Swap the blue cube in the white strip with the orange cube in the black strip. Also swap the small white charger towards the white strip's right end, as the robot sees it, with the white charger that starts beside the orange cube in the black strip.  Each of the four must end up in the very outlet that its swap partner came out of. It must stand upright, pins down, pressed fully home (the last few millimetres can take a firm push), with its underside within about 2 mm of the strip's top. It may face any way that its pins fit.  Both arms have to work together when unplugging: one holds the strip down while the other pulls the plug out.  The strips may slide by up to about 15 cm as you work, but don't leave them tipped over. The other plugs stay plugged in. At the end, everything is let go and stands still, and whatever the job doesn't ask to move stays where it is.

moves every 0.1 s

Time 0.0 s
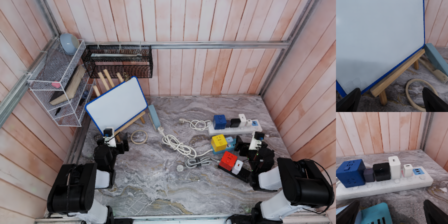C551 R597703371508520598599505491087 L435698371502520598600498498088

R499507506495500506500 L509503499498506507460
R497513513491501512500 L519506498496511514460
R494510532487502521500 L537502495496522525460
R491504547484503528500 L553495494498531532460
R487497559480504534500 L566483489504539538461
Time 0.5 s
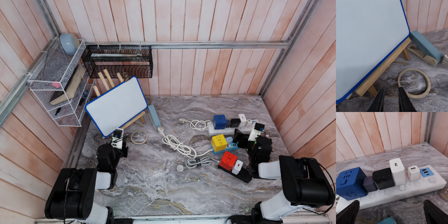C551 R597701383505529596597522488087 L446700370516527595596519478009

R484498561476506538500 L572478486508543540481
R480503553469508539500 L572480482510544541500
R477508544465510540500 L570484480511543541500
R475513530460513539500 L566490490510541541500
R474516520458515538500 L565494500509539541500
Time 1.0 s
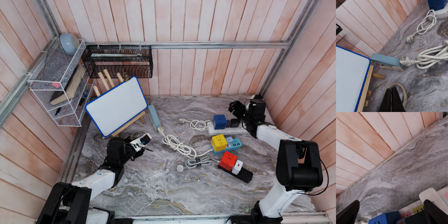C551 R590691410496553585577556469087 L473691366549533581553562443000

R473521504454518535500 L567500517507538541500
R472523493452521533500 L570510526505537542500
R472525478450524530500 L573521526504538541500
R472526467448527527500 L573527521504539541500
R474528453446530523500 L573533511505540538500
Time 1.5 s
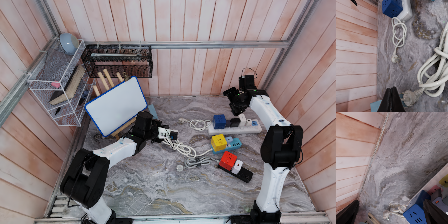C551 R579691416487583555542555427087 L503693379561554558488579439000

R475529444444531519500 L574535504505542537500
R478529441449529514500 L569536497505539531500
R481528444454526509500 L564534494505535526500
R486524453465519505500 L546526492504526518500
R490518467475513503500 L533519493503518512500
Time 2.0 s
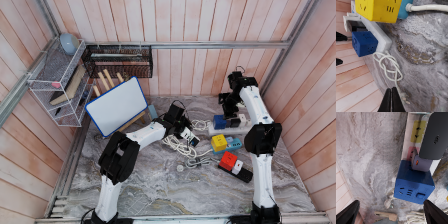C551 R572697408484597520512522403087 L530703382562569537443572460000

R495512473483508501500 L515511495501510508500
R498507481488505500500 L506505498500505505500
R499505484491502500500 L501503499499503503500
R499505487493501500500 L501503498
R499506488493501500500 L502503498
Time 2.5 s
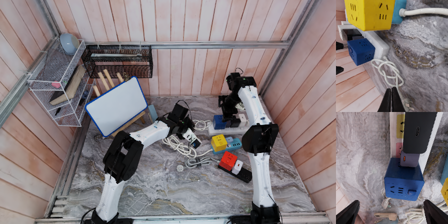C551 R571699404484598512505513401087 L534705381561572533436569466000

R499506488494500500500 L502503499
R499505490495500500500 L502502499
R499504494496500500500 L502502499
R499500497 L501501498
L502500499
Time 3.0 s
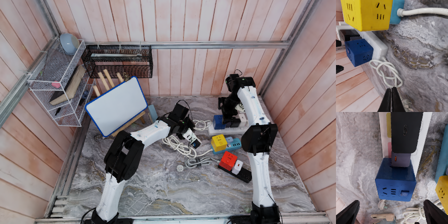C551 R571700402484598507505508400087 L534705381560573532435568466000

L502499499
L502499499
L502499499
L501500499
L501500499
hold
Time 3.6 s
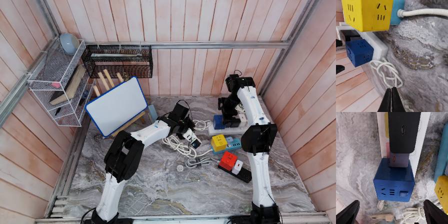C551 R571700401484598506505507400087 L534705381560573532435568466000

hold
hold
hold
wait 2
R500504500
R500508500499499499500
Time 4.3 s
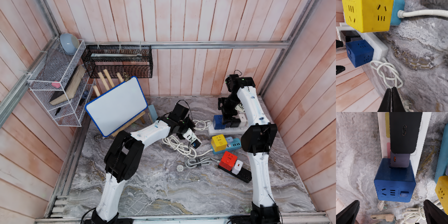C551 R571701401484599506505506400087 L534705381560573532435568466000

R499518500497498499500
R498521501496498499500
R497528501495498499500
R497531500494498499500
R498522499496498499500
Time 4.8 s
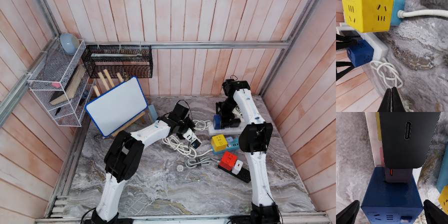C551 R570710401484599499506500400087 L534705381560573532435568466000

R500513500
R500507500
R500504500
hold
R500497502
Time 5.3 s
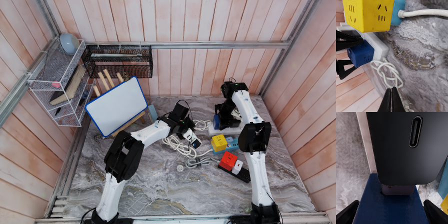C551 R570713401485599497506498400087 L534705381561573532435568466000

R500497501
R500497501
R500497500
R500495500
R500495500
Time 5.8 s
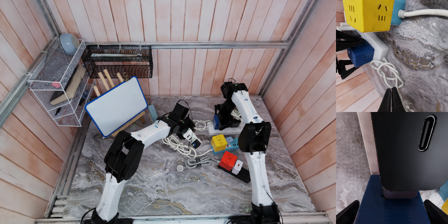C551 R569715401485599497507498400087 L534705381561573532435568466000

R500494500
R501492501
R501492501
R501493501
R501495501
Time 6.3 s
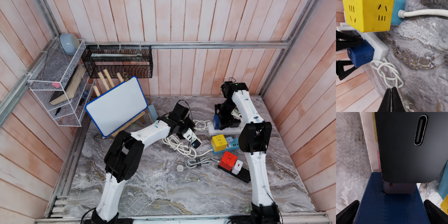C551 R569713401485599498507499400087 L534705381561573532435568466000

hold
hold
R501502500
R501503499
R501503499
R501503498
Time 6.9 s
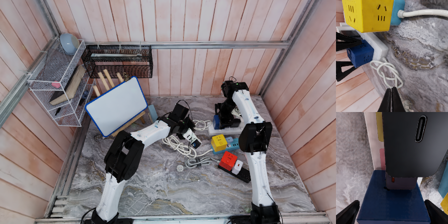C551 R569712401484599499507500400087 L534705381561573532435568466000

R501503499
R501504499
R501504499
R500504499
R500504499
R500504499
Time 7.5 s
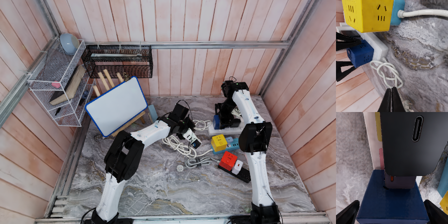C551 R569712401484599499507500400087 L534705381561573532435568466000

R501504499498500500460
R501504500498500500460
R500504500499500500460
R499504499499500500460
R500504499499500500460
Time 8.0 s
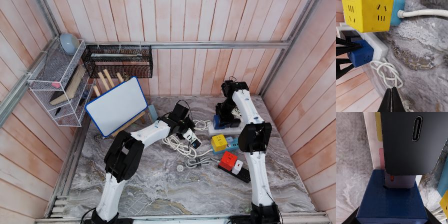C551 R569712401485599498507499400059 L534705381561573532435568466000

R500504500499500500460
R500504500
R500504499
R500504500
R500504499
R498504500
R497504501500500500490
R494503500501499500490
R490504499
R483504496501497500490
R476504493501496500490
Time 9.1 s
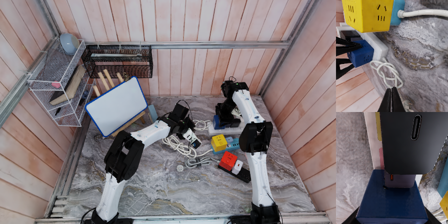C551 R569712401485599500508501400059 L534705381561573532435568466000

R470504490500494501490
R464504487499493501490
R461504485499492502490
R459504484499492502490
R459504483499493503490
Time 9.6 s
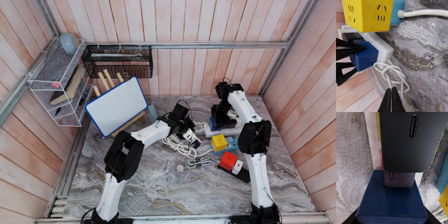C551 R564712398488599500512501401059 L534705381561573532435568466000

R500500500500500500490
R500500500500500500490
R508500505
R505500504
R505500504
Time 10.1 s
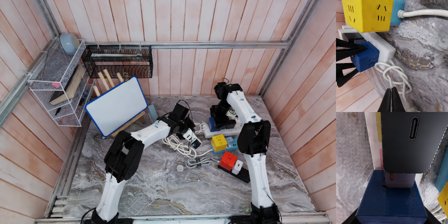C551 R563712397488599499514500401059 L534705381561573532435568466000

R504500504
R504500504
R503500504
R501500504
R495500502502499500490
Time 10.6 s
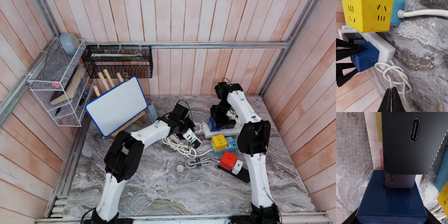C551 R563712397487599498514500401059 L534705381561573532435568466000

R490501500
R483501497502497501490
R477502493501496502490
R471502490500495502490
R464503487500494503490
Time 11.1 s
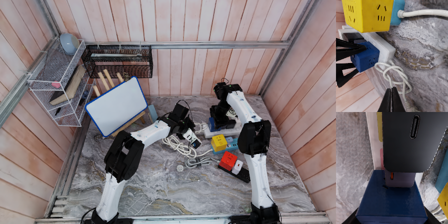C551 R562712397489599500515501401059 L534705381561573532435568466000

R459503485499493504490
R454503482498492505490
R456503483498492505490
R460504483497493505490
R500500500500500500490
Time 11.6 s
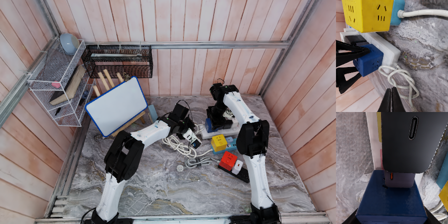C551 R558712396489599500518502402059 L534705381561573532435568466000

R500500500500500500490
hold
R497500499
R497500499
R495500499
R493500499
R489500497500499502490
R484501495499498503490
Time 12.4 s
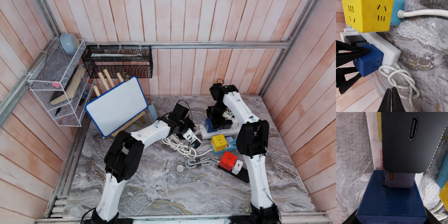C551 R558712396489599500518502402059 L534705381561573532435568466000

R477501491499497503490
R473502488498497504490
R468503485498496504490
R463503482497495505490
R461504481497494505490
R461504481496494505490
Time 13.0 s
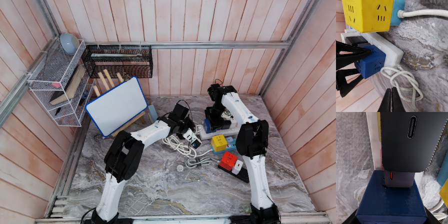C551 R555712395490599500520503402059 L534705381561573532435568466000

R466504483496495505490
R471504485496496505490
R475503486496497505490
R476503486496497505490
R475504486496497505490
R475503487496497505490
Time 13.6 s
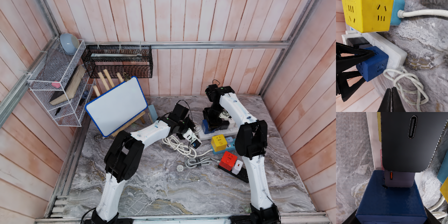C551 R553712394490599500521503402059 L534705381561573532435568466000

R477503487496497505490
R479503488496498505490
R482503489496498505490
R500500500500500500490
R500500500
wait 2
R497500499499500501490
R495501497499500502490
R492502495498500503490
R490503494497500504490
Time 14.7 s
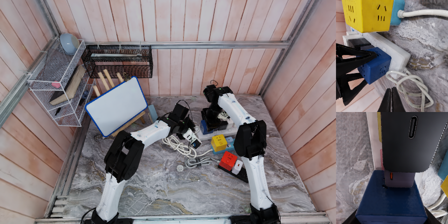C551 R551712393489599500522503403059 L534705381561573532435568466000

R490503493497500504490
R489504492496499504490
R489504492496499504490
R489504492496499504490
R489504492496499504490
R489504492496499504490
R489504492496499504490
R489504492496499504490
R490504492496499504490
R489504492496499504490
R490504492496499504490
R490504492496499504490
R490504492496499504490
R490504492496499504490
R490504492496499504490
R490504492496501504490 L503500502499498501500
R490504492496503504490 L506501503498496501500
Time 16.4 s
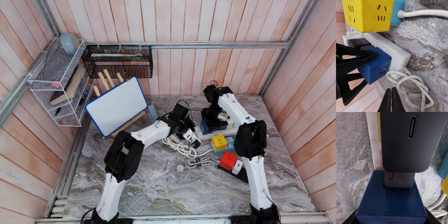C551 R551712393489599500522503402059 L534705381560573532435568466000

R490504492496503504490 L511497506500497501500
R490504492496502504490 L516494509501498500500
R490504492496501504490 L515496511502499499500
R490504492496500504490 L512500512503498499500
R490504492496500504490 L511512511
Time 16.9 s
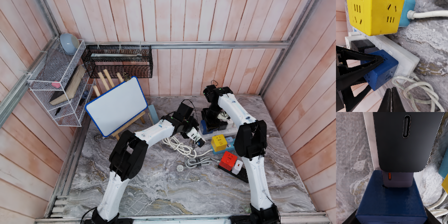C551 R551712393489599500519503402059 L539705382561573532436569465000

R490504492497500504490 L514519512
R490504492497500504490 L517521513
R490504493496499504490 L517519513503499498500
R491504493496499503490 L512512512503499498500
R491504493496499503490 L509506511503499498500
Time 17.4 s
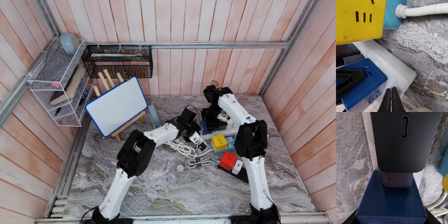C551 R550712393488599501519503402059 L542718384559575531435566463000

R492504494496499503490 L506501509503499498500
R492504494496499503490 L505499508503499498500
R492504494496499503490 L489534492494499507500
R492504494496499503490 L473570477485498517500
R492501494497500503490 L455597459476497526500
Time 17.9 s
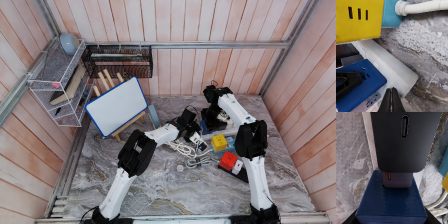C551 R550712393488599501519503402059 L543719384560574532436568464000

R491498495498499504490 L437624441468497535500
R489487496500499506490 L428633431463497538500
R488476498502499507490 L419643420459497542500
R485462499505499510490 L420640421460497542500
R483448500508499512490 L420638422460497542500
R483449500508499512490 L421635422461497541500
R483449500508499512490 L421635422461497541500
R483449500508499512490 L421635422461497541500
R483449500508498512490 L421635422461497541500
R483449500508498512490 L444603446472497530500
R483450500508498511490 L468571470483498518500
R484452500508499511490 L486534488492499509500
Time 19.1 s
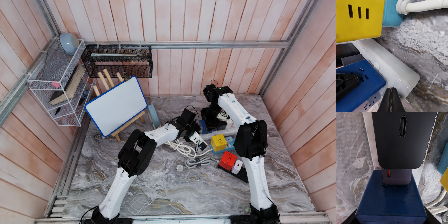C551 R549708392486599502519504402059 L543719385560573532436568465000

R484455500508499511490 L503494504501500499500
R490478500505499507490 L501498503
R511514505499502496490 L499500502
R511533504494502494490
R511535503493502494490 L501501502
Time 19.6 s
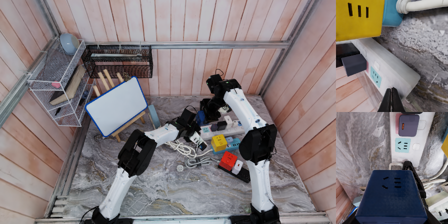C551 R543692392473596511520517404059 L543719385560573532436568464000

R511531503494502494490 L501501502
R511522502496502494490 L501501502
R510509503500502495490 L501501502
R509499504502502496490
R508497504503501497490
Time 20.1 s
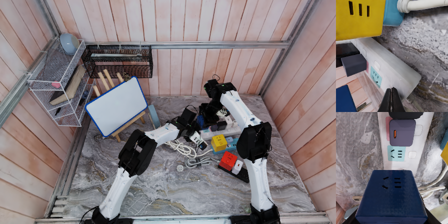C551 R544700391475597504520510403059 L543719385559574532436567464000

R506495504503501497490
R504495503503501498490
R504495502
R503495502
R502494501
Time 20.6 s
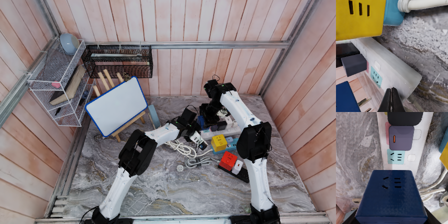C551 R545701392478597505520509402059 L543719385559574532436567464000

R501493501
R501493501
R500494501
R500495500
R500497500
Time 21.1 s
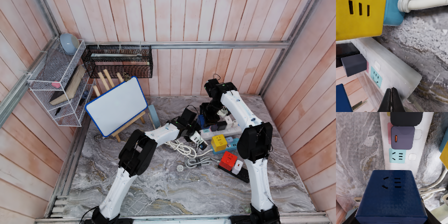C551 R545699392477597507520511403059 L543719385559574532436567464000

hold
hold
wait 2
R501496497499500500490 L498498498500500501540
R502490494498499500490 L496495497499500502540
R501473499503498501490 L492488494497500503535
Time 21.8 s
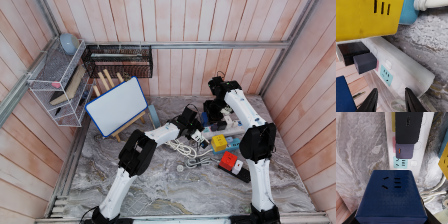C551 R550696394480597512517515403059 L546715387562570535438571467040

R500500500500500500490 L500500500500500500511
R500500500 L500500500500500500506
R501511499
R498508500 L499502500
R497507499 L499502500
R498501496 L496499497499500501500
R499495492496499500490 L493497494497500503500
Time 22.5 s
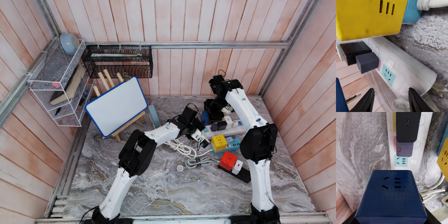C551 R550694394480597513516516403059 L546714387562570535438571467048

R499482508505495501490 L490485492495499503500
R500470524514492502490 L487473489493497503500
R509473552527487500490 L493461492486491496500
R520484572536483496490 L501449496482484489500
R539501579540481490490 L516447504475476478500
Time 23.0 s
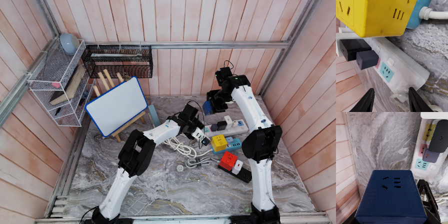C551 R554685406477592532525537411059 L545711386560574531443566451048

R553507580544480484490 L528452508468470471500
R565502570546480478490 L534467509460468467500
R570492565550480474490 L537486508454467467500
R573486549551482468490 L536502504448469468500
R574482537551484464490 L537502503447470468500
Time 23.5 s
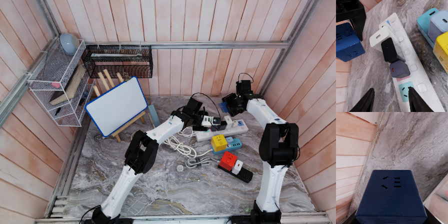C551 R579699418487580558548557433059 L555704392570565529489551414048

R574480518548486460490 L536494502453475470500
R574476508546488457490 L534485502459478472500
R570475490542492454490 L527480500471486477500
R567473477539494451490 L521481499481491483500
R558473462534497450490 L514481498490497488500
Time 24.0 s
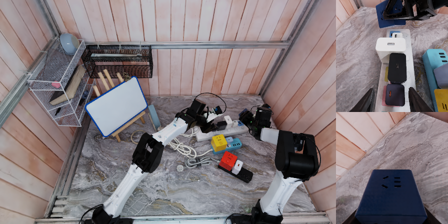C551 R611711405510555583581544461059 L564709394579557523526502403048

R553472454531498450490 L511481499496500491500
R543474447525500453490 L509481499499501493500
R536477443520502456490 L508481499501502494500
R524480452516502464490 L507482499502502494500
R517484463514502471490 L507483499503503495500
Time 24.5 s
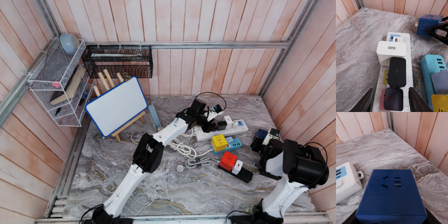C551 R625718376531538587592510463059 L565707395580555522528498404048

R510490484512500480490 L506485499503503496500
R506502495508500487490 L504487499502502497500
R503504502506499492490 L502491499502501498500
R502506502503499495490 L501496499
R501506501502499497490 L499498499
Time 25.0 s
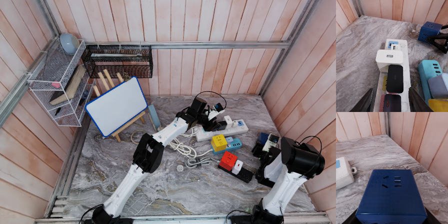C551 R627720373535530589593502463059 L567704395583552521526499403048

R500505500
R500505500 L498500499
R499505500 L498498500
R499505500 L499495500
R499505500 L499495500
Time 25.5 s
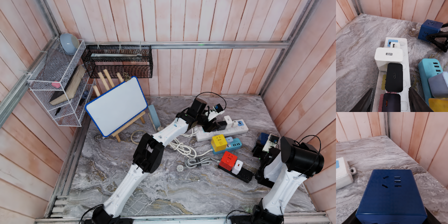C551 R627720373535528589593501463059 L567706394583552521526498403048

R499505500 L499494500
R499504500 L499493501
R499504500 L499492501
R499504499 L500492501
R499504499 L499494501
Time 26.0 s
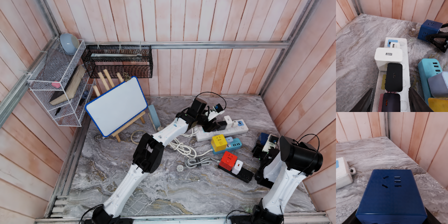C551 R628721373536527590593500463059 L567705394583552521526498403048

R499504500 L499496501
R499504500
R499504500
R499504499 L500502501
R499504499 L500502501
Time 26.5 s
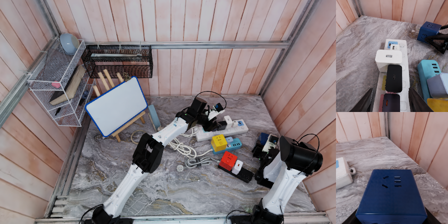C551 R628721373536527590593500463059 L567704394583552521526499403048

R499503500 L499502501
R499503499
R499503499
R499503500
R499503499498500500522
R500503500498500500522
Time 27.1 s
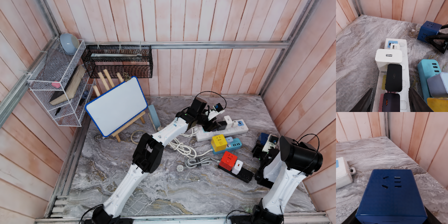C551 R627722373535529589593500463070 L566704394583552521526498403048

R500503500498500500520
R500495502
R501490503504500498500
R502489503505500498500
R502489503505501498500
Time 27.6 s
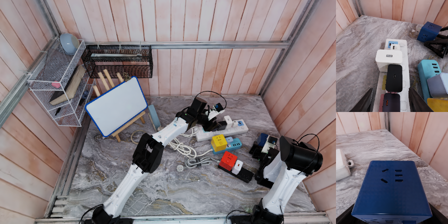C551 R627724372535532588593500463080 L567704394583552521526499403048

R501490503504500498500
R500494501500500500500
R500499498496500502500
R499491497494501503500
R498481497493501504500
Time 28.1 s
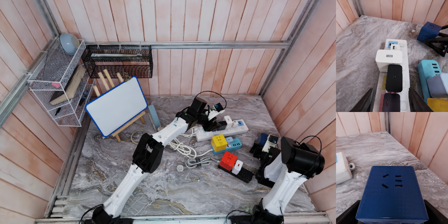C551 R627720373535532588593500463080 L567704394583552521526499403048

R498477503493501509500
R498482509491502514500
R496498527486504525500
R493510539481505534500
R486519549476507540500
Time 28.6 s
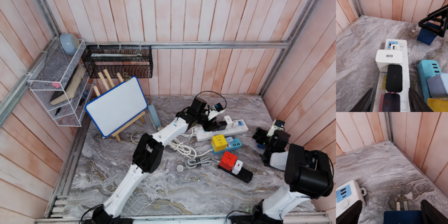C551 R628708383531538587592512462080 L567704394583552521526499403048

R482525548472510543500
R473534538466513544500
R467537526462515544500
R461533509459518541500
R458528498458521539500
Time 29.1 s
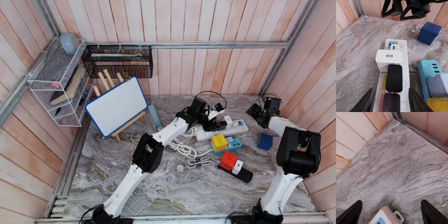C551 R621706410516569571575539446080 L567704394583552521526499403048

R454524481456524535500
R452521469453525532500
R450518453451527527500
R450514443449529523500
R453512438453527518500
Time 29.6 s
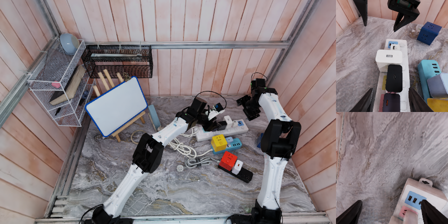C551 R603707414499595532541530414080 L567704394583552521526499403048

R457508440458524513500
R469507448467518508500
R478504460476513505500
R489504466482508503500
R494503472486505502500
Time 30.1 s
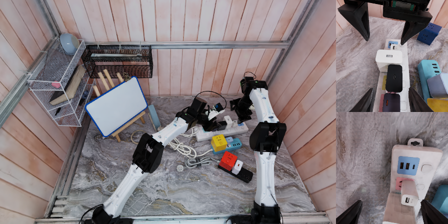C551 R593708406494599511525512404080 L567704394583552521526499403048

R498503477488504501500
R498503481490503500500
R499503482491502500500
R499504481491502500500
R499504484492501500500
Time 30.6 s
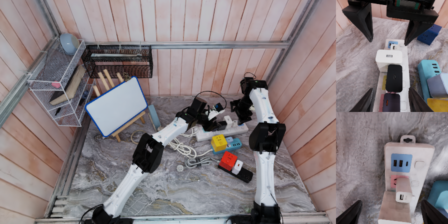C551 R593708405493600507523509403080 L567704394583552521526499403048

R499503486493501500500
R500502491495501500500
R500501495
hold
hold
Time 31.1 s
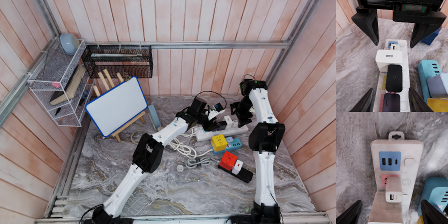C551 R592709401493600500522502402080 L567704394583552521526499403048

R500498502
R500498502
R500498502
hold
hold
hold
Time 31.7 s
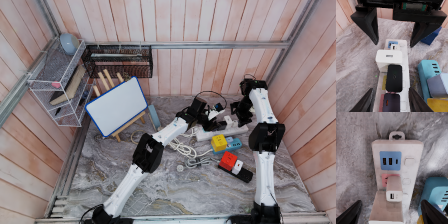C551 R592708401493600501522502402080 L567704394583552521526499403048

hold
hold
hold
R501506503500499500472 L504504501
R502512505501499499472 L507508502501500499500
R502521504499499499485 L511519502
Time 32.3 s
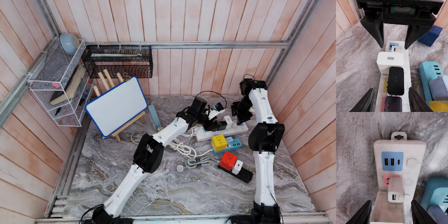C551 R592710402493600501522502403053 L567704395583551522526499403048

R503528501498499499500 L514530500500501500500
R502521500498499500500 L518532500
R502517498498499500500 L519530499501501498500
R502505501 L513522498
R502504500 L509515499
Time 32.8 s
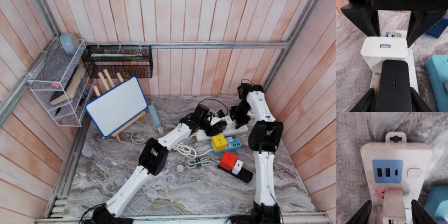C551 R592717401493600497522499402053 L572717395583552520524499403048

R502502499 L505505501501500498500
R502502499 L504505501
R502501499 L503505500
R502499500 L502505499
R502498500 L502505499
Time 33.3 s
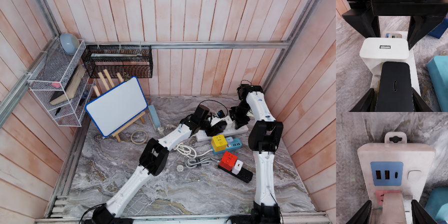C551 R592718400493600496522498403053 L573718396584550521524500403048

R501497500 L501505499
R501494501 L501505499
R501494501 L501505499
R501494501 L501505499
R500494501 L501505499
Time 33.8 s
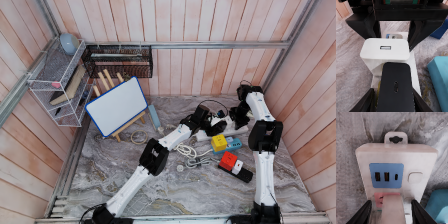C551 R592719400493600496523498403053 L573718396584550521524500403048

R500494501 L501505498
R500494500 L500505498
R500496500 L500504498
R500498500 L500504498
L500504498
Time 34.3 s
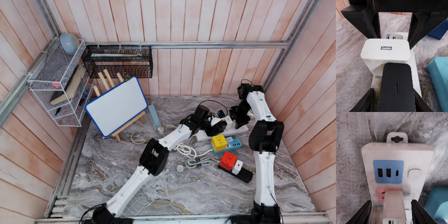C551 R592717401493600498524499403053 L573718396584549521524500403048

R500502499 L500504498
R500502499 L500504498
R500502499 L500504498
R500502499 L500504498
R500502499 L500504498
L500504498
L499504498
L499504498
R500502499499500500460 L499504498
R500502499499500500460 L499504499
R500502499499500500467 L499504499
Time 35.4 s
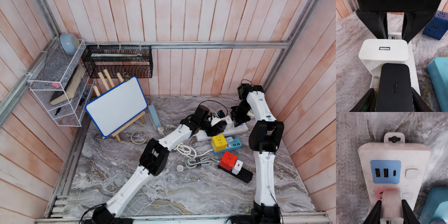C551 R592717400494600497524499403024 L573718396585549521524500403048

R500502501500500500477 L499504499
R500502501500500500477 L499504499
R500502501500500500477 L499504499
L489542491491499510500
L478580482483497519500
R500499501 L464612471476496527500
R499497502501500500490 L451643459469496535500
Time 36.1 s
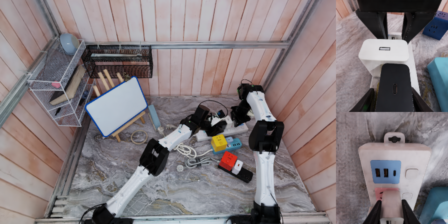C551 R592717400494600497524499403025 L573718396585549521524500403048

R499488504504500500490 L443657452466495538500
R499480506506500501490 L436670445462495542500
R499469508509500501490 L436667445463495542500
R498458510512500501490 L436666445463495542500
R497459510512500501490 L436666445463495542500
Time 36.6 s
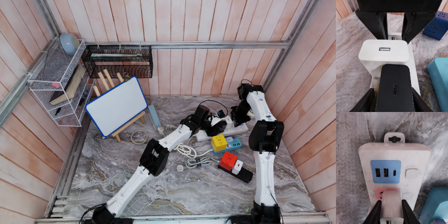C551 R592717400494600497524499403025 L574718396585549521524500403048

R498459510512500501490 L436666445463495542500
R498460509511500501490 L436666445463495542500
R498460509511500501490 L436666445463495542500
R498460510512500501490 L455627462472496531500
R498459509512500501490 L473587478482497521500
R498460509511500501490 L486543488491499511500
R498462509511500501490 L499498498499500501500
R499464509510500501490 L497504497498500503500
R498470508509500502490 L496509496496500504500
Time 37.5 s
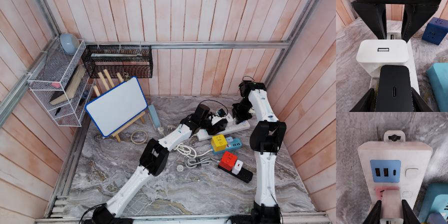C551 R593710402496600504524504403025 L575714397587544523524504403048

R496482506506500503490 L493517495495499506500
R494495502502500504490 L491525493492499508500
R494502500500499504490 L490530492490499509500
R494505500499500504490 L490532492490498509500
R494505500499499504490 L490532492490498509500
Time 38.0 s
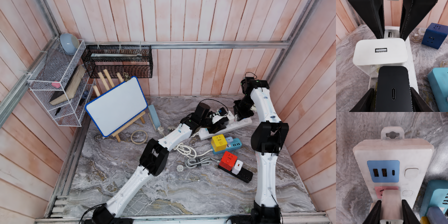C551 R594706403496600507524508403025 L576711397588542524523507403048

R494505500499499503490 L490532492490498509500
R494505500499499503490 L490532492489498509500
R495505500 L490532492489498509500
R496505500 L490532492489498509500
R496505500 L490532492489498509500
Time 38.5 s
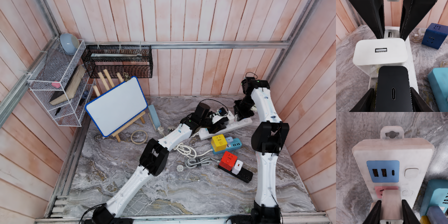C551 R594706403495600508523509403025 L576711397588542524523507403048

R497505500 L490532492489498509500
R497505500 L490532492489498509500
R500500500500500500490 L500500500500500500500
hold
L500502499
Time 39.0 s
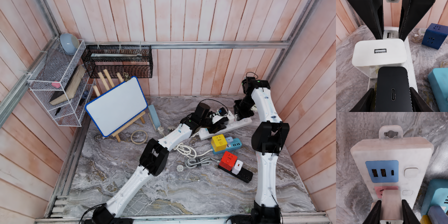C551 R593706403493599508523510403025 L576711397588541524523507403048

L499503499
R501500497 L499503499
R501501497 L499503499
R501502497 L498506498497500502500
R502504496498500499490 L497510497496499503500
R502509495496500499490 L495515495494499505500
R502513494495500499490 L493520494491499507500
R502518493494500498490 L492524493490498508500
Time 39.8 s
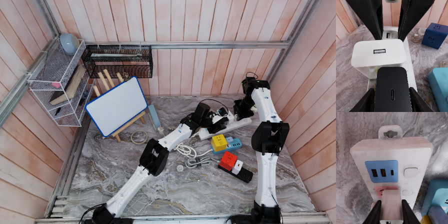C551 R593706403493599508523510403025 L576711397588542524523507403048

R502524492492500498490 L491526492489498509500
R503529490491500497490 L491528493490498508500
R503531491490500497490 L492526495491498507500
R504535490489500497490 L492524496492498506500
R504537490489500497490 L493523497492498506500
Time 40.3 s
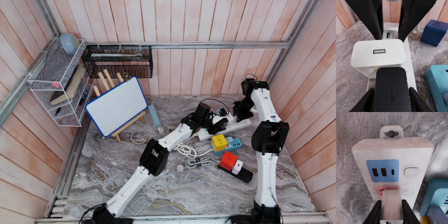C551 R593708402492600506523508403025 L575712396586545523523504403048

R504538490488500496490 L493522497493498506500
R504540490488500496490 L493522497493498505500
R505539490489500496490 L493523497493498505500
R506535492490500495490 L495519498495498504500
R506532492491500495490 L495516498495498504500
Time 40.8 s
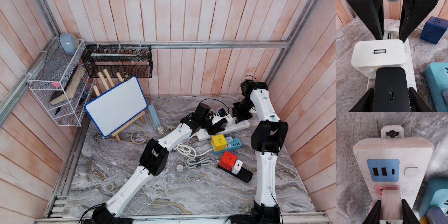C551 R592710401490599503522505403025 L575714396585547522523502403048

R506531493491500494490 L495516499496499503500
R506531493491500494490 L495515498496499503500
R506531493491500494490 L495515498496499503500
R506529493492500494490 L495514499496499503500
R506522494494500494490 L496510499497499503500
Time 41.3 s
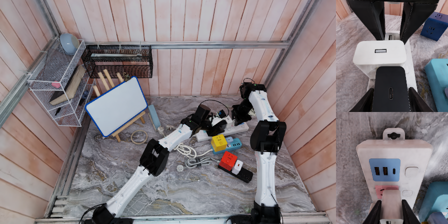C551 R592715400489599498522501403025 L574717395584550520524500403048

R506514496496500494490 L498505500
R507509498498500494490 L499502502
R508508498498500494490 L500500502
R508507498498500495490
R507505498498500496490
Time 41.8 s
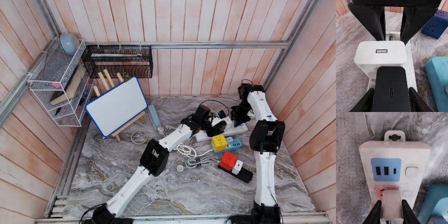C551 R592716400491600497523500403025 L574718395584551520524499403048

R507505498498500497490
R506505498498501497490
R506505498
R506505498
R506505498
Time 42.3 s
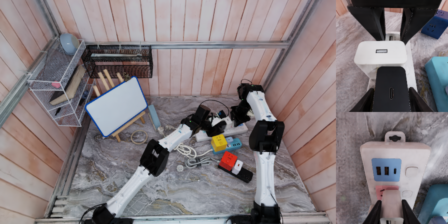C551 R592716400493600497524499403025 L574718395584551520524499403048

R506505498
R506505498
R505505498
R504504498
R503504498
R503504498
R503504498
R503504498
R503504498
R503504498
R503504498
R503504498
R503504498
R503504498
R503504498498500499529
R503504498498500499529
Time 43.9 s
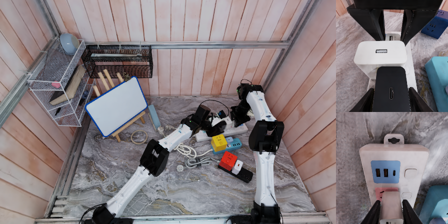C551 R593718400497600496523496403040 L574718395584551520524499403048

R502503498499500500524
R493492501502500506500
R492492500502500506500
R492492500502500506500
R492493500502500506500
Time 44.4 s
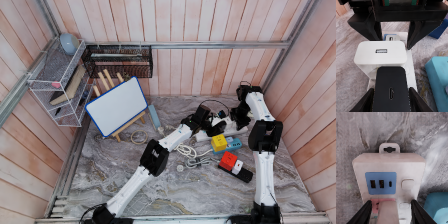C551 R595719399499600494523495403052 L574718395584551520524499403048

R492493501502500506500
R492489498500499505500
R493485495499499503500
R494479497
R496474501503499501500
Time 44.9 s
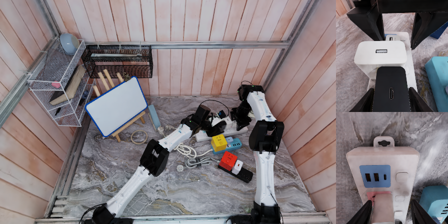C551 R593717398495600492522494403052 L574718395584551520524499403048

R496476505504499500500
R496483504504499500500
R497485506504499500500
R497491505503499500500
R497491505503499500500
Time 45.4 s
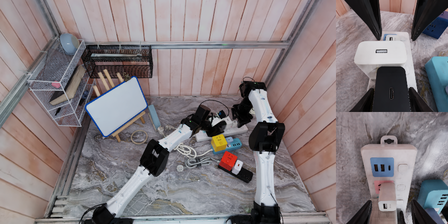C551 R593711399494600496522497403052 L574718395584551520524499403048

R497495504
R497497503
R497497504
R498497504
R499497504
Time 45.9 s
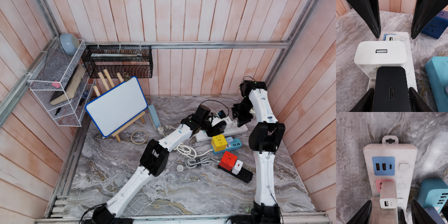C551 R593710399494600498522499402052 L574718395584551520524499403048

R499499502
R499503499
R499504498
R499504498
R499504498
R499504499
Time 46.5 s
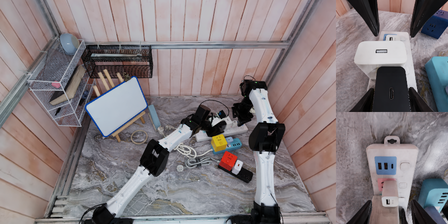C551 R593710400494600498522499402052 L574718395584551520524499403048

R499502500
hold
hold
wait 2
R499504505502498500500
R498508510503497500500
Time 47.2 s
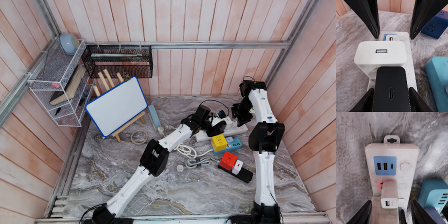C551 R593711400494600497523499403052 L574718395584551520524499403048

R497515509502497501500
R496519507502497501500
R497517502500498501500
R498510500
R500495506504499500500
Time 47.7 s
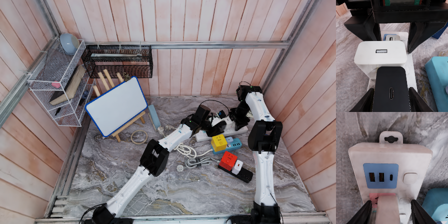C551 R592719399493600493526495404052 L574718395584551520524499403048

R500494506504500500500
R500493506504500500500
R500493506504500500500
R500493505503500500500
R500493504
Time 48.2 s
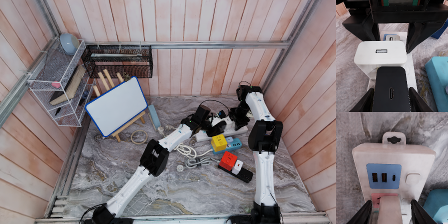C551 R592719399493600494526496404052 L574718395584551520524499403048

R500493503
R500494503
R500495502
R500495502
R500495502
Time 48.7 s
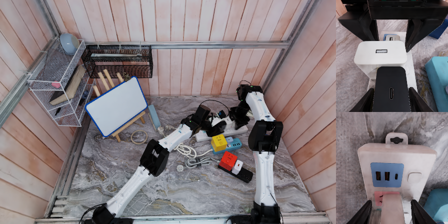C551 R592718400493600496526498404052 L574718395584551520524499403048

R500497500
hold
R500500498
R500500498
R500500498
R500500498
R500500498
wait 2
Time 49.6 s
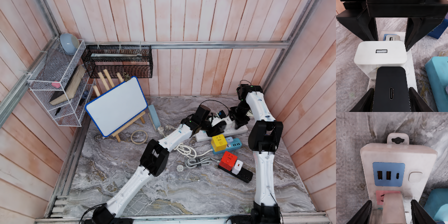C551 R592718400493600496526498404052 L574718395584551520524499403048

hold
hold
hold
R500498499500500500460 L500500500499500500500
R501498499500500500460 L500500500498500501500
R501498499501500500467
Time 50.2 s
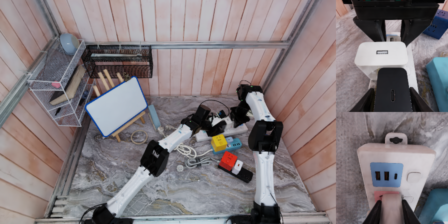C551 R592718400493600496526498404025 L574718395584551521524500403048

R500498499501500500476 L499500498497501502500
R500498499501500500476 L487540488490499509500
R500498499500500500476 L477578479483498516500
R500496500 L463608467476497524500
R500493501501500500490 L450642455468497534500
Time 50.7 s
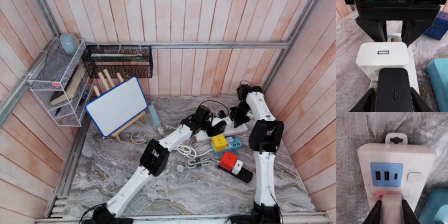C551 R592718400493600497526499404025 L574718395584550522525500403048

R500484503504500500490 L443653449465496538500
R499475505506500501490 L435666441461496542500
R498463507509500501490 L435666441462496542500
R498452510512500501490 L435665442462496542500
R499453507511500501490 L435664442462496542500
R499455505510500500490 L434664442462496541500
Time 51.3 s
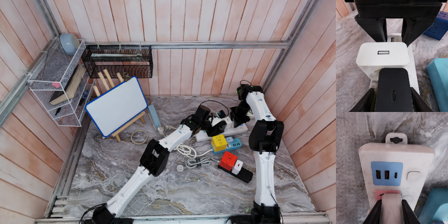C551 R592718400493600497526499404025 L574718395584550522525500403048

R498454509512500501490 L435660442462496541500
R498452514514500501490 L435663442462496541500
R498453511513500501490 L435664441462496542500
R499454509512500501490 L435662442462496542500
R499458509511500501490 L454624459471497531500
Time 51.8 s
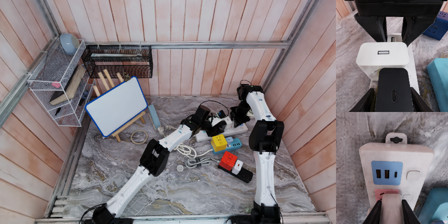C551 R592717400493600498526499404025 L574718395584549522525500403048

R499463508510500501490 L473585476481499520500
R499471508508500501490 L486542486490500511500
R500481508506500500490 L500498497499501501500
R501494506504500500490 L499502496498501502500
R501501504 L498504496497501503500
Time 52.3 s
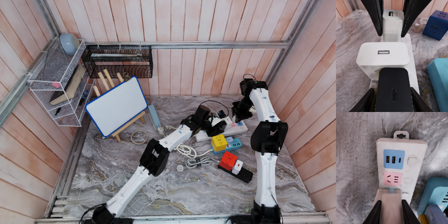C551 R591708401492600504526506404025 L574718395584550522525500403048

R501503504 L498505496498501502500
R501500507 L498505496498501502500
R501500507 L498505496498501502500
R501499507 L497505496498501502500
R501500505 L497505496498501502500
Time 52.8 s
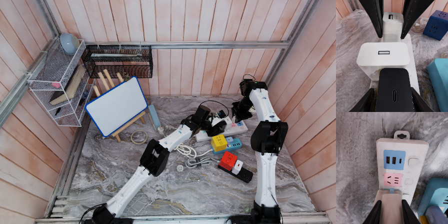C551 R591708401492600505526507404025 L574718396584549522525500403048

R501500503 L497505496498501502500
L498505496498501502500
L498505496497501503500
L498505495497501503500
L498505496498501502500
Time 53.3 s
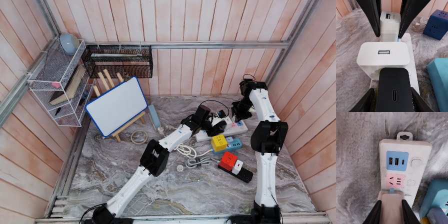C551 R591708402492599506527508404025 L574718395584550522525499403048

L498505496
L498505496
L498505496498501502500
L498505496498501502500
L498505496498501502500
R499494498 L497502496497501502509
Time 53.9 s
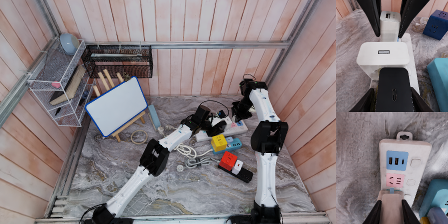C551 R591708402492599506527508404025 L574718395584550522525500403050

R499487496 L496498496497502502509
R504472508508498499490 L494489496498501502506
R508457522517495498490 L493480496498501502500
R523448541530491494490 L491467497
R537443554540488490490 L490455499
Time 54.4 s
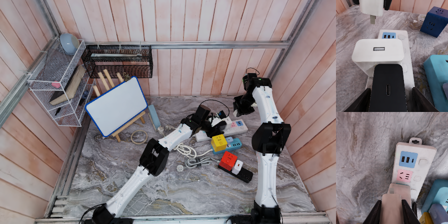C551 R593698407493598521533522408025 L573718393582554519524498403057

R557452553543488485490 L486440500
R570462551543488480490 L482426502502500497500
R576475540541489474490 L480410504506498494500
R577480532540489470490 L483392506512497491500
R573482516538491466490 L495377499520494487500
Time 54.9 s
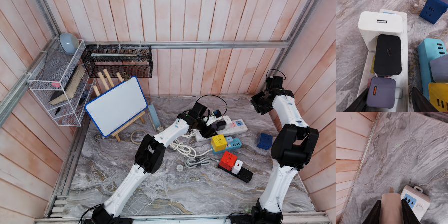C551 R617693412505582556550547427025 L562716389573567514529489405057

R572475507538492463490 L508362493527492483500
R567474493536494460490 L515362475531492480500
R564473483534496457490 L524362460534493476500
R555479468530498456490 L518373446533493475500
R549482458527500455490 L511381442531492473500
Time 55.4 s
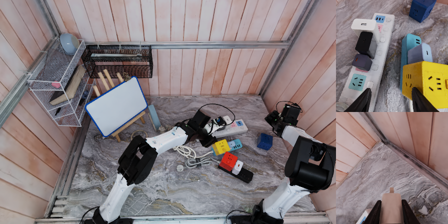C551 R638700395527558577573540444025 L556703369566569530539504408057

R539487448522502457490 L498392442528492471500
R532488443519503457490 L490401439526493470500
R522492439514504461490 L485412446523495471500
R515496436510505463490 L483415457522494470500
R509499444507505470490 L492416475520496470500
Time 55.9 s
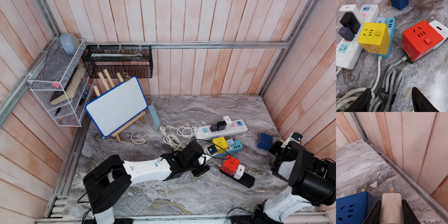C551 R643713365547541578582514444025 L541703338564565540542513410057

R505500451505505475490 L500419487517497471500
R506501470505504482490 L513418501515499472500
R506505482504504487490 L520419506514500473500
R507505494504503491490 L524419509514501473500
R508505499504502494490 L524419508514501474500
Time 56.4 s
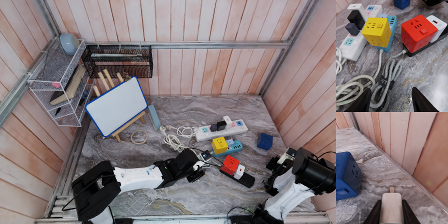C551 R642721352553538576582502442025 L536702334564563544545515412057

R508504500504502495490 L524420507513502474500
R507504500503502497490 L524421507513502474500
R506500501503502497490 L523425507512502476500
R505498501503502498490 L520435507511502479500
R505498501503502498490 L517451506508501483500
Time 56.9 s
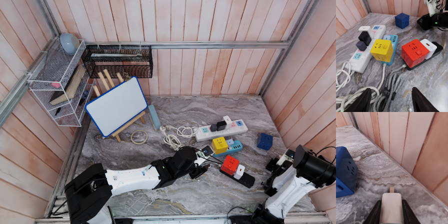C551 R642724352554537576581501442025 L540689336572550548547516413057

R505498501502502498490 L513467505506501488500
R505498501502502498490 L508481503504501492500
R505498501502502498490 L506489501502501495500
R504498501502501498490 L504493501502501497500
R504498501 L502497500
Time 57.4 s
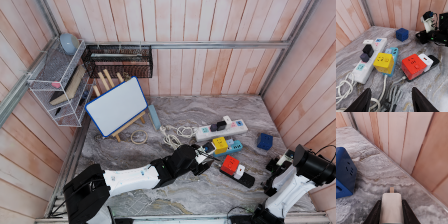C551 R643724352555536576581501441025 L542682337577541549548515413057

R503498501
R503498501
R502498500 L499503500
L499503500
L499503500
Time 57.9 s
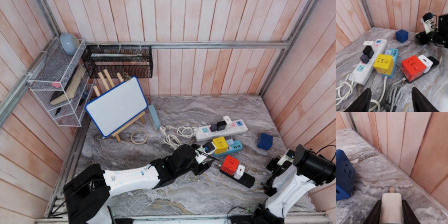C551 R644723352555534576581501441025 L542682337577540549548515413057

L499503500
L499503500
L499503500
L499502500
R499500500500500500540 L504503502501497501460
R499500500500500500540 L509503505503494501460
R497504498498500502540 L522508502506491502461
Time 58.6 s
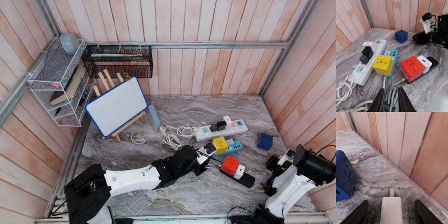C551 R644723352556534576581500441064 L544682336577540550548517414011

R496508496495500505514 L533513501508488503481
R495504495493500506509 L543522493509488503495
R494497494492500506500 L547527487510487503500
R492486498492498503500 L546529479510488502500
R489483500490496502500 L544530475510488501500
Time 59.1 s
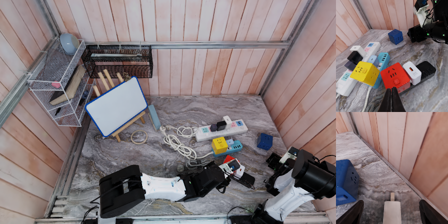C551 R643716352555535576581500441075 L565692326572538558551529419000

R480481508485490499500 L538532478509490500500
R471480515481484496500 L534534483507492499500
R457480519477478494500 L524537497505493500500
R447483517472474493500 L518538507503494501500
R438489508468472492500 L510531513502494501500
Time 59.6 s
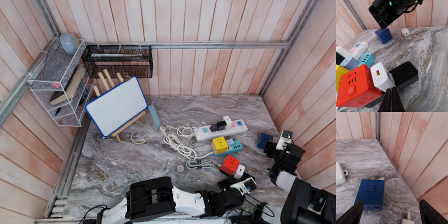C551 R631697362540537584592482464075 L579706318570536562552534422000

R435493499464471492500 L505525515502495501500
R434502485460469492500 L500516513501495500500
R434508474456468491500 L498510513501495500500
R436515460454467491500 L497507511501495500500
R437519450452466491500 L497507510501496501500
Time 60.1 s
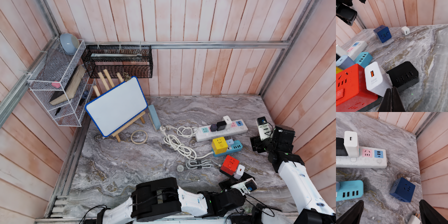C551 R605689362513563576592464514075 L580709319569535563553534423000

R444524441450466490500 L496509510501496502500
R450526436449466490500 L496510510501496502500
R459532433448467490500 L496510509501496502500
R466533430448468491500 L497508506
R474530436452473492500 L498503502
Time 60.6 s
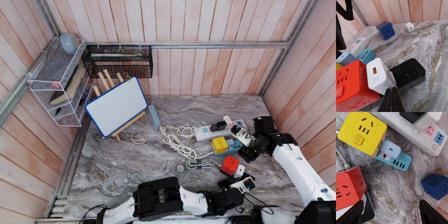C551 R587696347497594535570477567075 L579712321566535566555536425000

R480525443456476492500
R487518456466483494500 L501498500
R492512465475488495500 L501498499
R498504473484493497500
R500499478489496498500
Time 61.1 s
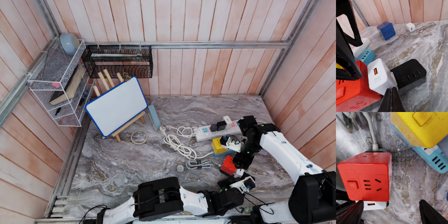C551 R582703339500600506555495583075 L579712321566535566556536425000

R501497482491498499500
R501497483492499499500
R501497484492499499500
R501497484492499499500
R501497485493499499500
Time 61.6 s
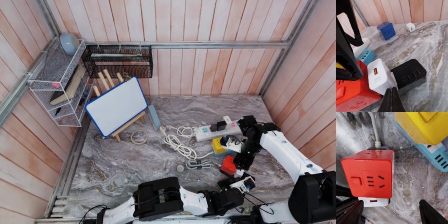C551 R582703337500600504555497584075 L579712321566535566556536425000

R500499487494499499500
R500500489495499499500
R500500493
R501500497
hold
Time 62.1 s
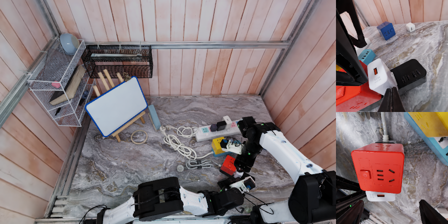C551 R582702334501600498554501584075 L579712321566535566556536425000

hold
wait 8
R501500495501498500500
R502500489500496500500
R503500484501496500500
R502501484
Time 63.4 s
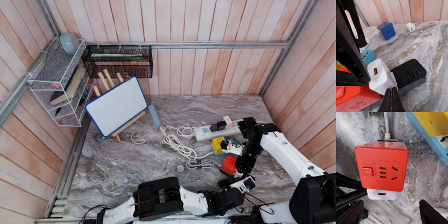C551 R583702333501600499551500586075 L579712321566535566556536425000

R502501487
R501502492
R501503492
R501503492
R501503492
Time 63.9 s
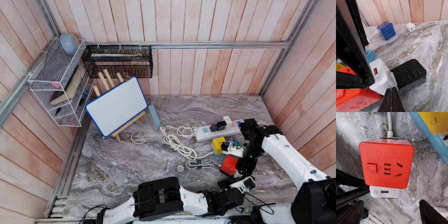C551 R583702331501600500551500586075 L579712321566535566556536425000

R501502494
R501500496
R500500498
hold
hold
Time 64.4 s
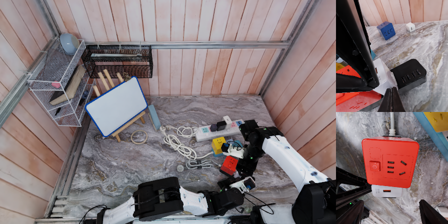C551 R583702330501600500550500586075 L579712321566535566556536425000

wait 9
L499500495
L499500489500498500500
R500503502501501501500 L501499483500499500500
R499506504502501501500 L504497477500500499500
R499515505503501501500 L504495482
R498522507505501501500 L502495492
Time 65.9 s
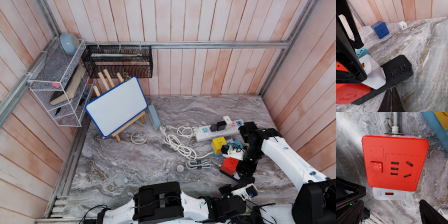C551 R583706329502600498550501586075 L580713314567536564553537424000

R499526504503501501500 L500494501500497498500
R499526504503501501500 L499494503500497498500
R499518505503501501500 L500494503500497498500
R499513506502501501500 L500494503500497497500
R499506508 L500494503500498498500
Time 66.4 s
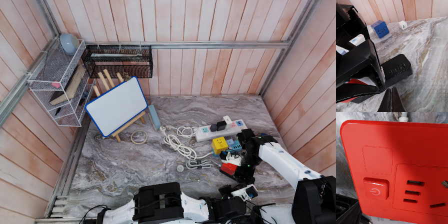C551 R583713326502600497550502586075 L580713314567536565554537424000

R499504508 L501494502
R499503506 L502494501
R499503505 L502494500
R499502504 L502495500
R499502505 L502495500
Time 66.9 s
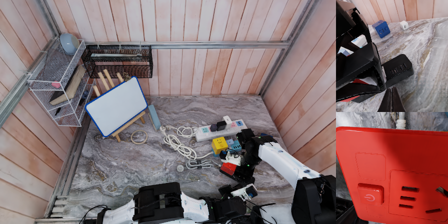C551 R583714327502600498550501586075 L580713314566536566555537425000

R499502504 L502495500
R499501503 L502495500
L501497500
hold
hold
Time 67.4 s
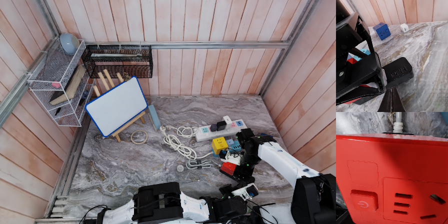C551 R583714328501600498551501586075 L580711315567535566555536425000

L500502500
L500502499
L500502499
L500502500
L500502500
hold
L500502499
hold
R500500500500500500460
R501500500500500500460
R501500500500500500460
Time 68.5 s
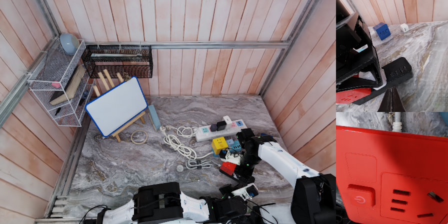C551 R583714328501600499551501586049 L580711315567535566555536425000

R500500500500499500460
R500500500500499500460
R500500500500499500460
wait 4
R500500499500502500490
R499500499500504500490
R499500498500508500490
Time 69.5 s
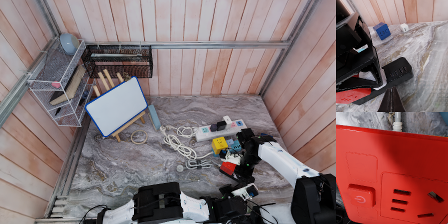C551 R583714328501600498552501586049 L580711315567535566555536425000

R498500497500511500490
R497500497500513500490
R497500495500514500490
R497500495500515500490
R497500494499515500490
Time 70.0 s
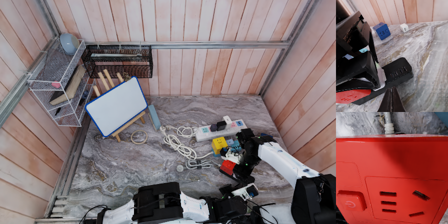C551 R582714328500600499563501578049 L580711315567535566555536425000

R496500493499515500490
R496500492499515500490
R496500491499515500490
R496500491498516500490
R497500491498515499490
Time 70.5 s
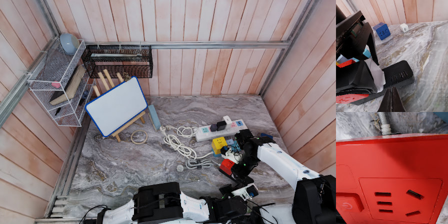C551 R581714327500600499573501569049 L580711314567535566555536425000

R498500491498514499490
R499501492499511499490
R500501492499509499490
R501500493499507499490
R501501494498506499490
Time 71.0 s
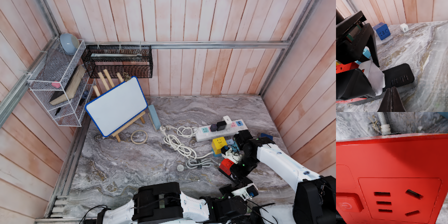C551 R580714327499600499578501563049 L580711314567535566555536425000

R501501494498505499490
R501500494499505499490
R502501494498504499490
R502501495498503499490
R502500496
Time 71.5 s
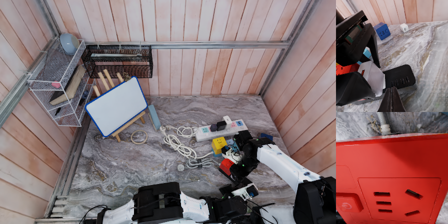C551 R580714326499600499580501560049 L580711314567535566555536425000

R501500496
R501500496
R502500497
R502501497
R502500497
R501500497
R501500497
R501500497
R501500497
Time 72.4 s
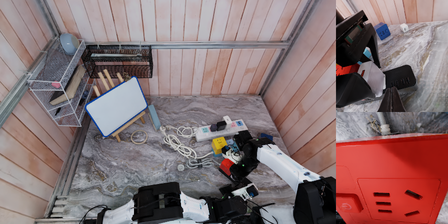C551 R580714326499600498581501559049 L580711314567535566555536425000

R501500497
hold
R499501503
R499501503
R499501503 L504503502
R499501503 L508505504500502501500
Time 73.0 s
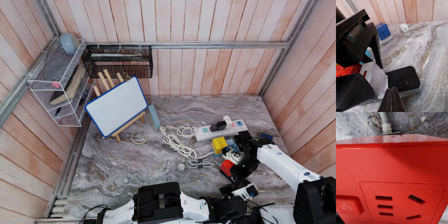C551 R580714324500600496581502559049 L581711314567535565555536425000

R499501503 L513506509500502500500
R499501503 L516508513500501499500
R500501503 L511512513
R500500503 L506514510
R499500503 L502513505
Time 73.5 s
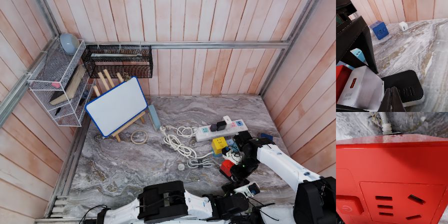C551 R580714324500600496581502559049 L584716317567536565554536424000

R499500503 L503509502
R499501503 L490537499498501510500
R500500503 L477569495496503522500
R500500503502493500490 L459599491494504534500
R500500503502486500490 L440628487492504545500
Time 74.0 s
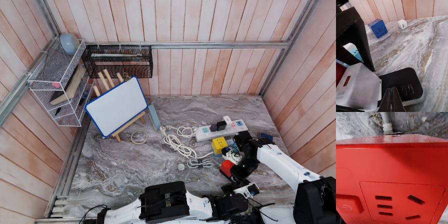C551 R580714324500600496579502561049 L584717317567536565554536424000

R499499504502487501490 L425645484490505553500
R499498505503491501490 L410662480488506561500
R498495508504494501490 L410661480488506560500
R497492511506496501490 L411658480488506560500
R497488514508498502490 L411658480488506560500
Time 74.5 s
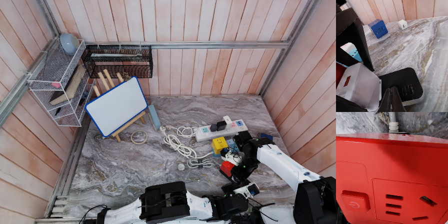C551 R580714324501600496573502568049 L584717317567536565554536424000

R497484517509499502490 L411658480488506560500
R497484517509499502490 L411658480488506560500
R496484516509499502490 L411658480488506560500
R497477512507499502490 L411658480488506560500
R498469508505499501490 L411658480488506560500
R498470509505499501490 L439620486491505544500
R498472508505499501490 L467581493495503528500
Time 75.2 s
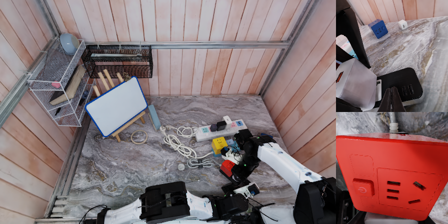C551 R580711325501600496573502568049 L584717318567536565554536424000

R498480508505499501490 L484537498498502513500
R498486507505499501490 L501495503500500499500
R498487508506499501490 L500497502
R498487510507499502490 L499500502
R498489509506499502490 L499500502
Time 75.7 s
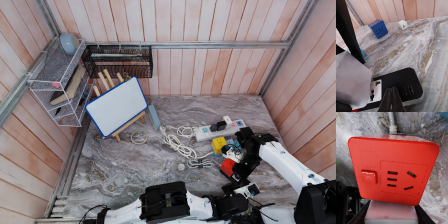C551 R580708325501600498573501569049 L584717318567535565554536424000

R498493506504499501490 L499501502
R499497503 L499500502
R499499503 L499501502
R499499503 L499501502
R499499503 L499500502
R499500503 L499501502
R499500503
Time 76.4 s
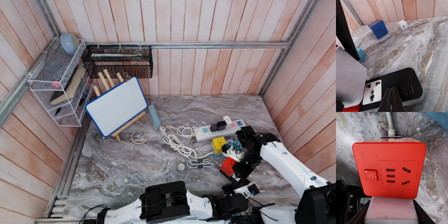C551 R580707326500600499572500569049 L585717318567535565554536424000

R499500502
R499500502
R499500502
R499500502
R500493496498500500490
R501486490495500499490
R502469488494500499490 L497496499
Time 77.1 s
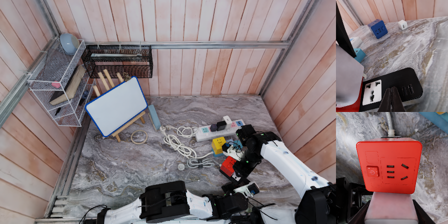C551 R580704326501600499572500569049 L585717318568536564554536424000

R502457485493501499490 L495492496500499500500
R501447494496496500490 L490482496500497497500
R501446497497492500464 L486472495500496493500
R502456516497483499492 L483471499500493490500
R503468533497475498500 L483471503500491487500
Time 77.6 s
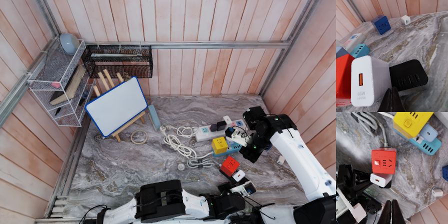C551 R579680335498600509565494576000 L579716318565539566554537425000

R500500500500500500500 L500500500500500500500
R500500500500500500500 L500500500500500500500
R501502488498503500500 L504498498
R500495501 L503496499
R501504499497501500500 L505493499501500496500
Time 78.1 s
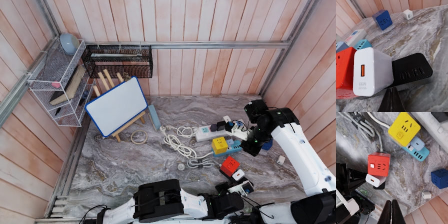C551 R579677338498599513562491578000 L577717318563542566554538425000

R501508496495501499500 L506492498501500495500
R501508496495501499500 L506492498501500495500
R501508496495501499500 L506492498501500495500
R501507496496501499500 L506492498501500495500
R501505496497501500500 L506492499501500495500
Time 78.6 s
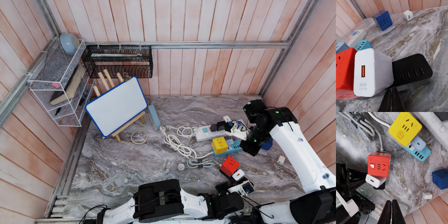C551 R579678338498599511562492578000 L577717318563541566554538425000

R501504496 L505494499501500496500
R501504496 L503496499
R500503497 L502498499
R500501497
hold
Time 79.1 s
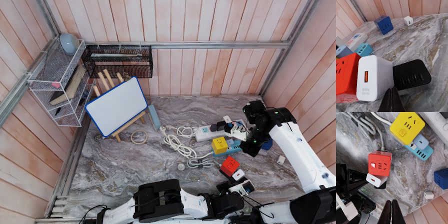C551 R579679337498600510562494578000 L578715319564538566556536425000

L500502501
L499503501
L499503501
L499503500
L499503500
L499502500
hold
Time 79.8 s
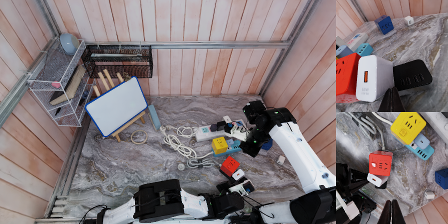C551 R579679337498600509562494578000 L578715319564538567556536425000

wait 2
R502503499503508496540 L497499498
R504506497505515492540 L494498496500499500500
R502514488508523487540 L486495489
R500517482512528484537 L479491482499498500500
R497522476514528482530 L471486473
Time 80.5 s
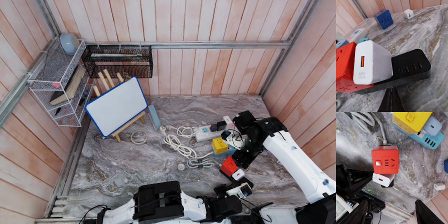C551 R576685329510599509573486567070 L574718316562541567555539426000

R495523476515528482512 L471472469499499497500
R495526484515522485500 L475468473499500495500
R496527492515517487500 L480472478499501495500
R502526500513512491500 L486483489499500497500
R506524506511507494500 L490490495
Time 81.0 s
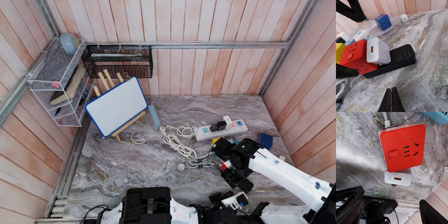C551 R574699318530595512579469553076 L567712306564539566554538425000

R509518509508505496500 L494491498
R510512509507504497500 L495490499
R507504511507503498500 L495490498
R505500510507501498500 L495491498
R503497510506500498500 L496491498
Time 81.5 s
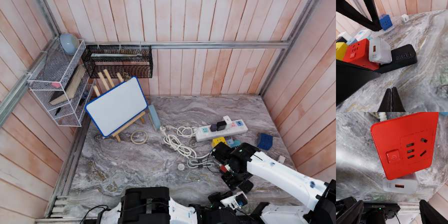C551 R576704317532594512580466550076 L567711307564539567555538425000

R503496509506500498500 L498493498
R503496509505500498500 L499497499
R503496509505500498500 L498502500
R503496507505500498500 L498504500
R502497506504500499500 L499503500
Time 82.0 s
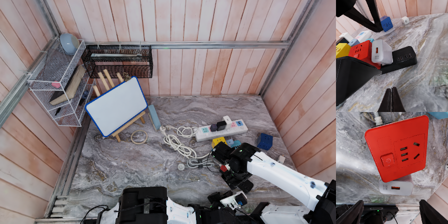C551 R577703319534593515579463549076 L566710306564539566556536425000

R501498503
hold
hold
hold
hold
R499504504501500501500
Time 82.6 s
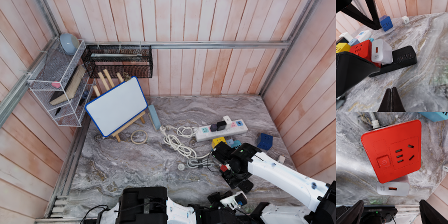C551 R577703320534592517579462548076 L566710306564539566555536425000

R498508508502499501500
R502515509
R505522508502498499500
R508524506
R508523504500498498500
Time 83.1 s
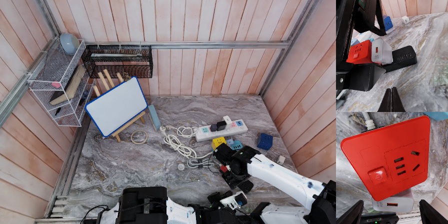C551 R579709322534592519580461546076 L566710306564539566555536425000

R506517504
R505512502499498499500
R503508502
R501505501498498499500
R500503500498498499500
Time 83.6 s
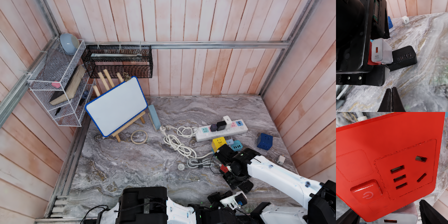C551 R581712322534592519580461545076 L566710306564539566555536425000

R500503499498498499500
R501503499498498498500
R501503499498498498500
R501503499498498499500
R500502499
hold
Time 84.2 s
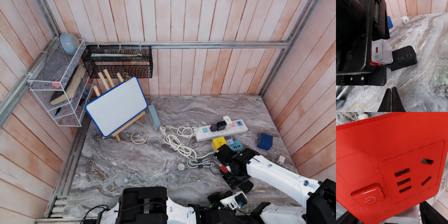C551 R581713322535592519579460547076 L566710306564539566555536425000

hold
hold
R499501501
R497501504
R497501503
R498499503
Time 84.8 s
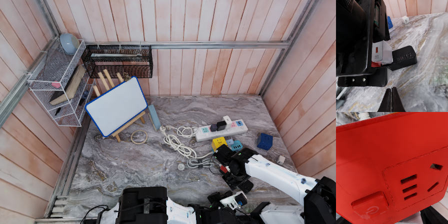C551 R581714322536592518578460548076 L566710306564539566555536425000

R498497503
R498497503
R498497503
R498497503
R498497503
R498497503
R497497503
R498498502
R498499501
hold
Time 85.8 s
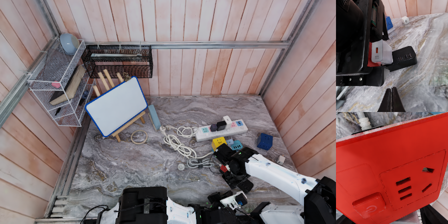C551 R580713323535592518579460547076 L566710306564539566556536425000

hold
R499500500500500500460
R499500500500500500460
R499500500500500500460
R500500499500500500460
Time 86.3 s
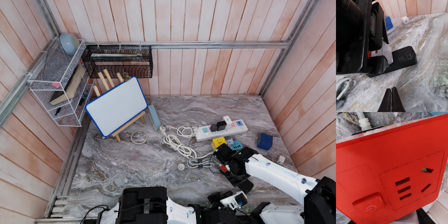C551 R580713323535592518579460547050 L566710306564539566556536425000

R500500499500500500460
R500500500500500500460
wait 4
R502497497498500499490
R504493494497500498490
R505485493496500498490
R506479492496500498490
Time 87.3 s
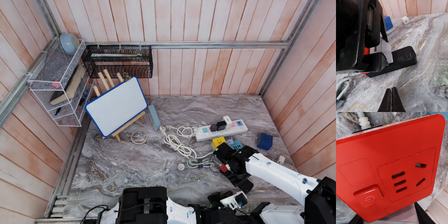C551 R580711323536592517578460548050 L566710306564539566556536425000

R505475494498500499490
R504474496500500499490
R503479497
R503484498500500500490
R504491497
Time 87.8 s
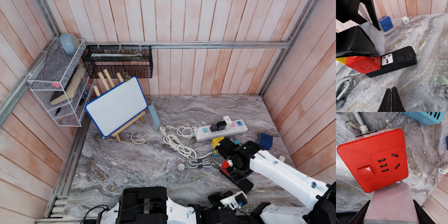C551 R580703324534592519579461547050 L566710306564539566556536425000

R504495496
R503497496
R503498497
R502498497
R502498498
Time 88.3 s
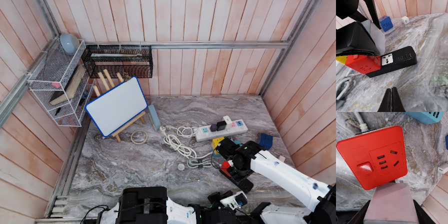C551 R580703323535592519579461547050 L566710306564539566556536425000

R502498498
R502498499
hold
hold
hold
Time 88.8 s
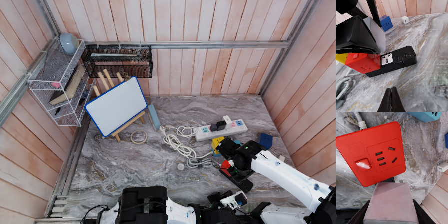C551 R581702323535592518579461547050 L566710306564539566556536425000

hold
R503493496498500498490
R506485491495500496490
R504468492494498497490
R502456493494495497490
R494451508492486500490
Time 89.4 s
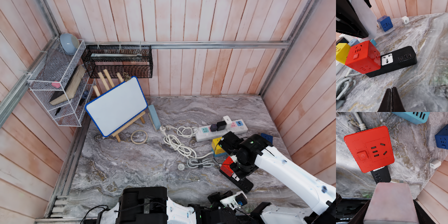C551 R580690324534592519578461549050 L566710306564539566556536425000

R488452519490478502490
R485464542486467503490 L504498504501498498500
R483474558484460503490 L507496509501497496500
R488489574483454503490 L514495519501494492500
R491500582483450503490 L518494528502491490500
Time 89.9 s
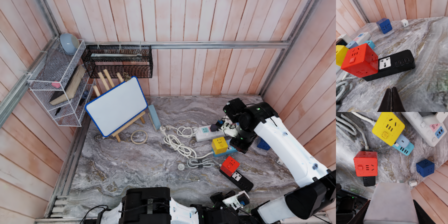C551 R577674346522596517558473577050 L570710307565536567558534426000

R502512585485448504490 L520495536502489489500
R508519586488448504490 L519497540502488490500
R518528582491448505490 L513498532502490492500
R524534580493449505490 L509498524501492494500
R530543572494454505490 L502498514501495496500
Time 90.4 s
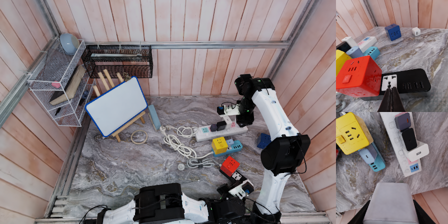C551 R587681380511599513511486598050 L578710318561529574568530433000

R534548566495459505490 L500497509500497498500
R526552547494468505490 L497498507500497498500
R518552533493476505490 L497498507500497499500
R502547516491483505490 L497498507500497499500
R491542509491488505490 L497499507500497499500
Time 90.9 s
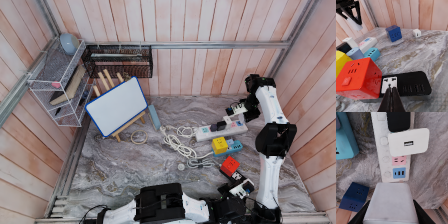C551 R600698396505600508482493598050 L578710318561528575569529433000

R486534501492492504490 L497499506
R486528497492495504490 L497500504
R487520497494496503490 L499500502
R489519497495497503490
R490518497495498503490
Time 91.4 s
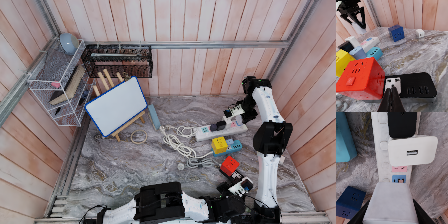C551 R599702397503600505478496598050 L577709320559527576570529435000

R491517497495498503490
R491517497495498503490
R491517497495498503490
R492515497496498502490
R494511497497499502490
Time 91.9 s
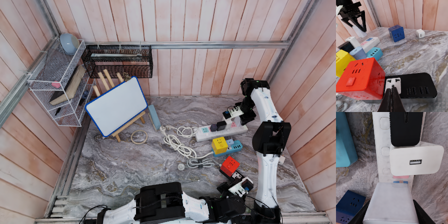C551 R597705396502600503477498597050 L577709320559527576570529435000

R497506499
R500501502
R501500502
R501499502
R501499501
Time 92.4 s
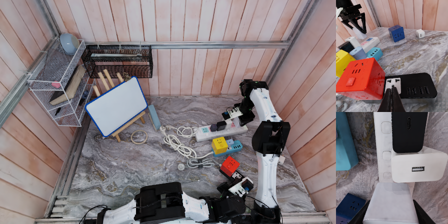C551 R596706396500600501477499597050 L577709320559527576570529435000

hold
hold
hold
hold
hold
hold
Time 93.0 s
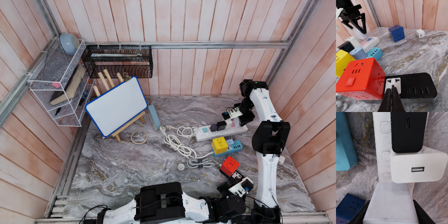C551 R596707396500600501477499597050 L577709320559527576570529435000

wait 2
R501498500
R500501500499499499490
R499503500499498499490
R499506500
R500509500498498499490
R499510500497499500490
R500510501
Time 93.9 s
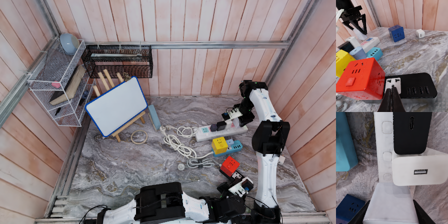C551 R596708396500600500476500597050 L577709320559527576570529435000

R500511501
R499509501
R499508501498499499490
R500510501
R500512501497499500490
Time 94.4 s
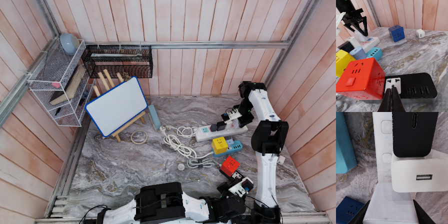C551 R596710396500600498476502597050 L577709320559527576570529435000

R500512501
R499509501
R500506501
R501506501
R501506501
R500506501
R500506501
R501505501
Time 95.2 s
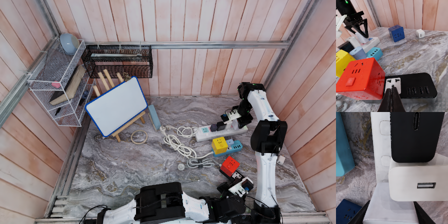C551 R596712396500600497475502597050 L577709320559527576570529435000

R501504500
R501504500
R501503500
R501503500
R501503500
R501503500
R501503500
R500503500
R500503500
R500503500
R500503500
R500503500
R500502500
R500502500
R500502500
R500502500
R499505500500500498490
R499507500500500496490
R499515498499500497490
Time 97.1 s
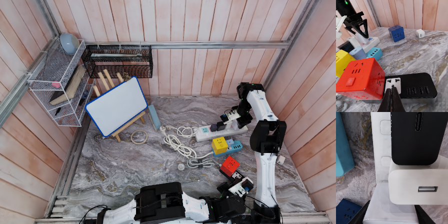C551 R596713396502600497474503596050 L577709320559527576570529435000

R499521496497500498490
R500534492493501500490
R500546487489501500490
R499562479484501500490
R499575474480501501490
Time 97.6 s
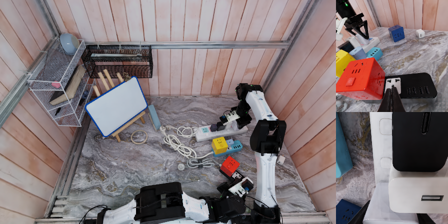C551 R595714396503600498473503596050 L577709320559527576570529435000

R498586468476501501490
R498596462473501501490
R498601458471501501490
R498607454469501501490
R498611452468501501490
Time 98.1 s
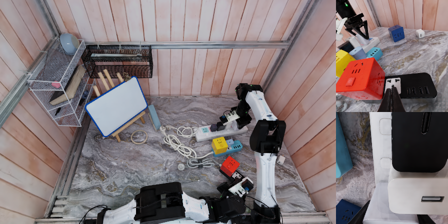C551 R595714396503600497473504596050 L577709320559527576570529435000

R498616450468501501490
R498616450468501501490
R498616450468501501490
R498588465477501501490
R499561479485501501490
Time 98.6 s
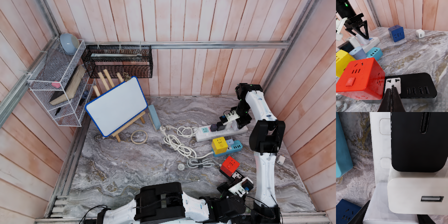C551 R595714396503600497473504596050 L577709320559527576570529435000

R499539487491501500490
R500517496497502500490
R500513497498502500490
R500505499500502501490
R500506498
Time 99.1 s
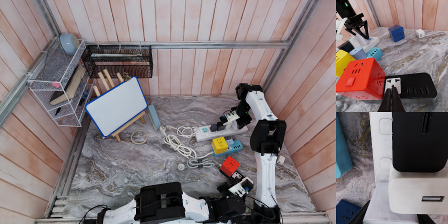C551 R595714396503600498474503596050 L577709320559527576570529435000

R500507498
R500507498
R500507498
R500507498
R500507498
R500507498
R501508498
R501508498
R500507498
R500507498
R500508498
R501508498
R500506499499501500490
R500504500500500500490
R500512498498500500490
R499520497496500500490
R498541491491500500490
R497561485486500501490
R496582477481500501490
R495602469476500501490
R494616461472500501490
R494630453468500502490
R494640446465500502490
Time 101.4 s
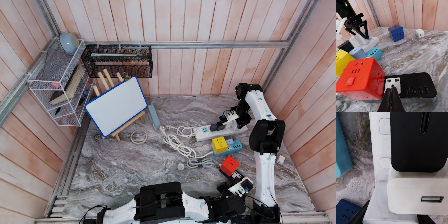C551 R595714396503600496474504596050 L577709320559527576570529435000

R493650440464500502490
R494656437463500501490
R493662433463500502490
R493662433464500502490
R493663432465500502490
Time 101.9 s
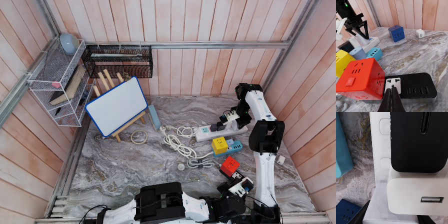C551 R595714396503600496473505596050 L577709320559527576570529435000

R495624453472500501490
R497586474485500500490
R498554485492500500490
R499523497498500500490
R500507500500500500490
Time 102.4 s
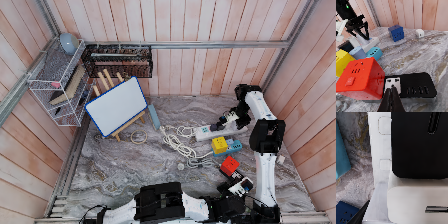C551 R596715396504600497473504596050 L577709320559527576570529435000

R500499501501501500490
hold
R499502499
R499502500
R499502501
R499502500
R499502500
R499502501
R499502500
R499502500
R499502501
R499502500
R499502500
R499502500
R499502500500500500538
R499502500500500500539
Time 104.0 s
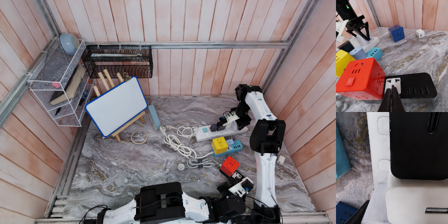C551 R596717396504600497473504596070 L577709320559527576570529435000

R499501500500500500532
R499493499
R500500500500500500500
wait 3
R500496500
R500492500
R500492500
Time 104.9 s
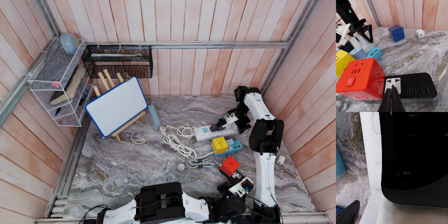C551 R596719397504600496473505596086 L577709320559527576570529435000

R500492499
R500487495
R500482493
R500471492
R500459490
R500450494503500500500
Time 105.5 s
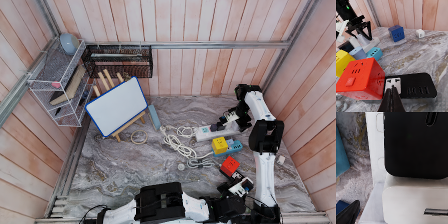C551 R596714397504600497473504596086 L577709320559527576570529435000

R500448495505500500500
R499457495504500500500
R499462496505500500500
R499471496504500500500
R499480494
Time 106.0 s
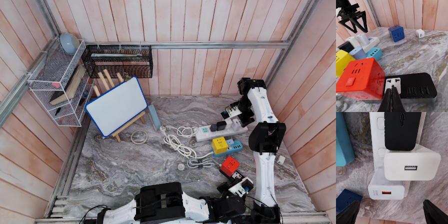C551 R596706398505600501473500596086 L577709320559527576570529435000

R499480494
R499480495
R499480495
R499480495
R499480497
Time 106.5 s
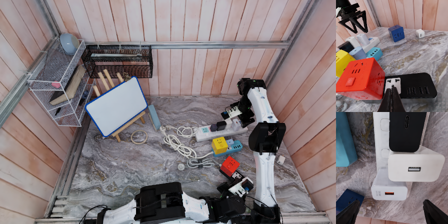C551 R596705397505600500473501596086 L577709320559527576570529435000

R499481498503500500500
R500482499503500500500
R500487497
R500495495
R500501493
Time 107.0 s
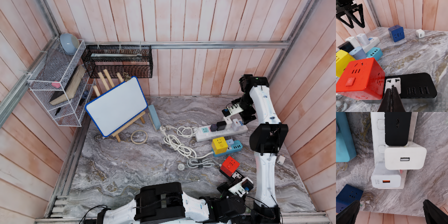C551 R596699398505600506473496596086 L577709320559527576570529435000

R500505494496500500500
R500506494496500500500
R500505494497500500500
R500505494497500500500
R500505495497500500500
hold
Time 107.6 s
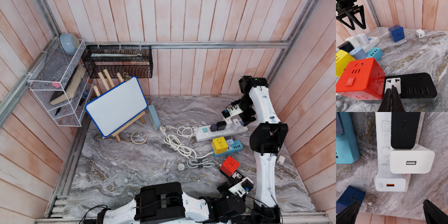C551 R596701397505600503473499596086 L577709320559527576570529435000

hold
hold
hold
hold
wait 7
R495496498501509501500
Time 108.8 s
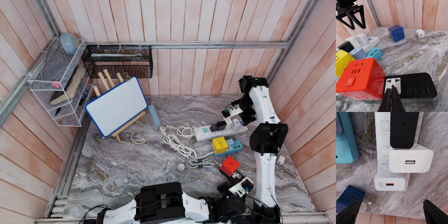C551 R596701397505600503474498596086 L577709320559527576570529435000

R489492496503517501500
R476484483504528502500
R465478473506535503500
R459476462509541503500
R457478461513544503500
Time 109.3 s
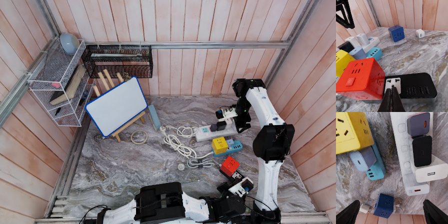C551 R585693379505600496505504600086 L577709320559527576570529435000

R462490457515545503500
R466499457516546503500
R473511455515545503500
R477517455515543504500
R484523460514537504500
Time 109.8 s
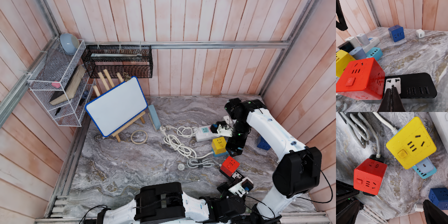C551 R574692345506600495550501586086 L577709320559527576570529435000

R487525465513532504500
R490523482513523503500
R491520494511515503500
R491515511511509503500
R491511520511506504500
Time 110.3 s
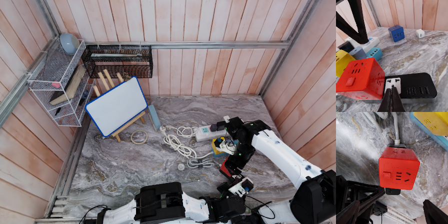C551 R574697329507600496567498574086 L577709320559527576570529435000

R491509524511504504500
R491508524511503504500
R491508523510502504500
R492508523510501503500
R492506522509501503500
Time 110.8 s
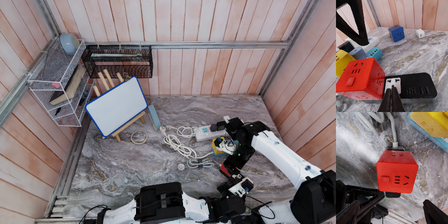C551 R573698330507600498569497572086 L577709320559527576570529435000

R492504521508501503500
R493503518507500503500
R495502515506500502500
R496502510504500501500
R498502506
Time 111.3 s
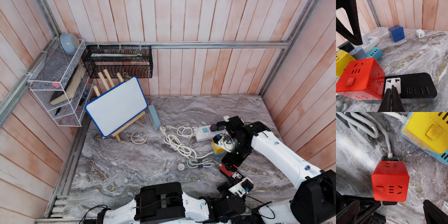C551 R572699335504600505570494571086 L577709320559527576570529435000

R499502502
hold
hold
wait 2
R499505504501500501500
R497510509504499502500
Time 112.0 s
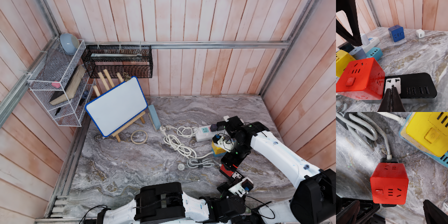C551 R572700335504600505570493571086 L577709320559527576570529435000

R497522509504499502500
R498530508503499501500
R500532504501499501500
R501530502500499500500
R501521502
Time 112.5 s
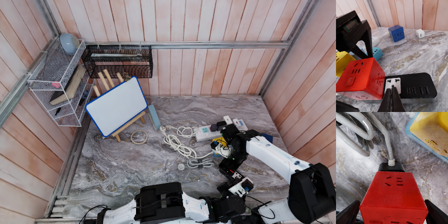C551 R572712334505600504570494572086 L577709320559527576570529435000

R500513502501499501500
R500505504
R500501504
R500500503
R501500502
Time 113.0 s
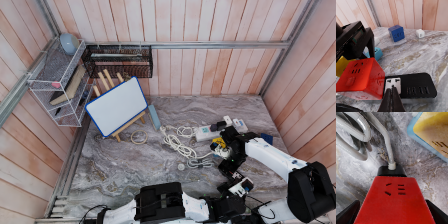C551 R572715334504600505570494572086 L577709320559527576570529435000

hold
hold
hold
hold
hold
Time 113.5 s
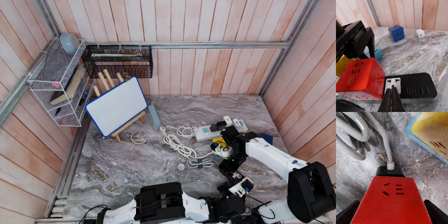C551 R572715335504600505569493572086 L577709320559527576570529435000

hold
hold
R500500500500500500460 L504502503500501500500
R500500500500500500460 L508504505500502500500
R500500500500500500460 L512508512
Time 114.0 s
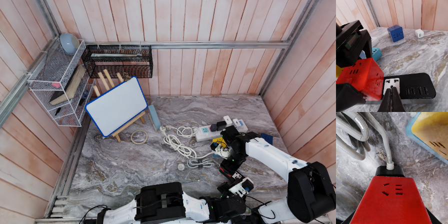C551 R572715335504600505569493572060 L578710320560528575570529434000

R500500500500500500460 L514511518500501499500
R500500500500500500460 L510513517
R500500500500500500460 L506513511
L504510504
L504507501
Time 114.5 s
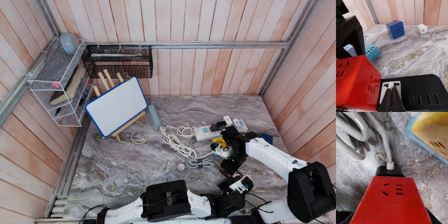C551 R572715335504600505569493572060 L580716324560528575569529434000

L494535498498502511500
L483566494495503523500
L467595490493504534500
L451625487490505546500
R499498501501500500490 L437642483488506553500
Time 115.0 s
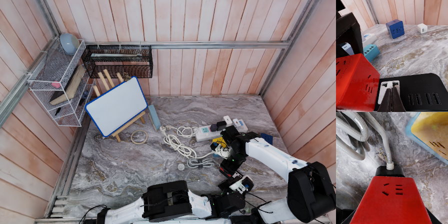C551 R572715335505600505569493572060 L581717325559528576570529435000

R499496503 L423660479486507561500
R498492507504501501490 L422659479486508561500
R497487511506501501490 L423658479486508561500
R496482515509501502490 L423656478486508560500
R495477519511501503490 L423656479485508560500
R494477519511501503490 L423656479485508560500
R494478518510501503490 L423656479485508560500
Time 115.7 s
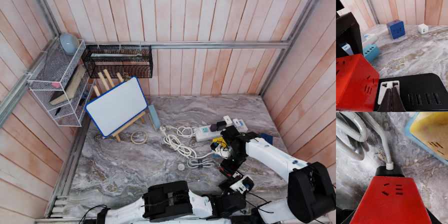C551 R572715335505600506569493572060 L581717325559528576570529435000

R496472511506500502490 L423656478485508560500
R497467505503500502490 L423656478485508560500
R497468506504500502490 L447617485490507544500
R497470506504500502490 L471578491494505528500
R500500500500500500490 L500500500500500500500
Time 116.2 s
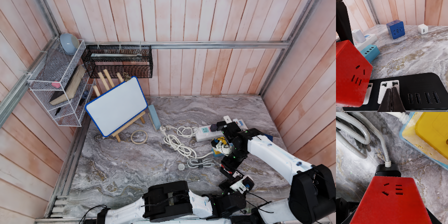C551 R572709336505600507569492572060 L581717325559527576570529435000

R500500500500500500490 L500500500
L500502499
R499496502 L500503499
R499496502 L500503500
R499497503 L499504500499501502500
R498499503 L498505500499502503500
R498502503 L498506499499502504500
R497505503 L496506499499502505500
R498508501 L495506500499502505500
R498511499499500501490 L494506501499502505500
R498513498 L494506501499502505500
R499514497 L494506501499501505500
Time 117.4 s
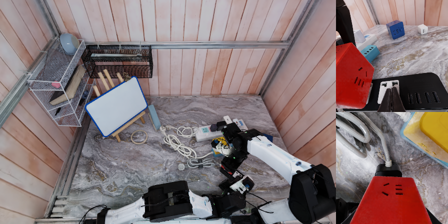C551 R572710336505600507569492572060 L581717325559527576570529435000

R499514497 L494506501499501505500
R498514497 L494505501499501505500
R498513497 L494505501499501505500
R498513497 L495505501499500505500
R499513497 L496505501499500504500
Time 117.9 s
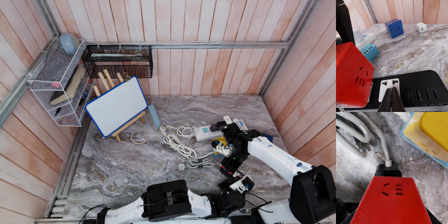C551 R572710336505600507569491572060 L581717325560530574568530433000

R498513497 L497505501
R498513497 L498505501
R498513497 L498504501
R498513497 L498504501
R498513497 L498504501
R498513497 L498504501
R498513497 L498504501
R498513497 L498504501
R498513497 L498504501
R498513497 L498504500
R498513497 L498504500
R498513497497500500527 L498504500
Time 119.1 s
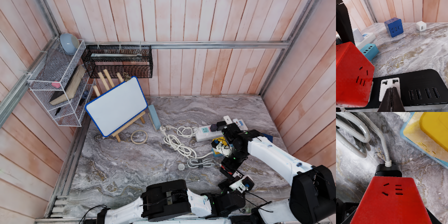C551 R572710336505600507569491572061 L581717325560530574568530433000

R498513497497500500527 L498504500
R498513497497500500524 L499504500
R498505499 L499504500
R497500501 L499504500
R498499500 L499503500
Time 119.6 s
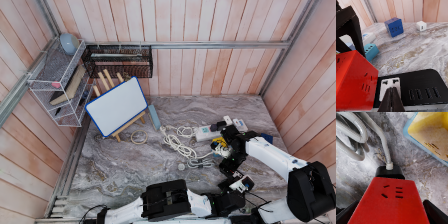C551 R572714336505600505569493572085 L580717325560530574568530433000

L499503500
L499503500
R501496496499500500500 L499503500
R502492494498500499500 L499503500
R502485495 L499502500
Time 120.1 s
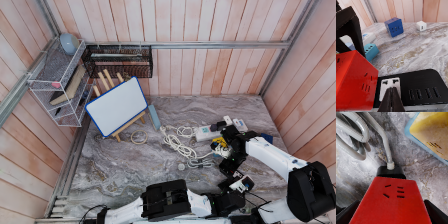C551 R572714335505600504569494572085 L580717325560530574568530433000

R501479497 L499502500
R500476502502501500500 L499502500
R499477505503501501500 L499502500
R499483502 L499502500
R500487501 L499502500
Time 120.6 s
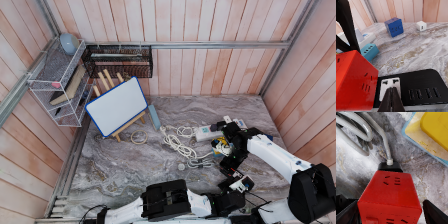C551 R572709335505600504569494572085 L580717325560530574568530433000

R500491500 L500502500
R500491500
R500491501
R499491502
R499492502
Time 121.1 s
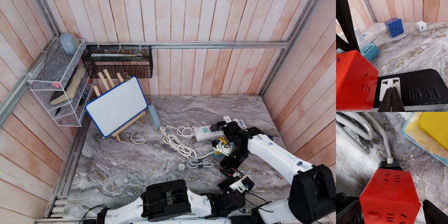C551 R572708335505600505569493572085 L580717325560530574568530433000

R500495501
hold
hold
hold
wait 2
R498504504502502500500
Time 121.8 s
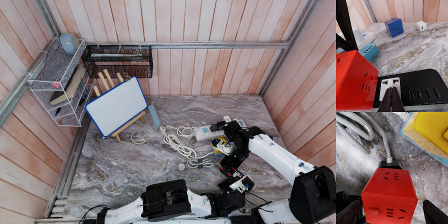C551 R572707335505600505570493571085 L580717325560530574568530433000

R497508507503505501500
R497515505502506501500
R498521501500505500500
R500523496498503499500
R500521495497502498500
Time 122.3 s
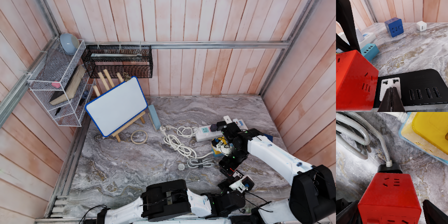C551 R572710335504600506573493568085 L580717325560530574568530433000

R501516497
R501512499
R502511499
R502510498
R502510498
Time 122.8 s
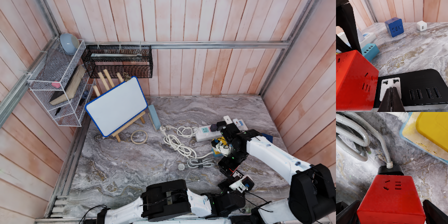C551 R571711335504600506574493567085 L580717325559530574568531433000

R502510497
R502509498
R501505499
R500502501
hold
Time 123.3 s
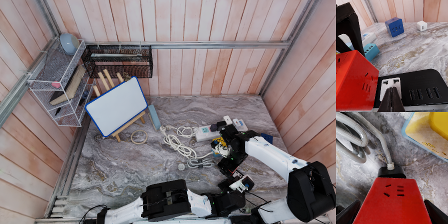C551 R571713335505600505574493567085 L580717325559530575568531433000

hold
hold
hold
R501500499500500500460
R501500499500500500460
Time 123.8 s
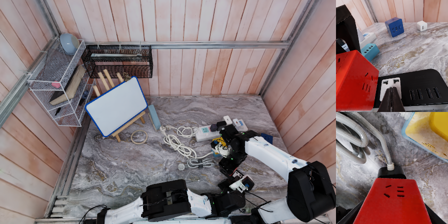C551 R571713335505600505574493567063 L580717325559530575568531433000

R501500499500500500460
R499500498499500501460
R500500498499500501460
R500500498499500501460
R500500498
R499500498
R499500498 L488536496498502512500
R499500498 L475571492495504524500
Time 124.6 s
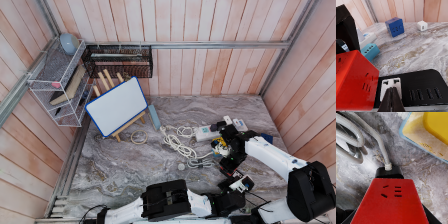C551 R572713336506600506574492567060 L580717325559530575568531434000

R499500498 L457601487492505536500
R499500498 L439631483489506548500
R498498499500499501490 L425647480487507556500
R498496501501499501490 L410665476485508564500
R497491505503499502490 L411660476485508563500
R497486510506500502490 L411659476485508563500
R496481514509500503490 L411658476485508563500
R495475518511500503490 L411658477485508563500
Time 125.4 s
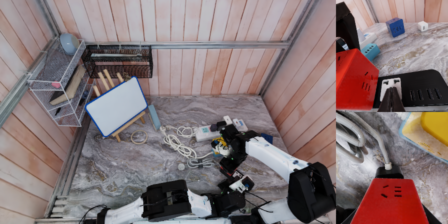C551 R572712336505600507574491567060 L580717325559530575569531434000

R495477519511500503490 L411658476485508563500
R495480519510500503490 L411658476485508563500
R497479512505500501490 L411658476485508563500
R498475505501499500490 L411658476485508563500
R498476507 L439619483489506546500
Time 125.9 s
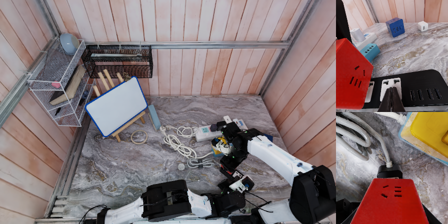C551 R571708336504600507574493567060 L580717325559530575569531434000

R500483505 L467580490493505530500
R501490505 L485537495497503514500
R501491507504500499490 L501496500500501499500
R501491510505500499490
R501491510505500499490 L499504500
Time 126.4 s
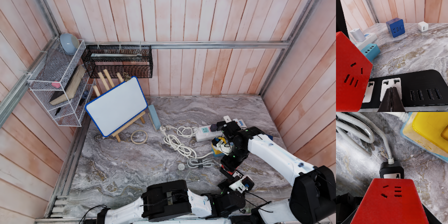C551 R571707335504600505574494567060 L580717325559529575569531434000

R501491510505500499490 L499505499
R501493509504500499490 L499505499
R501496505503500499490 L499505499
R502498503 L499505499
R501499502 L500505499
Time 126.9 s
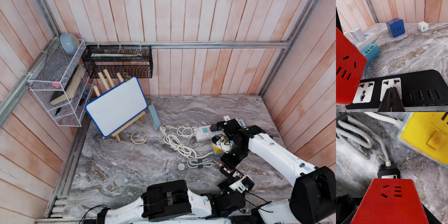C551 R571705337504600508574492567060 L580717325559529575569531434000

R501499502 L499505499
L499505499
L499505499
L499505499
L499505499
L499505499
R501494495498500500490 L497502497
R504487489495500499490 L495499496499501502500
R502471491495498499490 L491488490499503501500
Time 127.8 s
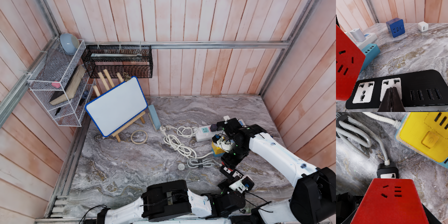C551 R571702337504600508574491567060 L580717325559530575569531434000

R501459493495495499490 L488478484498505500500
R493455509498486500490 L477469479497511499500
R487458522499477500490 L473459476496516496500
R478476542498466499490 L461454479493519494500
R470492557497458498490 L463432484492521487500
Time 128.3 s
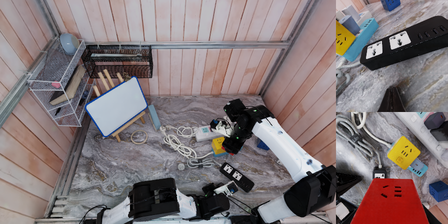C551 R567683349501599516557486581060 L560724319558548565555536425000

R465508567497452497490 L458425495488519485500
R462516571498448498490 L458424502486517485500
R461524570500448498490 L460419507484513482500
R461529569501449498490 L458416509483511482500
R469537557499458498490 L460415509485508479500
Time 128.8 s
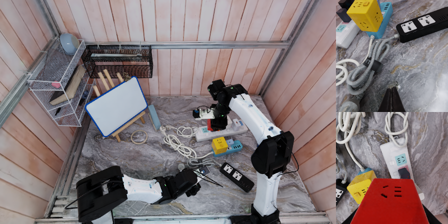C551 R554687381496598519503481598060 L531710326562562548550517415000

R475543547497466499490 L461416507489505478500
R486544526493478499490 L474426502495504478500
R494542512491487499490 L486435499500504479500
R499533502491494500490 L501447497503505481500
R502526499492498500490 L509453497505505483500
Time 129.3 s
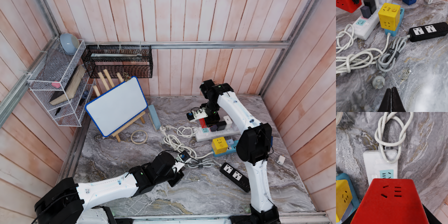C551 R550699391495599515480485597060 L516700328565564542553502415000

R501519498493499501490 L515453498507505483500
R500516497494500501490 L517451500509504482500
R499516496494500501490 L517448502510503482500
R499516495494500501490 L517448503511503481500
R499516495494500501490 L517450503510503482500
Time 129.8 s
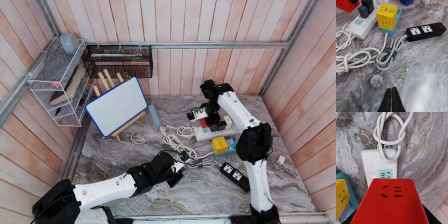C551 R550700392495599514479485597060 L517697327567562541552500414000

R499516495494500501490 L516457504510502484500
R499515495494500501490 L513468505508501488500
R500512496495500501490 L510478505506501492500
R500507497497500501490 L508484504504501494500
R500501498 L506488503503500496500
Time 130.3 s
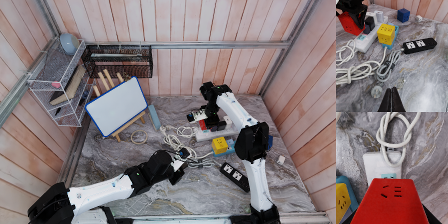C551 R550704391494599510479489597060 L519690328574552543551500414000

L504491502502500497500
L502494502
L501496501
L501497501
L501497501
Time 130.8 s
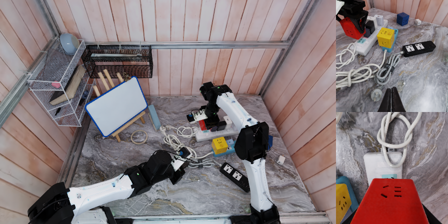C551 R550704391494599509479490597060 L520688329575550544551500414000

L500498501
R500498500
R500498500
R500498500
R500497500
R500497500
R500497501 L499502500
R500497501 L499502500
R500496501 L499502500
R500496501
R502500503500502500490
R505504504500503500490
R506507505499503499490
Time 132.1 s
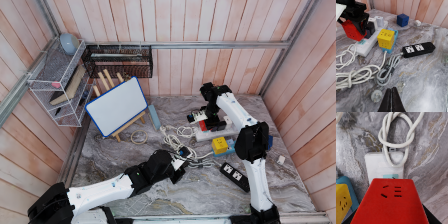C551 R551705390494600508480491597060 L520688329575550544551500414000

R506510505499503499490
R504512504
R502514504498502499490
R501515503498502499490
R501516503497502499490
R501518503497501499490
R501520504497501499490
R501522504496502498490
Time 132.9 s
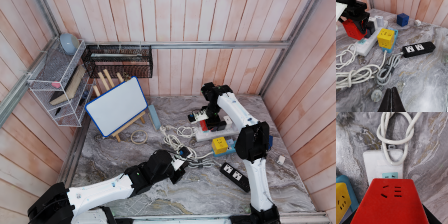C551 R552705391494600508481491598060 L520688329575550544551500414000

R501524504496502498490
R501522504496502498490
R501517504497501499490
R501513504
R501512504
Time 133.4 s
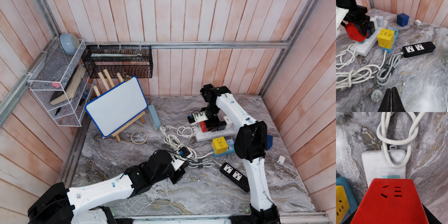C551 R552708391495600506481493598060 L520688329575550544551500414000

R501512504
R500512504
R500511502
R500507501
R500502500
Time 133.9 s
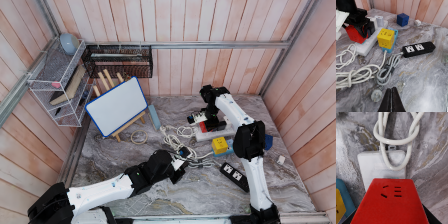C551 R552711392496600505481495598060 L520688329575550544551500414000

hold
hold
R501502499
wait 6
R501502497499497499490
R502502496498494499490
R502501496498501499490
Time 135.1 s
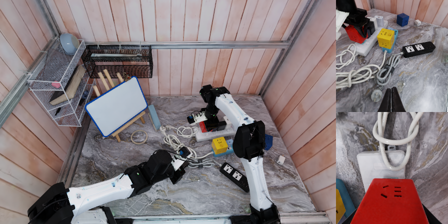C551 R552711392496600505481494598060 L520688329575550544551500414000

R502501496498507499490
R502501496498502499490
R502501496499494499490
R502501496498498499490
R502502496498505499490
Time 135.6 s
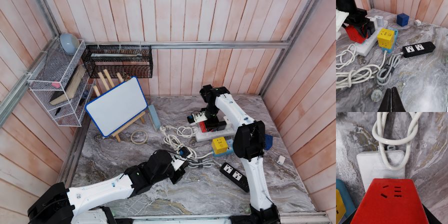C551 R552711392496600505482494598060 L520688329575550544551500414000

R502501496498503499490
R502501496498499499490
R502501496499497499490
R502501496499497499490
R501502496498497499490
R502502496498498499490
R502501496499498499490
R502502496498498499490
R502502496
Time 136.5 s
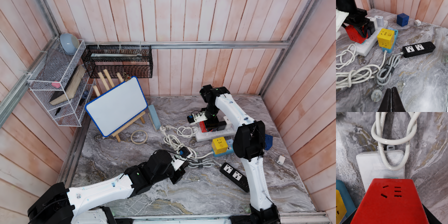C551 R552711392495600505483494598060 L520688329575550544551500414000

R502501496
R502501496
R502502496
R501501496
R501501496
R502501496
R501493498501500500490
R500485499503500500490
R501484497
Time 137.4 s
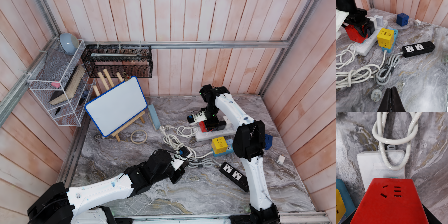C551 R552711392496600505482495598060 L520688329575550544551500414000

R502483496
R501485497502500500490
R500483501503500500490
R500484503504500501490
R499487503503500500490
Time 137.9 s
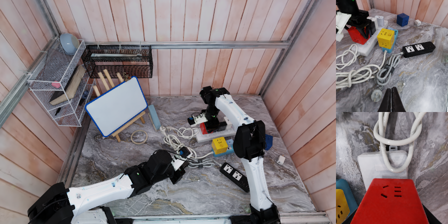C551 R552712390496600502482498598060 L520688329575550544551500414000

R499487504504500501490
R499489504503500500490
R499492504
R499494504
R499496505502500500490
R499496504
R499496504
R499495505
R499494505
R499494505
R499494505
R499494505
R499494505
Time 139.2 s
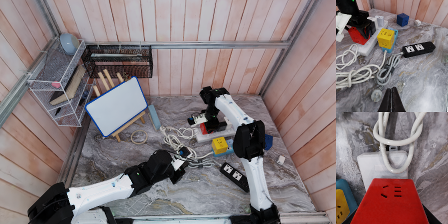C551 R552712390497600501481498598060 L520688329575550544551500414000

R499495505
R499497505
R499498505
R498499505
R498499504
R498499504
R498499504
R498499504
R498499503
R498499503
R498499503
R499499502
R499499502
R499499502
R499499502
R499499502
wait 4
R501499501501498500490
R503499501500494500490
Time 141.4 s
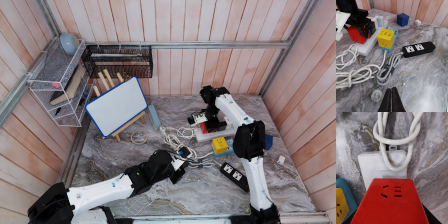C551 R552711391496600503481497598060 L520688329575550544551500414000

R503499501500501500490
R503499500500508500490
R503499500500503500490
R502500500500495500490
R502499500500499500490
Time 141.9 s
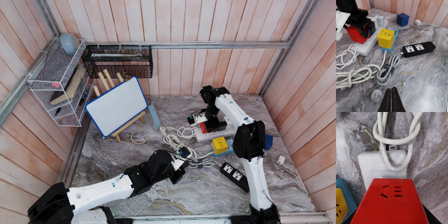C551 R552711391496600503481496598060 L520688329575550544551500414000

R503499500499506500490
R503499499499505500490
R503499499500500500490
R503501498
R503501498
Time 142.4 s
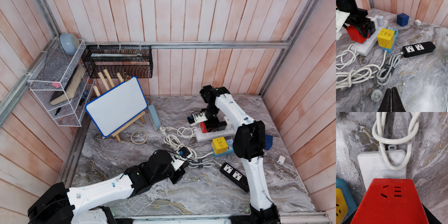C551 R552711391496600503483496598060 L520688329575550544551500414000

R503501498
R503501498
R503501498
R503501498
R503499498
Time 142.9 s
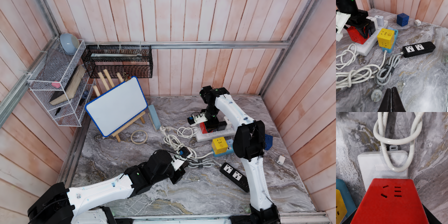C551 R552712391497600503481496598060 L520688329575550544551500414000

R503497499
R503496498
R502496498
R502496498
R502496499
R502496499
R501496499
R501496499
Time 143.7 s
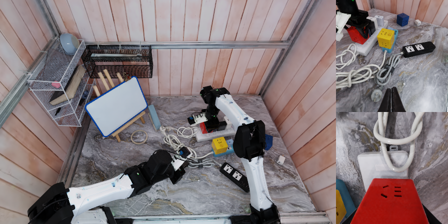C551 R552712391496600503481496598060 L520688329575550544551500414000

R501496499
R500498499
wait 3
R499505500498500499490
R497511501497499498490
R498518499495499498490
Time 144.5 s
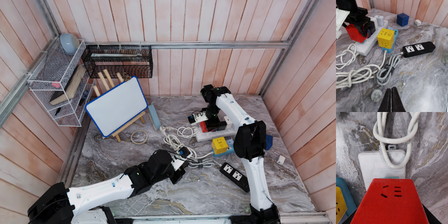C551 R552709392495600505481494598060 L520688329575550544551500414000

R499529496493499497490
R501546488488499496490
R502557483484499494490
R504565478481499493490
R506575473478499492490
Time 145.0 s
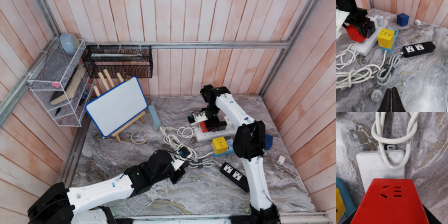C551 R552711392496600504481495598060 L520688329575550544551500414000

R508587466474499491490
R511599459470499489490
R512607454467499488490
R514614449465499488490
R514613450465499488490
R514609450466499488490
R508578467476499492490
R502547484487499495490
R500531491492499497490
R498515498497499499490
R498517497496499498490
R498518497496499498490
R498518497496499498490
R498518497496499498490
R498518497496499498490
R498518497496499498490
R498518497496499498490
R498518497496499498490
R499517497496500498490
R500517498496500499490
R500517498496500499490
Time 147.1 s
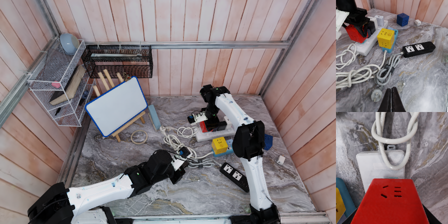C551 R552711392496600504481495598060 L520688329575550544551500414000

R500517498496500499490
R499517497496500499490
R500517497497500499490
R500517497497500499490
R500517498497500499490
R500517497496500499490
R499514499496500499490
R498510503497499499490
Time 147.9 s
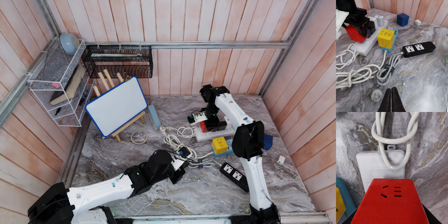C551 R552711392496600504481496598060 L520688329575550544551500414000

R499521501495499499490
R500533497494500498490
R502549491490500497490
R504565486486499495490
R507582480481500494490
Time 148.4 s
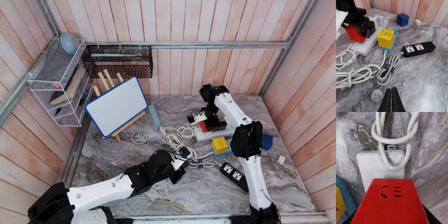C551 R552711392497600502481497598060 L520688329575550544551500414000

R509599473477500492490
R512615464472499490490
R515627455468499489490
R518639448465499487490
R521651440462499486490
R500500500500500500490
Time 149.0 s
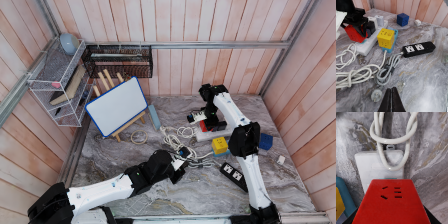C551 R552711393498600501481498598059 L520688329575550544551500414000

R500500500500500500490
R499499501497500499490
hold
hold
hold
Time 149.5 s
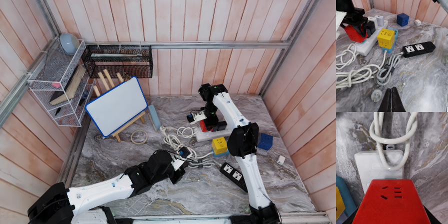C551 R552711393498600500481500598059 L520688329575550544551500414000

hold
hold
R500506499502500502490
R501511498505500503490
R502523495502500502490
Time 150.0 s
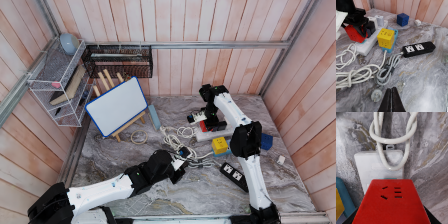C551 R552711393497600503481496598059 L520688329575550544551500414000

R502535491496500500490
R506553480486500497490
R510571468479500494490
R514587454471500491490
R519604440463500489490
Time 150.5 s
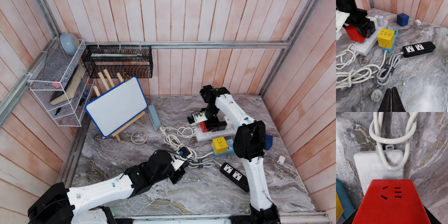C551 R552711393496600506481493598059 L520688329575550544551500414000

R525617425455500486490
R530630409448500483490
R534639396443500482490
R539649383438500480490
R539649382441500481490
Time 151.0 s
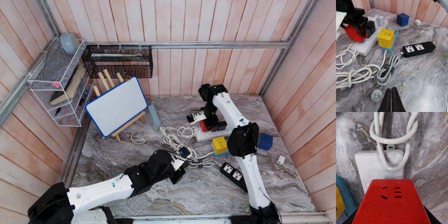C551 R552711392499600499481500598059 L520688329575550544551500414000

R540648380443500482490
R500500500500500500490
R500500500500500500490
hold
R499500498
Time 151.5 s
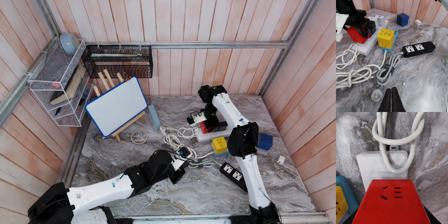C551 R553712391501600497480503598059 L520688329575550544551500414000

R500500497
R499500498
R499500498
R499507496497500500490
R500514495496500500490
R500518493495500499490
R501523492494500499490
R501525490495500500490
R503526489495500500490
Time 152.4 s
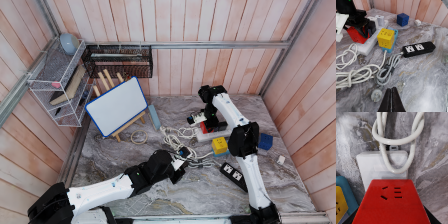C551 R553712391500600498480502598059 L520688329575550544551500414000

R502525489496500500490
R503526487495500500490
R503526486495500500490
R504525485495500500490
R504523485495500500490
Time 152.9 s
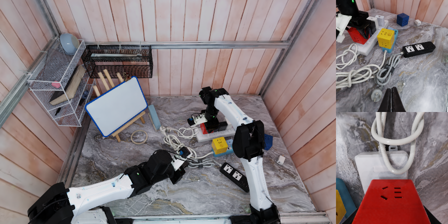C551 R553713391499600503480496598059 L520688329575550544551500414000

R504521486495500500490
R503515488495500500490
R502509491496500500490
R502506492497500501490
R502505493497500501490
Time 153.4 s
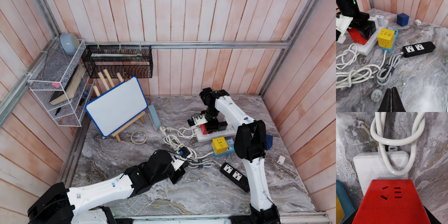C551 R553714391498600505480495598059 L520688329575550544551500414000

R502505493497500501490
R502505493497500501490
R502505493497500501490
R502505493497500501490
R502505493497500501490
R502505493497500501490
R502505493497500501490
R502505492497500501490
R502505492497500501490
R502505493497500501490
R502505493497500501490
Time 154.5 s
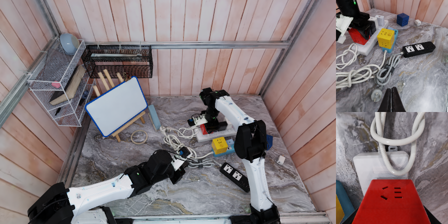C551 R553714391498600505480494598059 L520688329575550544551500414000

R502505493497500501490
R502505493496500501490
R502516489494500500490
R503528486492500500490
R506540478488500498490
R508553471483500496490
R510566462477500495490
R513577454472500493490
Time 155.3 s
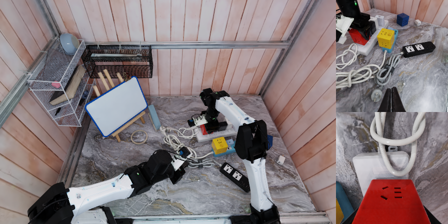C551 R553714391498600506480493598059 L520688329575550544551500414000

R516587445467500491490
R519594436463500490490
R500500500500500500490
R500500500500500500490
R500499502
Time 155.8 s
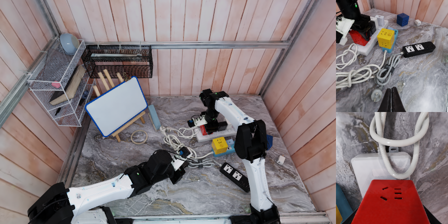C551 R553716391498600505480494598059 L520688329575550544551500414000

hold
hold
hold
hold
hold
R502518492493500499490
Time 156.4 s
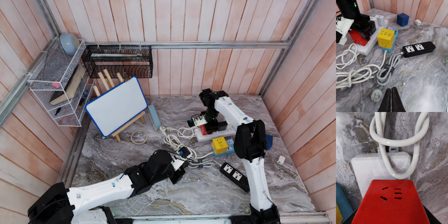C551 R553716391499600504480495598059 L520688329575550544551500414000

R504535484487500498490
R508554472481500495490
R512572460475500493490
R515585450470500492490
R518597441465500490490
R518595439465500490490
R519597437464500490490
R512565460476500494490
R505532483489500498490
R502514493495500500490
R500500501500500501490
R500502500
R500503500
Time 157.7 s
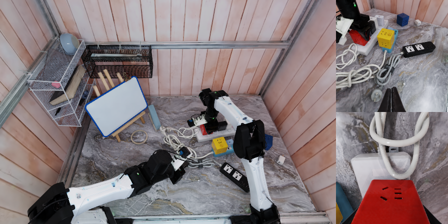C551 R553716391499600504480496598059 L520688329575550544551500414000

R500503500
R500503499
R501503499
R500503499
R500503499
R501503499
R501503499
R500503499
R500504499
R501503499
R501503499
R501499499500500501522
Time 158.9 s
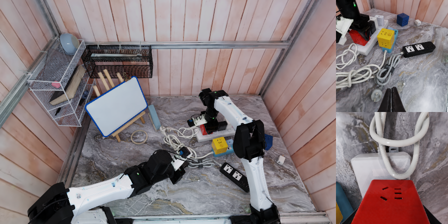C551 R553716391499600503480496598060 L520688329575550544551500414000

R500495499500500501522
R500496499500500501520
R500492500
R501484497500500501500
R502479493498500500500
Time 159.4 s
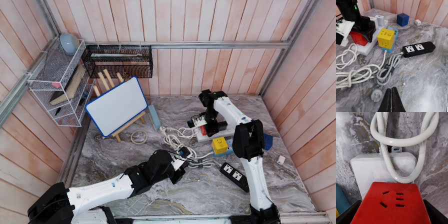C551 R554717390500600501480499598080 L520688329575550544551500414000

R502468492
R502458491498500501500
R502449495501502502500
R503445499504504504500
R513446495505509507500
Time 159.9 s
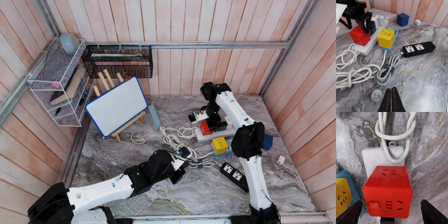C551 R554706391499600503481497598080 L520688329575550544551500414000

R523447491505515509500
R539448474504522511500
R549439462507526513500
R549441448510529514500
R544448446513529514500
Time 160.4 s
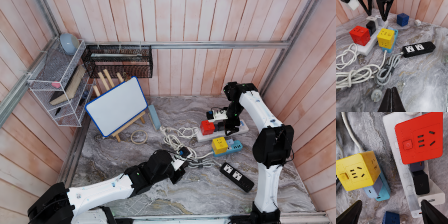C551 R574695376493600500511501599080 L520688329575550544551500414000

R534468441513528514500
R527483440512528513500
R520497438511527513500
R515504439512527512500
R508513440512526511500
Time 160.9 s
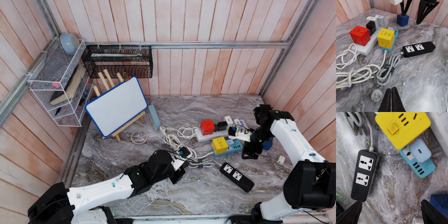C551 R588697344484598506546502589080 L520688329575550544551500414000

R504520442512525511500
R499525450511522509500
R496528456510519508500
R494521472509514506500
R494514482509510505500
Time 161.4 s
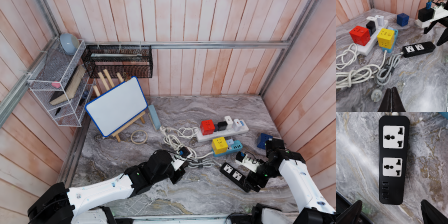C551 R589711319479597511567506574080 L520688329575550544551500414000

R495502498509506504500
R496497505509504503500
R496493509508502502500
R496493508508502502500
R496493507507501502500
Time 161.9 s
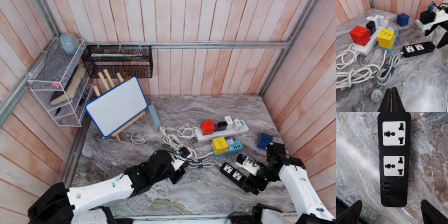C551 R589713318479597514569505572080 L520688329575550544551500414000

R496493506507501502500
R496494505506501502500
R497496503504501501500
R499499501
hold
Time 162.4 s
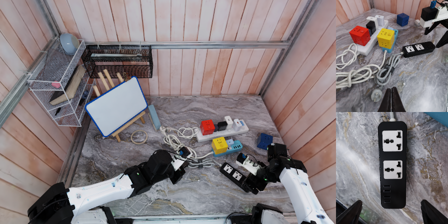C551 R588711320477595520570502571080 L520688329575550544551500414000

hold
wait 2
R502506507503499499500
R505512514507498498500
R504525510504498498500
R503534504501499499500
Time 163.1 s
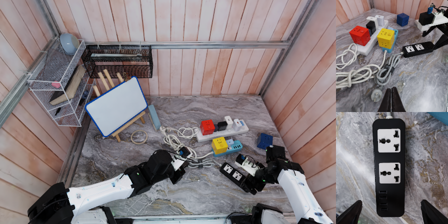C551 R588717321477595522570500571080 L520688329575550544551500414000

R501530498499499500500
R501522497499499500500
R502509502
R502503504
R502501503
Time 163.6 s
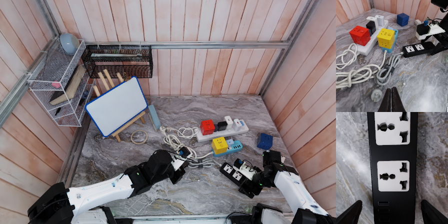C551 R588724319477595520570502571080 L520688329575550544551500414000

R501501501
hold
hold
hold
hold
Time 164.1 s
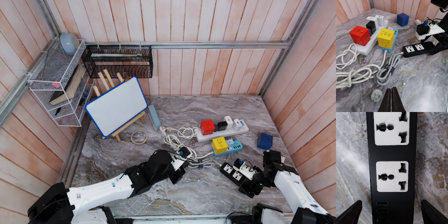C551 R588724319477595520570502572080 L520688329575550544551500414000

hold
hold
R500500500499500500460
R500500500499500500460
R500500500500500500474
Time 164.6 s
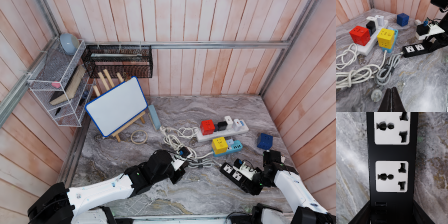C551 R588724319477595520569502572049 L520688329575550544551500414000

R500500500500500500487
R500500500500500500487
R500500500500500500487
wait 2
R501499501500498500490
R501499502501496500490
R502499504501492499490
R502499507501488499490
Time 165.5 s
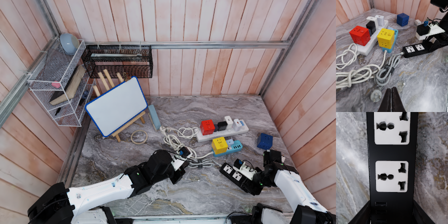C551 R588724319476595519568502574049 L520688329575550544551500414000

R505498511501482499490
R506497514502477499490
R509496518501472500490
R510496519501468500490
R511496522500464500490
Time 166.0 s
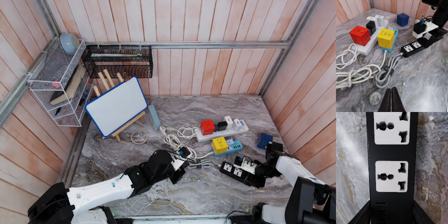C551 R592724327472595512545502589049 L520688329575550544551500414000

R510496521500462501490
R508496521500463501490
R508496519499465501490
R506497514499473501490
R504497511498480501490
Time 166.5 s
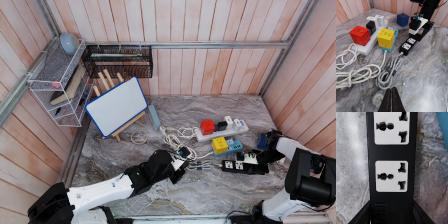C551 R597724338468595503509500600049 L520688329575550544551500414000

R502497502498487500490
R500498497497492500490
R499498494497495500490
R499498494497496500490
R499498494497496500490
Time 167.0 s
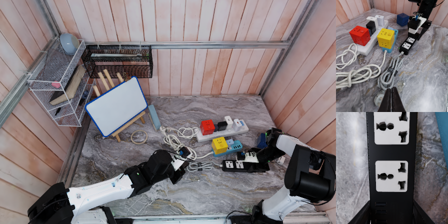C551 R598724340468595502503499600049 L520688329575550544551500414000

R499498494497496500490
R499498494496497500490
R499498494497498500490
R498499495
R498499496
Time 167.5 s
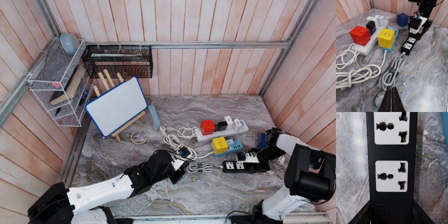C551 R598724339468595499501501600049 L520688329575550544551500414000

R499499498
hold
hold
hold
hold
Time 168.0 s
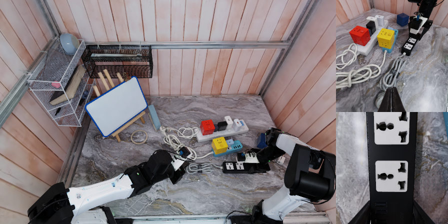C551 R598724338468595498500503600049 L520688329575550544551500414000

R500499501500501500539
R500500501500501500539
R500500502501501500526
R501500504
R502500504
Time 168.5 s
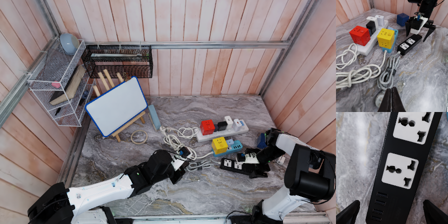C551 R597723337467594496499504600086 L520688329575550544551500414000

R502500504
R501500504
R501500504
R500495500499501500500
R498489494497501501500
R498476494496501501500
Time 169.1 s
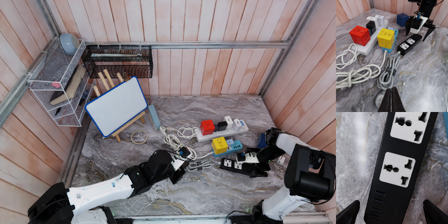C551 R597722338468595497500503600086 L520688329575550544551500414000

R498465493496502501500
R504461506502507498500
R509462516507513494500
R518469531516525491500
R526475544523535489500
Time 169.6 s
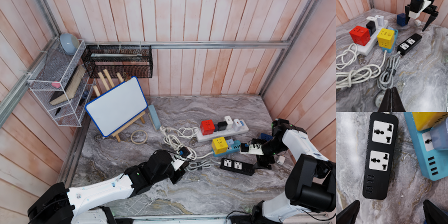C551 R600708345474596513513490599086 L520688329575550544551500414000

R533481551530544490500
R536487553534549493500
R538489552536552500500
R542485554540553504500
R543479553544553509500
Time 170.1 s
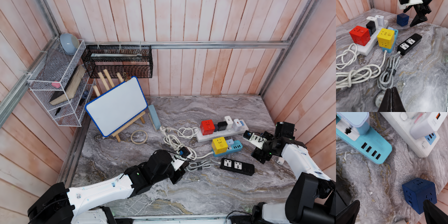C551 R609707359497584554561459568086 L520688329575550544551500414000

R543474549547552513500
R541469542549550518500
R541464536551548521500
R538462526552544525500
R535462518553541528500
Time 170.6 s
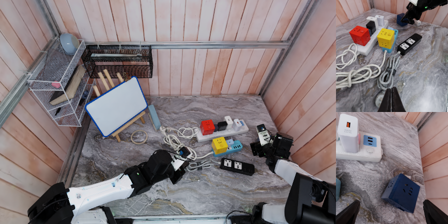C551 R618707368519555581593463504086 L520688329575550544551500414000

R529473506546535528500
R523481498540530526500
R518485495530523519500
R514488494522517513500
R512484498517512506500
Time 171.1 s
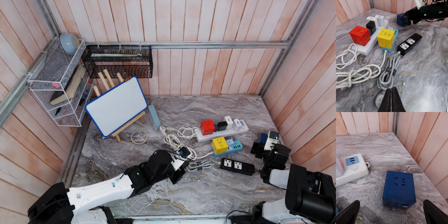C551 R621709366530539587595494469086 L520688329575550544551500414000

R511484500513508502500
R510485501510506499500
R509488501508505499500
R509490500506505498500
R509492499505505498500
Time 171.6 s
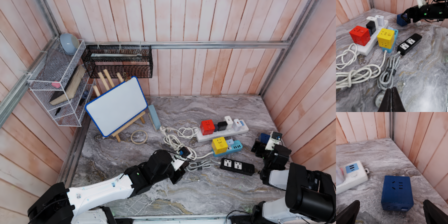C551 R622707366533534588594498466086 L520688329575550544551500414000

R507492499504504498500
R505493500504503498500
R503494501503501499500
R502496501
R500498501
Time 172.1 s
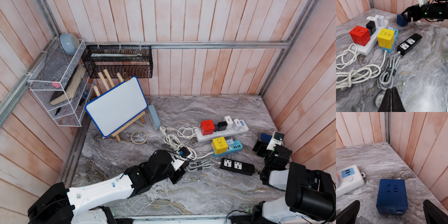C551 R624705366536531588593498462086 L520688329575550544551500414000

hold
R498500501
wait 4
R501496505504500498500
R504493510507500497500
R507507516506501497500
R509518519505501498500
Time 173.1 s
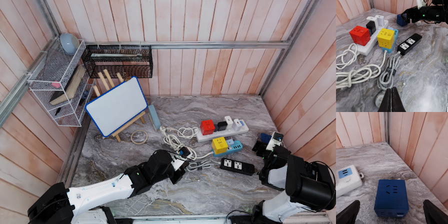C551 R625709368537530588592498462086 L520688329575550544551500414000

R509526520503501499500
R508524519504500498500
R506513514505500498500
R503507509504500498500
R502496506504500498500
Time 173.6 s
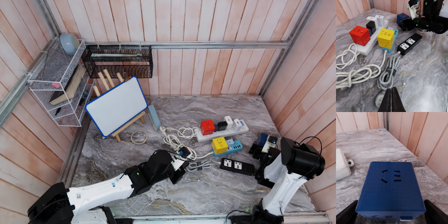C551 R627723371537534587592498462086 L520688329575550544551500414000

R502492506504500498500
R501494505503500499500
R501495504
R501497504
R501497504
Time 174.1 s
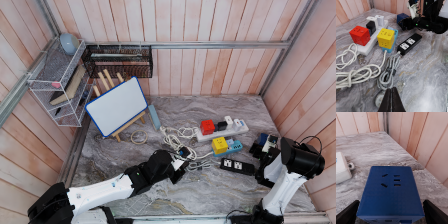C551 R627721372537532587592498462086 L520688329575550544551500414000

R501497503
R500499502
hold
hold
R499501500500500500460
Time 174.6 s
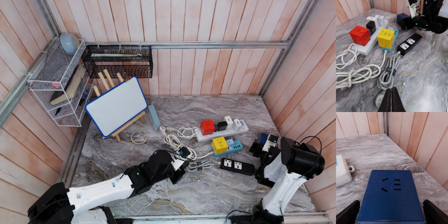C551 R628720373537530588592498462077 L520688329575550544551500414000

R500501500500500500460
R500501500500500500460
R500501499500500500460
R500501499500500500460
R500501499500500500460
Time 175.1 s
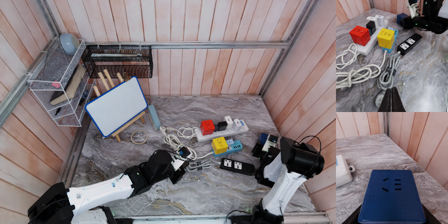C551 R627721373537530588592498462059 L520688329575550544551500414000

hold
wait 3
R499504497496500501490
R498506495493500503490
R496500494491501508490
R494495494490501512490
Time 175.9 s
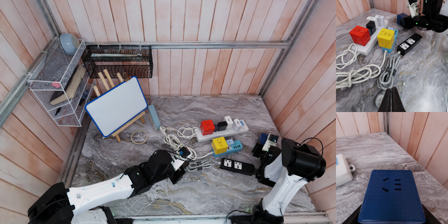C551 R627720372536534587592499461059 L520688329575550544551500414000

R489488497492503523490
R485483502495506532490
R477481505495509543490
R470483505494512552490
R463486496490515557490
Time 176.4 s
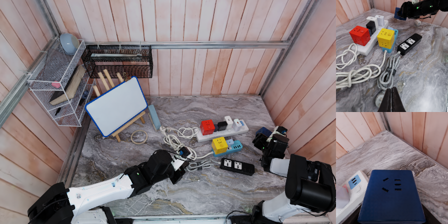C551 R621709375527549583581535453059 L520688329575550544551500414000

R459488486486518559490
R456487473481522558490
R455484464478524557490
R454481453475528554490
R453480443472530552490
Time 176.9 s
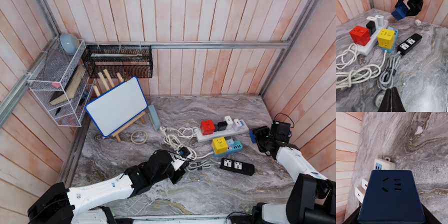C551 R607699370506573568531563429059 L520688329575550544551500414000

R453479433469532548490
R454476426467533544490
R454478428467532538490
R453480432468529533490
R450492446471520525490
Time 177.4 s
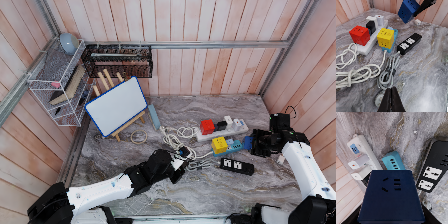C551 R591690352486590542476538411059 L520688329575550544551500414000

R450501458473513518490
R454512472476505512490
R461520482478500507490
R473523489482498504490
R481521492485497502490
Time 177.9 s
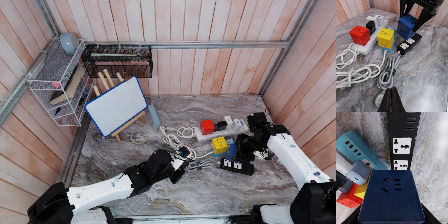C551 R575698346476596517472510405059 L520688329575550544551500414000

R490513493490498501490
R493507494493498500490
R496500494495499500490
R497497493496499501490
R499495492497500501490
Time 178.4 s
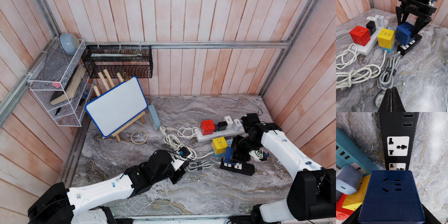C551 R573703346476597510473504404059 L520688329575550544551500414000

R499493492
R499493492
R499493492
R499494493
R500494494
R500496494
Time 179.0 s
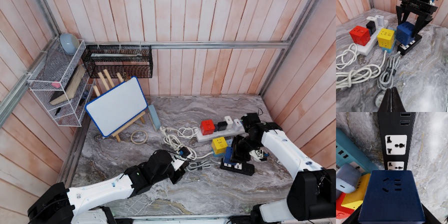C551 R573702345475597509473502404059 L520688329575550544551500414000

R500497496
R500498498
hold
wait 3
R499503501499498499490
R498506502499497499490
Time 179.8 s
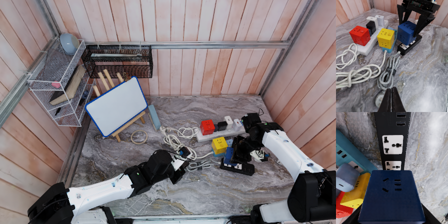C551 R573701344475597509473502404059 L520688329575550544551500414000

R498509502498498499490
R498513502496498499490
R499514502496498499490
R499514503496498499490
R500511503497498499490
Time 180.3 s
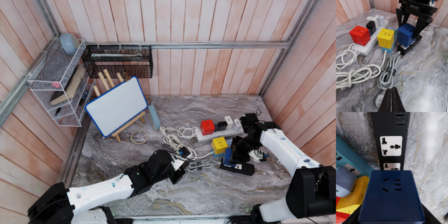C551 R572703344476597505474498404059 L520688329575550544551500414000

R499511503
R499511504
R499511504498499499490
R500513503497499499490
R500514502496498499490
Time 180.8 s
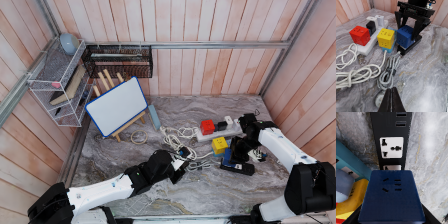C551 R572705345476597503474496404059 L520688329575550544551500414000

R500512502497499499490
R500509502
R500507502
R500507502
R500507502
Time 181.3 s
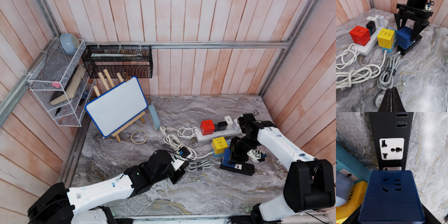C551 R572707345476597501474495404059 L520688329575550544551500414000

R500506502
R500504500
hold
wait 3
R501505497499500499490
R502509494497500498490
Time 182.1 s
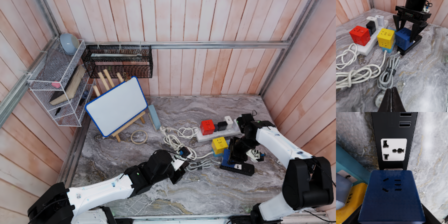C551 R572708346476597501475494403059 L520688329575550544551500414000

R503512491497500498490
R504515489497501498490
R506517485497501497490
R507518481496501496490
R511525475491501494490
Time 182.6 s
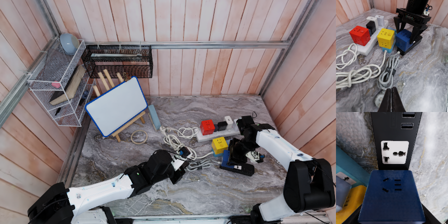C551 R572710345476597504475497403059 L520688329575550544551500414000

R514531469486501492490
R517534463482501490490
R519534459480500489490
R521537454478500487490
R523539450476500486490
R523539450476500486490
R523537451477500486490
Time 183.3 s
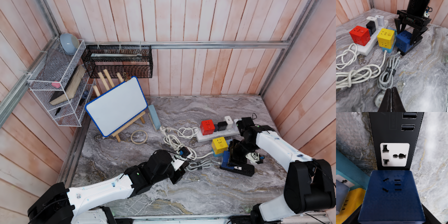C551 R572711345476597504475498403059 L520688329575550544551500414000

R515524468485501491490
R506511486493501496490
R502504494497501499490
R498498501501501502490
R499499500
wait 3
R500497500500501501515
R499494500500501501515
R499494500500500501514
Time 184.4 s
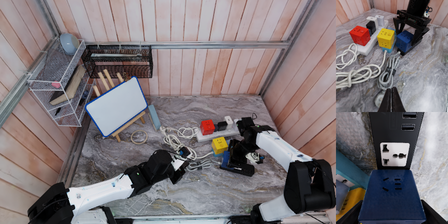C551 R572711345476597504475498403072 L520688329575550544551500414000

R499494500
R500490496498501500500
R501486492496501500500
R502475491496500500500
R502466490496500500500
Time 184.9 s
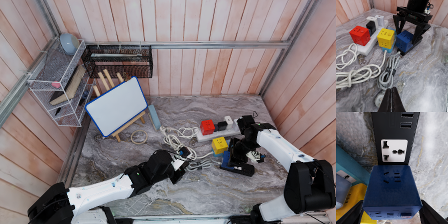C551 R572708345476597503475497403073 L520688329575550544551500414000

R503460504505496499500
R505458517513491499500
R517466535527484494500
R528474549537479490500
R545485554544476481500
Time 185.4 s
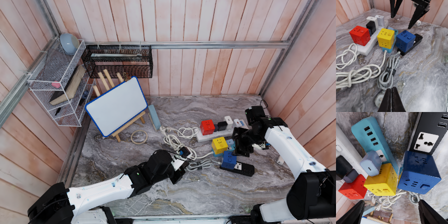C551 R576694355476594525489523403073 L520688329575550544551500414000

R558494555547474473500
R568500549546475463500
R575497546546476456500
R578492538543478449500
R582486531540481443500
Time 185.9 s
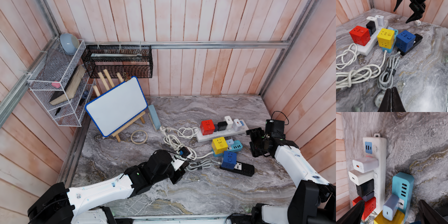C551 R601702365498578562530560426073 L520688329575550544551500414000

R582482518534484437500
R582479508529488433500
R578478492520492431500
R575477481514495430500
R563482471506499438500
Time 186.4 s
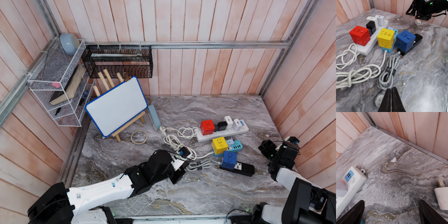C551 R628709358534553577575535443073 L520688329575550544551500414000

R552489464500501446500
R535495469497502462500
R524498475497503474500
R515490489501502483500
R511487496503502488500
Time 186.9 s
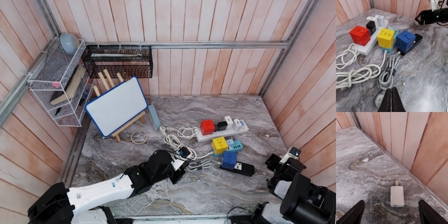C551 R638713347551544574581503442073 L520688329575550544551500414000

R509485500504502491500
R507488500504502494500
R506491499503502496500
R505493499503502496500
R505494499502502497500
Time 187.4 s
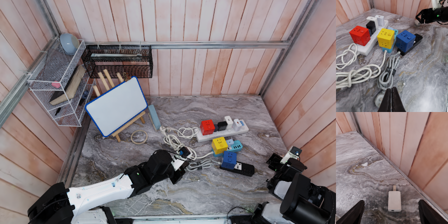C551 R639711347554539575581500441073 L520688329575550544551500414000

R503496499
R502497500
R501498500
hold
hold
hold
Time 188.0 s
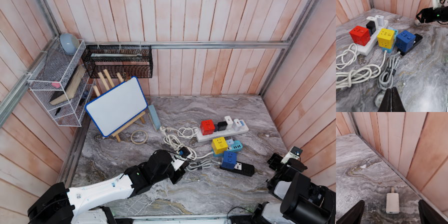C551 R640710347555538574580500440073 L520688329575550544551500414000

R503494503504500498479
R506488507507500495479
R508497509507501495488
R507507510506501496500
R506517509503501498500
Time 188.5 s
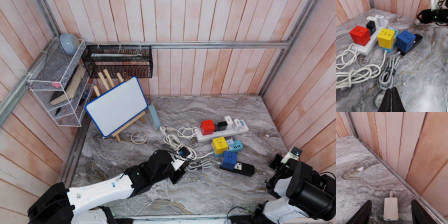C551 R642714349557535574579499439053 L520688329575550544551500414000

R505519508503500498500
R504516507503500499500
R502516506502500499500
R500509506502499499500
R500506505502499500500
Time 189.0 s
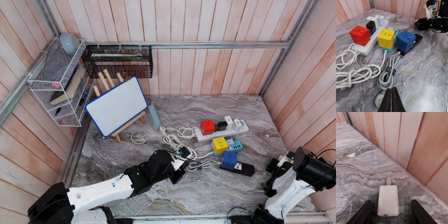C551 R642724348557540572579499438053 L520688329575550544551500414000

R500500506
R500498506
R500499506
R499500505
R499500505
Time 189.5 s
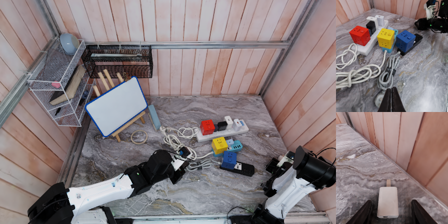C551 R643724349557538573579499438053 L520688329575550544551500414000

R499501505
R499501504
R498501503
R498501502
hold
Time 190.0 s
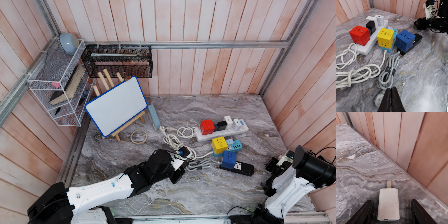C551 R643724349557538573579499439053 L520688329575550544551500414000

hold
hold
hold
R500500500500500500460
R500500500500500500460
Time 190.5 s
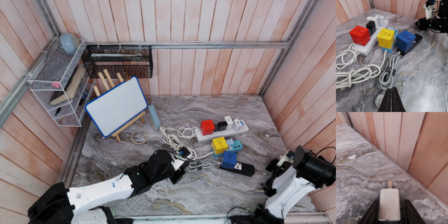C551 R643724350557538573579500439029 L520688329575550544551500414000

R500500500500500500467
R500501500500500500477
R500501500500500500477
R500500500500500500477
hold
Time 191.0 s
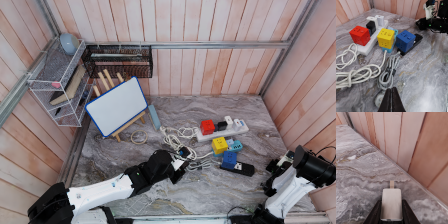C551 R643724350557538573579500439025 L520688329575550544551500414000

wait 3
R498504497496500502490
R496508495493500504490
R494503493492500507490
R493498492492500508490
R491491496496502514490
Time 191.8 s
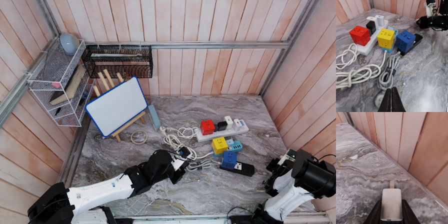C551 R642721349555541572579501439025 L520688329575550544551500414000

R489490500499503520490
R482493505501505532490
R476498507502506543490
R467500506500509552490
R461500502497512557490
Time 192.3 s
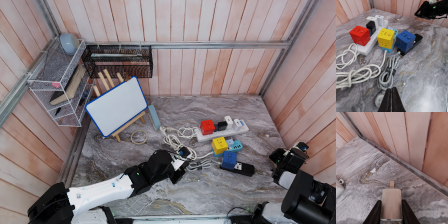C551 R637710356542552574569534436025 L520688329575550544551500414000

R453498493493515560490
R449496484490518562490
R444494472485521561490
R441492465481523561490
R438489457477525558490
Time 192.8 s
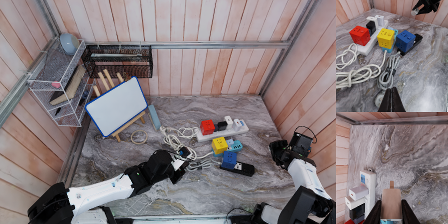C551 R622701355512576564520561424025 L520688329575550544551500414000

R438486451474527556490
R438487451472526550490
R439487454471525545490
R440496465471518535490
R442505474472512528490
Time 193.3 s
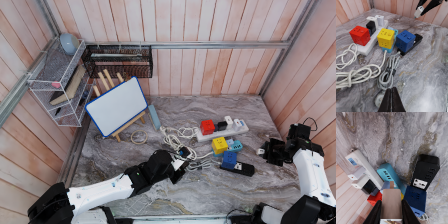C551 R601694345482589542472536411025 L520688329575550544551500414000

R449519483473504520490
R456526488475500514490
R470527492480498509490
R480524495484497506490
R489517495488498504490
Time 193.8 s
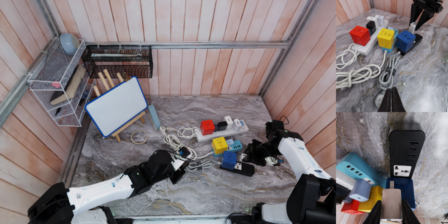C551 R587705344467593517471507404025 L520688329575550544551500414000

R493512495491498503490
R495504495495499502490
R497500495496499501490
R498498495497500501490
R498498494497500501490
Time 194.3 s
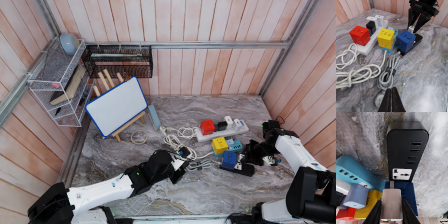C551 R586707344466593514472504404025 L520688329575550544551500414000

R499499494497500501490
R499499494497500501490
R499499494497500501490
R499499494497500501490
R499500495
R499500496
R500500498
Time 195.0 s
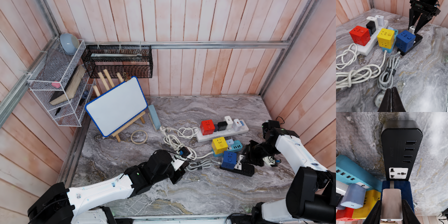C551 R585707343465593512472502404025 L520688329575550544551500414000

hold
hold
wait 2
R499503501499500500490
R499506502
R499509503498500500490
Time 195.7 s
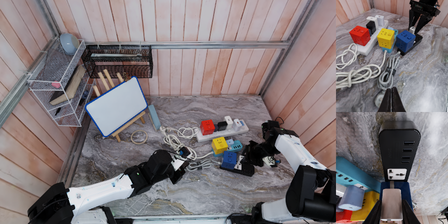C551 R585708343465593510472499404025 L520688329575550544551500414000

R499509503498500500490
R499509504498500500490
R500508504
R500506504499500500490
R501505504
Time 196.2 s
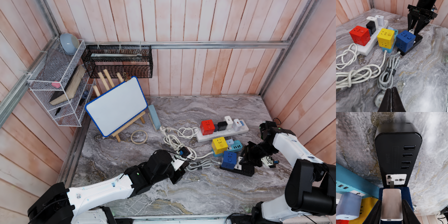C551 R585711343464593505473495404025 L520688329575550544551500414000

R501506504
R501506504500500500490
R500507503499500500490
R500509503
R500507502
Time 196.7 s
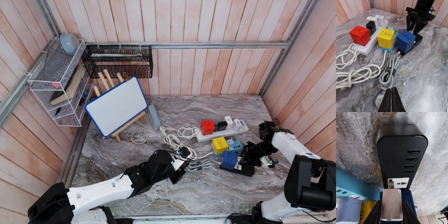C551 R585713343464593504473493404025 L520688329575550544551500414000

R500505501
R500503501
R500503501
R500503501
R500503501
R500503501
R501503500
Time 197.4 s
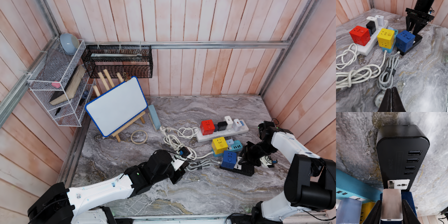C551 R585713344464593504473493404025 L520688329575550544551500414000

R501502499
hold
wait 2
R502504497498500498490
R502508495497500497490
R503510493498500496490
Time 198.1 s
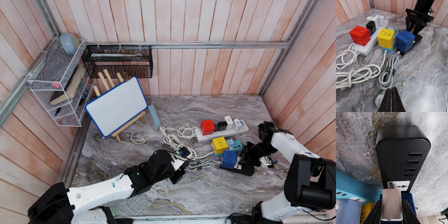C551 R585714344464593505473494404025 L520688329575550544551500414000

R503512491498500496490
R504514487497500495490
R505514484496500494490
R508518480492500493490
R511524475488500491490
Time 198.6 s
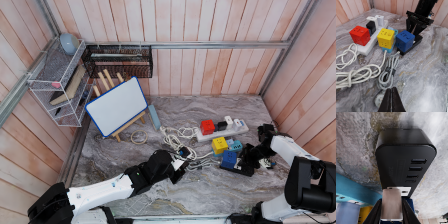C551 R585716343465593508473497404025 L520688329575550544551500414000

R513528470485499490490
R516532464482499488490
R518534462481499487490
R519536458479499485490
R519536458479499485490
R519534459479499485490
R513523474486499490490
R507511488493500495490
R503503496498500498490
R498499501500500501490
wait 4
R500497501500500500526
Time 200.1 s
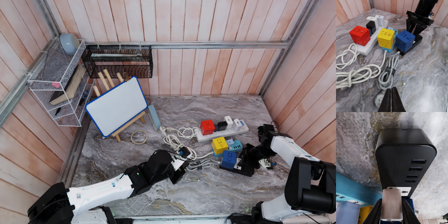C551 R585716343465593508473498404026 L520688329575550544551500414000

R500494500500500500526
R500494501500500500523
R500494500
R499490497498500500500
R499486493496500500500
R498475490494499501500
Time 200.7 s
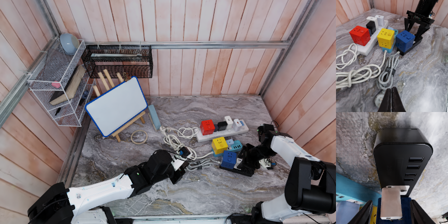C551 R585715343464593507472496404050 L520688329575550544551500414000

R498466488494499501500
R503452489495498501500
R507442489496497501500
R513438493498498500500
R518439494500498500500
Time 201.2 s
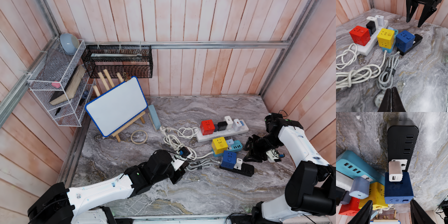C551 R588697345465593507473497404050 L520688329575550544551500414000

R516451493500499500500
R514463494500500500500
R506479492
R502489491497498501500
R499494491497498501500
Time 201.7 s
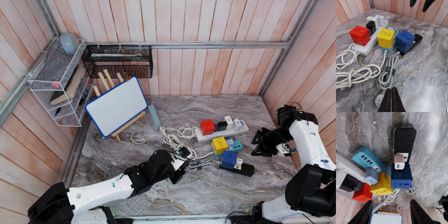C551 R592687346465593509472499404050 L520688329575550544551500414000

R500495493
R500494495
R501494496
R501495497
R500497498
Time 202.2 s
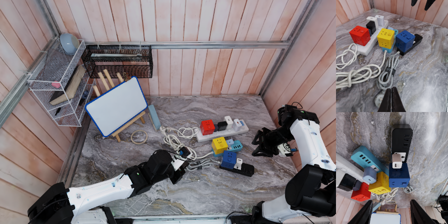C551 R592686345465593508473498404050 L520688329575550544551500414000

R500499498
hold
hold
hold
hold
L500500500500500500540
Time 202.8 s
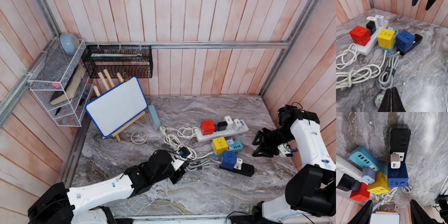C551 R592686344465593507473497404050 L520688329575550544551500414007

L500500500500500500540
L500500500500500500540
L500500500500500500540
L500500500500500500540
L500500500500500500521
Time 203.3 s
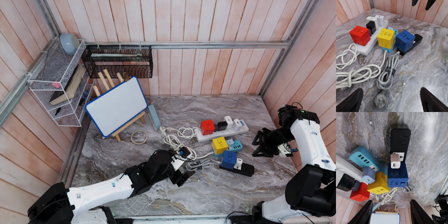C551 R592686344465593507473497404050 L520688329575550544551500414083

L500500500500500500505
hold
hold
hold
hold
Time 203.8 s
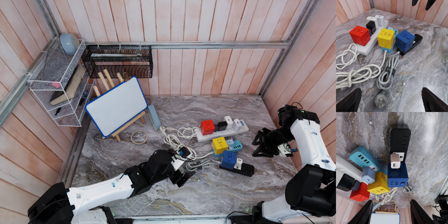C551 R592686344465593507473497404050 L520688329575550544551500414085

hold
hold
hold
hold
hold
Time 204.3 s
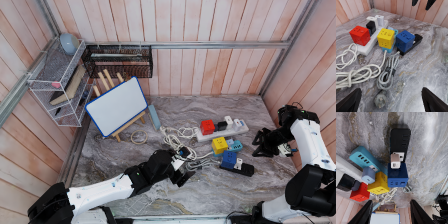C551 R592686344465593507473497404050 L520688329575550544551500414085

hold
hold
hold
hold
hold
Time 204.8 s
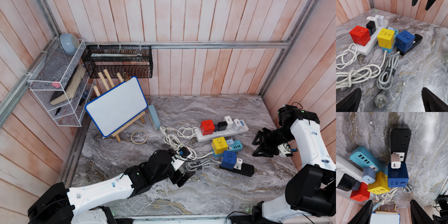C551 R592686344465593507473497404050 L520688329575550544551500414085

done
